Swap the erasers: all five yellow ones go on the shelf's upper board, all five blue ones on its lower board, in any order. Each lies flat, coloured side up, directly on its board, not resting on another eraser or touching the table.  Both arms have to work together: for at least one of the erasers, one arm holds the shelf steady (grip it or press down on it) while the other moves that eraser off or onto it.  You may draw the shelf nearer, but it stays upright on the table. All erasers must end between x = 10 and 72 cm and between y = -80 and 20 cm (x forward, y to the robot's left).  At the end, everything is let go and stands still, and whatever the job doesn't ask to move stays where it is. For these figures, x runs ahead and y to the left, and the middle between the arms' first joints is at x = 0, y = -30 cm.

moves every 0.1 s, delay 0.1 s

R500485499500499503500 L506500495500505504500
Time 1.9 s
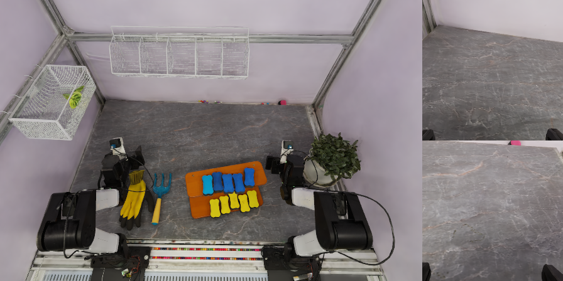C556 R578707372507544589600494495092 L415700373491531595599492511092

R499470498500499506500 L513500489500510508500
R500463499501499506500 L515500488501512509500
R500454501503499505494 L518495488502515506494
R499459498500499504494 L519493489503516504494
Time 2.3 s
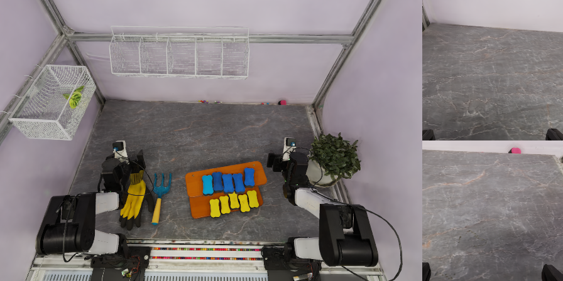C556 R577697372505542591600497496090 L418702369498533594600498503090

R498465495497498503500 L520492489504516502500
R495462493497498502495 L519494487503516501500
R491461491497497502495 L519496487503516501500
R488461489497496501500 L520494487503516501500
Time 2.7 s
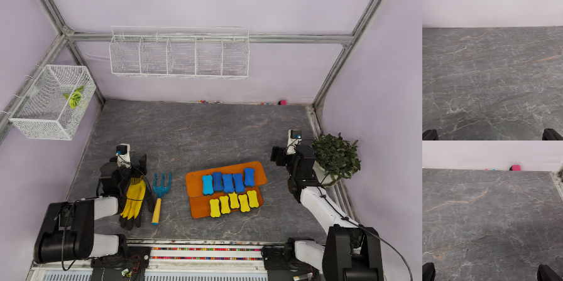C556 R577684371503542591600499498083 L423701365511532594599499489087

R491474491497497501500 L515495491503512500500
R481480487497495501500 L515495491503512500494
R473483483496493501500 L515496489502513500494
R465477480498492501500 L517495487503514500500
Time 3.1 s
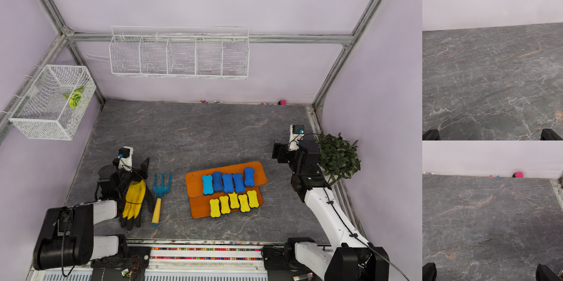C556 R571678368497545589600499503083 L428701362522531592597499477081

R477475486501495501500 L514494490503512500500
R477480485501496501493 L515497489502512500500
R474488483499496501493 L516498488502513500500
R465488479500494501500 L517498486502514500500
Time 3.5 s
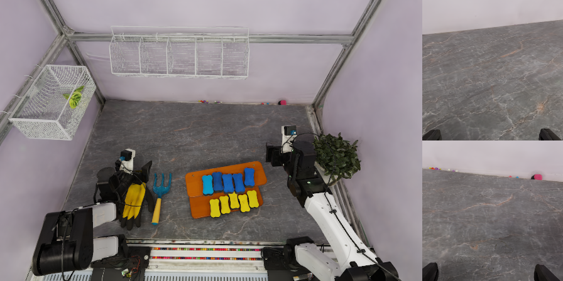C556 R561673362489545589599499512076 L432700360532529590594499467081

R475486484501497501500 L514498488501512500500
R478487485502498501500 L514498488501512500494
R476490484501498501500 L516499487501513500494
R468490480501496501500 L518500485501515500500
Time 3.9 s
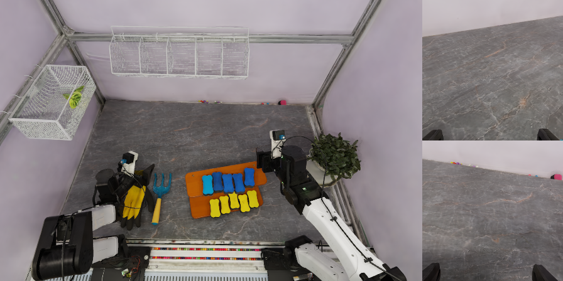C556 R550672357482545587598499521076 L436700357542528587590499457076

R478490485 L514500487501512500500
R480490484502500501495 L514499487501512500500
R478491482502500501495 L516499486501513500500
R471490478502499501500 L518499484501515499500
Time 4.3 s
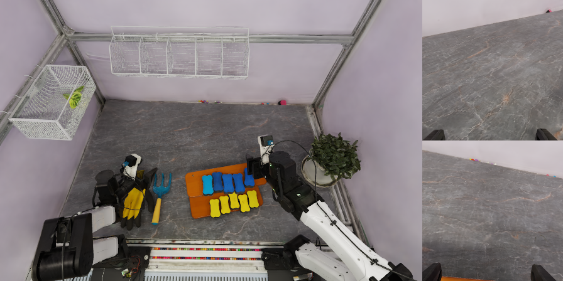C556 R540671350475546585596499528072 L440700354551527582585499447076

R481491484 L515500486501512499500
R484491484502503502500 L516501486501513499494
R482490482502503502500 L517500485501513499494
R475490476502502502500 L519500484501515499500
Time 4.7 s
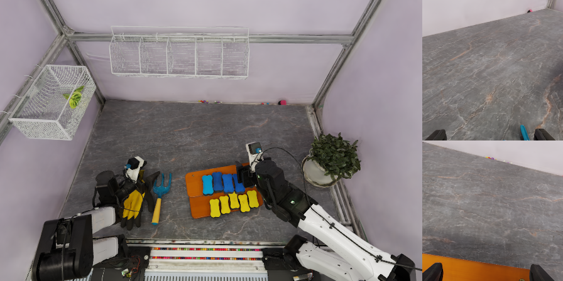C556 R530672343471546584594498533072 L444700350560526576579499438070

R475490474502503502494 L522501482500517499500
R478491474502505502494 L523501481500517499500
R481492475502507502500 L524501481500517499500
R483493474502508502500 L525500481501518499495
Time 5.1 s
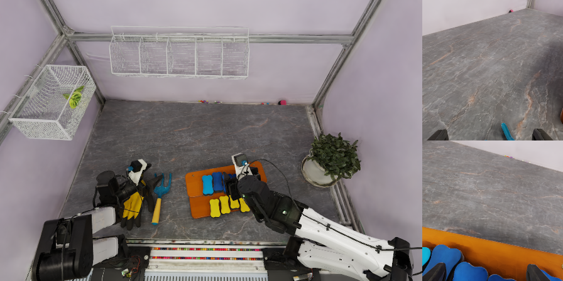C556 R518672332467546582592498539067 L449700346569525568570498429070

R485493473502510502500 L525499481501518499495
R486494472502510502500 L525499482501518499500
R487495471502511502494 L525500483500518499500
R489497471502511502494 L525499484501517498500
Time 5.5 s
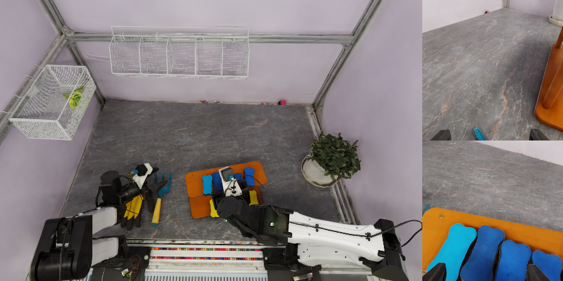C556 R509672321468546583593498538064 L455701341579525556559498419066

R490498472503511502500 L523497487501516498500
R497497481503510502500 L518495490502513498500
R501499486503509502500 L515493493503512499494
R503500488504508502500 L514493494503511499494
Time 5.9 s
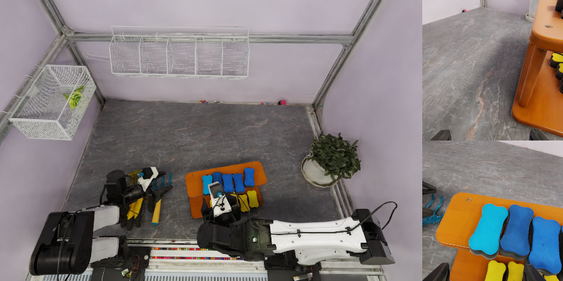C556 R504674312471547584594498534061 L461701338585524547549497413063

R501500488504506502500 L514495493502510499500
R500500489504505502500 L512496493501509499500
R501497493503505502500 L511497494501508498500
R501494495504505502500 L509497495501507498500
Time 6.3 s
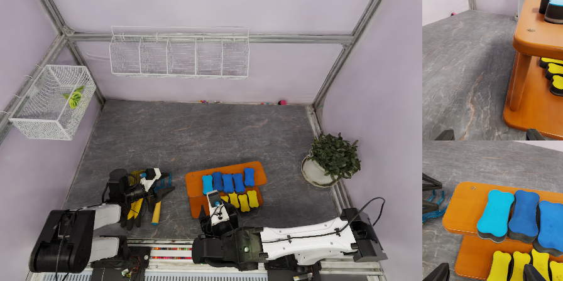C556 R502677307472546584595499532061 L464701337588523541543498410061

R501494495504504501500 L508496496501507499500
R502495496504504500500 L508493497502506499500
R502495496504503500500 L508493497502506499500
R501495496504503500500 L508494496502506498500
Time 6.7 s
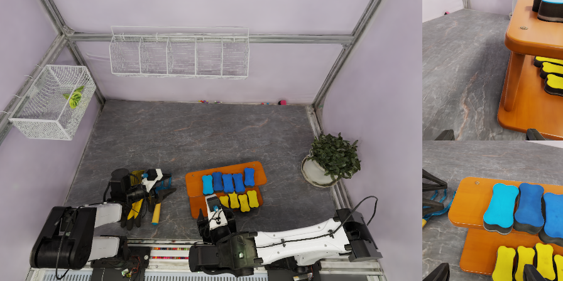C556 R501678304473546584595499530061 L465702336589524538540497408061

R502494498504503500500 L506494497502506498500
R503493500504503500500 L505494498502505499500
R504491502504502500500 L505494499502504499500
R504490502505502500500 L504493499502504499500
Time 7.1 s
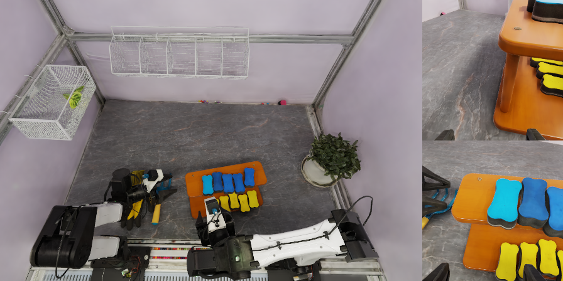C556 R500679303473546585596501530061 L466702335590523537538497408061

R503490502505502499500 L504494499501504499500
R503491502505502499500 L503495500501503499500
R503492502504501499500 L502497499
R503496502 L501499498
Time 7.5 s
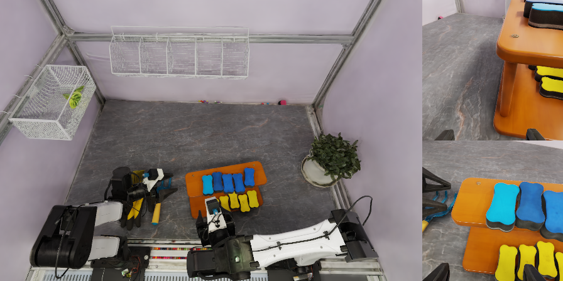C556 R501677303474544586596500528061 L467700335591522535536499407061

R502498501
hold
hold
hold
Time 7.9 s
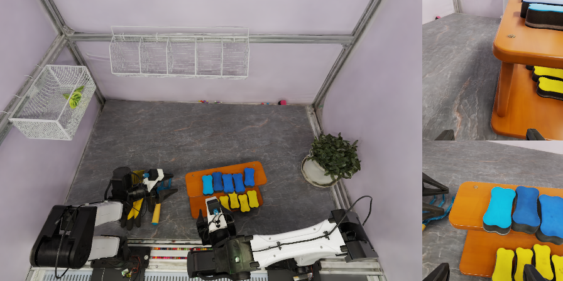C556 R501677304475543587596499528061 L467700335591522534535498406061

hold
hold
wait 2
L512498500501500498500
L523497498502500497500
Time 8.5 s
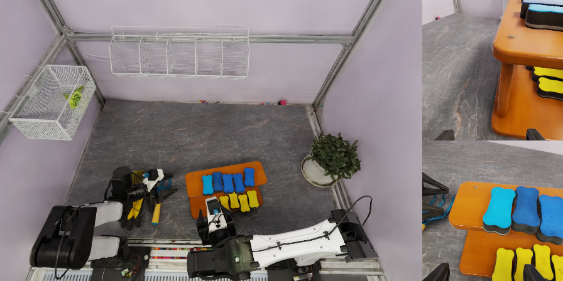C556 R501677304475543587596499528061 L468700335592521533534499406061

L532496499502498495500
L531497501501495495500
L529498510502493494494
L527499518503491493494
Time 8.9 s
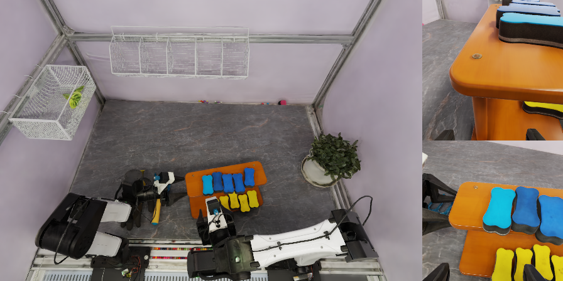C556 R501677304475543587596499528061 L480700331595518527528498404058

L523500522503491494492
L520493524505491494495
L512487521506492494488
L506490516504493496489
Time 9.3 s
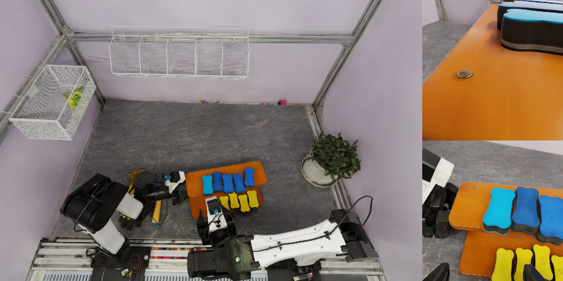C556 R501676304475543587596499528061 L488702335594515529530498405046

L500496511502493497488
L498498508501494498488
L497500506500495499488
L496500505500496499488
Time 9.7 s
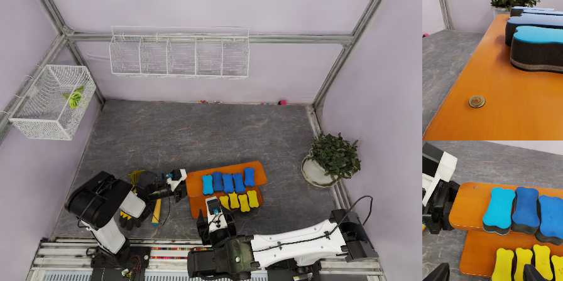C556 R501676304475543587596499528061 L489700337594512532532500405028

L496500504499496499488
L496501503499497500488
R495502501499501500494 L496501502499498500490
R491503502499502500494 L496502501499498500492
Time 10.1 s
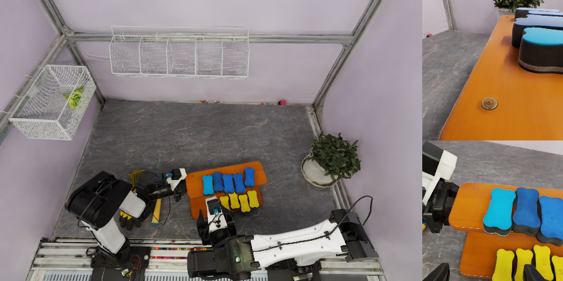C556 R501676304475543587596499528059 L489700337593512534534500406015

R486504503 L495501500499498500495
R483504504499503501500 L495501500499499500495
R482503505499504501500 L491501499499499500504
R481502507499505502500 L487501499
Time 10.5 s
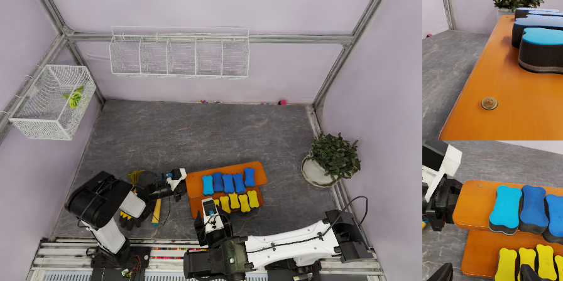C556 R498678304476543587596496528056 L488700337593512534534500406015

R482504509499506503500 L482501499
R485506510499506503500 L479501499
R489508512499506503500 L479501499
R491508512499505503500 L481501498
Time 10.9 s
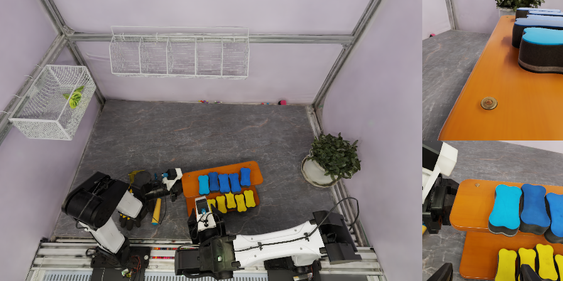C556 R494680306480543588597495524056 L483700338593512534535500406015

R492506510499505503500 L486501498
R492505510500504503500 L490501497
R491505510500504503500 L493501497
R490504511500504503500 L493502497
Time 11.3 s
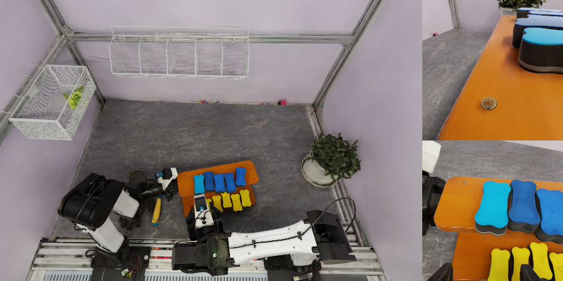C556 R494682308482543588598497521056 L480700338593512535535500406015

R490504511500504502500 L493502497
R490503510500504502500 L493502497
R491502508500503502500 L494502497
R493500506500502502500 L495502497
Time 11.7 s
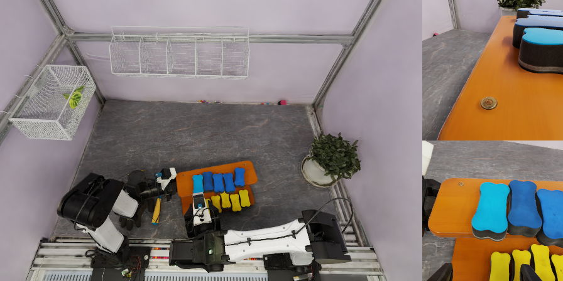C556 R492683310484543589598497519056 L480700338593512534534500406015

R494500505 L496502497
R494500505 L496502496
R495500505 L497502497
R495500505 L498502497
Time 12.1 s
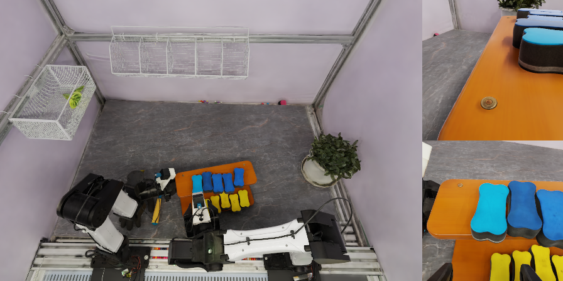C556 R492683310484543589598498518056 L479700338593512535535500406015

R496500504 L499502498
R497501502 L500502499
L500502499
L500502499
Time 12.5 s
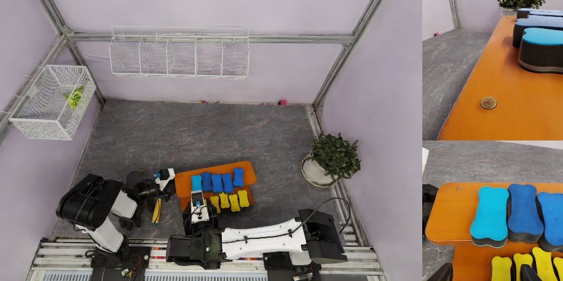C556 R491683311485543589598499517056 L479700338593512535535500406015

L500502499
L500502499
L500502499
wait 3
R497501504500502500500 L500501500500500500500
R494502509 L500500501
R495502514500504500500
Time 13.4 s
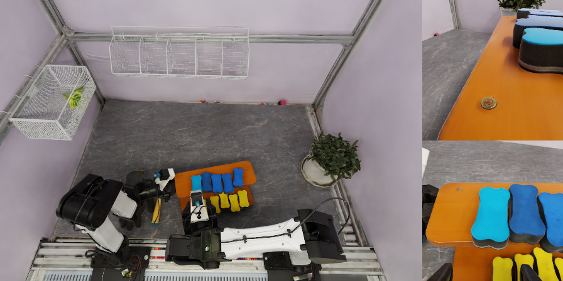C556 R490683312486543589599499516056 L478700338593512535535500406015

R498502515500504500500
R498500514500504500500
R499500512500504500500
R499500510500503500500
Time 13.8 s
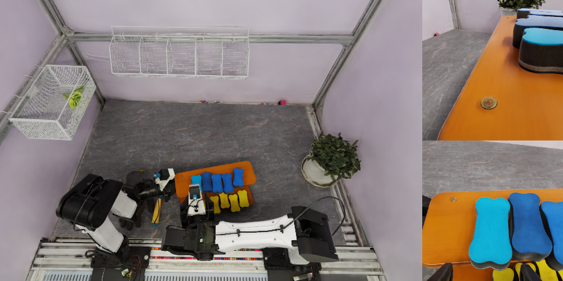C556 R489684317491543590599499511056 L478700338593512535535500406015

R500501509500503500500
R501501508
R501501508500502500500
R500502507
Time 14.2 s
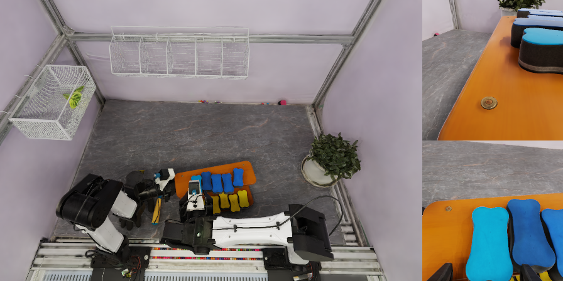C556 R489684320494543590600499508056 L478700338593512535535500406015

R500502504
R499501502
hold
hold
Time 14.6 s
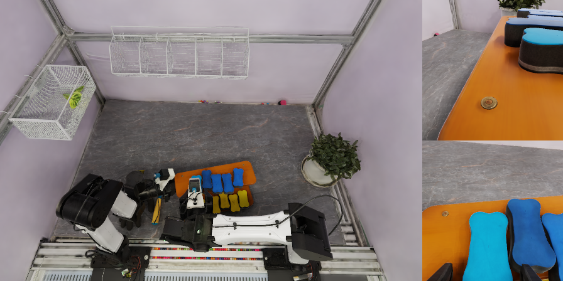C556 R489684322494543590600499507056 L478700338593512535535500406015

hold
R500502500500501500495
R500502500500501500495
R501502500500501500492
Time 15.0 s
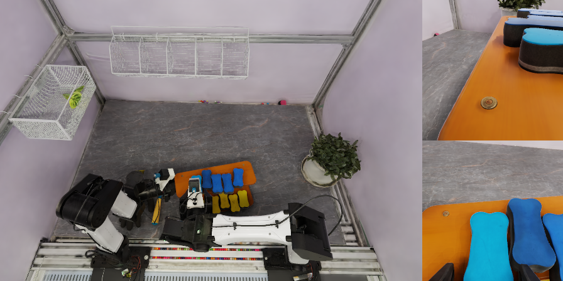C556 R489684322494543590600498507052 L478700338593512535535500406015

R502500500500501500492
R502498500500501500492
R502496500500501500492
R501489499500500501492
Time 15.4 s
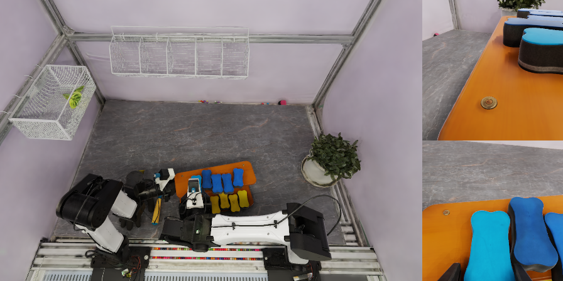C556 R489684322494543590600498507040 L478700338593512534535500406015

R502483498500500501492
R502475495500499501492
R503469492500498500492
R505472477500494501492
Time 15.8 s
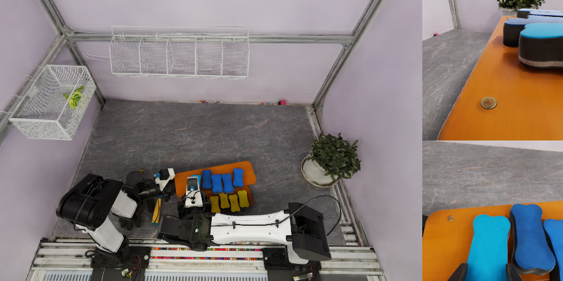C556 R488680322494543590600498507031 L478700338593512534535500406015

R507478464500491501492
R507484456500488501495
R507495455500488500506
R508504457500489499500
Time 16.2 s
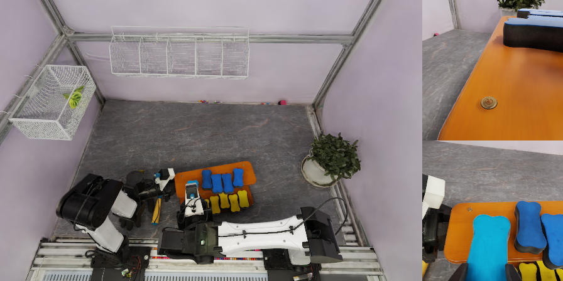C556 R487674310483544588598500519031 L478700338593512534535500406015

R506507462501491499500
R501517471501494500500
R497526480501496501500
R495531487
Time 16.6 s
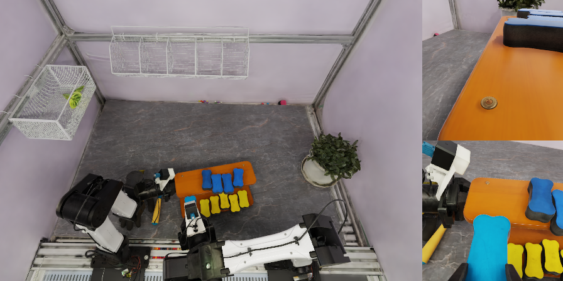C556 R487679299475545586596498528031 L478700338593512534535500406015

R490538491
R486540494
R486538497501501502500
R485537503501503503500
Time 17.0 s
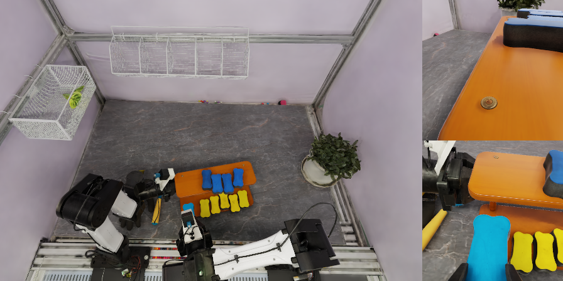C556 R483692298476545586596496529031 L478700338593512534535500406015

R485537509501505503500
R487533512501505503500
R490525520501508504500
R491514522501508504500
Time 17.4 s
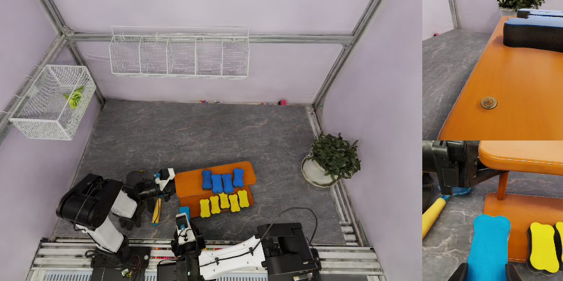C556 R479704301480545587597495524031 L478700338593512534535500406015

R491507522501508505500
R493505519501507504500
R495504515501505503500
R497504512501504502500
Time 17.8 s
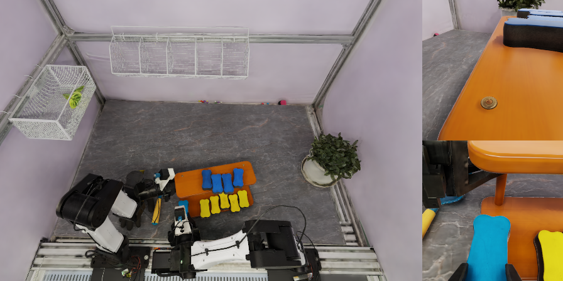C556 R477707308486544589599498517031 L478700338593512534535500406015

R498504509501503501500
R498504507501503501500
R499505506
R499506507501503500500
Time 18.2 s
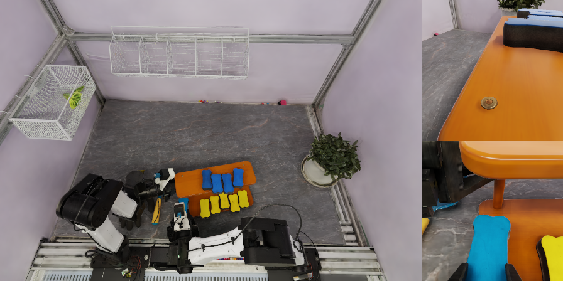C556 R476708310488544589599498514031 L478700338593512534535500406015

R500506507
R500504505
R501502502
hold
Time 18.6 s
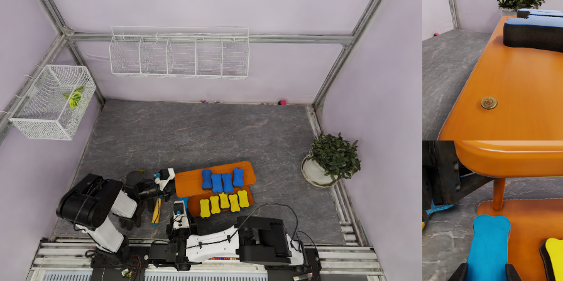C556 R476710312490544589599498512031 L478700338593512534535500406015

hold
R502501501501500501500
R503501502502499501500
R505502503502497500500
R507502503501496499500
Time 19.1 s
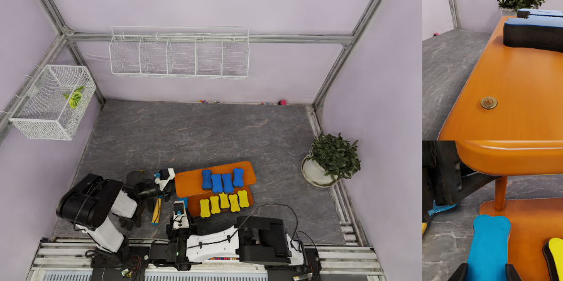C556 R476711312488544589599500513031 L478700338593512534535500406015

R505498503501496500500
R501492503501496502500
R500490502501496503500
R501491502500496503500
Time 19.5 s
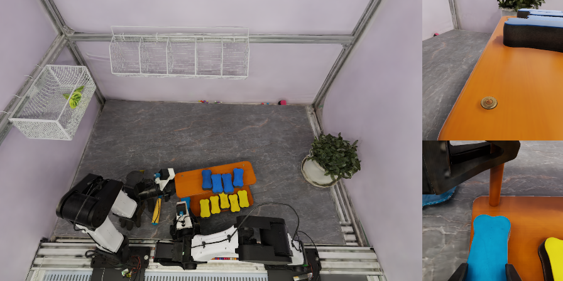C556 R478713313487543589599496516031 L478700338593512534535500406015

R501499503500497503500
R499506505
R498508504
R498510503500500501500
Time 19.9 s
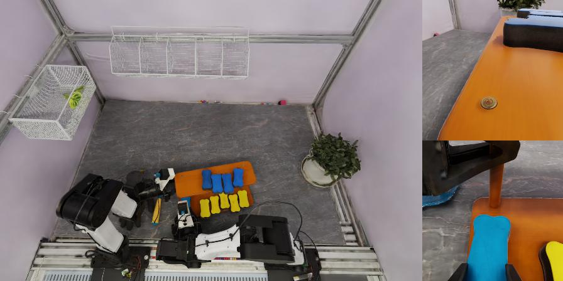C556 R478714315484542589598499518031 L478700338593512534535500406015

R500511501
R502512500
R501506500500500500520
R501503500500500501520
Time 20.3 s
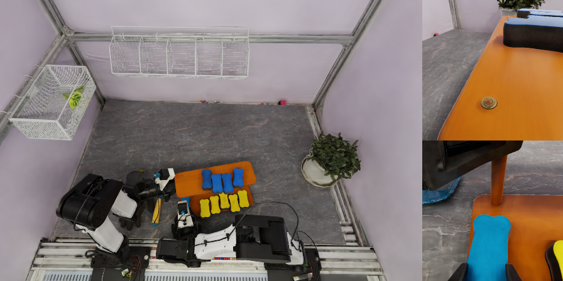C556 R477717315484542589598499518038 L478700338593512534535500406015

R502498500500500500512
R502494500
R503483497500499499500
R503472494500498499500
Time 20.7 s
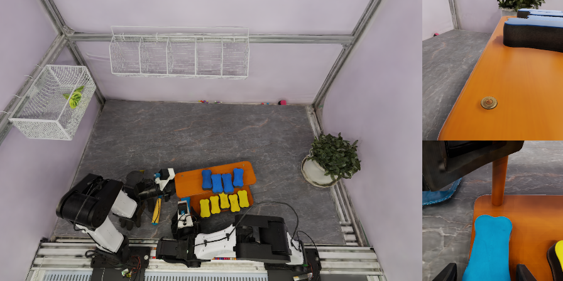C556 R477717315485542589598498518049 L478700338593512534535500406015

R509469482500496500505
R514470470500494502505
R519479463500493501500
R530493465500496499500
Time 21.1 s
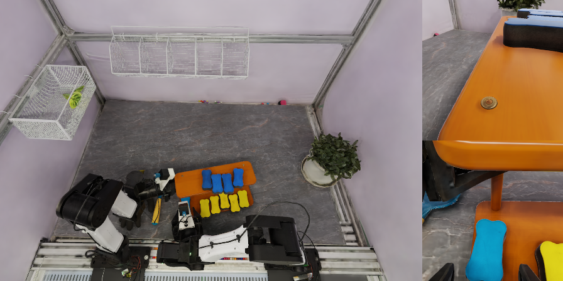C556 R479709308479543588597500523054 L478700338593512534535500406015

R539501472501500499500
R542503477501503500500
R532499485502504501500
R528500492502505502500
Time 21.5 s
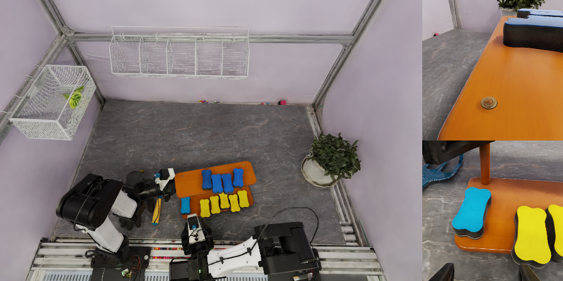C556 R489712300479545587597498524054 L478700338593512534535500406015

R526503497502506502500
R527506497503505500500
R524506496503504500500
R522507497503503499500
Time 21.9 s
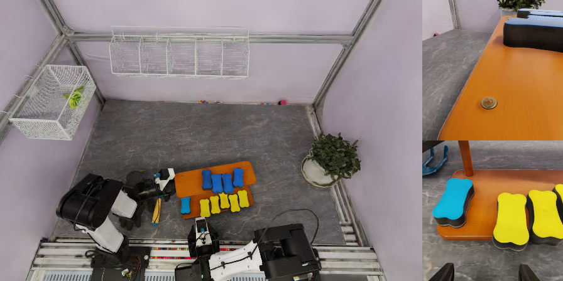C556 R494713299483545588598502519054 L478700338593512534535500406015

R519506498503502498500
R513504502503502497500
R508503504503502497500
R505503506504502496500
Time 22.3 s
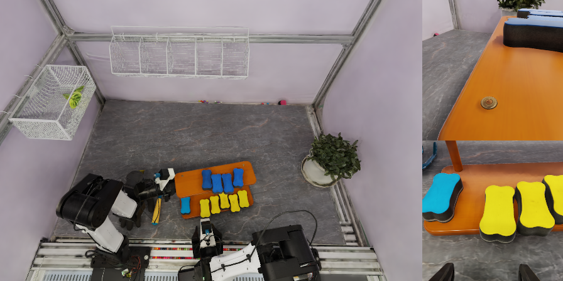C556 R496716298485545588599503516054 L478700338593512534535500406015

R503502507503501497500
R501499509503502498500
R501497507503501499500
R501497504503500498500
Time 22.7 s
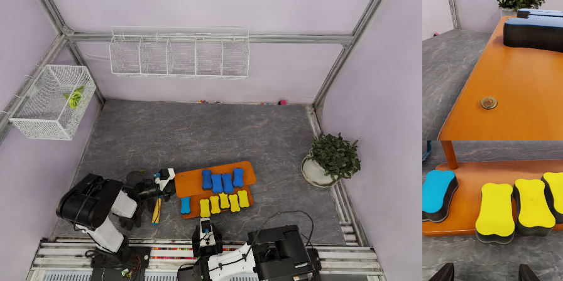C556 R496717300487545588599502514054 L478700338593512534535500406015

R501497502503499498500
R501497502503499498500
R501497502503499498500
R502497502503500497500
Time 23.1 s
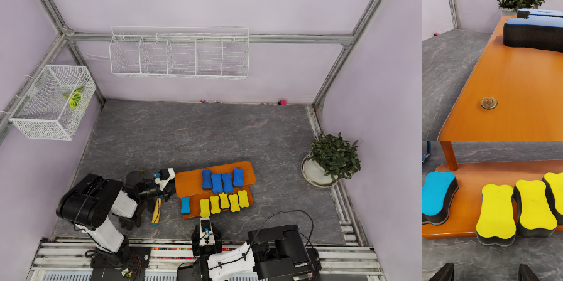C556 R496717300487545588599502514054 L478700338593512534535500406015

R503497502503500498500
R502498501502500498500
R502498501
R502499501
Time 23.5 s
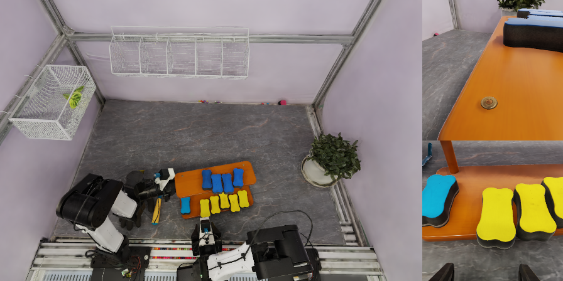C556 R496716301487543589599501514054 L478700338593512534535500406015

hold
hold
hold
hold
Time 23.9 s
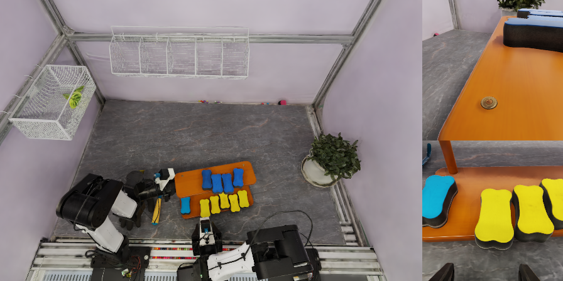C556 R497716301487543590599500514054 L478700338593512534535500406015

hold
R501500502
R501501504
R501502506
R501503506
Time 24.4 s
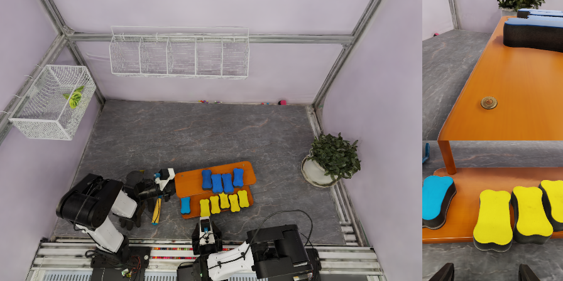C556 R497716302488543590599498514054 L478700338593512534535500406015

R500502509500501501500
R498501512499503501500
R498500514499504502500
R497500513499503502500
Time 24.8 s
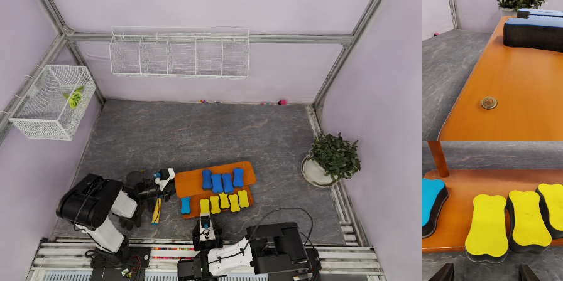C556 R498717306492543590599496511054 L478700338593512534535500406015

R494500510499502503500
R494501508499502503500
R494501507499502503500
R494502507500502503500
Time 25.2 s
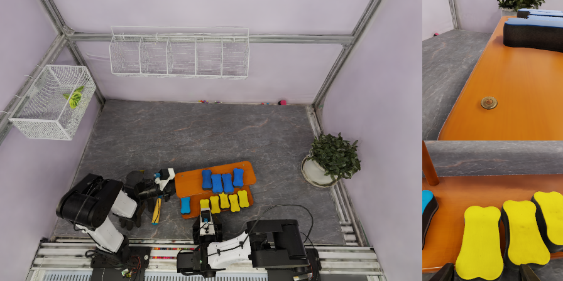C556 R498717309495543590600496508054 L478700338593512534535500406015

R494503507499502503500
R495503504
R495501502499500503500
R494501499499500503500
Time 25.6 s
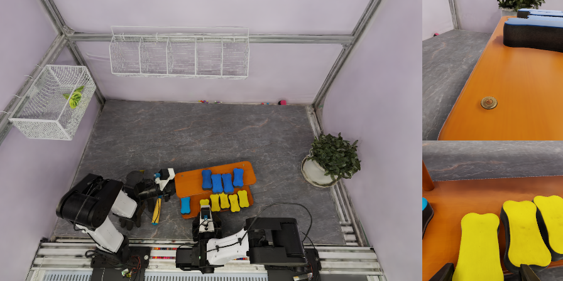C556 R498717311496543590600496506054 L478700338593512534535500406015

R494501499
R495501499
R496502499
R497502499
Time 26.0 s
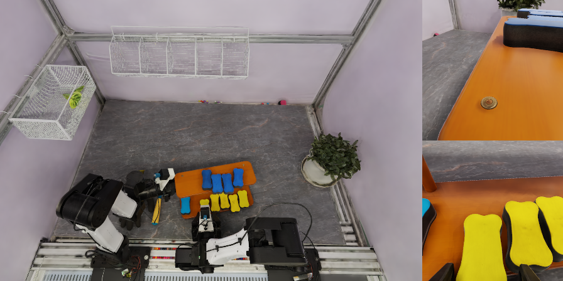C556 R498717311496543590600497506054 L478700338593512534535500406015

R497502499
R498502499
R498501499
hold
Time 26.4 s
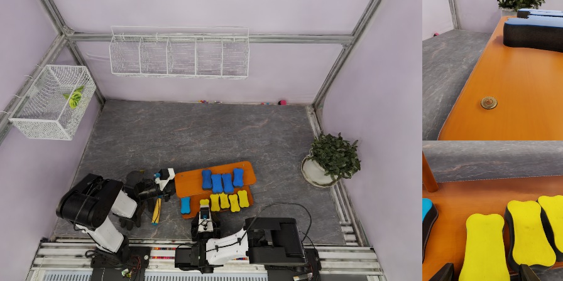C556 R497717311496542590600498506054 L478700338593512534535500406015

hold
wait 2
R500502499500500500495
R500502499500500501495
R500502499500500500492
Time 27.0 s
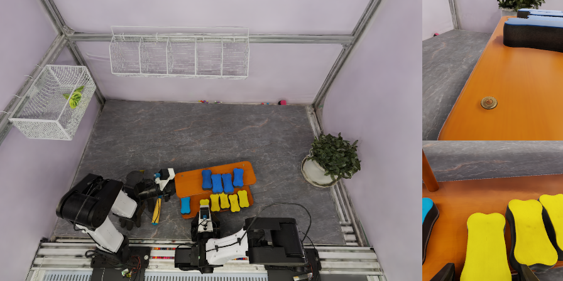C556 R497718311496543590600499506050 L478700338593512534535500406015

R500500499500499500492
R500498499500499500492
R500496500500499500492
R501489499500499500492
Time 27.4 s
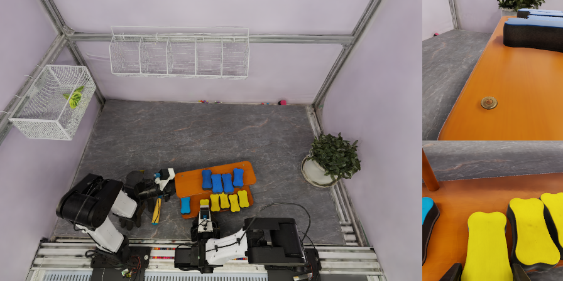C556 R496718311495543590600500505038 L478700338593512534535500406015

R501482497500499500492
R501473494500498499492
R501465492500497500492
R501458479501491500492
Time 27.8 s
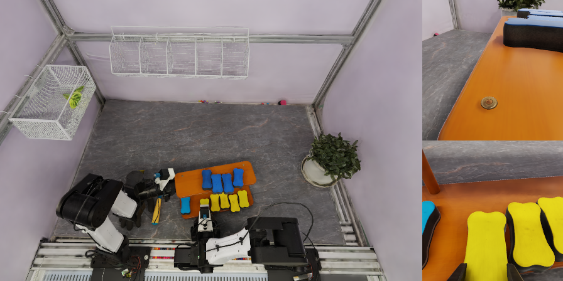C556 R496714311495543590600499506032 L478700338593512534535500406015

R502456465501485499495
R496449468501481498506
R493446479501480496500
R492443493502483495500
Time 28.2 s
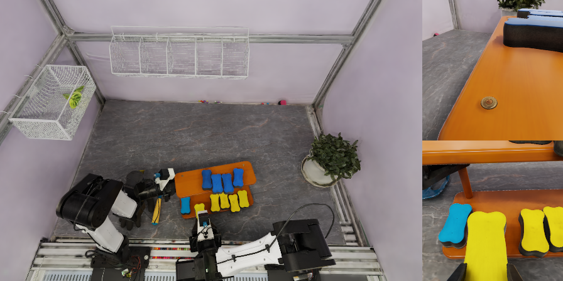C556 R493698301478543587597504523032 L478700338593512534535500406015

R489443499502485494500
R488442506502490495500
R490440512502495495500
R496458524501501495500
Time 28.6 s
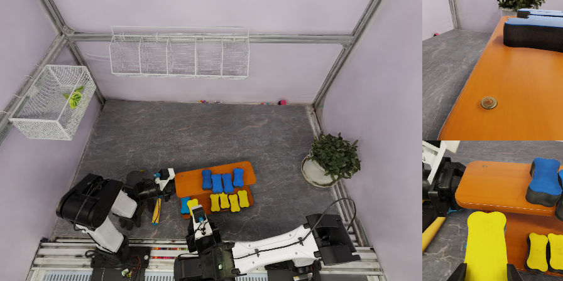C556 R488681301469543585595503532032 L478700338593512534535500406015

R500477528501504495500
R503492528501504495500
R501497523501504496500
R497497516500502498500
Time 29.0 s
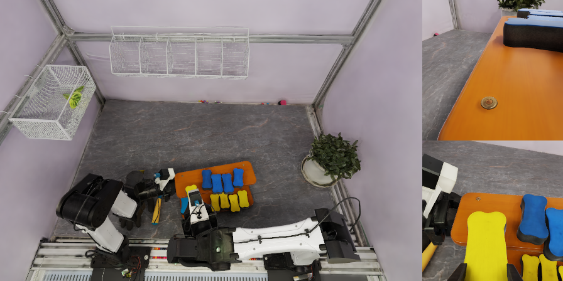C556 R489676310477543587596499526032 L478700338593512534535500406015

R494497513500502500500
R495498511
R495499510500502501500
R496499510
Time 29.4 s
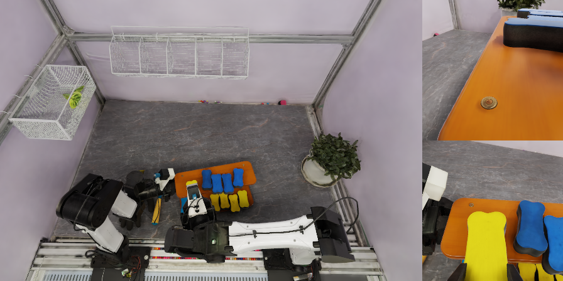C556 R488677314480544588597498524032 L478700338593512534535500406015

R496499509501502501500
R496498510
R496497509501502502500
R496496506
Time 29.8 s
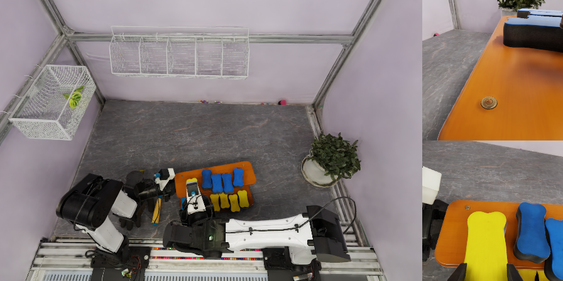C556 R488678317482544588598497521032 L478700338593512534535500406015

R496495504
R497494502
R497493502
R497493502
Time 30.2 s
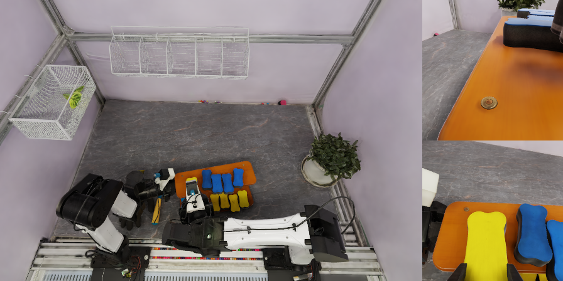C556 R487678317483544588598497521032 L478700338593512534535500406015

R498494502
R498495502
R500496502
R500497501
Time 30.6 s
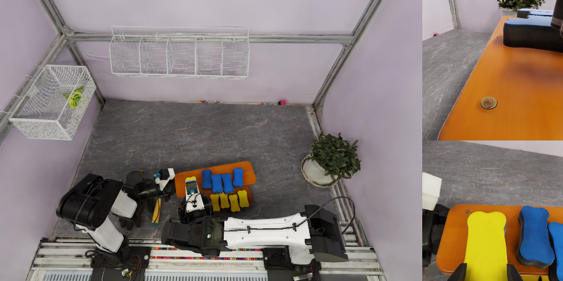C556 R487678317482544588598498521032 L478700338593512534535500406015

R500497500
R501497500
R501498500
R501498500
R501498500
R501498500
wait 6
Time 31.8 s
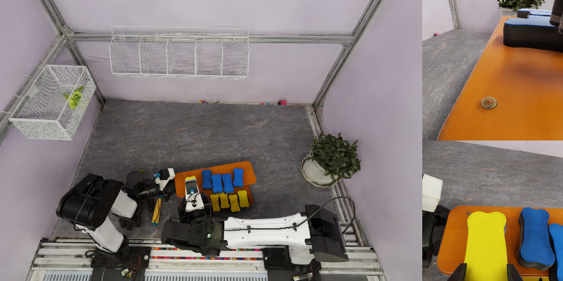C556 R487677318482543588598499521032 L478700338593512534535500406015

hold
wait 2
R499500508500504500500
R497499516500508500500
R496504522500509499500
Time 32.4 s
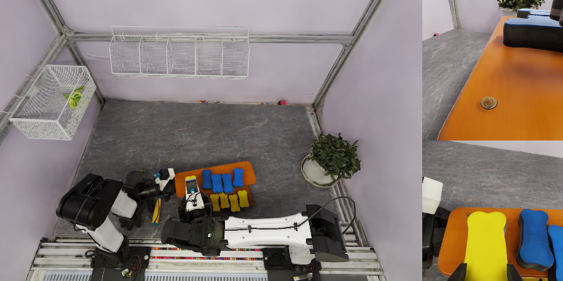C556 R486675319483543589598501519032 L478700338593512534535500406015

R497515523500509497500
R500527516499506496500
R499528510499504496500
R498525505
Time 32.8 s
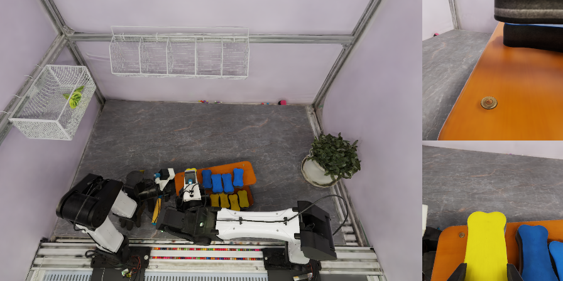C556 R486677325490543590599499511032 L478700338593512534535500406015

R499526503
R500525502
R501524502
R500520502499501498514
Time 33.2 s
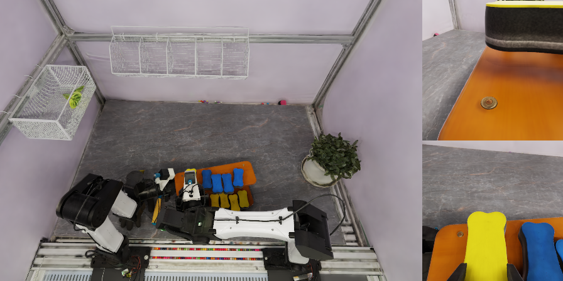C556 R485680326490542590599500511032 L478700338593512534535500406015

R501518501499501498512
R501513501499501497507
R501508500499501497500
R502497497499500497500
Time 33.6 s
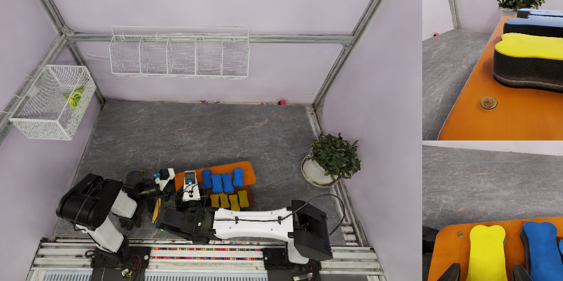C556 R485680326490542590599501510044 L478700338593512534535500406015

R502486495499499497500
R509483483499496497511
R517485471499493498511
R518491470499493498507
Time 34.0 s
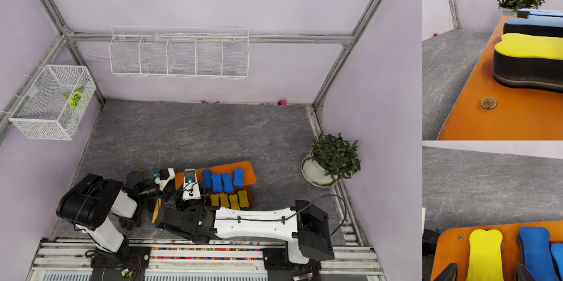C556 R487674323488542590599501513054 L478700338593512534535500406015

R528503474499494497500
R535513481499496495500
R536517485499497495500
R536513485500497497500
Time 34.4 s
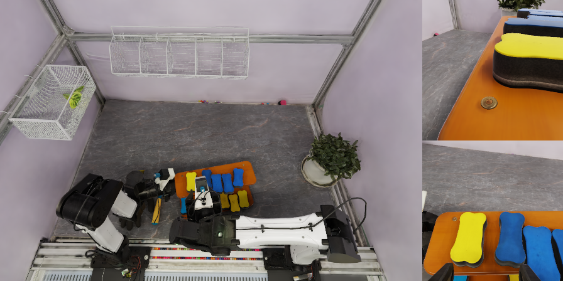C556 R496673316483543589598500519055 L478700338593512534535500406015

R538512485500497498500
R535513487500498497500
R537514488500498497500
R536515488500499497500
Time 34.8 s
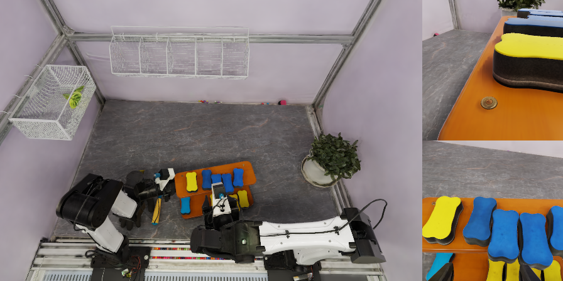C556 R507674313480542588598502522055 L478700338593512534535500406015

R536517488500499496500
R531518493500500496500
R526520498500501496500
R522522500500501495500
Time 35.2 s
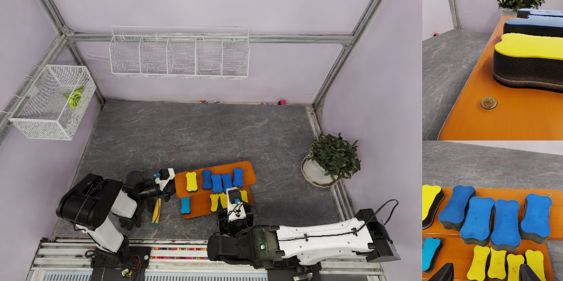C556 R517677311479542588597502523055 L478700338593512534535500406015

R517520501500501496500
R513516501500501497500
R505513502
R500510504500502498500
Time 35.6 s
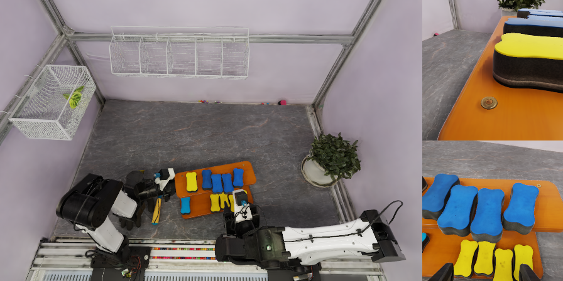C556 R521680311479543588597501522055 L478700338593512534535500406015

R497509506500503498500
R496510507500503496500
R494509507500502496500
R495507505500501497500
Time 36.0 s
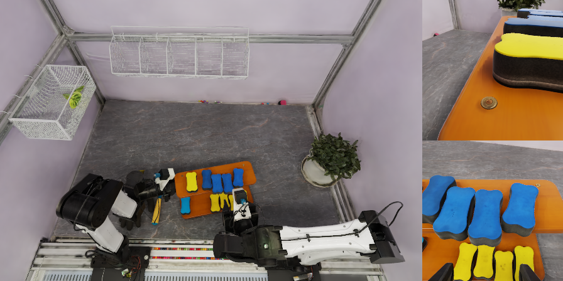C556 R520681313483542589598500519055 L478700338593512534535500406015

R496505502
R496505500
R497505500
R498505500
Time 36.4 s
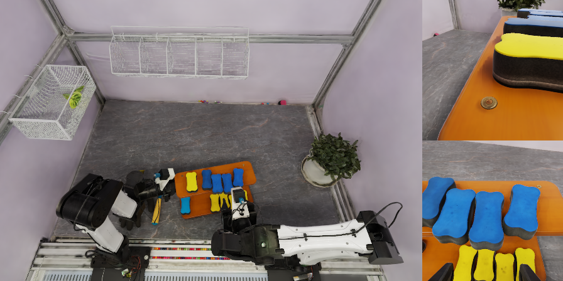C556 R519681313483542589598501519055 L478700338593512534535500406015

R498505500
R499504500
R499503500
hold
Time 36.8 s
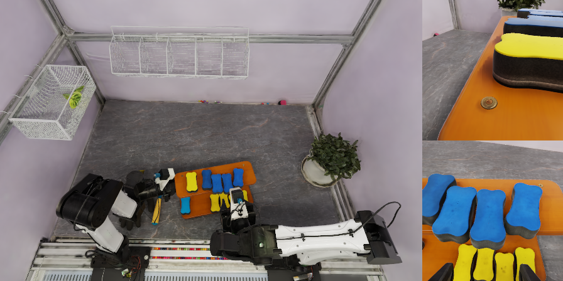C556 R519682313483542589598499519055 L478700338593512534535500406015

hold
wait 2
R499502502
R497503504
R496505505498499500500
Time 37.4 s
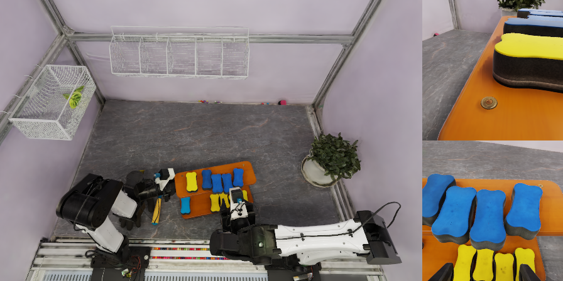C556 R519682314484542589598499518055 L478700338593512534535500406015

R496506505
R496507508498500499500
R497507511499502499500
R498507513
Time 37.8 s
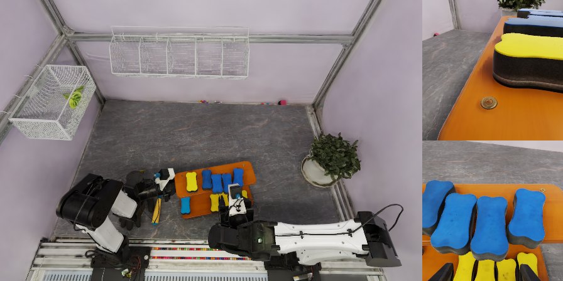C556 R518683317486543589599499516055 L478700338593512534535500406015

R497506511499502499500
R497504509
R497506507499501500500
R497504508499501501500
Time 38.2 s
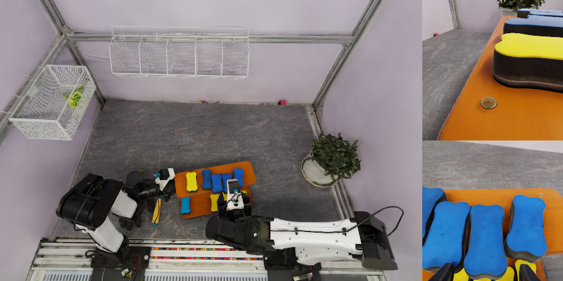C556 R518683321489543590599498513055 L478700338593512534535500406015

R498504508499502501500
R498504507
R497504503
R497503501
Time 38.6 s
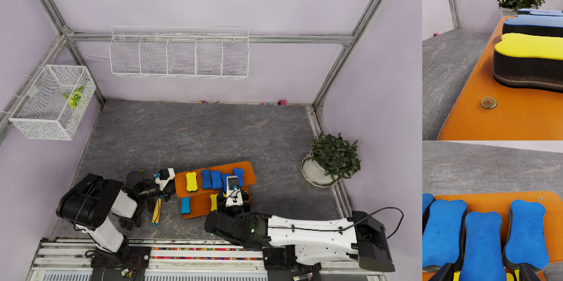C556 R518684324492543590599498510055 L478700338593512534535500406015

R497502499
R498502499
R498502499
R498502499
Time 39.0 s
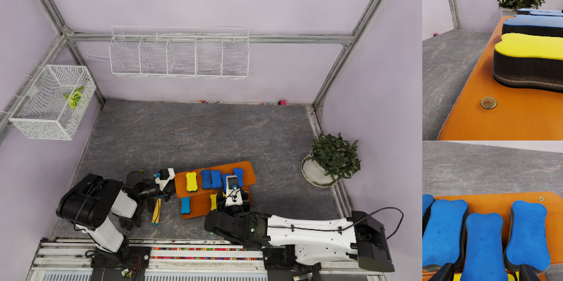C556 R518684324491543590599498510055 L478700338593512534535500406015

R498502499
R499502499
hold
hold
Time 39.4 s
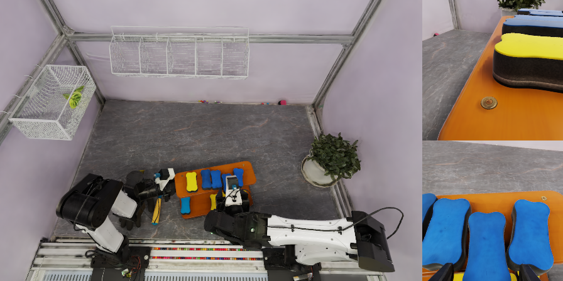C556 R517684324490543590599499511055 L478700338593512534535500406015

hold
R501502500500500499495
R501502500500500499495
R501502500500500499492
R501501500500500499492
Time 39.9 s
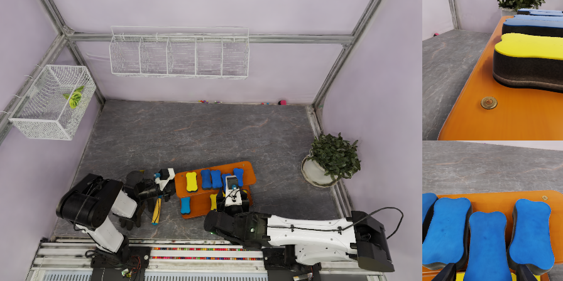C556 R517684324490543590599499511048 L478700338593512534535500406015

R501499500500500499492
R501498500500500499492
R501491499500500499492
R501484498500500499492
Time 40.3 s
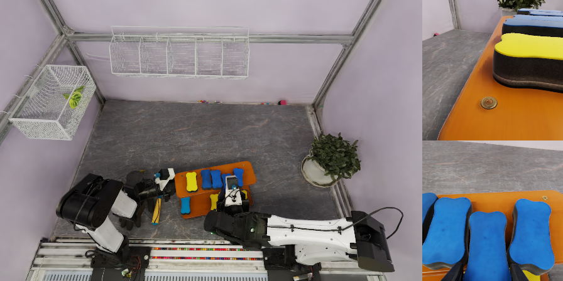C556 R517684324491544589599499511036 L478700338593512534535500406015

R501474495500499500492
R500467493500498501492
R501472479500494501492
R501479465500491501492
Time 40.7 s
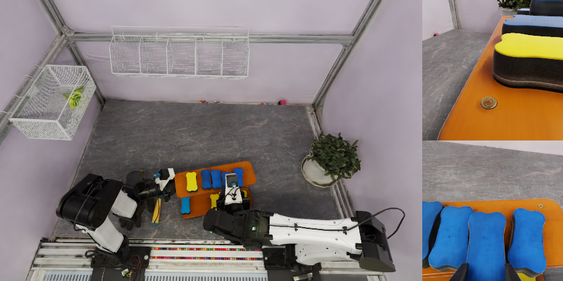C556 R516678322488544589599498514029 L478700338593512534535500406015

R502487459500490500495
R499496461501492500495
R496502466502494501506
R494505471503496501500
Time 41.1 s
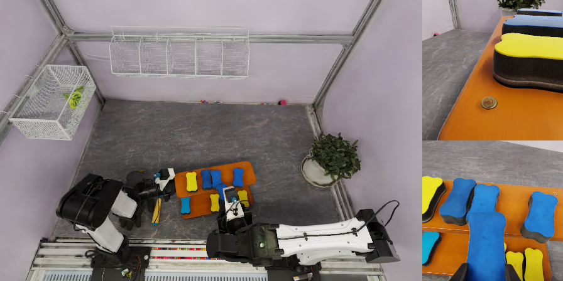C556 R513678307475546585596498529029 L478700338593512534535500406015

R488513480503499501500
R484519488503501502500
R480523493503502503500
R477525496503502505500
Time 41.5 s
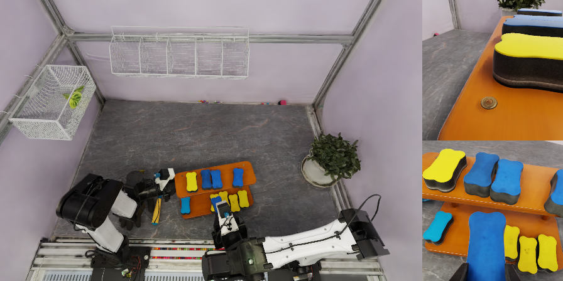C556 R508686301474547585595495531029 L478700338593512534535500406015

R475528497503502505500
R474528499503502505500
R473527505503504505500
R474527510502506505500
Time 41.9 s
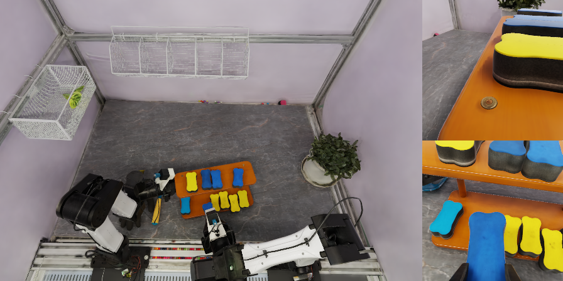C556 R500697300475547585595495531029 L478700338593512534535500406015

R475525514502507505500
R478516521502508505500
R480507524502508506500
R484501524502508506500
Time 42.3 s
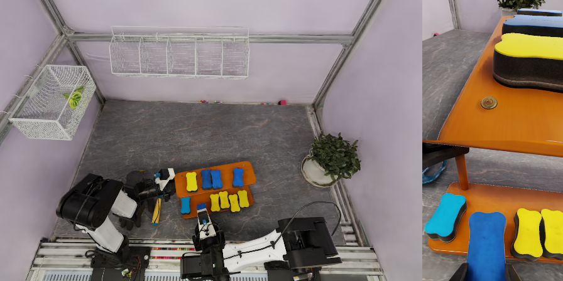C556 R495707306481546587597495523029 L478700338593512534535500406015

R487500521502507504500
R489501517502505502500
R492500514502504501500
R495498509502503501500
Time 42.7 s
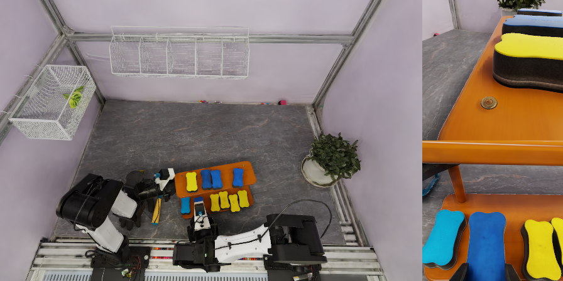C556 R492709311486545588599498517029 L478700338593512534535500406015

R496498507502502501500
R496500507502502500500
R497502509502503500500
R497503510502503500500
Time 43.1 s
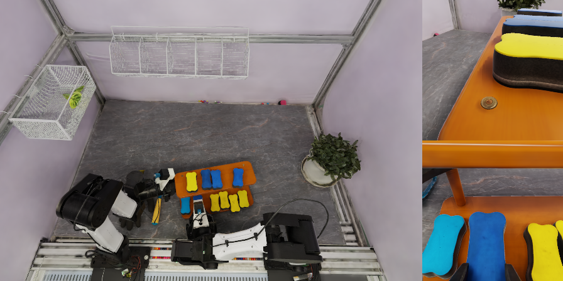C556 R491710313487545588599498515029 L478700338593512534535500406015

R497502509502503500500
R497499507
R497497504
R498496503
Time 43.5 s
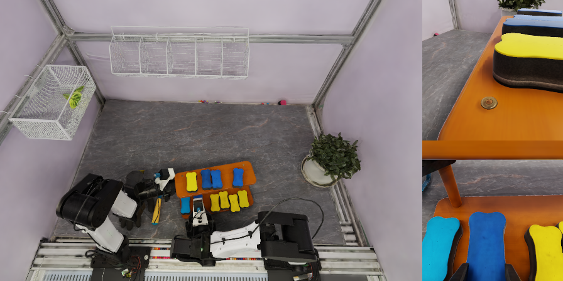C556 R491711315488545588599498514029 L478700338593512534535500406015

R498495503
R498496503
R498496503
R499496502
R501497502
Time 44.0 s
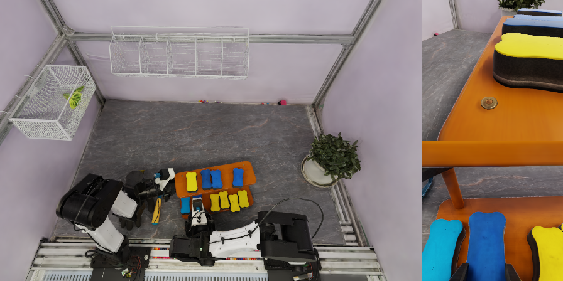C556 R490711315488545589599499514029 L478700338593512534535500406015

R502498502
R502499501
hold
hold
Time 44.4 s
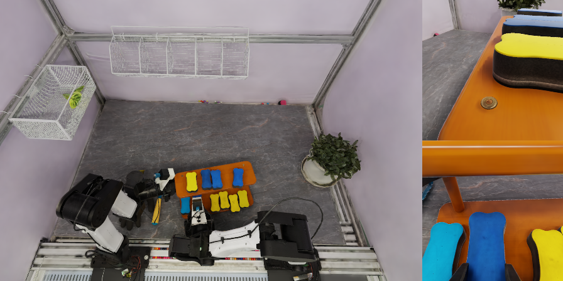C556 R490710315489544589599499513029 L478700338593512534535500406015

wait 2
R500504502
R501507504500501501500
R501514505
R501519505500502500500
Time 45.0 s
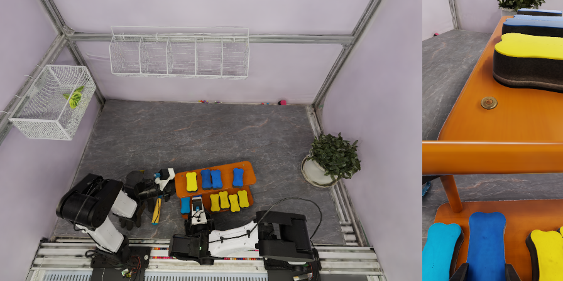C556 R490711316490544589599498512029 L478700338593512534535500406015

R501520503
R501518502
R501512502
R501509502
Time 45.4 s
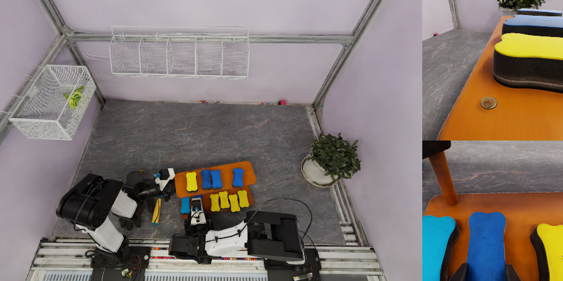C556 R490717317491544590599497511029 L478700338593512534535500406015

R502506501500501502515
R503505500500500501515
R504500500500500501510
R504495499
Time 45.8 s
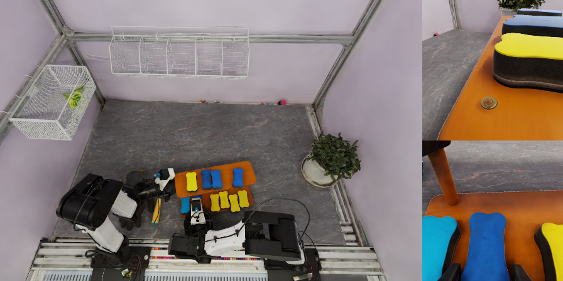C556 R489717317491543590599498511043 L478700338593512534535500406015

R505484497
R505472494500499501500
R510470481500495501511
R514473470500492503511
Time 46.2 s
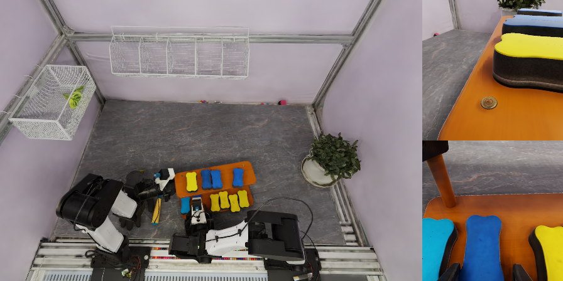C556 R491713317491543590599497511049 L478700338593512534535500406015

R516483466499492502506
R528498470499494500500
R535505477
R540508480
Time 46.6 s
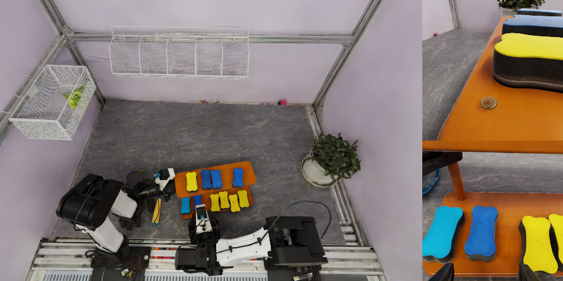C556 R497710307484543589598497520054 L478700338593512534535500406015

R527503487
R522506493500501503500
R520509497500502503500
R521512498500501503500
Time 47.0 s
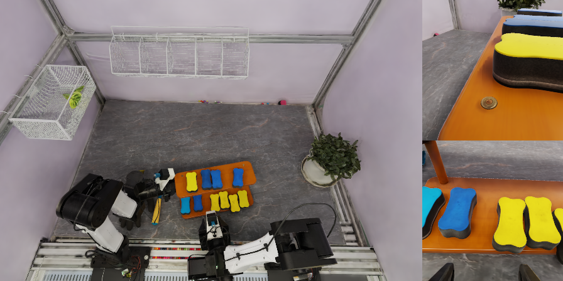C556 R504713305485543589598496519054 L478700338593512534535500406015

R516510497499501504500
R512508497499501504500
R507504496499501504500
R504503499499501504500
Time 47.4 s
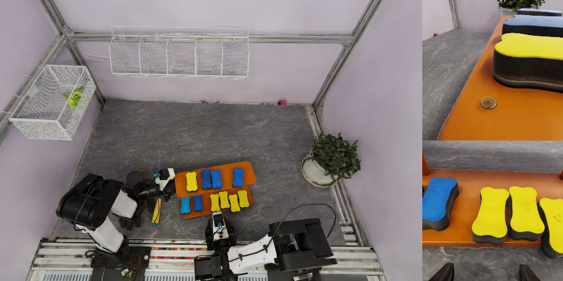C556 R508715305486543589598497517054 L478700338593512534535500406015

R502503502
R501504505500502501500
R500504506
R500504507
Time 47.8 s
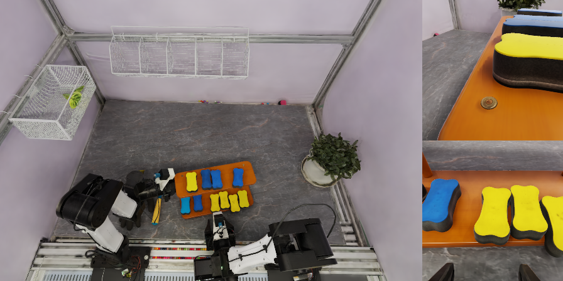C556 R508716305486543589599499516054 L478700338593512534535500406015

R499502504
hold
hold
hold
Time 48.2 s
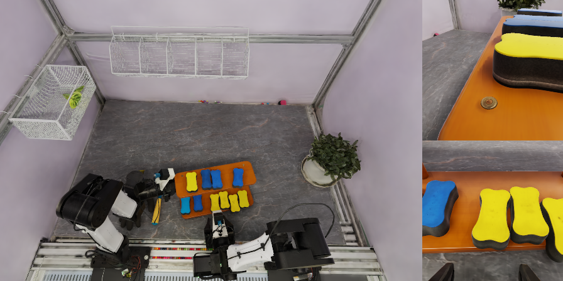C556 R507716306486543589599499516054 L478700338593512534535500406015

hold
hold
R502501500
R502501500
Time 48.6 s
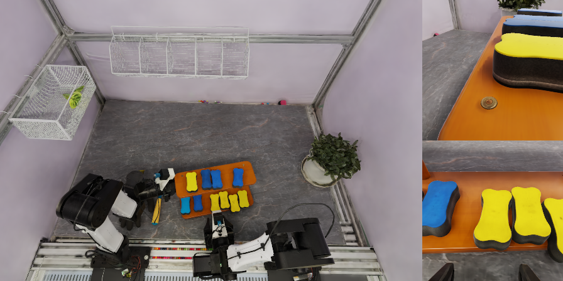C556 R507716306486543589599499516054 L478700338593512534535500406015

R503501500
R502501500
R502501500
hold
hold
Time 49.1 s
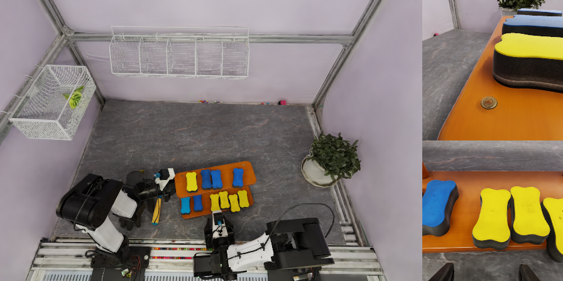C556 R507716306486543589599499516054 L478700338593512534535500406015

hold
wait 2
R499502504499502501500
R497503509499503501500
R497504513499505501500
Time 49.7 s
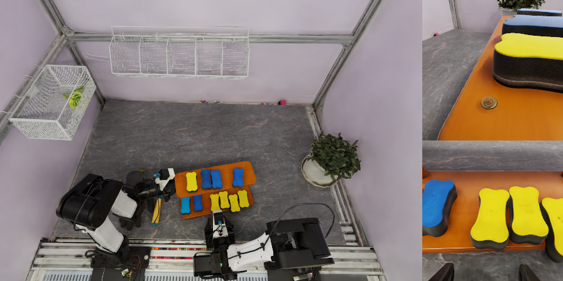C556 R508716308488543589599499514054 L478700338593512534535500406015

R495503515499504501500
R493502513499504501500
R491500512499503502500
R491500509
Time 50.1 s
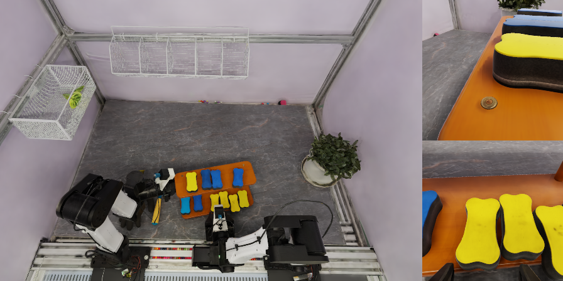C556 R508717313493543590600498508054 L478700338593512534535500406015

R492501508499502501500
R493501508
R493502508499502501500
R493502507
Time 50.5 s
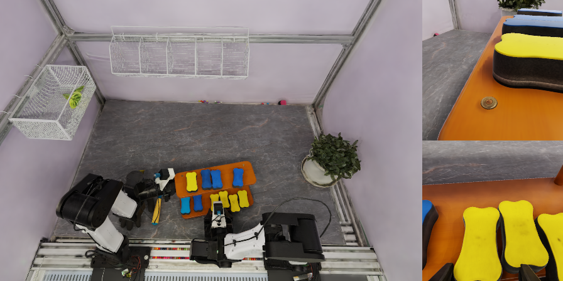C556 R508717316496542590600498505054 L478700338593512534535500406015

R493502504
R492501501
R492500500
R493500500
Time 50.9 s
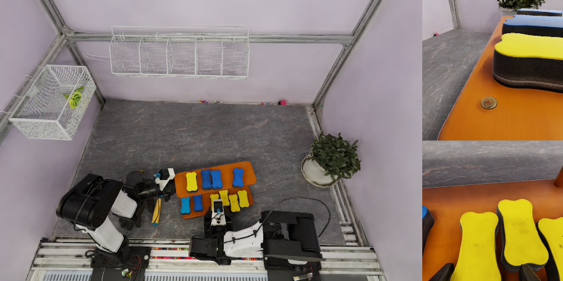C556 R508718317497542591600498504054 L478700338593512534535500406015

R493500500
R493500500
R494501499
R496501499
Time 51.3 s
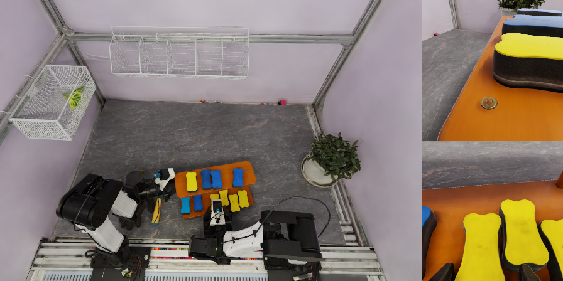C556 R507717317496542591600499505054 L478700338593512534535500406015

R498502499
hold
hold
hold
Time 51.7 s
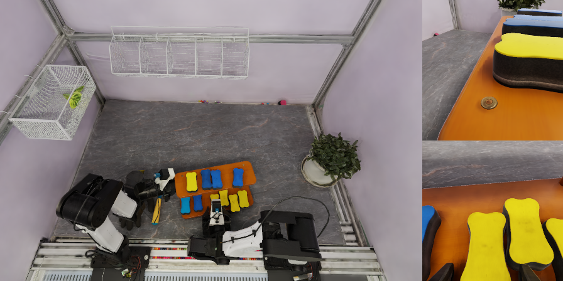C556 R507718317496543590600499505054 L478700338593512534535500406015

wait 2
R500500500500500500495
R500500500500500500495
R500500500500500500492
R500500500500500500492
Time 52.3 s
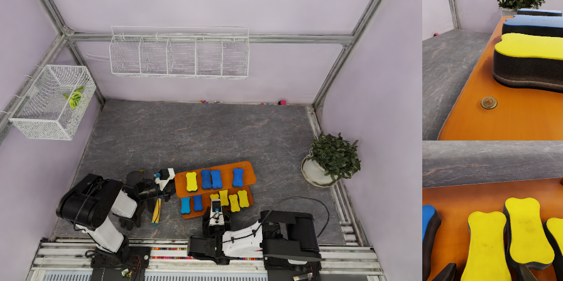C556 R507718317496543590600499505048 L478700338593512534535500406015

R500498500500500500492
R500497500500500500492
R500490499500500500492
R501483498500500500492
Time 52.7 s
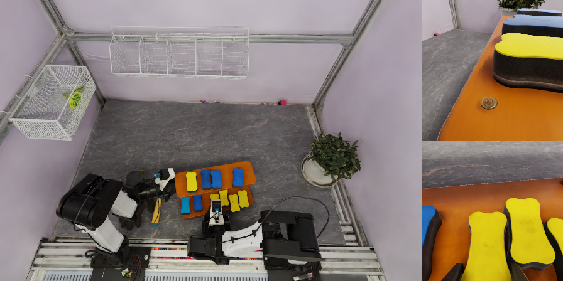C556 R506718317496543590600499505036 L478700338593512534535500406015

R501475495500499500492
R502467492500498501492
R500468480500494501492
R498472468500490500495
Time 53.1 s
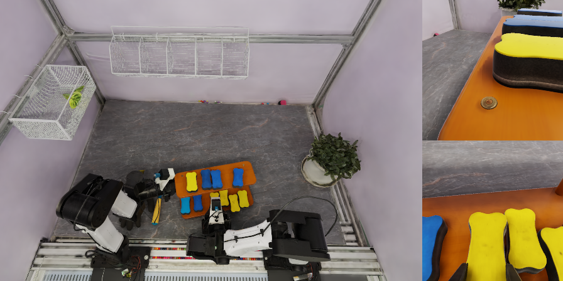C556 R506710315494544590600500506030 L478700338593512534535500406015

R499478465500489499495
R489474468501490499506
R479468473501490500500
R465462479501491500500
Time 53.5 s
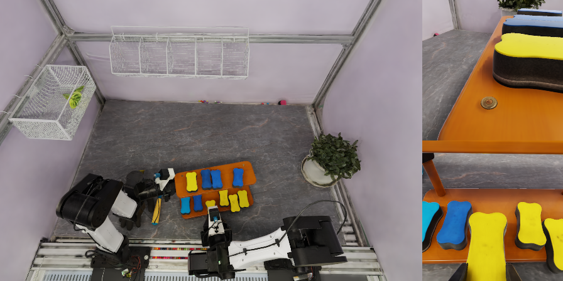C556 R500704304482544588598500520030 L478700338593512534535500406015

R461462485501491499500
R460462490501492497500
R461464492501492495500
R468460495501493494500
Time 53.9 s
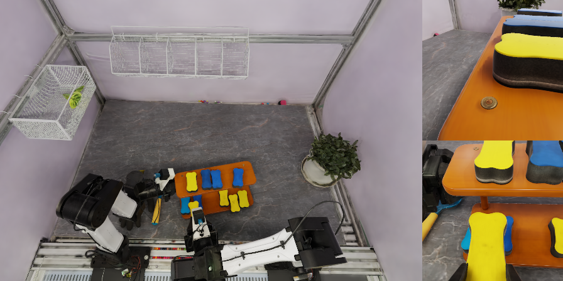C556 R485690300474543586596505527030 L478700338593512534535500406015

R475454498501495494500
R486463508501499494500
R494477515501502493500
R501491521501504492500
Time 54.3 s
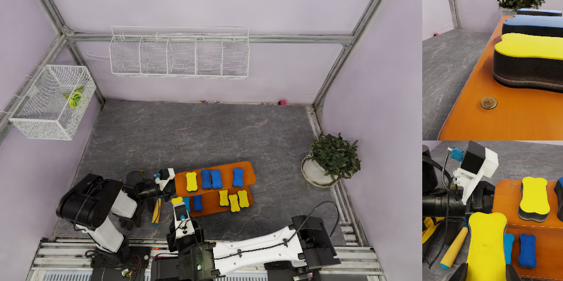C556 R477676301471543586595506529030 L478700338593512534535500406015

R502497520501504492500
R501497511501502495500
R500498508500502497500
R500501508500502498500
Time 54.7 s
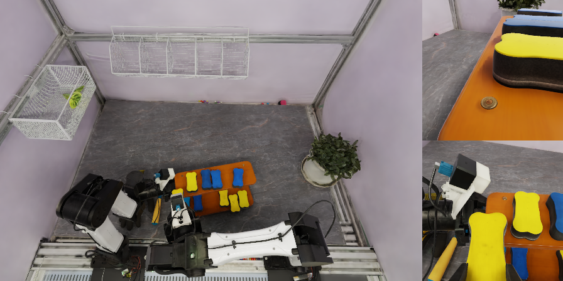C556 R477675306477543587597500525030 L478700338593512534535500406015

R500502510500503498500
R500503510500503499500
R499502509
R499502509500503500500
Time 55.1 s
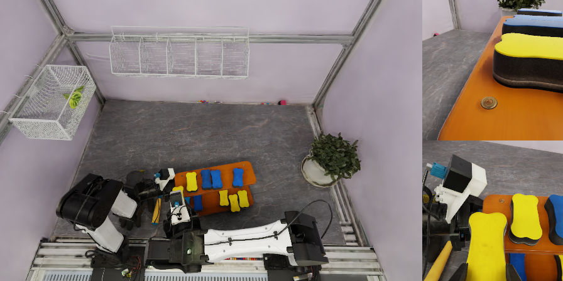C556 R477677309481544588597498522030 L478700338593512534535500406015

R499501508
R498501505
R499499502
R499498501
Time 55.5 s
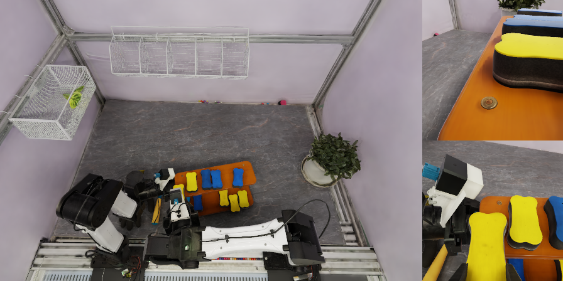C556 R477678310482544588598498521030 L478700338593512534535500406015

R499498501
R499498501
R499498501
R499498501
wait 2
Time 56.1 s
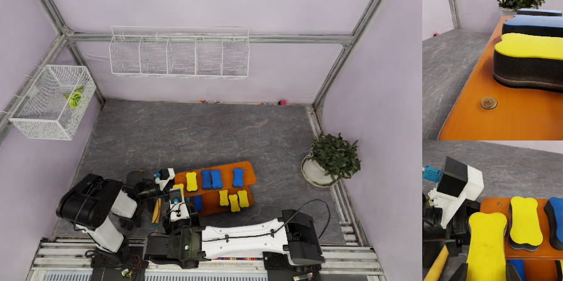C556 R476677311482544588598498520030 L478700338593512534535500406015

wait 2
R499502508501503500500
R498504516501505500500
R498508519501506500500
R499510517501506500500
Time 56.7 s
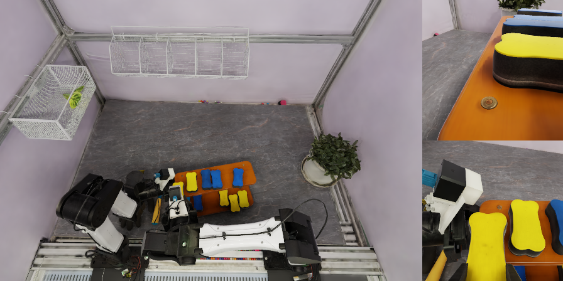C556 R476679315486544589599498516030 L478700338593512534535500406015

R498509513501504501500
R498507511501504502500
R499508508501503502500
R499509505
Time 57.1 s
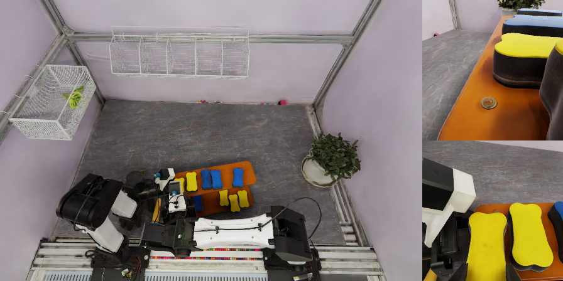C556 R475682319490544589599498512030 L478700338593512534535500406015

R499509502
R501509501
R503507501501501499514
R504507501501501498514
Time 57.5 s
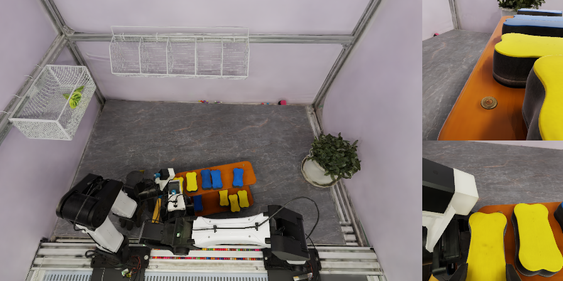C556 R474683319489543589599500512034 L478700338593512534535500406015

R504502500500501498510
R505496499
R505484497501500498500
R505473494501499499500
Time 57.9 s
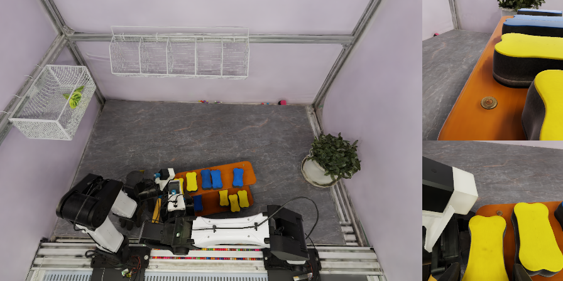C556 R474682319490544589599499512044 L478700338593512534535500406015

R515473484501497499511
R526476475501495499511
R528481474501495499506
R537488481501497499500
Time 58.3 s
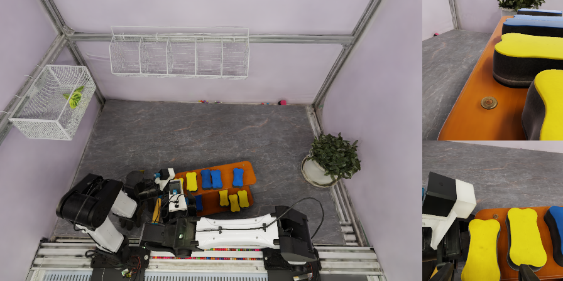C556 R478676314486544589599499516054 L478700338593512534535500406015

R544495490
R546500495501502499500
R546498495502503500500
R546498496502503501500
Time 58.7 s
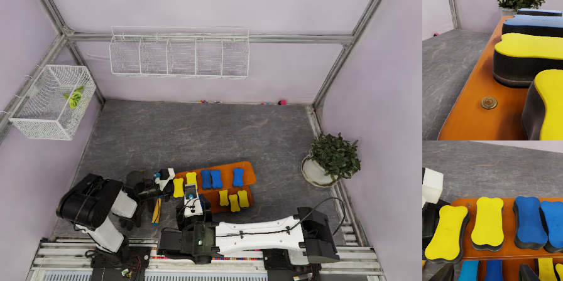C556 R489676313487545588599500515054 L478700338593512534535500406015

R545500496502503500500
R547499497502503500500
R548499498503504500500
R546500498503504499500
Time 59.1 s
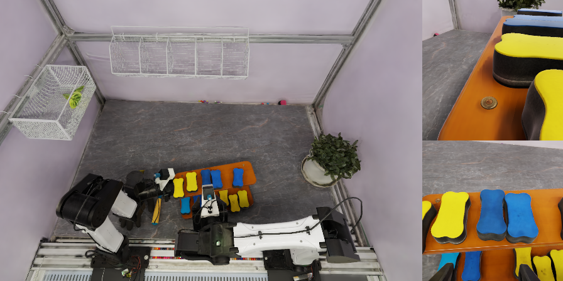C556 R502677313490545588599501511054 L478700338593512534535500406015

R547501499503504499500
R548502500503504499500
R547503500503503498500
R541505503503504498500
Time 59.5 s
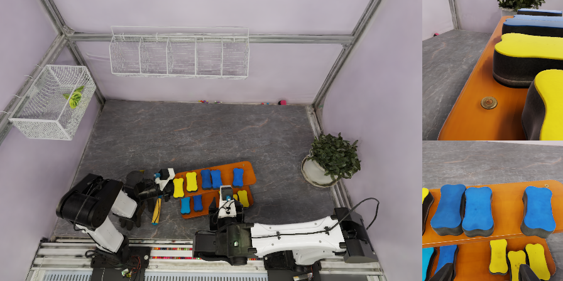C556 R515679313493546589600501507054 L478700338593512534535500406015

R533507505503504498500
R528509506503503497500
R524507507503503498500
R520504506503503499500
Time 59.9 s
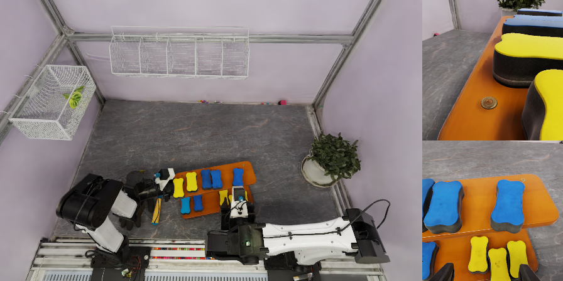C556 R523682314496546589600500504054 L478700338593512534535500406015

R515502505503502499500
R510501506503502498500
R507501508503502498500
R505500509503502498500
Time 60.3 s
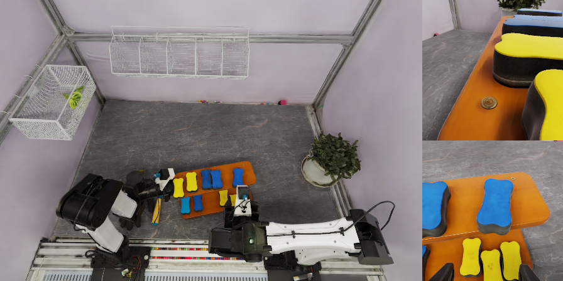C556 R525682315498545589600502501054 L478700338593512534535500406015

R503501509503502498500
R503501507503501497500
R503502505503500496500
R504501503502500496500
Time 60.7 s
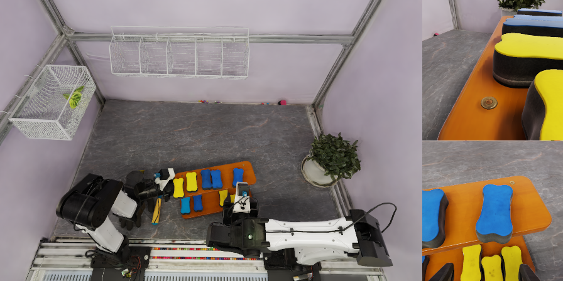C556 R524682318500545589600503499054 L478700338593512534535500406015

R505501502502500496500
R506501501502500496500
R506500500502500497500
R506500501502500497500
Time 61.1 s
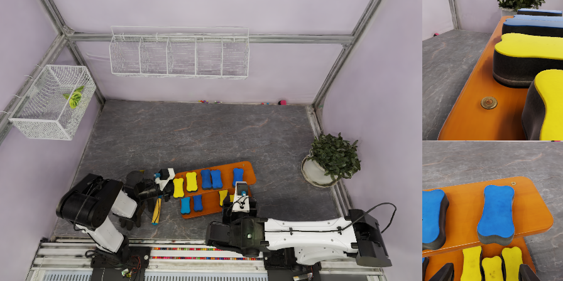C556 R524683318500545589600502499054 L478700338593512534535500406015

R506500500502500497500
R505500500502500497500
R504499500
R503499500
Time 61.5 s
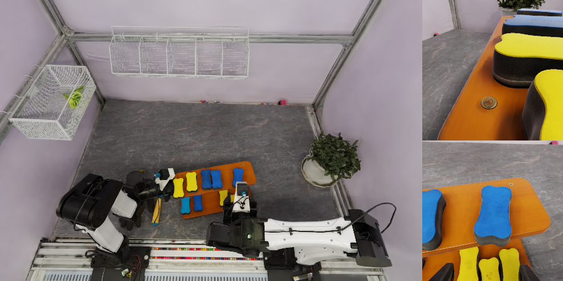C556 R525683318501543590600500499054 L478700338593512534535500406015

hold
hold
hold
hold
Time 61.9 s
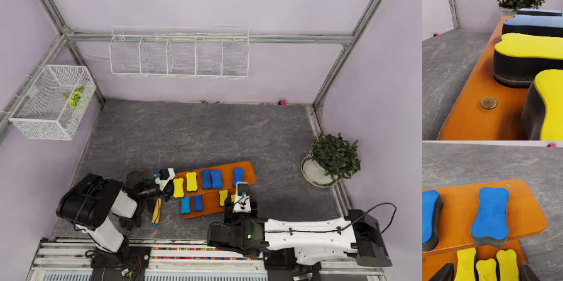C556 R525683318502543590600499499054 L478700338593512534535500406015

hold
hold
R499501502
R498501505500501501500
R498502508
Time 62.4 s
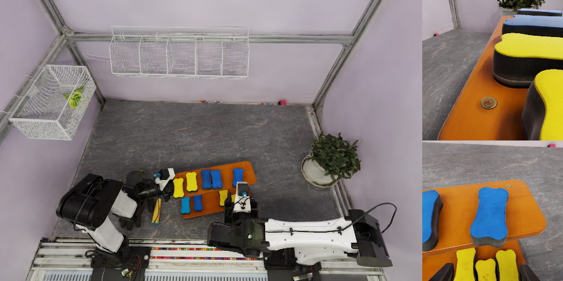C556 R526683318502543590600498499054 L478700338593512534535500406015

R497502510
R497502512500502502500
R496501513499503502500
R496500514499504503500
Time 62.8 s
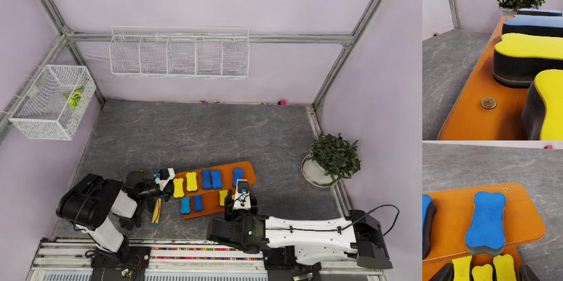C556 R527683322505542590600497496054 L478700338593512534535500406015

R495501514499504503500
R494501513499503503500
R493501512499502503500
R493501511499502503500
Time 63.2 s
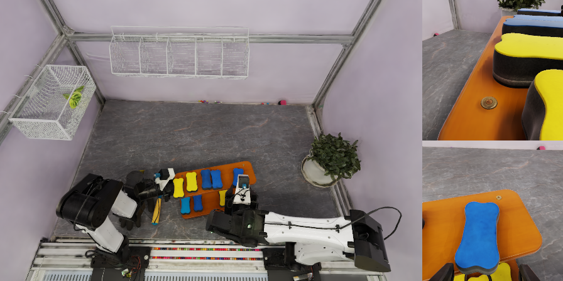C556 R528683326509542590600497491054 L478700338593512534535500406015

R493502510498502503500
R493504510498502503500
R493504510498501503500
R492503508498501504500
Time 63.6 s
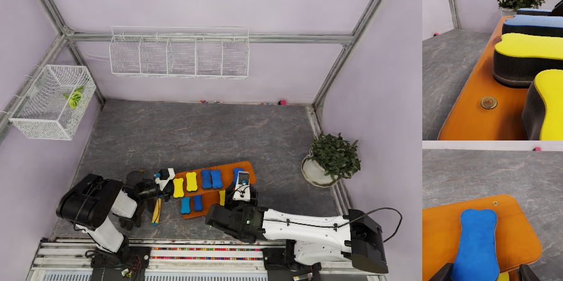C556 R528683328512541590599496488054 L478700338593512534535500406015

R491503505498500504500
R491504503498499503500
R491504502498499503500
R492504502498499503500
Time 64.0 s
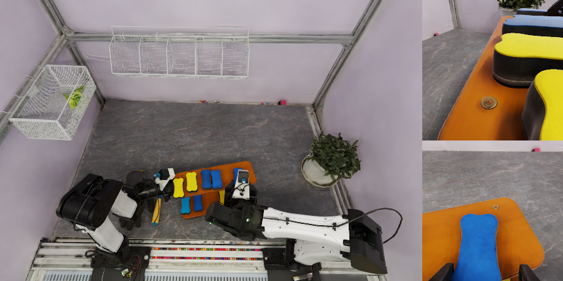C556 R528683329512541590599497488054 L478700338593512534535500406015

R493504502497500503500
R494503501498500503500
R495501501499500503500
R496498501500500503500
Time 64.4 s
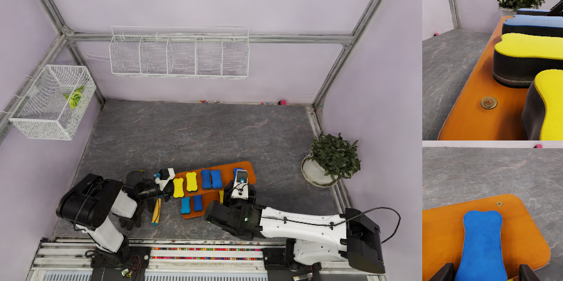C556 R527685329512543590599497489054 L478700338593512534535500406015

R497497501
R498497500
hold
hold
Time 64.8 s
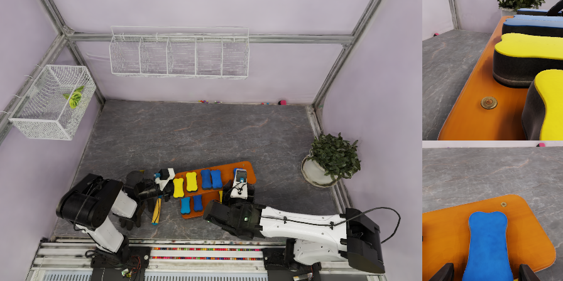C556 R526684330510543590599499489054 L478700338593512534535500406015

hold
hold
hold
hold
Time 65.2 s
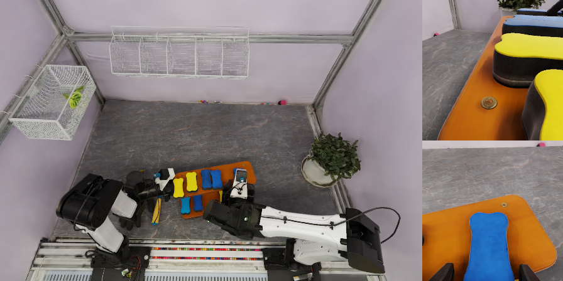C556 R526684330511543590599500488054 L478700338593512534535500406015

R502501500500500499495
R501501500500500498495
R501500500500500499492
R501500500500500499492
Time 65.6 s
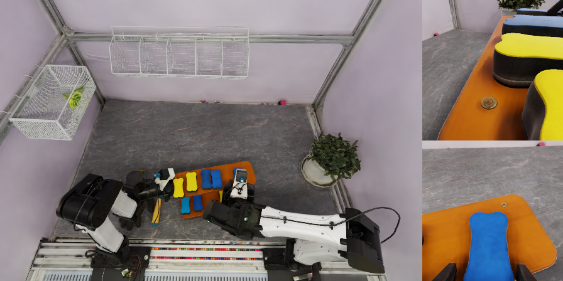C556 R526684330511543590599500488048 L478700338593512534535500406015

R501498500500500499492
R501496500500500499492
R500489499500499500492
R500483498500499500492
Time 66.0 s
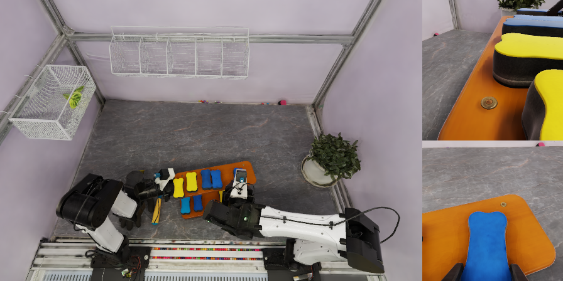C556 R526684329511543589599498488036 L478700338593512534535500406015

R500475495500498500492
R501470493500498500492
R502476478500493500492
R503485465500489499495
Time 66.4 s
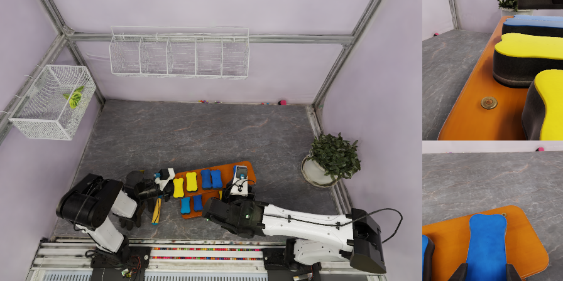C556 R525676328508544590600500491031 L478700338593512534535500406015

R506492462500488498495
R507497461501489498506
R507501461502489498500
R507503468502491498500
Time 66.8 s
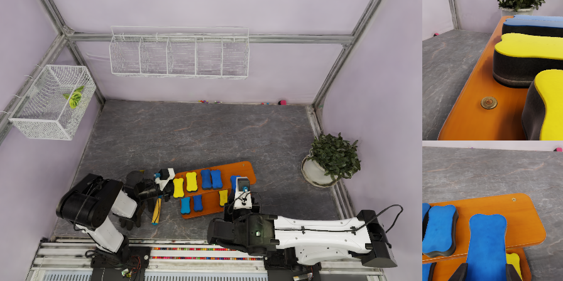C556 R523674314493545589600501508031 L478700338593512534535500406015

R503512475502492498500
R498522480503493498500
R494525483503493498500
R487530487503493499500
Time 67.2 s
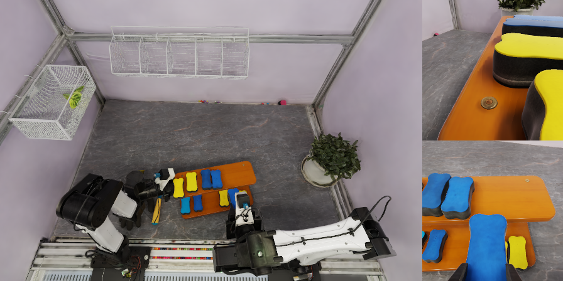C556 R521680305485545588598498518031 L478700338593512534535500406015

R482532492502495501500
R485524496502496502500
R482524497502496502500
R480527498502495502500
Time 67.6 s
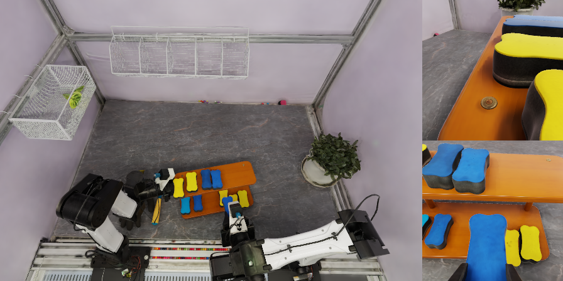C556 R517688303481545587598500521031 L478700338593512534535500406015

R478533501502495500500
R477535503502496500500
R476531509502498501500
R476529515501500502500
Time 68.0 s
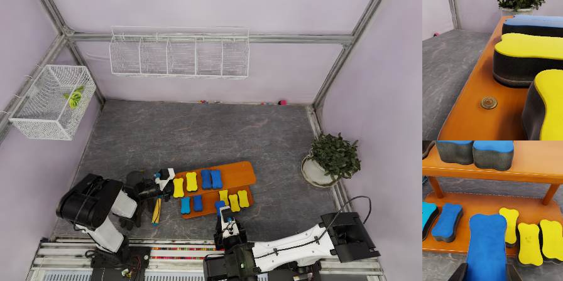C556 R511699304479544587597498525031 L478700338593512534535500406015

R480524521501503502500
R484518523500504502500
R488513521500504502500
R490509517500503502500
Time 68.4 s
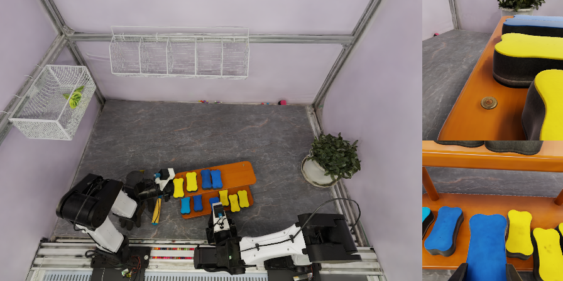C556 R507705311484543589598498519031 L478700338593512534535500406015

R491507514
R492505510500501501500
R493505508
R494506507499501500500
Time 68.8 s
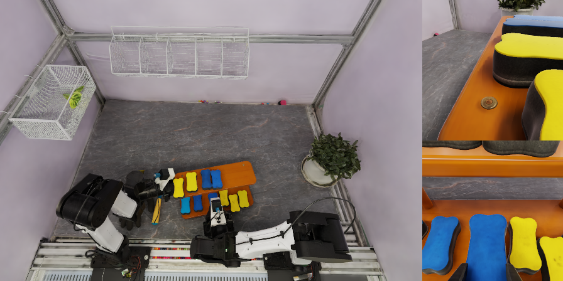C556 R505707315486543589599498516031 L478700338593512534535500406015

R495507507
R496507508499501500500
R496507507499501500500
R497505505
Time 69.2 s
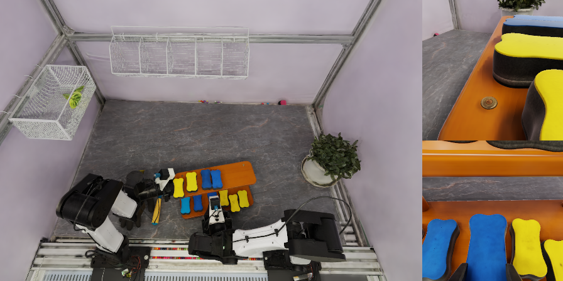C556 R505709317488543589599498514031 L478700338593512534535500406015

R497503503
R497501501
R497501501
R498501501
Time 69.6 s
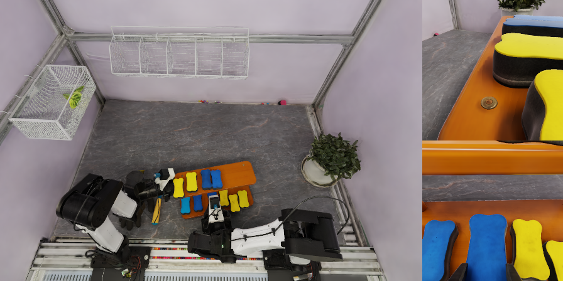C556 R504709317488543589599498514031 L478700338593512534535500406015

R498502501
R498502501
R499502501
hold
hold
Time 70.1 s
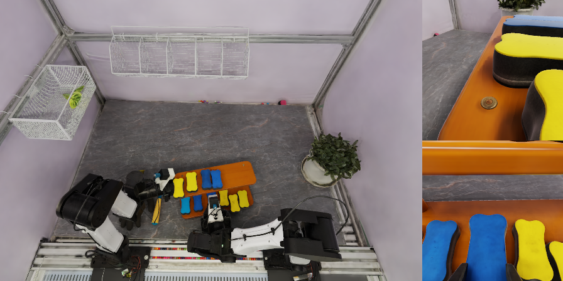C556 R504710317488544589599498514031 L478700338593512534535500406015

hold
hold
hold
R499502501501501500500
R497504502
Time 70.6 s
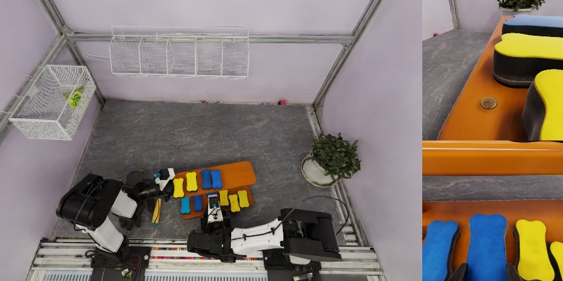C556 R504710317488544589599498514031 L478700338593512534535500406015

R495505503
R494503503501502502500
R494506504501502502500
R496512505501503502500
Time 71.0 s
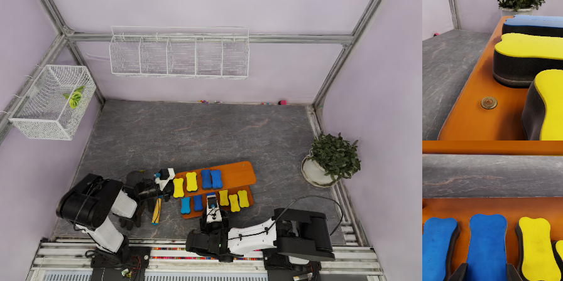C556 R502713318489544589599497514031 L478700338593512534535500406015

R498514505501502502500
R498512504501502503500
R498507502501502503500
R500506501
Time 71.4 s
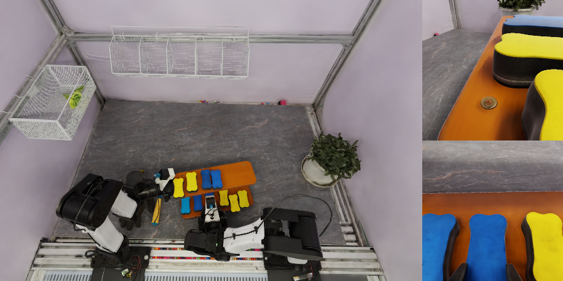C556 R501717319490544589599497512031 L478700338593512534535500406015

R501503501501501502514
R502501501501501501514
R502497500500501501509
R503493499
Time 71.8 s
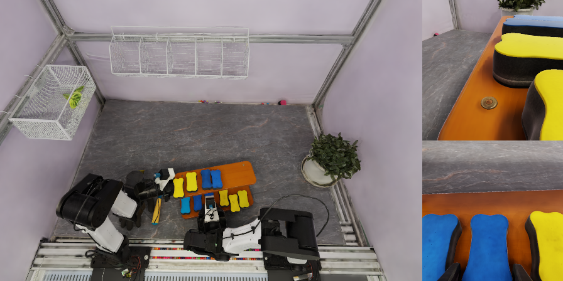C556 R501717320490543590599498512044 L478700338593512534535500406015

R504481496500500500500
R503470494500499501500
R508468482501495502511
R514474471501492502511
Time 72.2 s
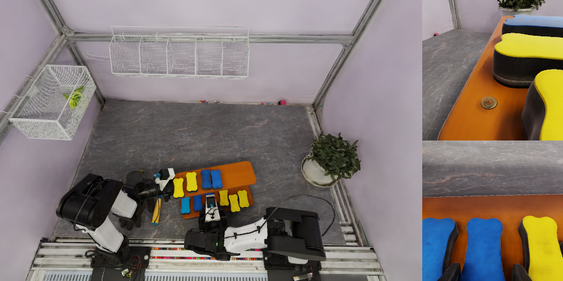C556 R502711319490543590599499512048 L478700338593512534535500406015

R518486467500491500506
R531497472501494497500
R540501479501496498500
R542502482502497498500
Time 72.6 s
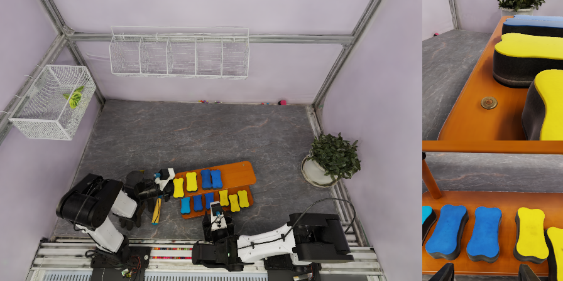C556 R507709309480545587597500523054 L478700338593512534535500406015

R544502484502497500500
R541502486503498501500
R540502488503499500500
R531500493503500500500
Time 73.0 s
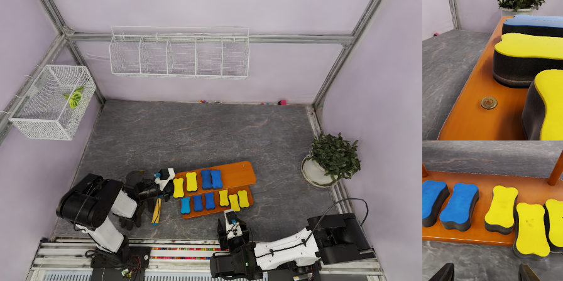C556 R519711303476545586596500527054 L478700338593512534535500406015

R525503499503502500500
R523506503503502500500
R521508504504502500500
R517507504504501500500
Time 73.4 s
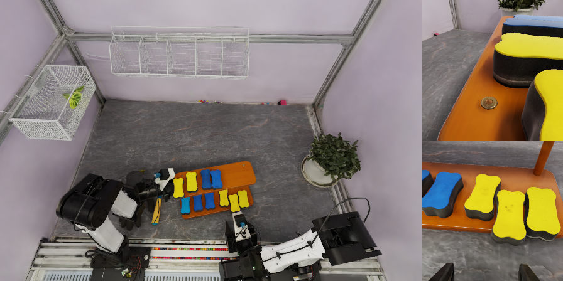C556 R525714303478546586597498526054 L478700338593512534535500406015

R510502502503501502500
R506501504503501502500
R504501506503502502500
R504502508504502501500
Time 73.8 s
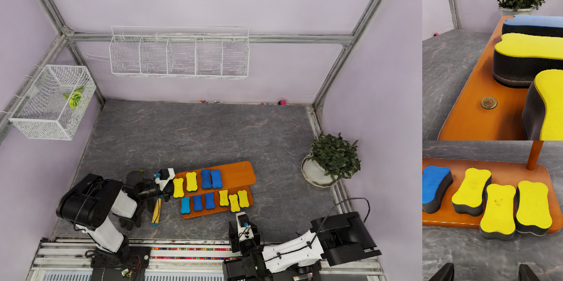C556 R526716303477546586597501525054 L478700338593512534535500406015

R504503510504502500500
R504502510504502499500
R503500507504501499500
R502499504503500499500
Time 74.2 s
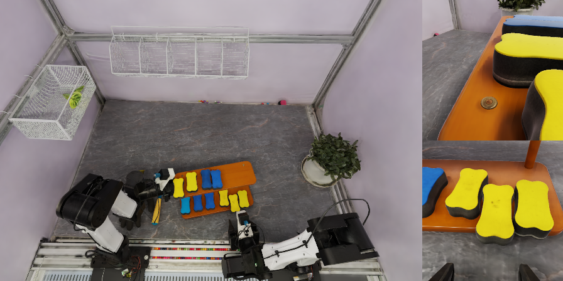C556 R526717306479545587597501523054 L478700338593512534535500406015

R504498503503500499500
R506498503503500498500
R507498503503500498500
R507499502503500498500
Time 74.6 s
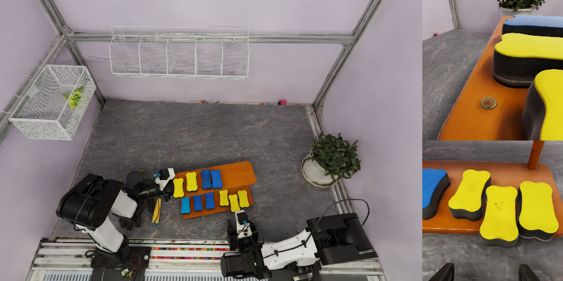C556 R526717306478545587597501524054 L478700338593512534535500406015

R505498502503501499500
R502497502
R501497501
R501498500
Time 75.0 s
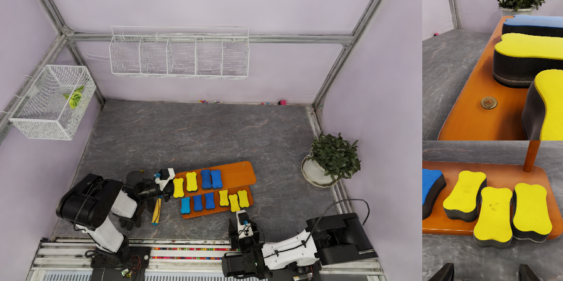C556 R527717306479543588597499523054 L478700338593512534535500406015

hold
hold
hold
hold
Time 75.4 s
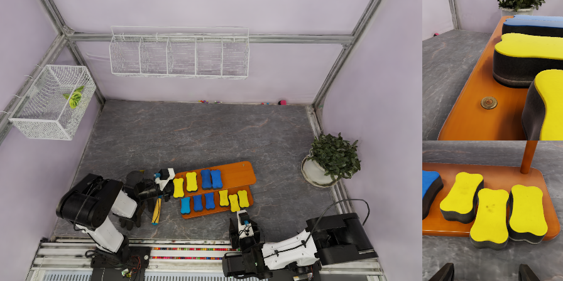C556 R528717307480543588597499523054 L478700338593512534535500406015

hold
R498500500
hold
R498500500
R495500502
R493501506499501501500
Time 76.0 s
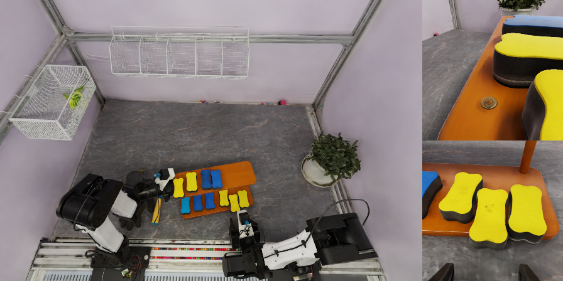C556 R528717307480543588597499522054 L478700338593512534535500406015

R494502509499502501500
R495503510499503500500
R495503509
R495503509499502499500
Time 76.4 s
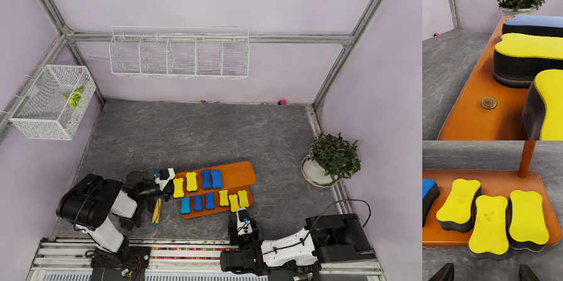C556 R527716310483542589598499519054 L478700338593512534535500406015

R495503509
R496504509498502499500
R496504509
R496504509497501500500
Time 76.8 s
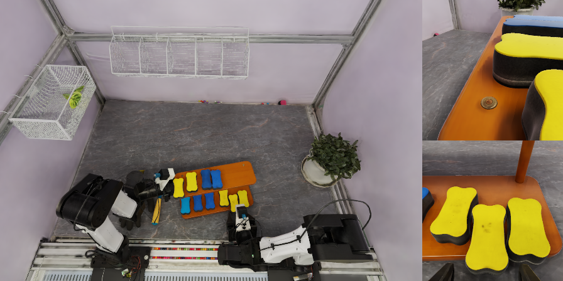C556 R527716313487541590599499515054 L478700338593512534535500406015

R496504506
R496506505497500500500
R496507506497500499500
R497507505
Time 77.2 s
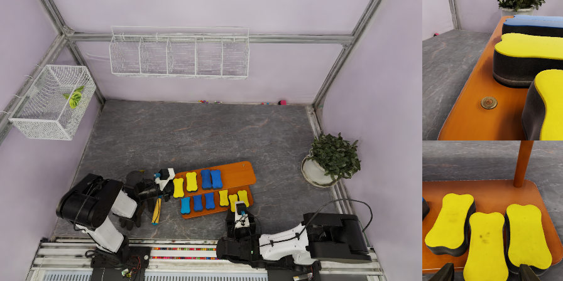C556 R527716315489541590599499513054 L478700338593512534535500406015

R496506503
R495505500
R496505500
R497505500
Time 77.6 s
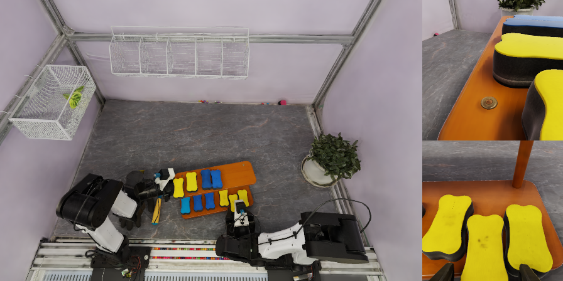C556 R526717316489541590599498512054 L478700338593512534535500406015

R497505500
R498504499
R499503499
hold
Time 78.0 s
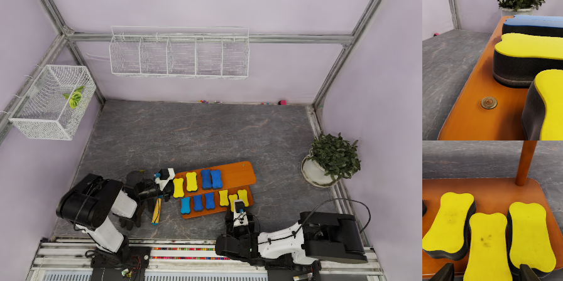C556 R526717316488543589599499513054 L478700338593512534535500406015

hold
hold
hold
R501500501501501500495
R502501501501501500495
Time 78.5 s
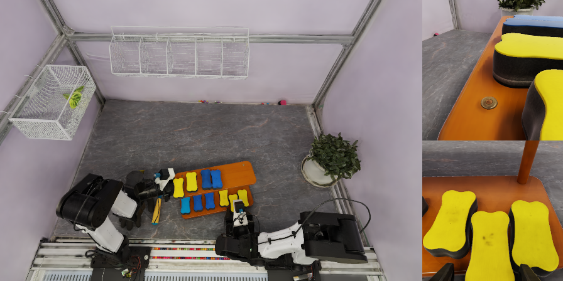C556 R525718316488544589599499514053 L478700338593512534535500406015

R502500501501501500492
R501499501501501500492
R501497500501501500492
R501495500501501500492
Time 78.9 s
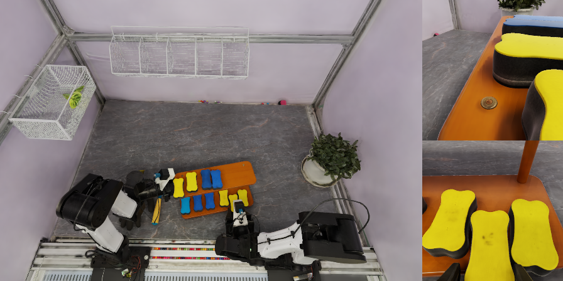C556 R526718316488544589599499514041 L478700338593512534535500406015

R502488499501501500492
R501481499501500501492
R500473496501499502492
R501470493501498500492
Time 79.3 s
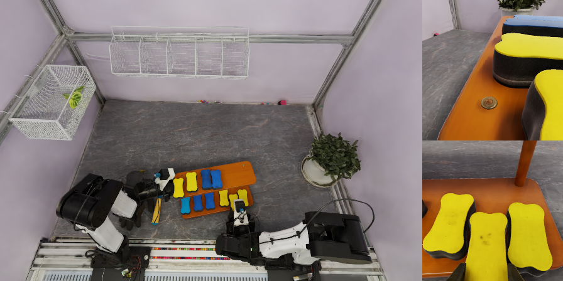C556 R526714316488544589599501513030 L478700338593512534535500406015

R506472485501495498492
R510475477501493497495
R519474478502491496495
R525471483502492496506
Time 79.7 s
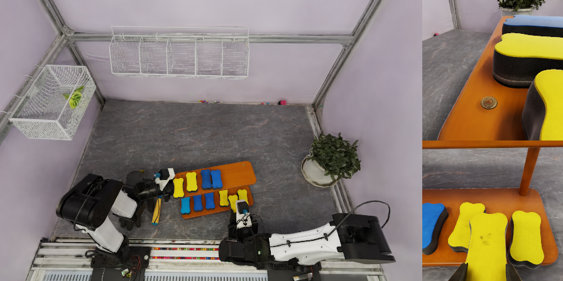C556 R526706310479544587598503522030 L478700338593512534535500406015

R529468492503493496500
R531468498503493495500
R532465504503493494500
R531461506503492492500
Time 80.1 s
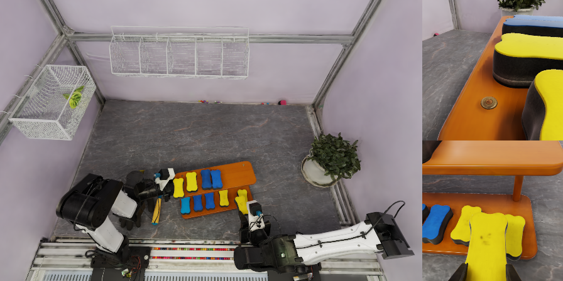C556 R534696308471543586596507529030 L478700338593512534535500406015

R525451508503493491500
R521445509502494490500
R512456515501497489500
R506468520500499491500
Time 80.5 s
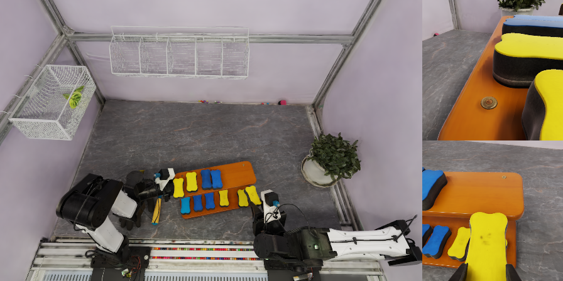C556 R540677312470540587595507530030 L478700338593512534535500406015

R499487524499500492500
R490494522499499496500
R484495519500497499500
R482495514500496501500
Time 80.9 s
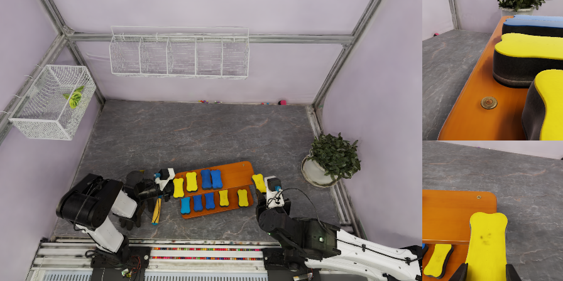C556 R543676321481544588598498522030 L478700338593512534535500406015

R484497512501496502500
R486498510501497503500
R489499509501498503500
R490501508501499503500
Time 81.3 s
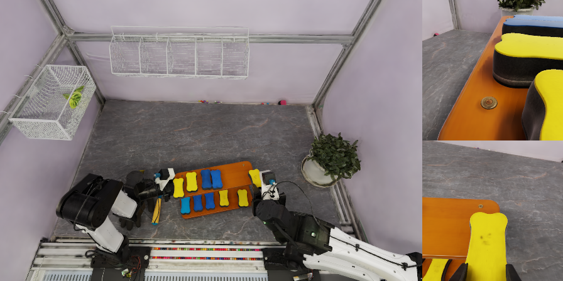C556 R541675324482544588598498521030 L478700338593512534535500406015

R491502508501499503500
R491502508501500503500
R492501507500500503500
R492500504500499503500
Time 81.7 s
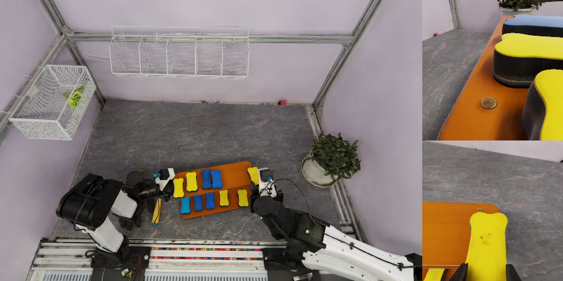C556 R540677327484544589598497519030 L478700338593512534535500406015

R494499502501498503500
R494497501501498504500
R495497500501498504500
R495498500501498503500
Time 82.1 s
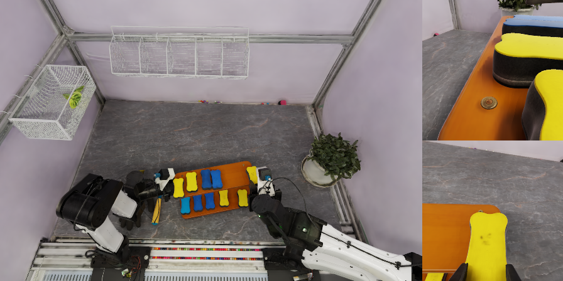C556 R540677328484544589598498519030 L478700338593512534535500406015

R496498500501498503500
R496498500501498502500
R497498500
hold
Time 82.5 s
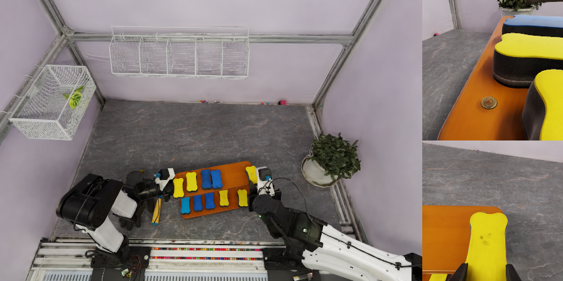C556 R539676328482543589598500520030 L478700338593512534535500406015

hold
hold
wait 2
R500501504
R499501508
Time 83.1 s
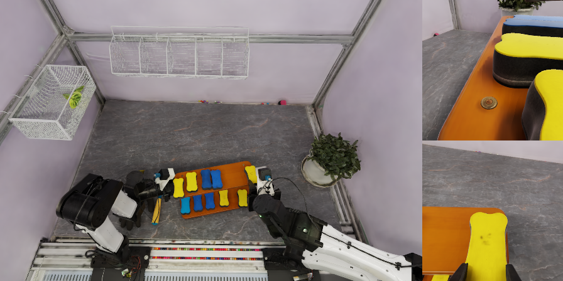C556 R539676328481542589598500521030 L478700338593512534535500406015

R498501511499501500500
R496501512
R494504516499501500500
R494505519500503501500
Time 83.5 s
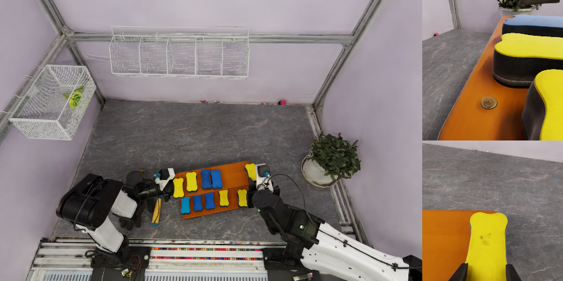C556 R539678331484544588598499518030 L478700338593512534535500406015

R494509516501503501500
R494513511
R496512506
R497508505502501503500
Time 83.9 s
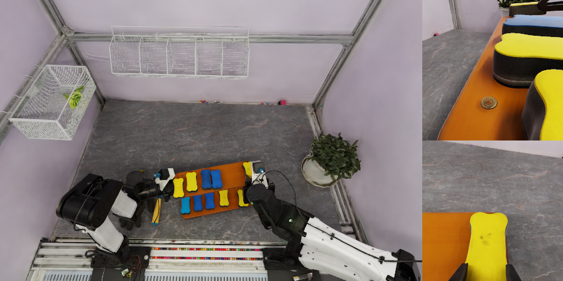C556 R538684335487545588599497516030 L478700338593512534535500406015

R497504505502501503500
R498504504
R499503502500501501520
R500502501500500500520
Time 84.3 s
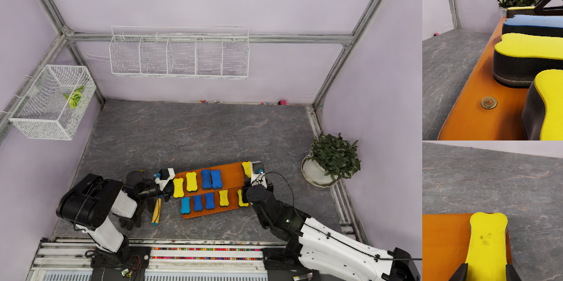C556 R537684336487543589599499515037 L478700338593512534535500406015

R500498500499500500512
R500492500
R501481497
R501469495500499500500
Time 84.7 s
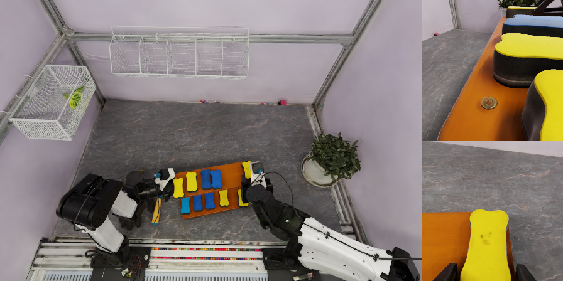C556 R537684336487544589599498516049 L478700338593512534535500406015

R503468481500495501506
R506477467500492500506
R507490463499491498500
R509501462498493497500
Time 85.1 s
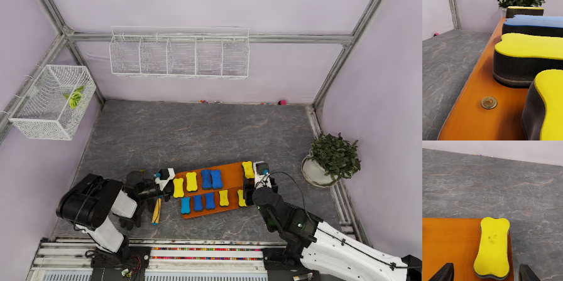C556 R537674328476540588597503525054 L478700338593512534535500406015

R511510462498496496500
R509524465498499495500
R511534471498503496500
R514532484499507496500
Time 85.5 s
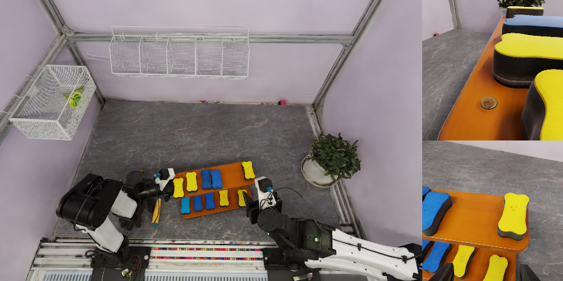C556 R535679316467543584593502536054 L478700338593512534535500406015

R513532489500509498500
R510532491502510499500
R507536490502509499500
R506538490502509500500
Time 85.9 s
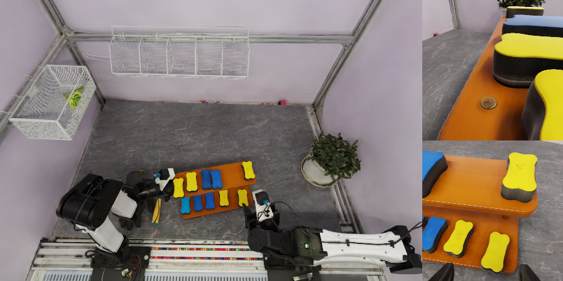C556 R536691311471546584594499533054 L478700338593512534535500406015

R506536493503510502500
R505529495503509503500
R503527498504508505500
R501523500504508507500
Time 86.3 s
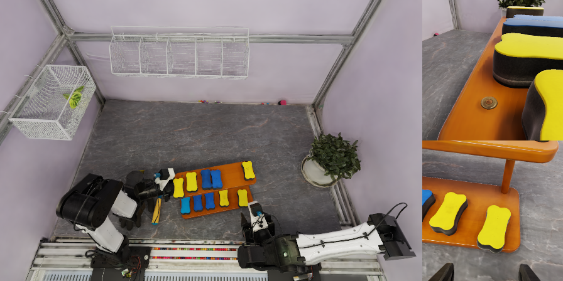C556 R537704308478547585596495528054 L478700338593512534535500406015

R500521501504506507500
R499516504504505506500
R498511505504504506500
R498507506504504505500
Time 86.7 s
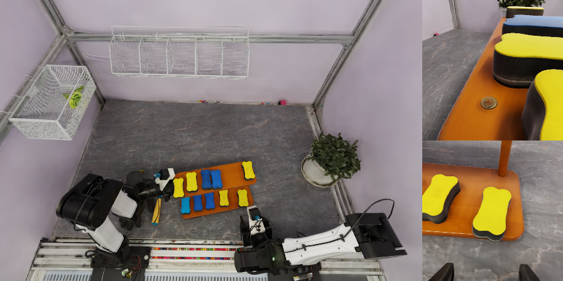C556 R537713308480547586597497524054 L478700338593512534535500406015

R499504506504503503500
R501502508504503502500
R502500510504503501500
R502500511504504499500
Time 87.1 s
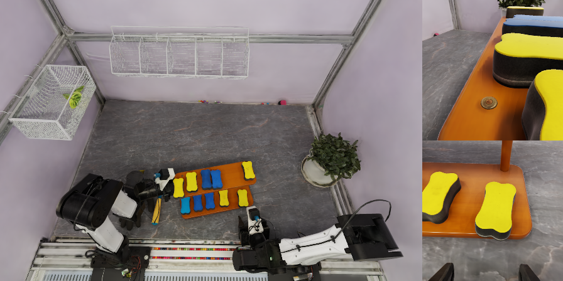C556 R536716309481546587598502521054 L478700338593512534535500406015

R501501510504503498500
R501502509503502497500
R502500506503501497500
R502499504503501498500
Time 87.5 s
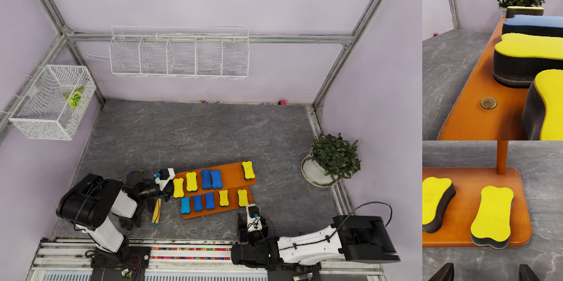C556 R536717312483544588598502518054 L478700338593512534535500406015

R502499502502500497500
R504500502502501496500
R505500502502501496500
R506500502502501496500
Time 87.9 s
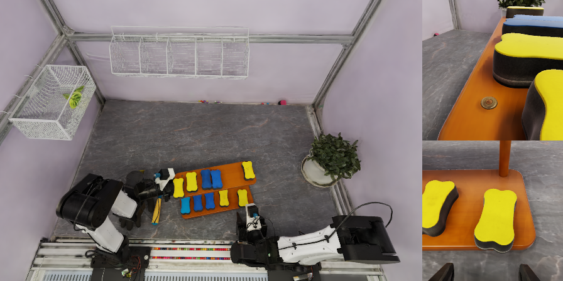C556 R535717312482544588598502519054 L478700338593512534535500406015

R505499502502501497500
R505499501502501497500
R505499501502501498500
R503499501
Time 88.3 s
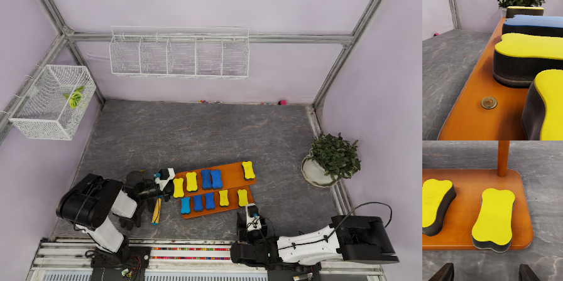C556 R536717312483544588598500519054 L478700338593512534535500406015

R502499501
hold
hold
hold
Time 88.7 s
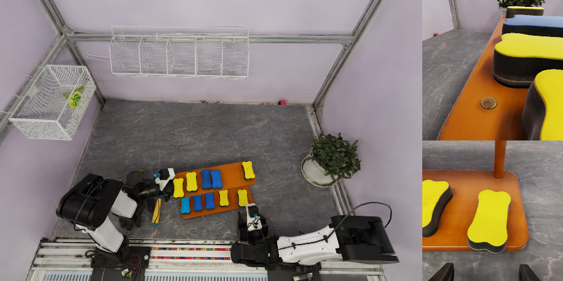C556 R536716312484543589598499518054 L478700338593512534535500406015

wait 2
R498500501499502500500
R496500502499504500500
R494500503499506500500
R490498503500507502500
R492497505500506504500
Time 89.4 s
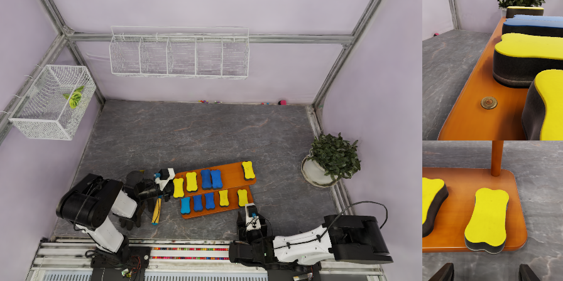C556 R536717313489544589599496514054 L478700338593512534535500406015

R495497507500505504500
R497497509500504503500
R495497509500503503500
R493498509500502502500
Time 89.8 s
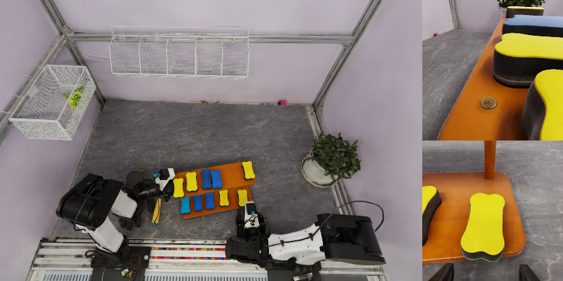C556 R536717315494543590600497508054 L478700338593512534535500406015

R493498509500502502500
R493499509
R492499509499501502500
R492500508
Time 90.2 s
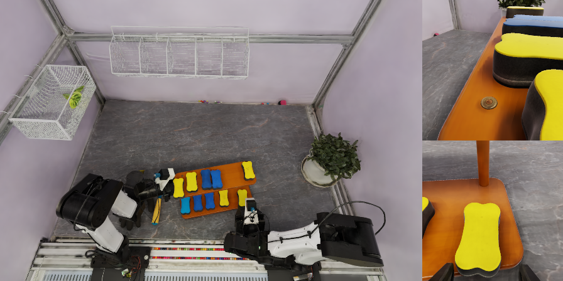C556 R537716319497542591600498504054 L478700338593512534535500406015

R492501508498501501500
R492503507
R492505507498500502500
R490504506498499503500
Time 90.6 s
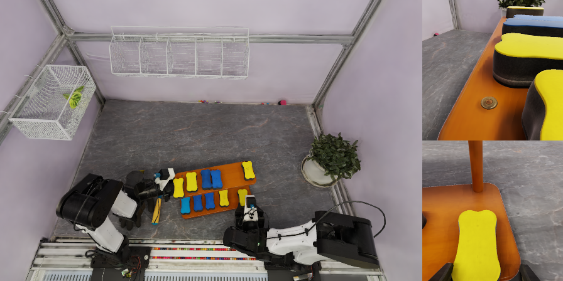C556 R537717321501542591600496501054 L478700338593512534535500406015

R490503503498498503500
R490502501498498503500
R491502499498498502500
R493503499497498502500
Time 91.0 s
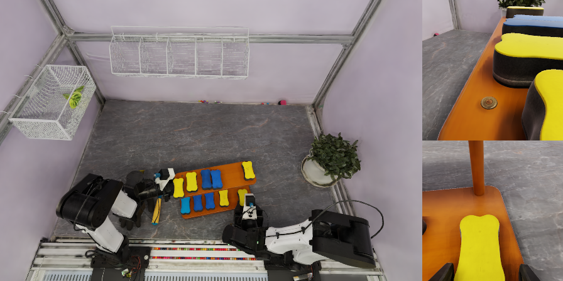C556 R537717322501541591600497500054 L478700338593512534535500406015

R492502499497498502500
R493501500498498502500
R494500500
R495499500
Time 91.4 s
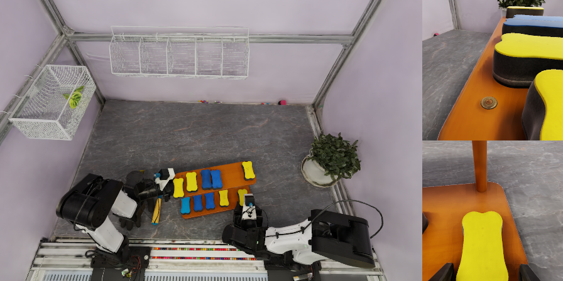C556 R536718322499543590600498502054 L478700338593512534535500406015

R497499501
R498499500
hold
hold
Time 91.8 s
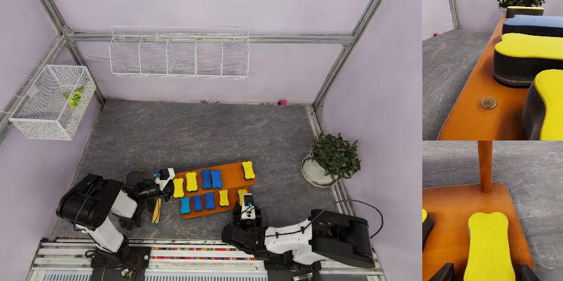C556 R535717322498543590600499502054 L478700338593512534535500406015

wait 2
R501501500500500500495
R501501500500500500495
R501501500500500500492
R501501500500500500492
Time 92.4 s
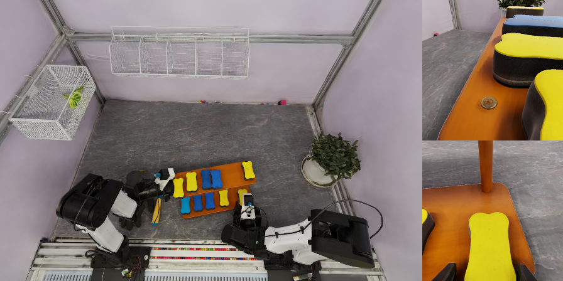C556 R535717322498543590600499502048 L478700338593512534535500406015

R501499500500500500492
R501497500500500500492
R501490499500500500492
R501483498500500500492
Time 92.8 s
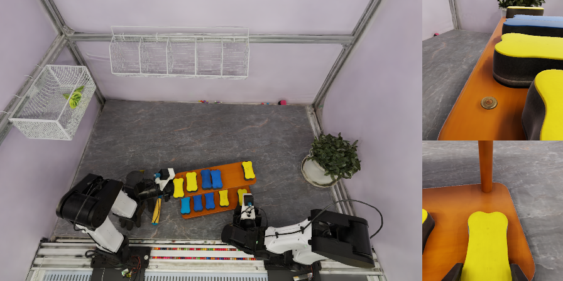C556 R535717322498544590600498502036 L478700338593512534535500406015

R500475495500499500492
R501472493500498499492
R504477483500495498492
R508482476500493496495
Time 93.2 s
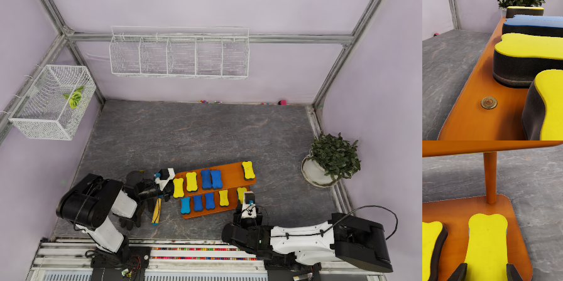C556 R533709320494543590600503505032 L478700338593512534535500406015

R510484472501492495495
R511482474502492496506
R505467479502489497500
R499454483503486497500
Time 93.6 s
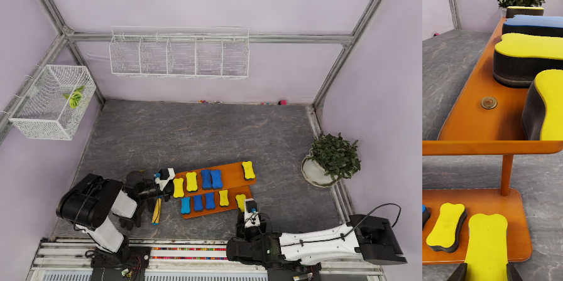C556 R532704310482545587598501520032 L478700338593512534535500406015

R494440492503487498500
R492436499504487495500
R495439510503493492500
R497444518502497490500
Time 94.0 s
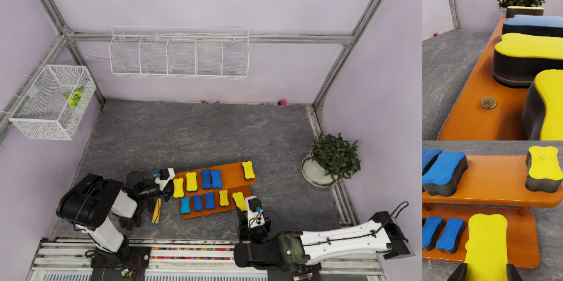C556 R528683309468542585595508531032 L478700338593512534535500406015

R498465526501502491500
R497487526501502491500
R496502523500501493500
R493502519500500497500
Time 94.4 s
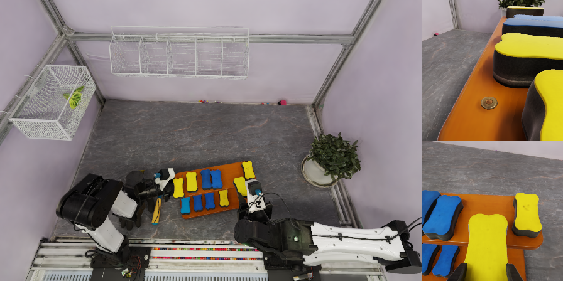C556 R528674318478543588597500525032 L478700338593512534535500406015

R492500512
R492502509500500501500
R494503508
R496504509500501501500
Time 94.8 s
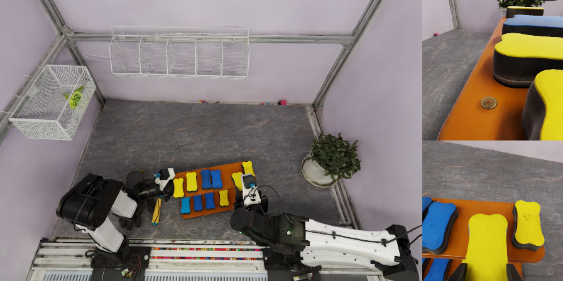C556 R527675321480544588597497523032 L478700338593512534535500406015

R497504509500501502500
R496504509500501502500
R496505509500502502500
R496504508
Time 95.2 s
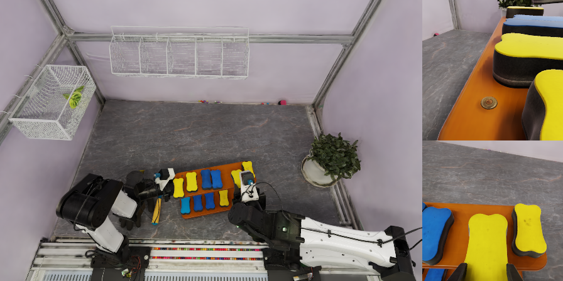C556 R526676324482544588598497521032 L478700338593512534535500406015

R497502505
R498501502
hold
hold
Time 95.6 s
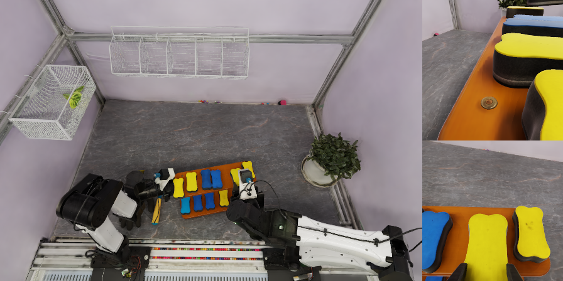C556 R526676326483544588598498520032 L478700338593512534535500406015

hold
hold
hold
hold
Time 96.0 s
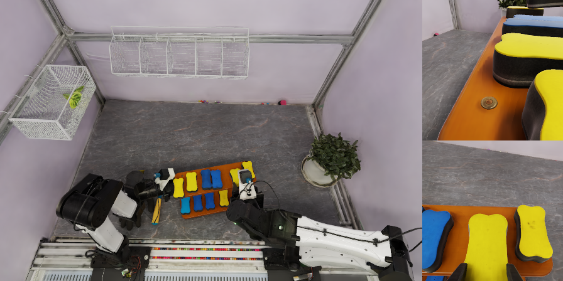C556 R525677326482544588598498520032 L478700338593512534535500406015

hold
hold
hold
hold
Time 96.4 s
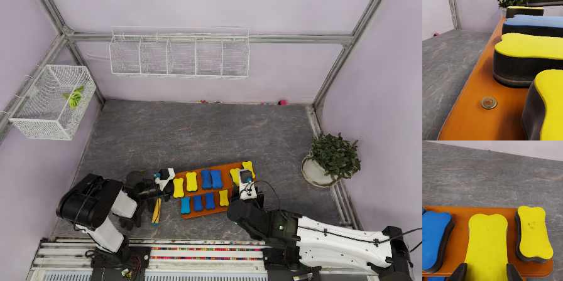C556 R525677326482543588598499520032 L478700338593512534535500406015

hold
R499500508500502500500
R497500517500504500500
R495504523500506500500
R492506524500506501500
R491507517501504502500
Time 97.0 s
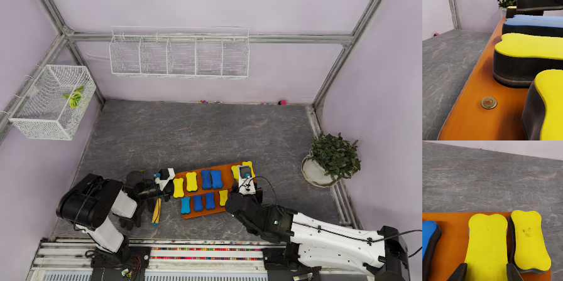C556 R526680331489545589599497514032 L478700338593512534535500406015

R491508511501502503500
R492508506501500503500
R495511504
R496509503
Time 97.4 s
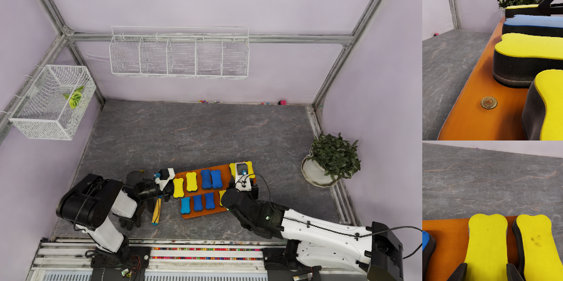C556 R525683334490544589599498512032 L478700338593512534535500406015

R497507503
R497505502500500501514
R497504501500500500512
R498499500500500499507
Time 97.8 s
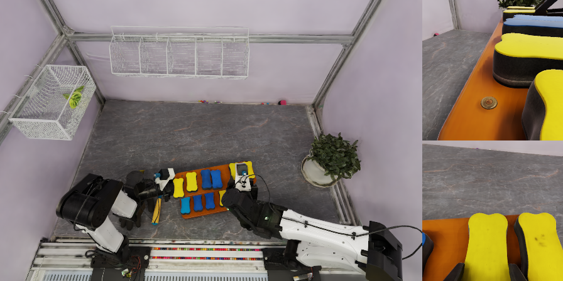C556 R525684335490543590599500511044 L478700338593512534535500406015

R498493499
R499482497500499500500
R499470494
R494468481500495501511
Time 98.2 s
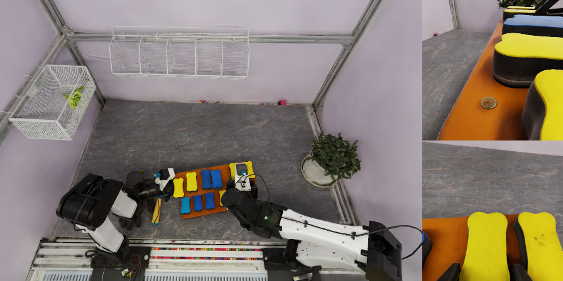C556 R525681335490544589599499511044 L478700338593512534535500406015

R490474468500492500511
R492487468499493498507
R488496472499496497500
R481499476499499498500
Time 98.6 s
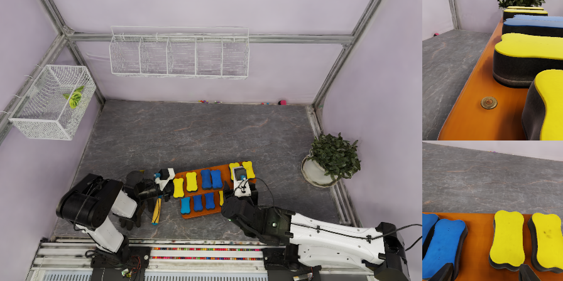C556 R520676325480544587598500522055 L478700338593512534535500406015

R478500479
R474502480500501499500
R475501482500502500500
R475499483
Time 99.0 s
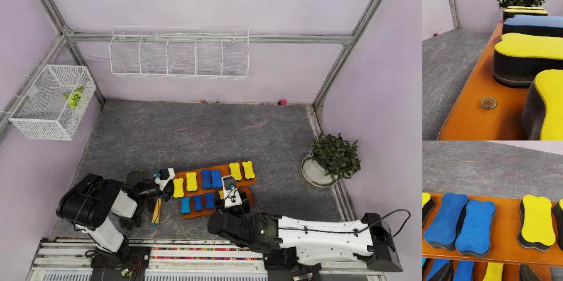C556 R511678318478547585596498526055 L478700338593512534535500406015

R478502488501503502500
R483505493501504502500
R486506497502504501500
R487504497502504501500
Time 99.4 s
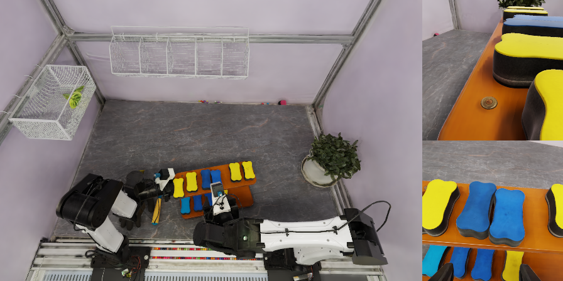C556 R504682315479548585597498525055 L478700338593512534535500406015

R488500498502503502500
R491496498502503503500
R493495501503503502500
R493495503503503502500
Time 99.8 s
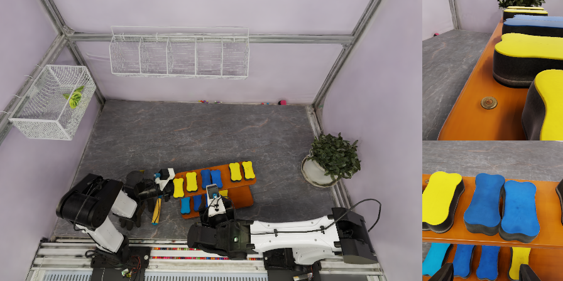C556 R502684315480549585597499523055 L478700338593512534535500406015

R492496506503503501500
R492496507503504501500
R492495507503504501500
R495494507503503501500
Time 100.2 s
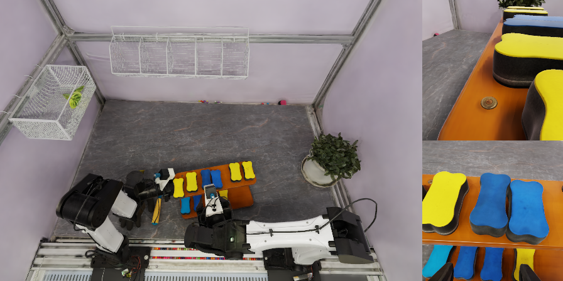C556 R500685315481549585597498523055 L478700338593512534535500406015

R497494505503503501500
R498493504503502501500
R499494503503502501500
R499494503503502500500
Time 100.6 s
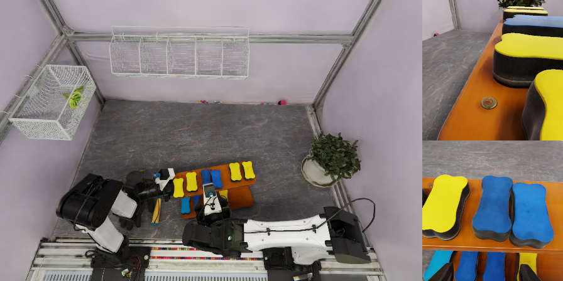C556 R499685316481548585598500522055 L478700338593512534535500406015

R500494502503502500500
R500495502
R500496501
hold
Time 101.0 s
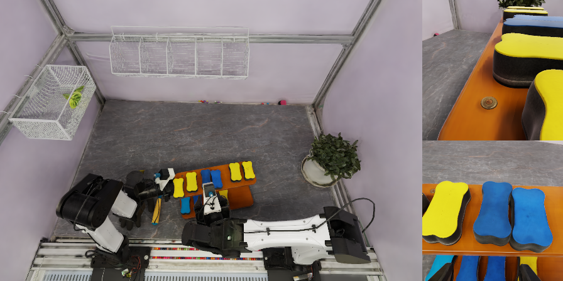C556 R499683317482546587598500521055 L478700338593512534535500406015

hold
hold
hold
hold
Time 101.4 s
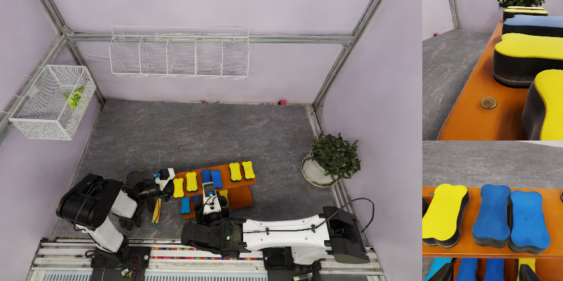C556 R499683317483546587598499520055 L478700338593512534535500406015

hold
hold
R508495489500497500500
R516489481500494500500
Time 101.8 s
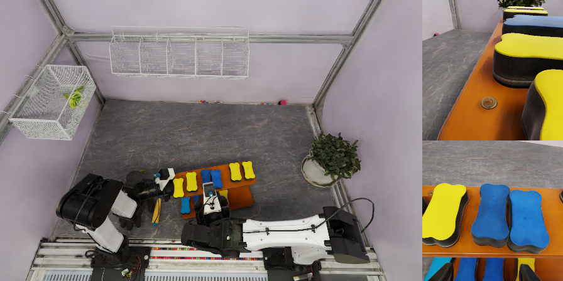C556 R500683317483546587598499520055 L478700338593512534535500406015

R521486477501492500500
R526494489501496500500
R526505501
R524513507502501497500
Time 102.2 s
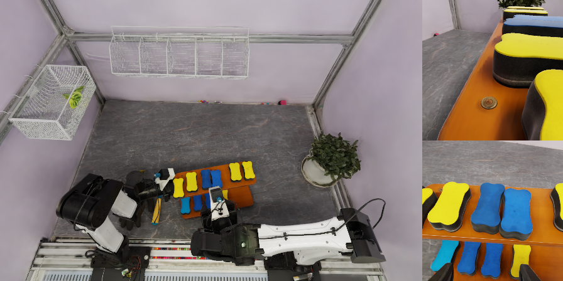C556 R505679311476545586597501526055 L478700338593512534535500406015

R520512508502501497500
R515507508
R509502506
R504502507501501501500
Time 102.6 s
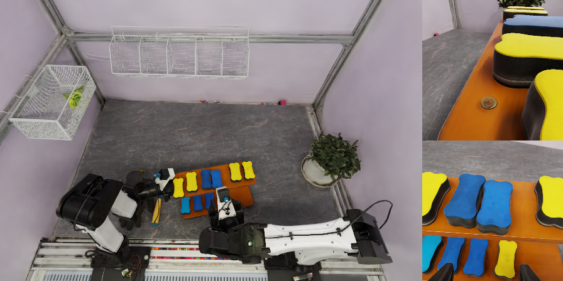C556 R510682313479545587597498525055 L478700338593512534535500406015

R500502508501502501500
R499503509
R497504509501502499500
R497504507
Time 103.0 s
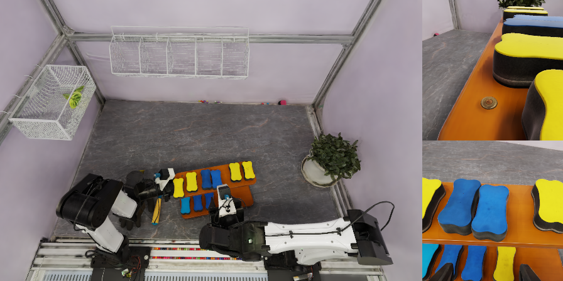C556 R510682316480544588597499522055 L478700338593512534535500406015

R497502505
R498499503
R499498502
R499499502
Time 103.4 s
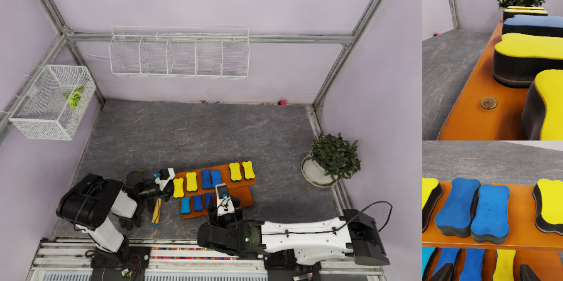C556 R509683316481544588598498522055 L478700338593512534535500406015

R499499502
R499499502
hold
hold
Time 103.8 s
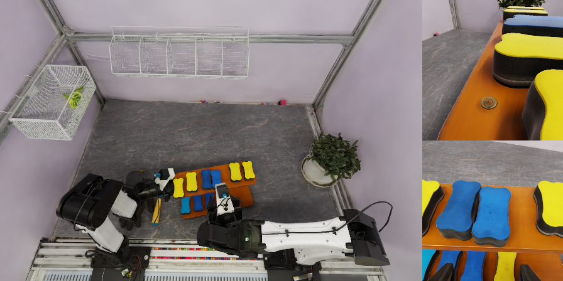C556 R509683317481543588598498522055 L478700338593512534535500406015

hold
hold
hold
R501502504499502500500
R500504509499503500500
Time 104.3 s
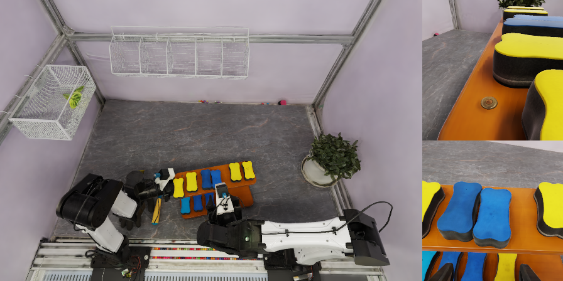C556 R509683317481543588598498522055 L478700338593512534535500406015

R499504513499504500500
R496504514499504500500
R494502513499503501500
R492499512499502502500
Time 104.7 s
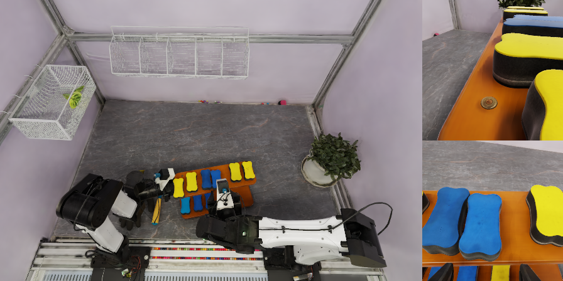C556 R510684322488543589599497515055 L478700338593512534535500406015

R492498510499502502500
R492499509
R492501508499501501500
R493502507
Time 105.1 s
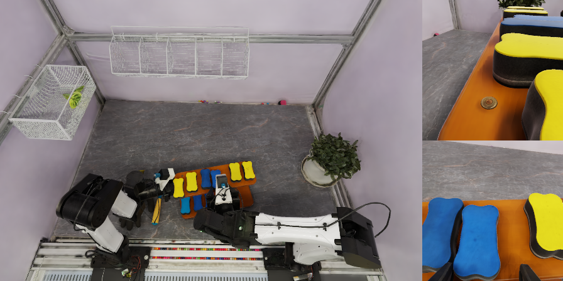C556 R510684326491543590599497512055 L478700338593512534535500406015

R493502507498501501500
R493500504
R493500502
R493501499498498502500
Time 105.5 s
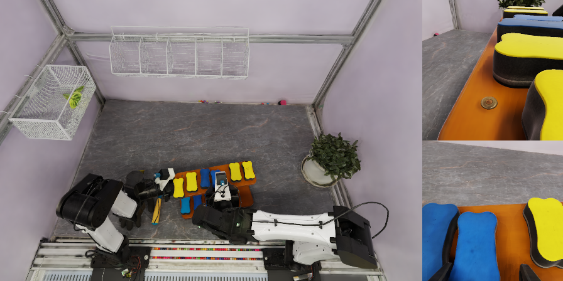C556 R509684328492542590599497510055 L478700338593512534535500406015

R494501499498498502500
R494501499
R495502499
R496501499
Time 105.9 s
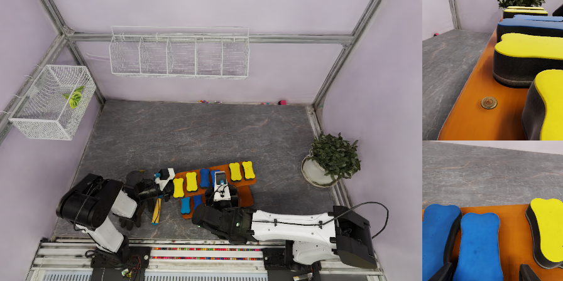C556 R509684327491543590599498510055 L478700338593512534535500406015

R497501499
R498500500
hold
hold
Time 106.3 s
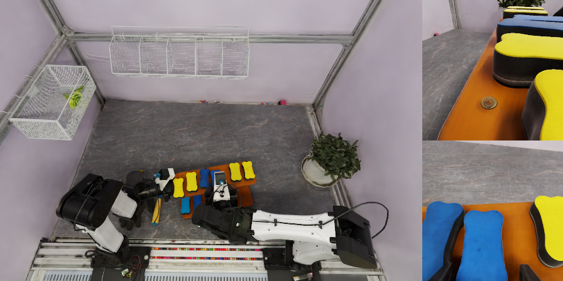C556 R508685327490544589599499511055 L478700338593512534535500406015

hold
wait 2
R500500500500500499495
R500500500501500499495
R500500500500500499492
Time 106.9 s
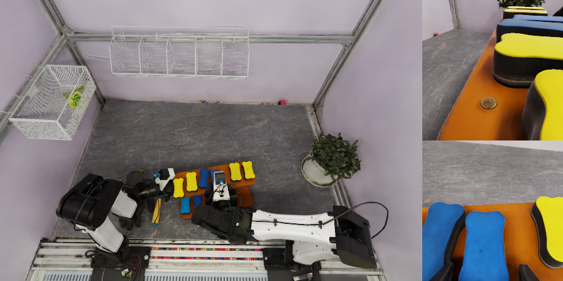C556 R508684327490544589599499512051 L478700338593512534535500406015

R500500500500501499492
R501498500500501500492
R501497500500501499492
R503491498500500499492
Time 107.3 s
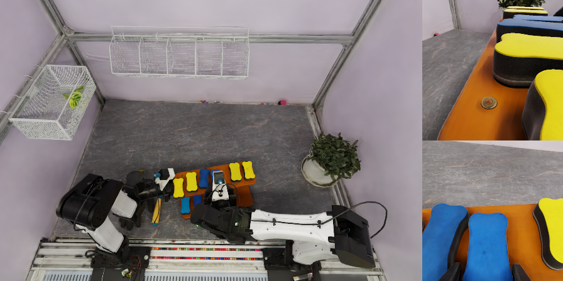C556 R507684327490544589599499512039 L478700338593512534535500406015

R503484497501500499492
R503477494501499500492
R504471491501498500492
R510474478501495500492
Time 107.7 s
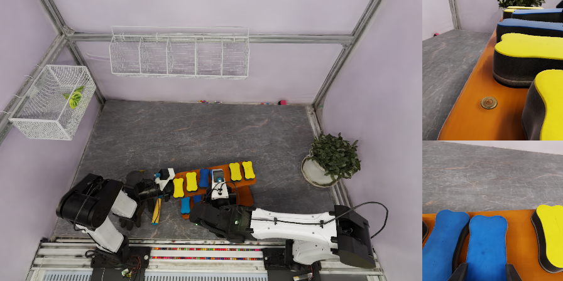C556 R507679327490544589599498512031 L478700338593512534535500406015

R513482465501491500495
R518490457501489499495
R524501458501490498506
R529510460501491496500
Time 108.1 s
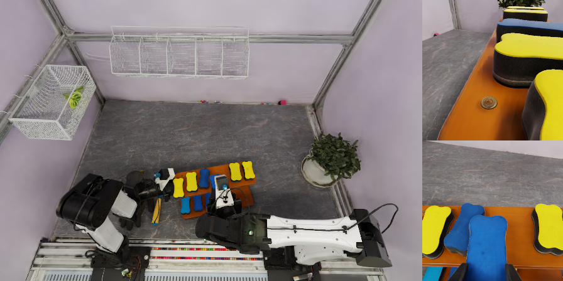C556 R508673315476544587597502526031 L478700338593512534535500406015

R530514463501492496500
R532523475502496497500
R534532486502500498500
R535539494502502498500
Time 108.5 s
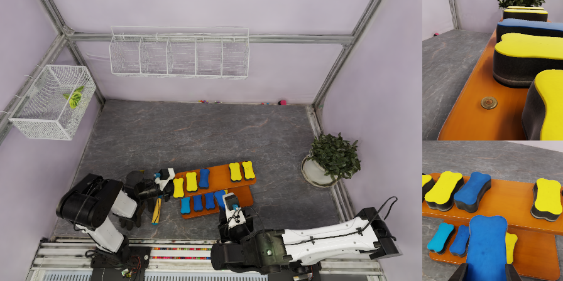C556 R515679305470545584594500534031 L478700338593512534535500406015

R532539500502503499500
R528537505502504501500
R525537508503505502500
R520536513503506503500
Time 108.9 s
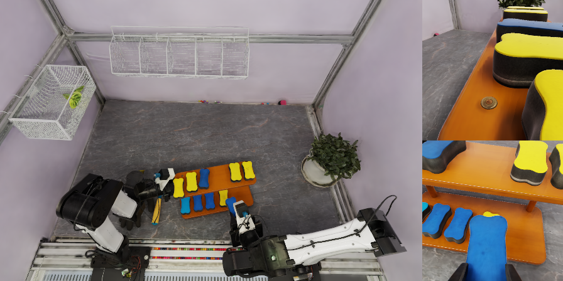C556 R524693305472546584594496533031 L478700338593512534535500406015

R518535518503508504500
R512523516502506505500
R505516518502505505500
R500512521502506504500
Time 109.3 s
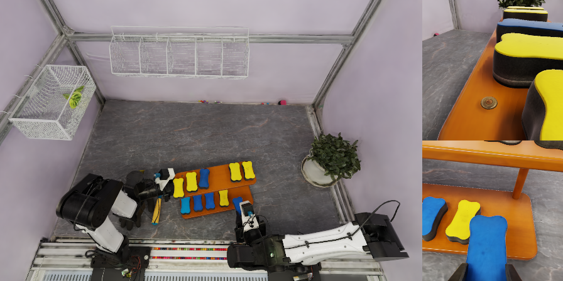C556 R529702310479545587597497525031 L478700338593512534535500406015

R499510517502504502500
R497510515501503501500
R496509513500502501500
R498508515500503501500
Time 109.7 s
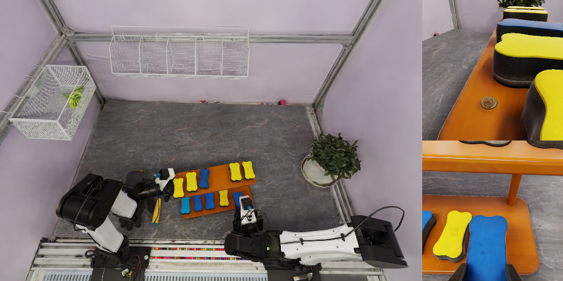C556 R529704316485543589598499518031 L478700338593512535535500406015

R498509512500502500500
R499508507
R500508505
R501509504499500500500
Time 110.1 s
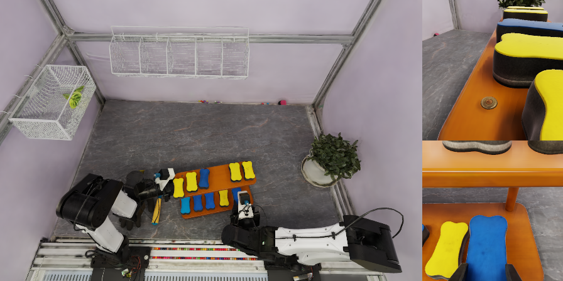C556 R528706320487543589599499515031 L478700338593512535535500406015

R502511505
R501512505499501499500
R501511505
R502509503
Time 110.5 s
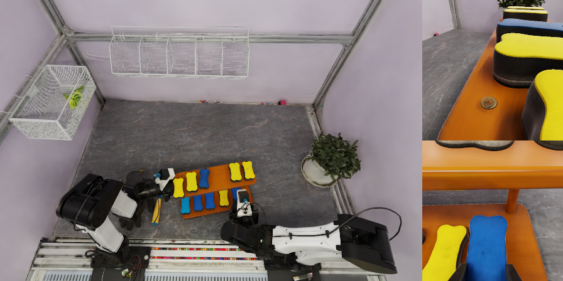C556 R528708322489543590599498513031 L478700338593512535535500406015

R502506500
R503505499
R503505498
R504506498
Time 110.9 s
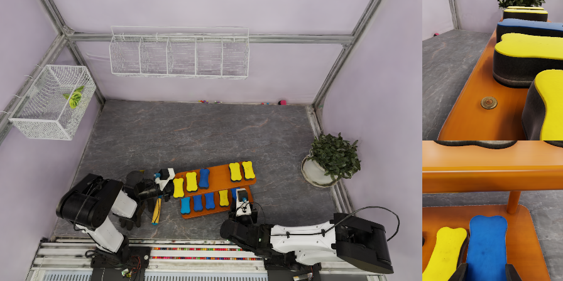C556 R527708323488543590599499513031 L478700338593512535535500406015

R504506498
R504505498
R502503499
hold
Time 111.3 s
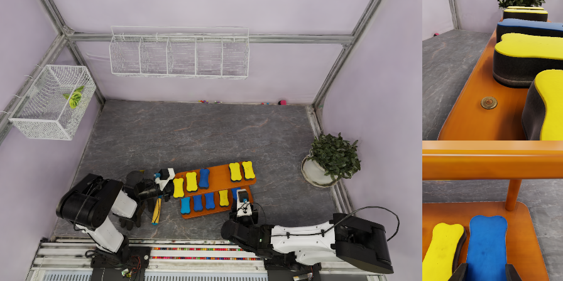C556 R528709322489544589599498514031 L478700338593512535535500406015

hold
hold
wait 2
R500501502
R499503503
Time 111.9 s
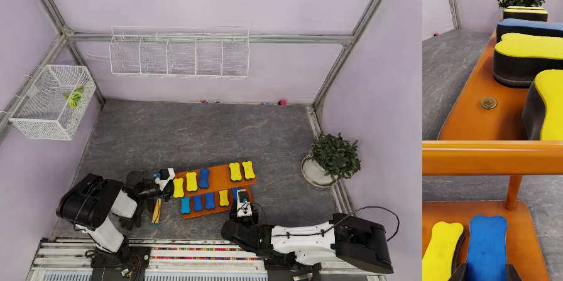C556 R528710322488544589599498514031 L478700338593512535535500406015

R499505504
R499507504500499501500
R498512506
R497516507500500501500
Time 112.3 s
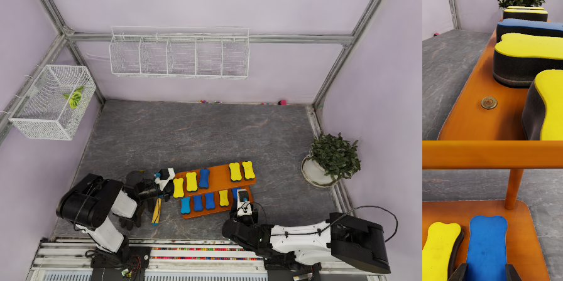C556 R529712324489544589599498514031 L478700338593512535535500406015

R495516507
R494512505
R494506504502500504500
R494504503501500503500
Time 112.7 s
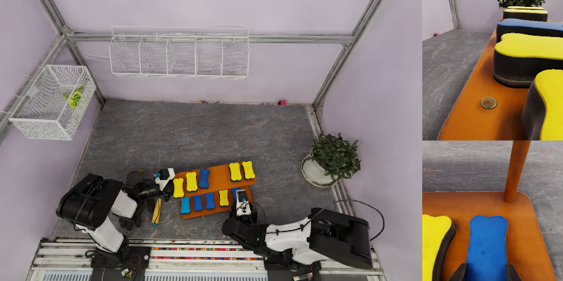C556 R529717325489544589599497513031 L478700338593512535535500406015

R496502502501500502514
R498501501500500501514
R499497500500500500509
R500493499
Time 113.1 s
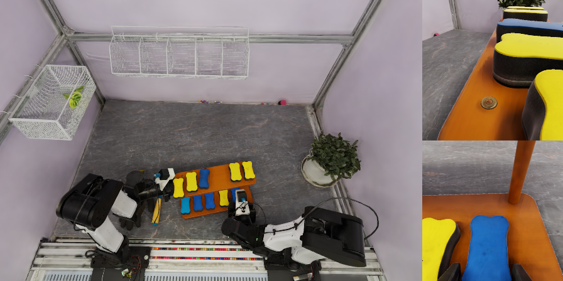C556 R528717326489543590599499513044 L478700338593512535535500406015

R500481496
R500471494500499500500
R500473485500496499511
R501481475499494497511
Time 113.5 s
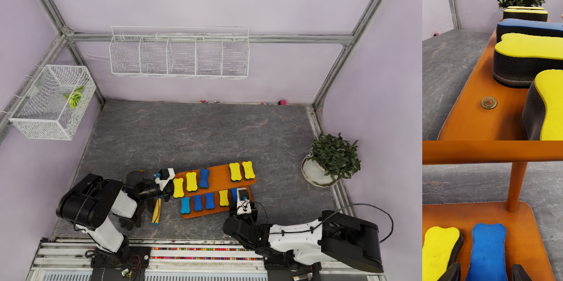C556 R527709324485542590599504515048 L478700338593512535535500406015

R497497467499494494506
R491504465500497494500
R485508469501501496500
R485507476502504499500
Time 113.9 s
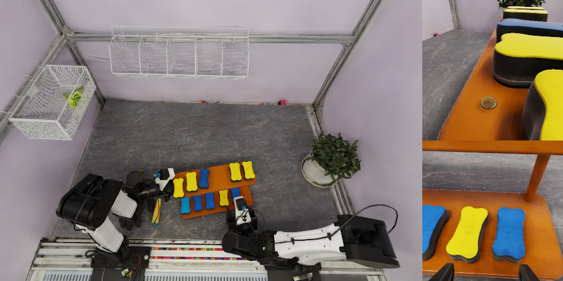C556 R522710312478545586597498526054 L478700338593512535535500406015

R491504485502506501500
R494504494503507503500
R496506499503507502500
R496508501503505501500
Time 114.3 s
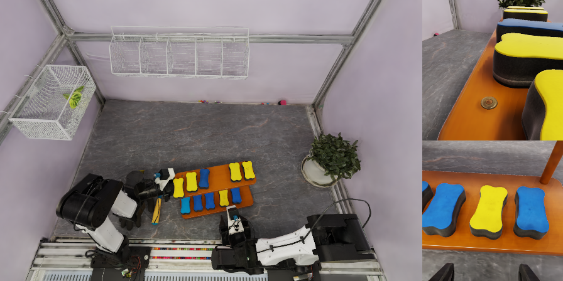C556 R519714308481546587598498522054 L478700338593512535535500406015

R494505501503504502500
R494500501504503503500
R493496504504503503500
R493495506504503503500
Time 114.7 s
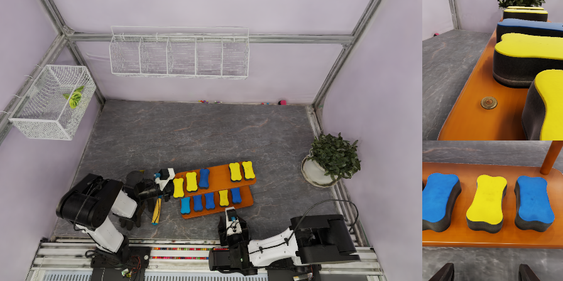C556 R518718308484546587598498519054 L478700338593512535535500406015

R492494508504503502500
R492495510504504501500
R494495510504503500500
R495495507504502499500
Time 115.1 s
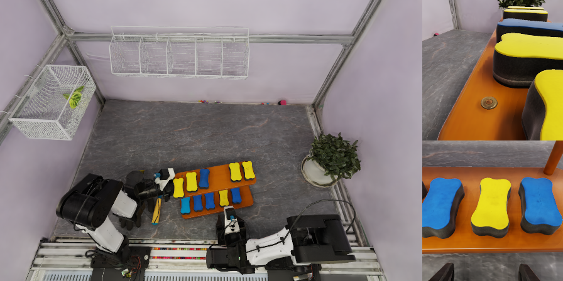C556 R516718310485546588599501517054 L478700338593512535535500406015

R497495504503501499500
R498495503503501498500
R499495503503501498500
R499495503503501498500
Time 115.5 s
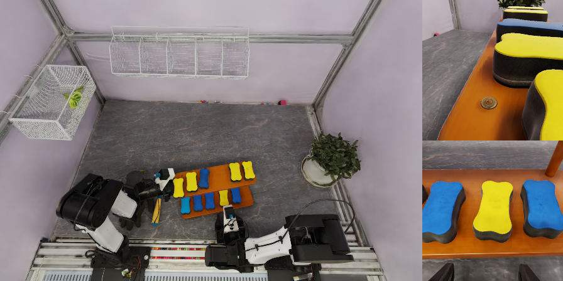C556 R516717311484545588599501517054 L478700338593512535535500406015

R500496502503501498500
R501498502502501498500
R502499501
R502500501
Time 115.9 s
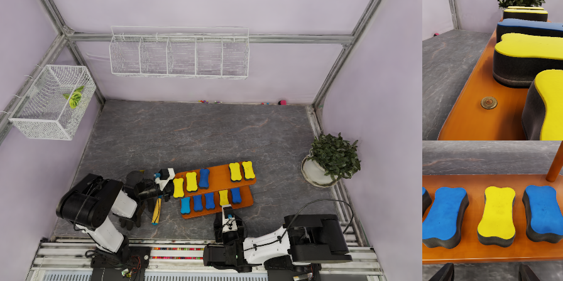C556 R515716311485543589599500516054 L478700338593512535535500406015

hold
hold
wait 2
R500501501503501501500
R500502503506502501500
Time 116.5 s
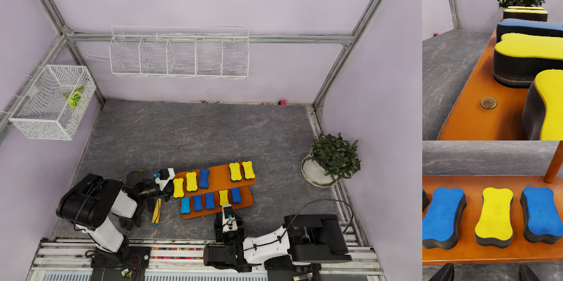C556 R516716311486543589599499516054 L478700338593512535535500406015

R500502508506504502500
R498500512504505503500
R497497516502505505500
R495496516501505504500
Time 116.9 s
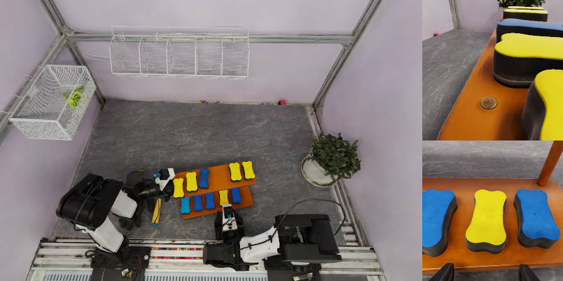C556 R517718315492539592599496511054 L478700338593512535535500406015

R494497515501504503500
R494498512500503502500
R495499510
R496501509500501501500
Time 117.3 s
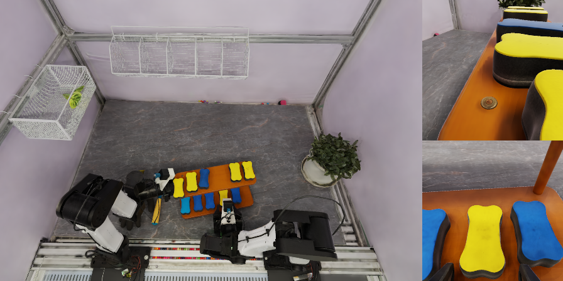C556 R517717320496538592600498505054 L478700338593512535535500406015

R496502508500501501500
R496504508500501502500
R496503507499501502500
R495501505
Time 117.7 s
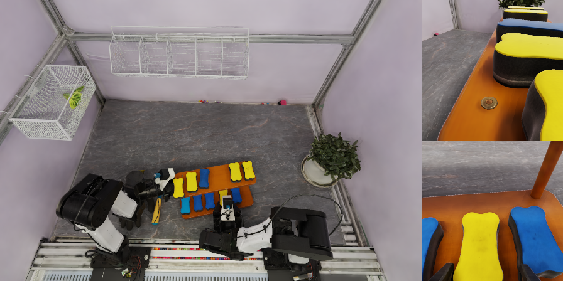C556 R517718322499538593600497503054 L478700338593512535535500406015

R494501502
R494501500
R495502499
R495502499
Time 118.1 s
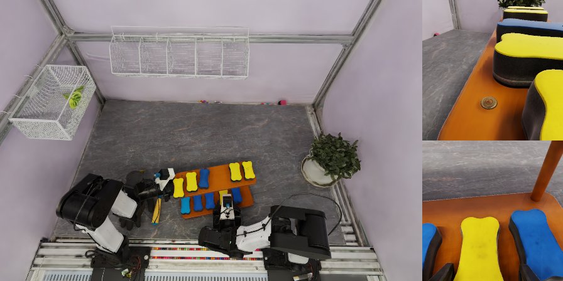C556 R517717323499537593600497502054 L478700338593512535535500406015

R495502499
R496502499
R497502499
R497501499
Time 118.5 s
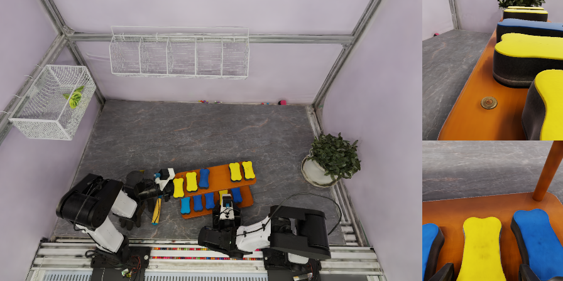C556 R516717323498538593600498502054 L478700338593512535535500406015

R499501499
hold
hold
hold
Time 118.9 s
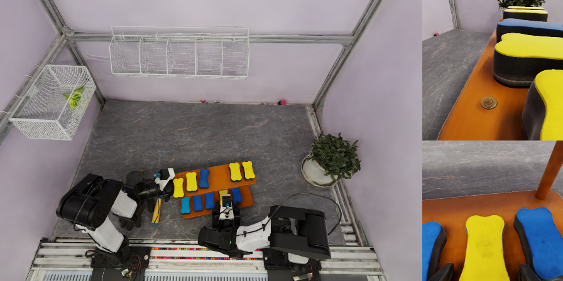C556 R516718323498539592600499503054 L478700338593512535535500406015

hold
R500500500501500500495
R500500500501500500495
R500500500501500500492
R501500499500500499492
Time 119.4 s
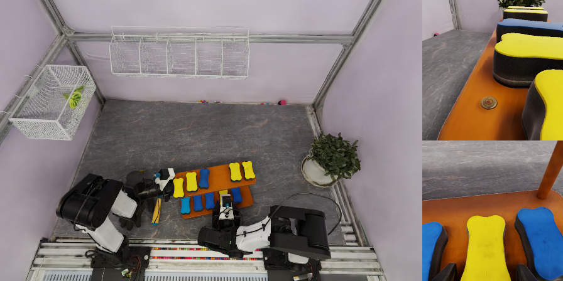C556 R515718323497539592600500503048 L478700338593512535535500406015

R501499500500500499492
R502497500500500499492
R502490499500500499492
R501483497500500499492
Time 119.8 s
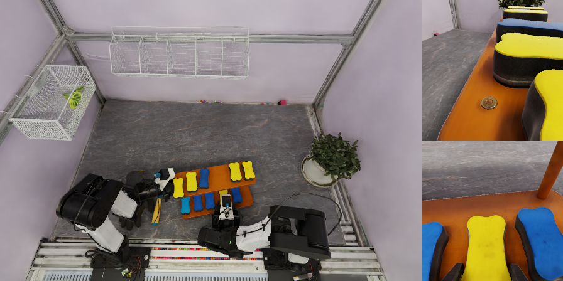C556 R516718323498539592600499503035 L478700338593512535535500406015

R500474495501499500492
R500468493501498501492
R503471480501494501492
R507476468501490500495
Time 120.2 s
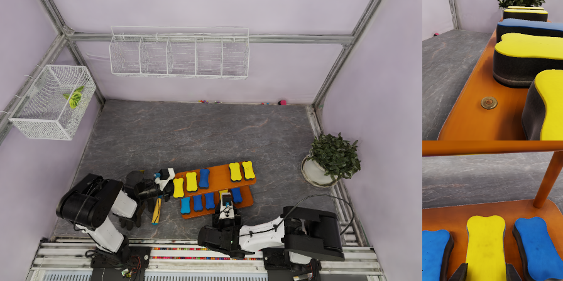C556 R515710321494539592600500506030 L478700338593512535535500406015

R508483469501491499495
R514482470501491497506
R516478471502490497500
R514464477502488498500
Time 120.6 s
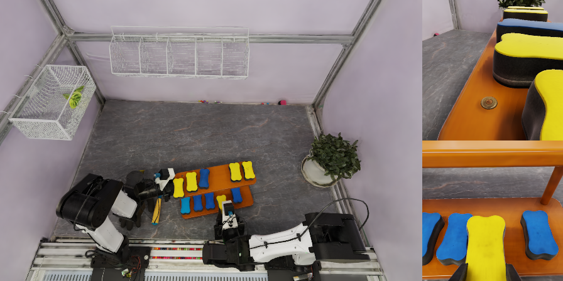C556 R514704309480540590598501521030 L478700338593512535535500406015

R511454486503488498500
R510447499503491497500
R506444503503492494500
R501442511503496494500
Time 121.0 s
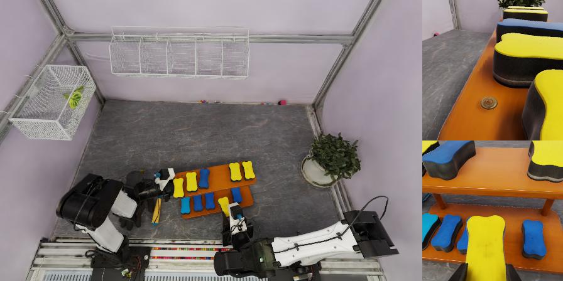C556 R516688306469538587595505532030 L478700338593512535535500406015

R499445516502499493500
R501467525501503493500
R500486527500504493500
R500500526499504495500
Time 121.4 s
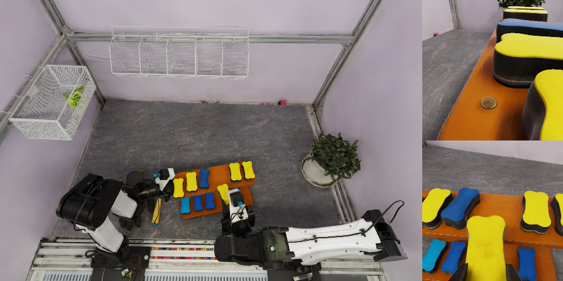C556 R516675313474537589596500528030 L478700338593512535535500406015

R495500521499502498500
R493497513
R492497510500501502500
R493499509
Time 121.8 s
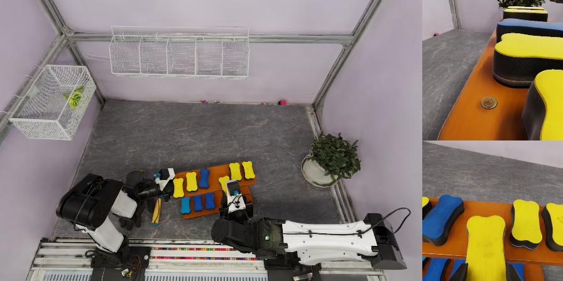C556 R515676318478538590597496525030 L478700338593512535535500406015

R494500510500502503500
R495498510500502504500
R495499510500502504500
R496500509499502503500
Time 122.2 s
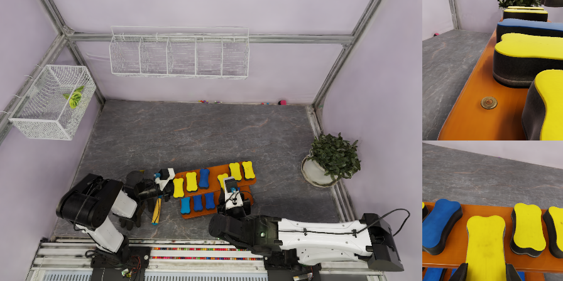C556 R515677321481538590597496522030 L478700338593512535535500406015

R496499508499502503500
R496498505499501504500
R496496503500500504500
R496494502500500505500
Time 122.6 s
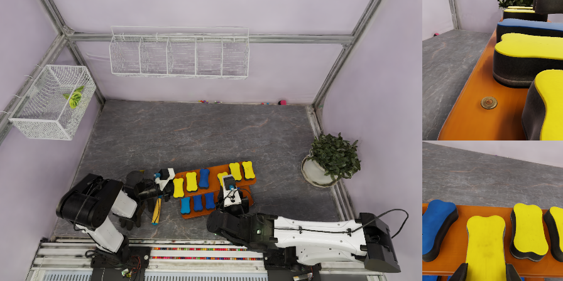C556 R514678323483539590598495520030 L478700338593512535535500406015

R497494502500500504500
R498495502500500504500
R498495502500500504500
R498495501500500503500
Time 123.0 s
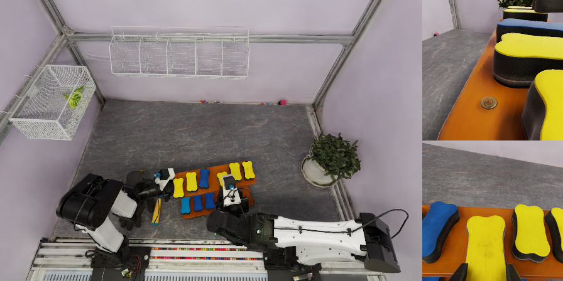C556 R514678323483539591598497520030 L478700338593512535535500406015

R499496500
R499496500
R499496500
R499496500
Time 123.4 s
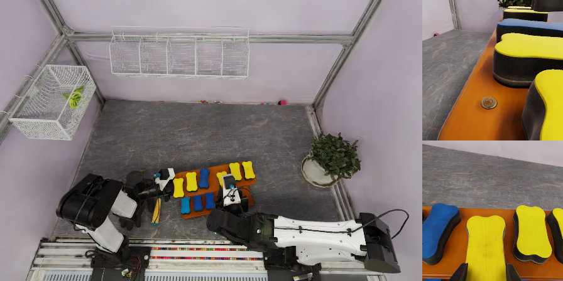C556 R514678323482539590598498520030 L478700338593512535535500406015

R500497500
hold
hold
hold
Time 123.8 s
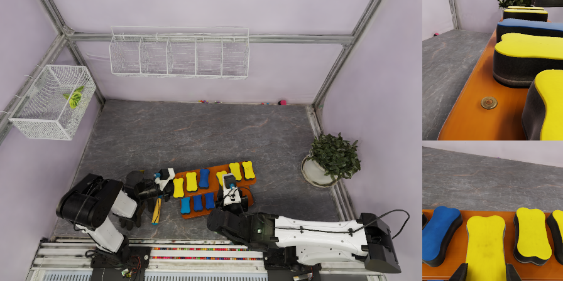C556 R513677323482538590598499520030 L478700338593512535535500406015

hold
R499500508500504500500
R497500517500508500500
R496505523500509500500
R496512523500509499500
R498517516500506500500
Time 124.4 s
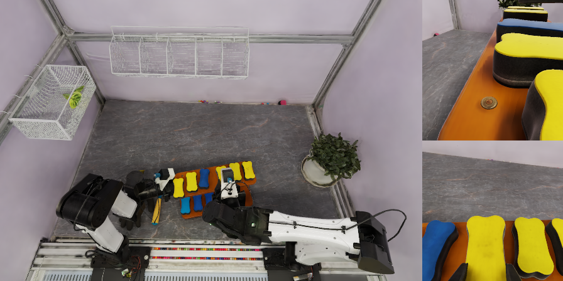C556 R513677329489539592599498512030 L478700338593512535535500406015

R497518510500504500500
R497517505
R499519503
R501520502
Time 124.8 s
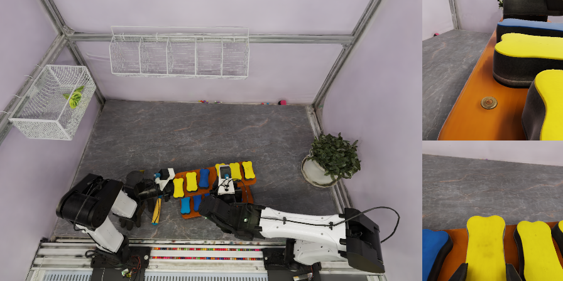C556 R511680332491538592600500509030 L478700338593512535535500406015

R502519501
R502516500499501498514
R502513500499500498514
R503508499499500498509
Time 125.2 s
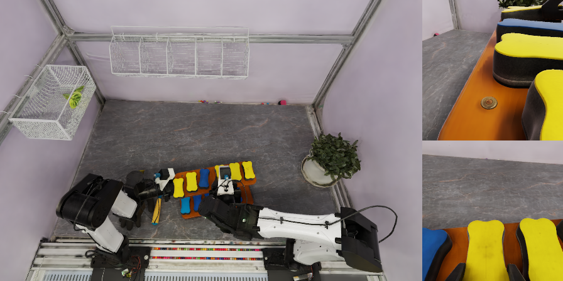C556 R511681333492538592600501509043 L478700338593512535535500406015

R504504498
R504493496499499497500
R505481493499499497500
R500478479499495498512
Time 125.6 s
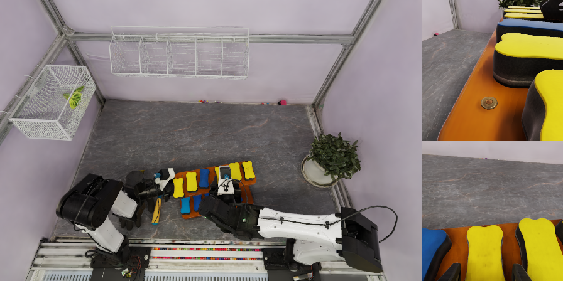C556 R512679333492538592600500509043 L478700338593512535535500406015

R498483466499493498512
R499496468498493496506
R495506470498497494500
R489509472498500495500
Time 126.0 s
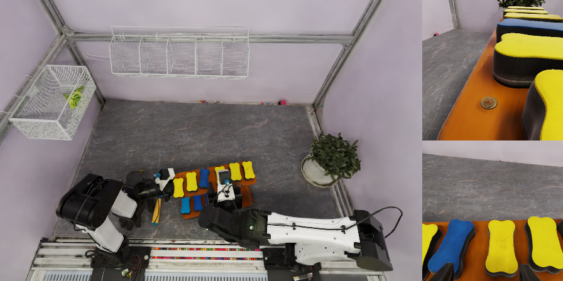C556 R509673323483539590598502518054 L478700338593512535535500406015

R490509477499502496500
R488513476499502495500
R489514478500504495500
R488511480501503496500
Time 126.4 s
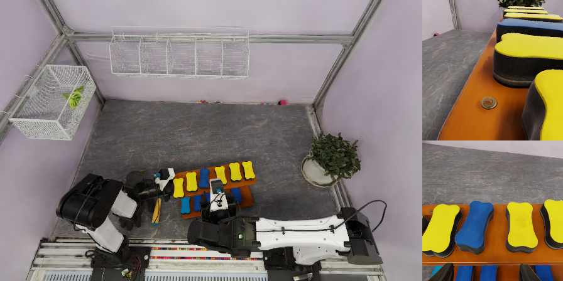C556 R501675315482543589598502519054 L478700338593512535535500406015

R490516484501504496500
R496518491501505496500
R495518494502505496500
R496516494502504496500
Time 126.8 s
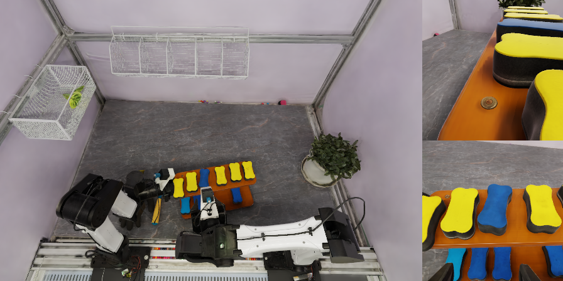C556 R496680311484545588599503516054 L478700338593512535535500406015

R499511496503503496500
R502506501503503497500
R504504505503503496500
R504503508503503496500
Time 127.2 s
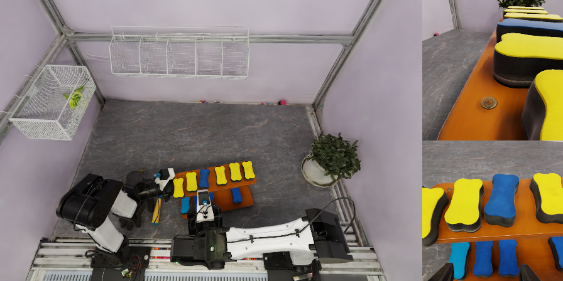C556 R494682310486545588599504514054 L478700338593512535535500406015

R503504509503503495500
R503505511503504495500
R502505511503504495500
R503505507503503495500
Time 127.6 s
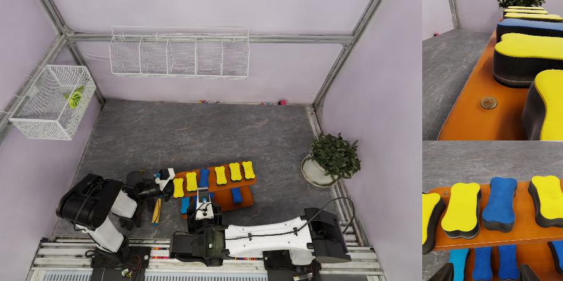C556 R494682313489545588599504511054 L478700338593512535535500406015

R504504505503502495500
R504504503503501495500
R504504502503501495500
R504504502503501495500
R504504502503501495500
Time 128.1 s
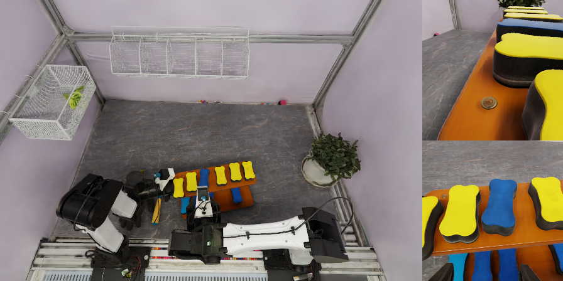C556 R494682313490545589599503510054 L478700338593512535535500406015

R503503502503501495500
R503501502502501497500
R503500501
R502499501
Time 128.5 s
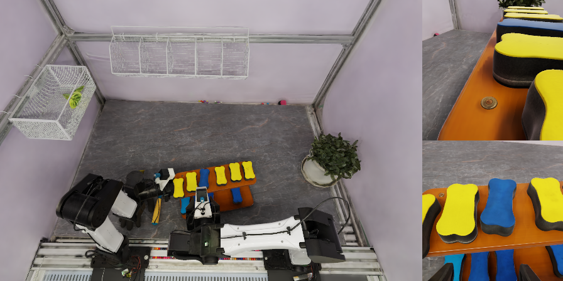C556 R494683314491544590600500510054 L478700338593512535535500406015

hold
hold
hold
hold
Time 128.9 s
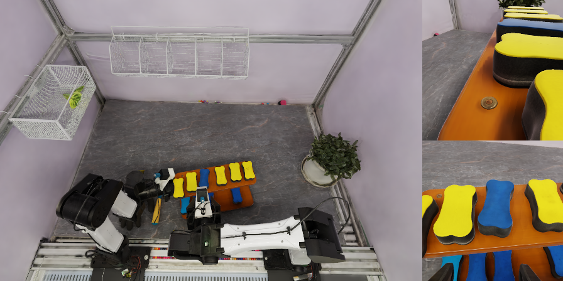C556 R495683314492543590600499509054 L478700338593512535535500406015

hold
R500501503
R501503507500502500500
R500503511500503500500
R500503513500503500500
R498502514500503500500
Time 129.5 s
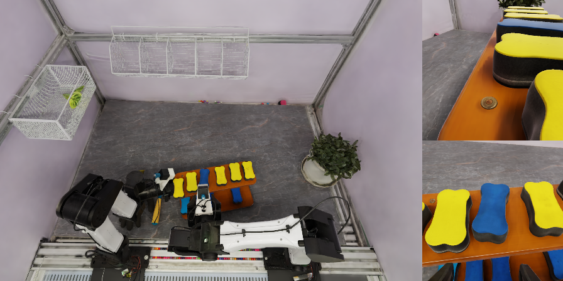C556 R496683317496543590600499505054 L478700338593512535535500406015

R497501514500503500500
R496501514500503500500
R496501514500503500500
R497501513500503500500
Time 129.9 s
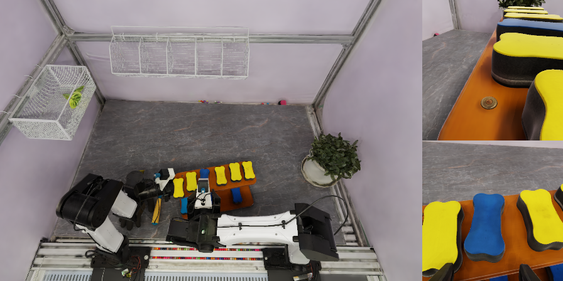C556 R496683322500543590600499500054 L478700338593512535535500406015

R498501512
R498501509500502500500
R498502508
R497503508500501499500
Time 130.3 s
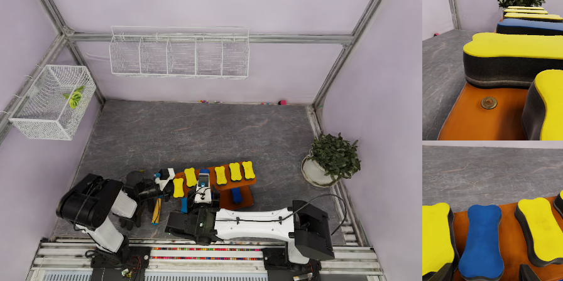C556 R496683326504543590600499496054 L478700338593512535535500406015

R498503508500501499500
R498503507
R497502504
R497501502
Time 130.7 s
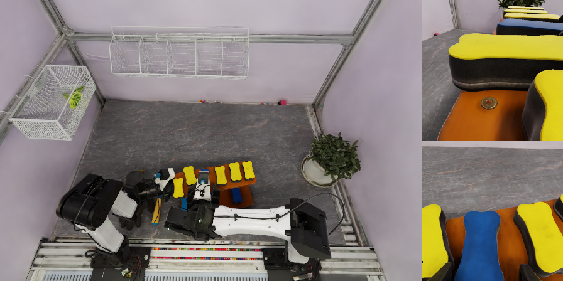C556 R497684328506543590600499494054 L478700338593512535535500406015

R497501500
R497501500
R497501500
R497501500
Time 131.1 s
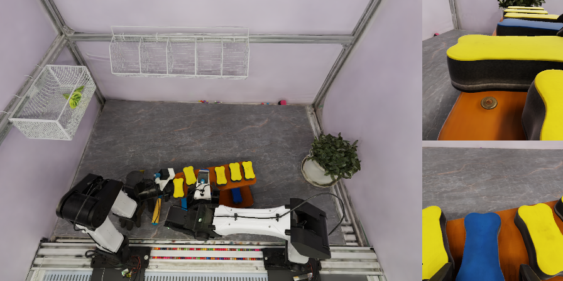C556 R497684328506543590600499495054 L478700338593512535535500406015

R498502500
R498502500
R499502500
R500502499
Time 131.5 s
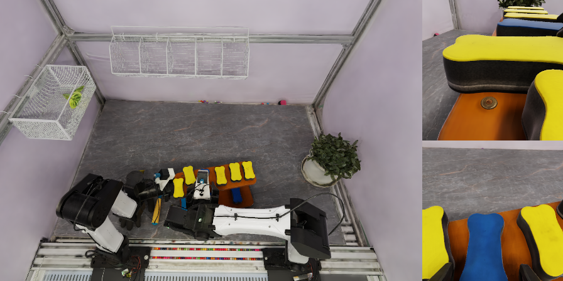C556 R496684328505542590600499495054 L478700338593512535535500406015

R501502499
R501502499
R501502499
R501503499499501500495
R501504499499501500495
R501504499499501500492
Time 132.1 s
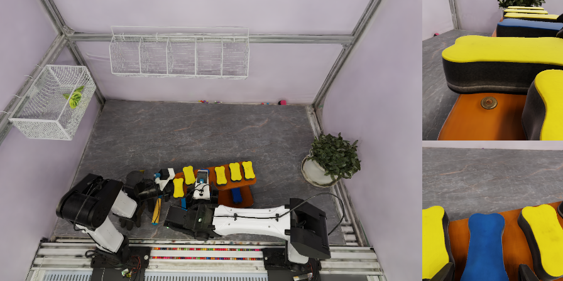C556 R496684328505542590600499495050 L478700338593512535535500406015

R500501499499501500492
R501498499499500501492
R500496500499500501492
R500487499499500501492
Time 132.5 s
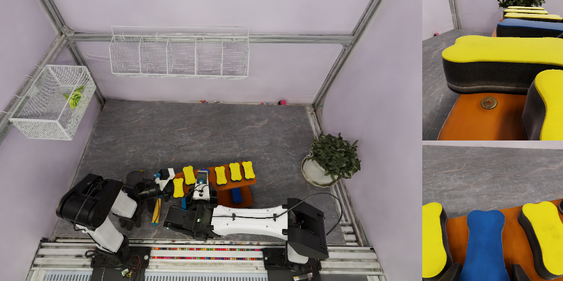C556 R496685328506543590600498495039 L478700338593512535535500406015

R499480498499500501492
R499471495500499502492
R500467492500498502492
R506473478499494501492
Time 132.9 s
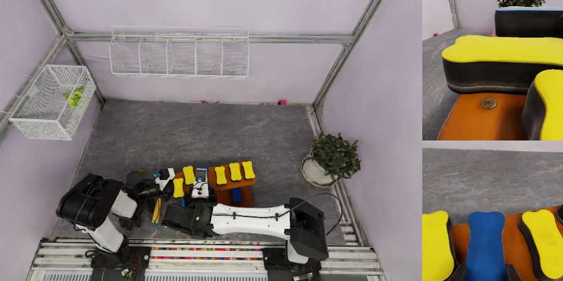C556 R495680329506543590600497495030 L478700338593512535535500406015

R510477465500490502492
R513481455500488503495
R518490454500488502506
R520495456500488501500
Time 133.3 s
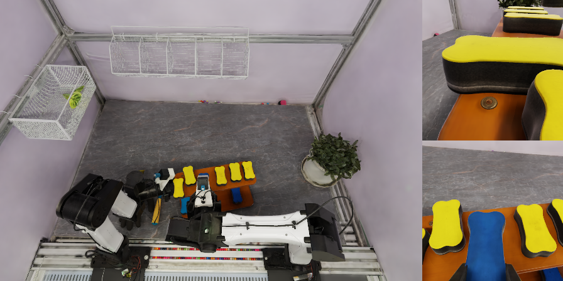C556 R497675316494543590600498508029 L478700338593512535535500406015

R521499458500489501500
R524508467500490501500
R527517476500492502500
R527522484500494502500
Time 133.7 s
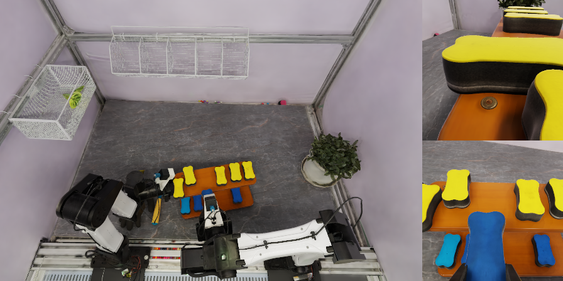C556 R504679304483544588598496521029 L478700338593512535535500406015

R521525491500496504500
R516528496500497506500
R514529500500498506500
R512530504500498506500
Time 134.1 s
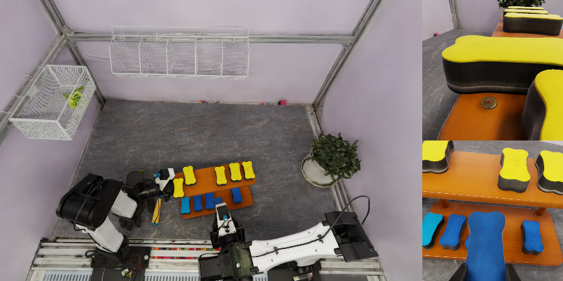C556 R512691303481544588597494524029 L478700338593512535535500406015

R509530507500498507500
R506523507499499506500
R502519513499501506500
R498517518499503507500
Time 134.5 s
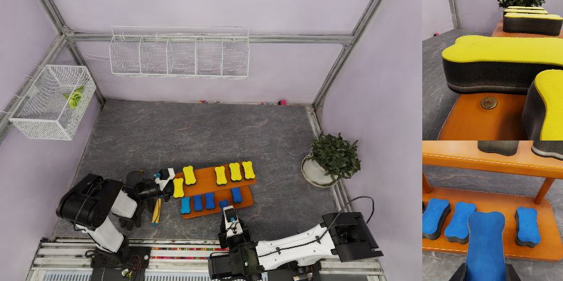C556 R517700306480544588597494525029 L478700338593512535535500406015

R498514515499502506500
R495511516499502504500
R491508516499502504500
R492508518499504503500
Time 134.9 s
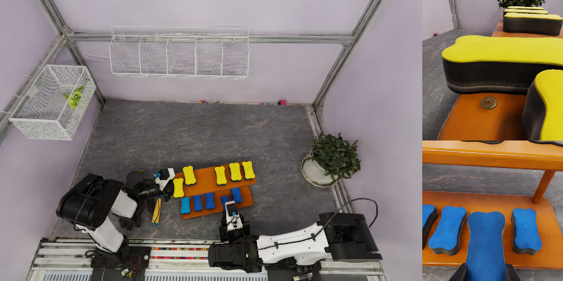C556 R517705312484543589598497519029 L478700338593512535535500406015

R493508515499503502500
R493506512499502502500
R494503508499500503500
R494503506499500503500
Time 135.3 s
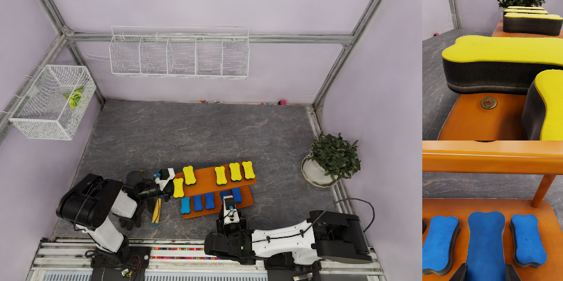C556 R517707317489543590599496514029 L478700338593512535535500406015

R495504505499500503500
R496507505
R497507505498501502500
R497507505
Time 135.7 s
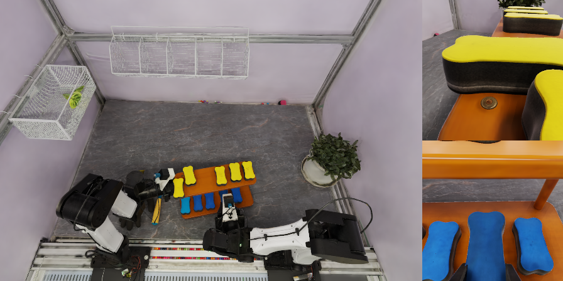C556 R516708319489543590599497513029 L478700338593512535535500406015

R497505504
R497502502
R497501500
R498501499
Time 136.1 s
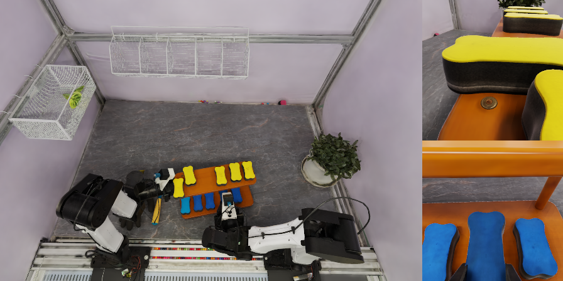C556 R516709320490543590599498512029 L478700338593512535535500406015

R499502499
R499502499
hold
hold
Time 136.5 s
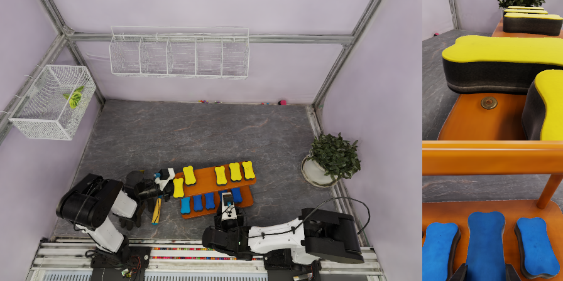C556 R515710319489544589599498513029 L478700338593512535535500406015

hold
hold
hold
hold
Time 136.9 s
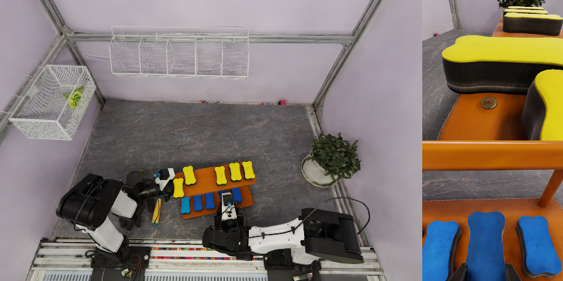C556 R515710319489544589599499513029 L478700338593512535535500406015

R499501502
R498503503 L500500500499500499500
R497505504
R497508503501500500500
R497514504501501499500
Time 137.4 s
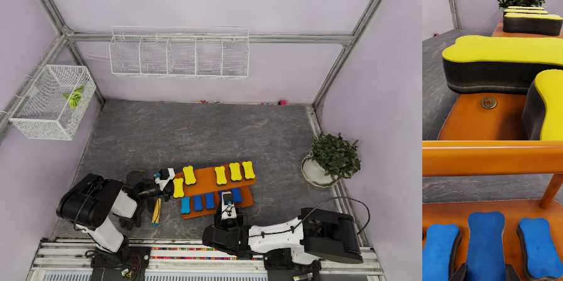C556 R515711320489544589599500513029 L478700338593511535535500406015

R498519505
R498518505
R498515504500501501500
R496509502
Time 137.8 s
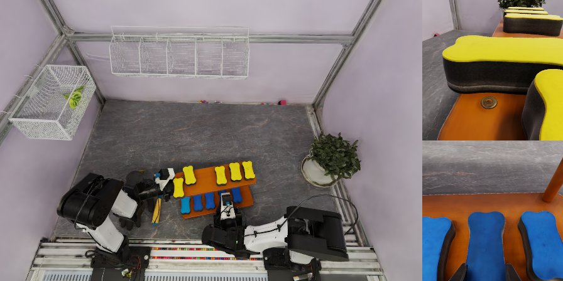C556 R515716322491544589599498512029 L478700338593511535535500406015

R496507502
R497505501500501501515 L499500499499500500515
R499504500500500500515 L499500499499500500515
R499498499500500500510 L499499499500500501531
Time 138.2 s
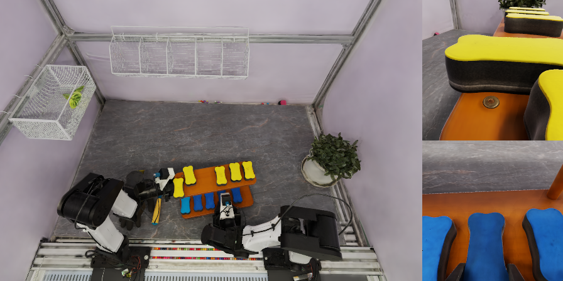C556 R514718322490544589599499511043 L478701338593512535535496406028

R499493499 L498498499502500503521
R500482497 L492495497502500505517
R500471494500499500500 L487493496503500507506
R499470481500495500500 L478492492501501509507
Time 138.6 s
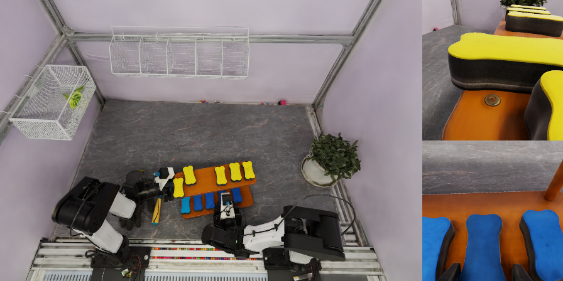C556 R515714322490544589599499511043 L476699338592514537537498407055

R500475468500493499500 L473494486498502509505
R502481464499492497500 L468491481496504510500
R506481469500494496500 L467492478494505510500
R507482481501498498500 L477497480492507508500
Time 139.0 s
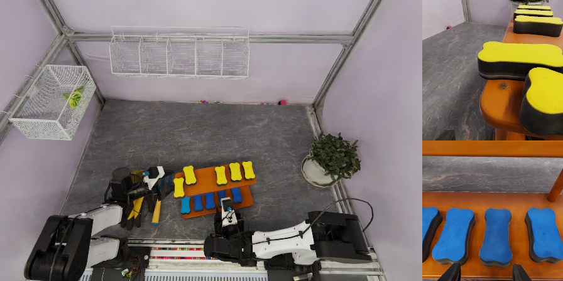C556 R514707312480546587598500522043 L465693337589521541541504409059

R506477484 L481497477491507507500
R505471485502500498500 L481495475490508506500
R503462484502499499500 L486491479494506504500
R504456485 L495491482497507501500
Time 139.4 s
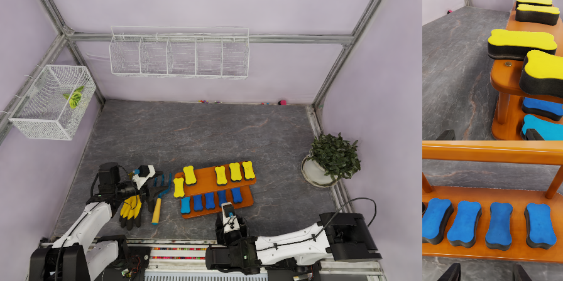C556 R513701306477547585597502525043 L456690334586531539541501409059

R506453487502500498505 L504498483498507499500
R507453488502500496505 L505497488499506498500
R509465493503501496500 L504493494502505498500
R510466494503501496500 L503492496503504498500
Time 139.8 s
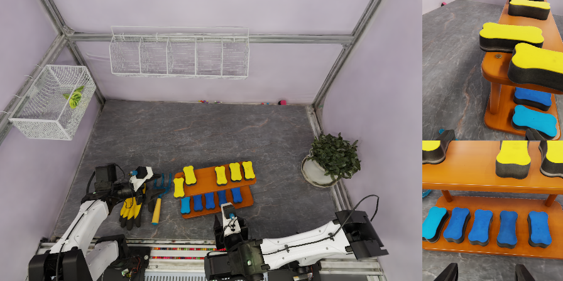C556 R512687301475548584596504526048 L457692330587534535538497408059

R510467494503500496500 L502492498503503498500
R506463493503500497500 L502493500503502498500
R505466494503500498500 L501494501
R506471496503500497500 L500496501
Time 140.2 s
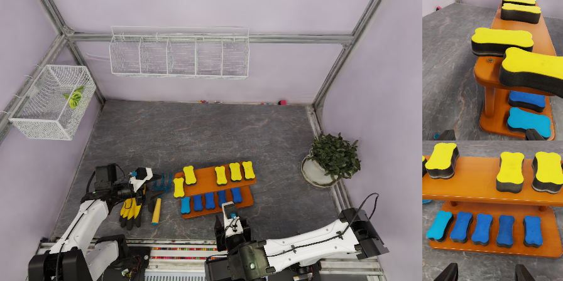C556 R512679299476549584596503526048 L458690329589531533535497406059

R507477497503500497500 L500498502
R505480497503500497500 L499499502
R504483497503500497500
R503484497503500497500
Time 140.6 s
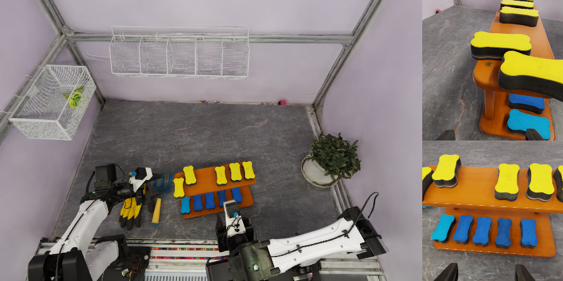C556 R513674298476549584596502526048 L458690330589531533535498406059

R502485497503499497500
R502485497503499498500
R501485497503499498500
R501488497
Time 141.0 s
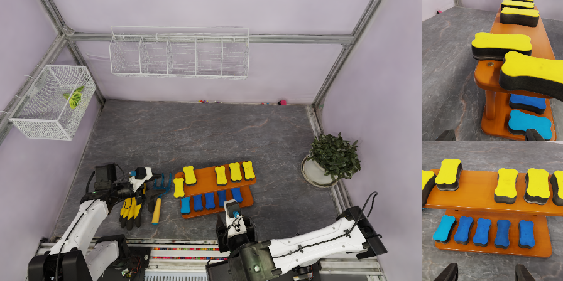C556 R514671298476549584596501527048 L458690330589530533535499406059

R501491498503500498500
R501494499503500498500
R501494499
R501493499
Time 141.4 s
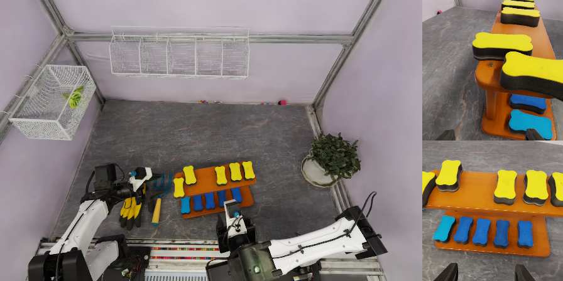C556 R514670297477549584596501526048 L457690330589530533535499406059

R501493499
R500494500
R500495500
R500497501
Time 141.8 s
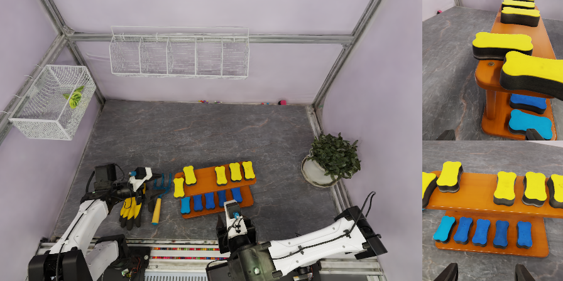C556 R514669297477548584596499526048 L457690330589531533535499406059

hold
hold
hold
hold
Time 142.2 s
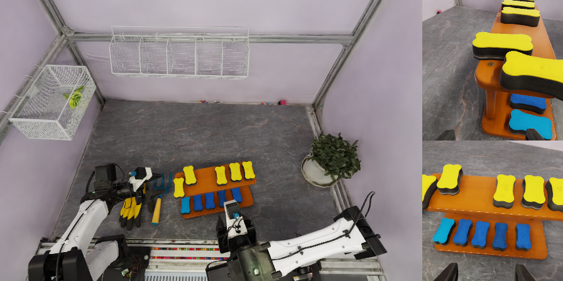C556 R514669297477547585596499527048 L457690330589531533535499406059

hold
hold
hold
hold
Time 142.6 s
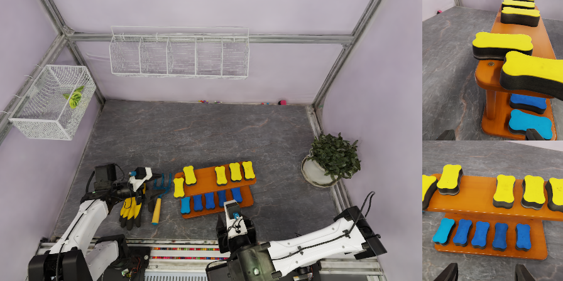C556 R514669297477547585596499527048 L457690330589531533535499406059

hold
hold
hold
hold
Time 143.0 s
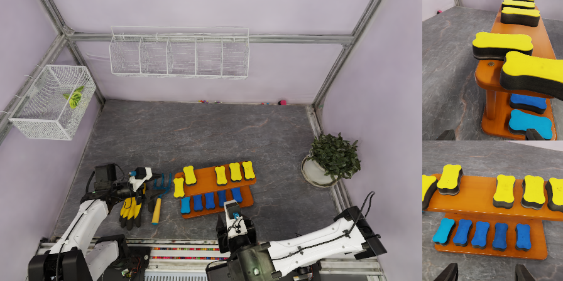C556 R514669297477547585596499527048 L457690330589531533535499406059

hold
hold
hold
hold
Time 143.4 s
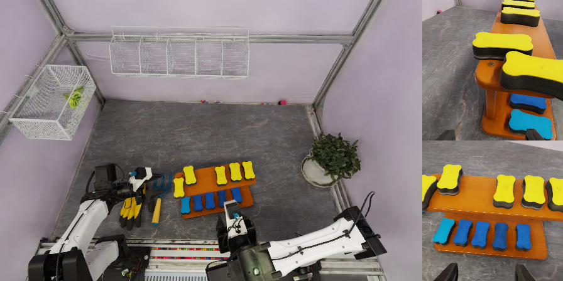C556 R514669297477547585596499527048 L457690330589531533535499406059

done
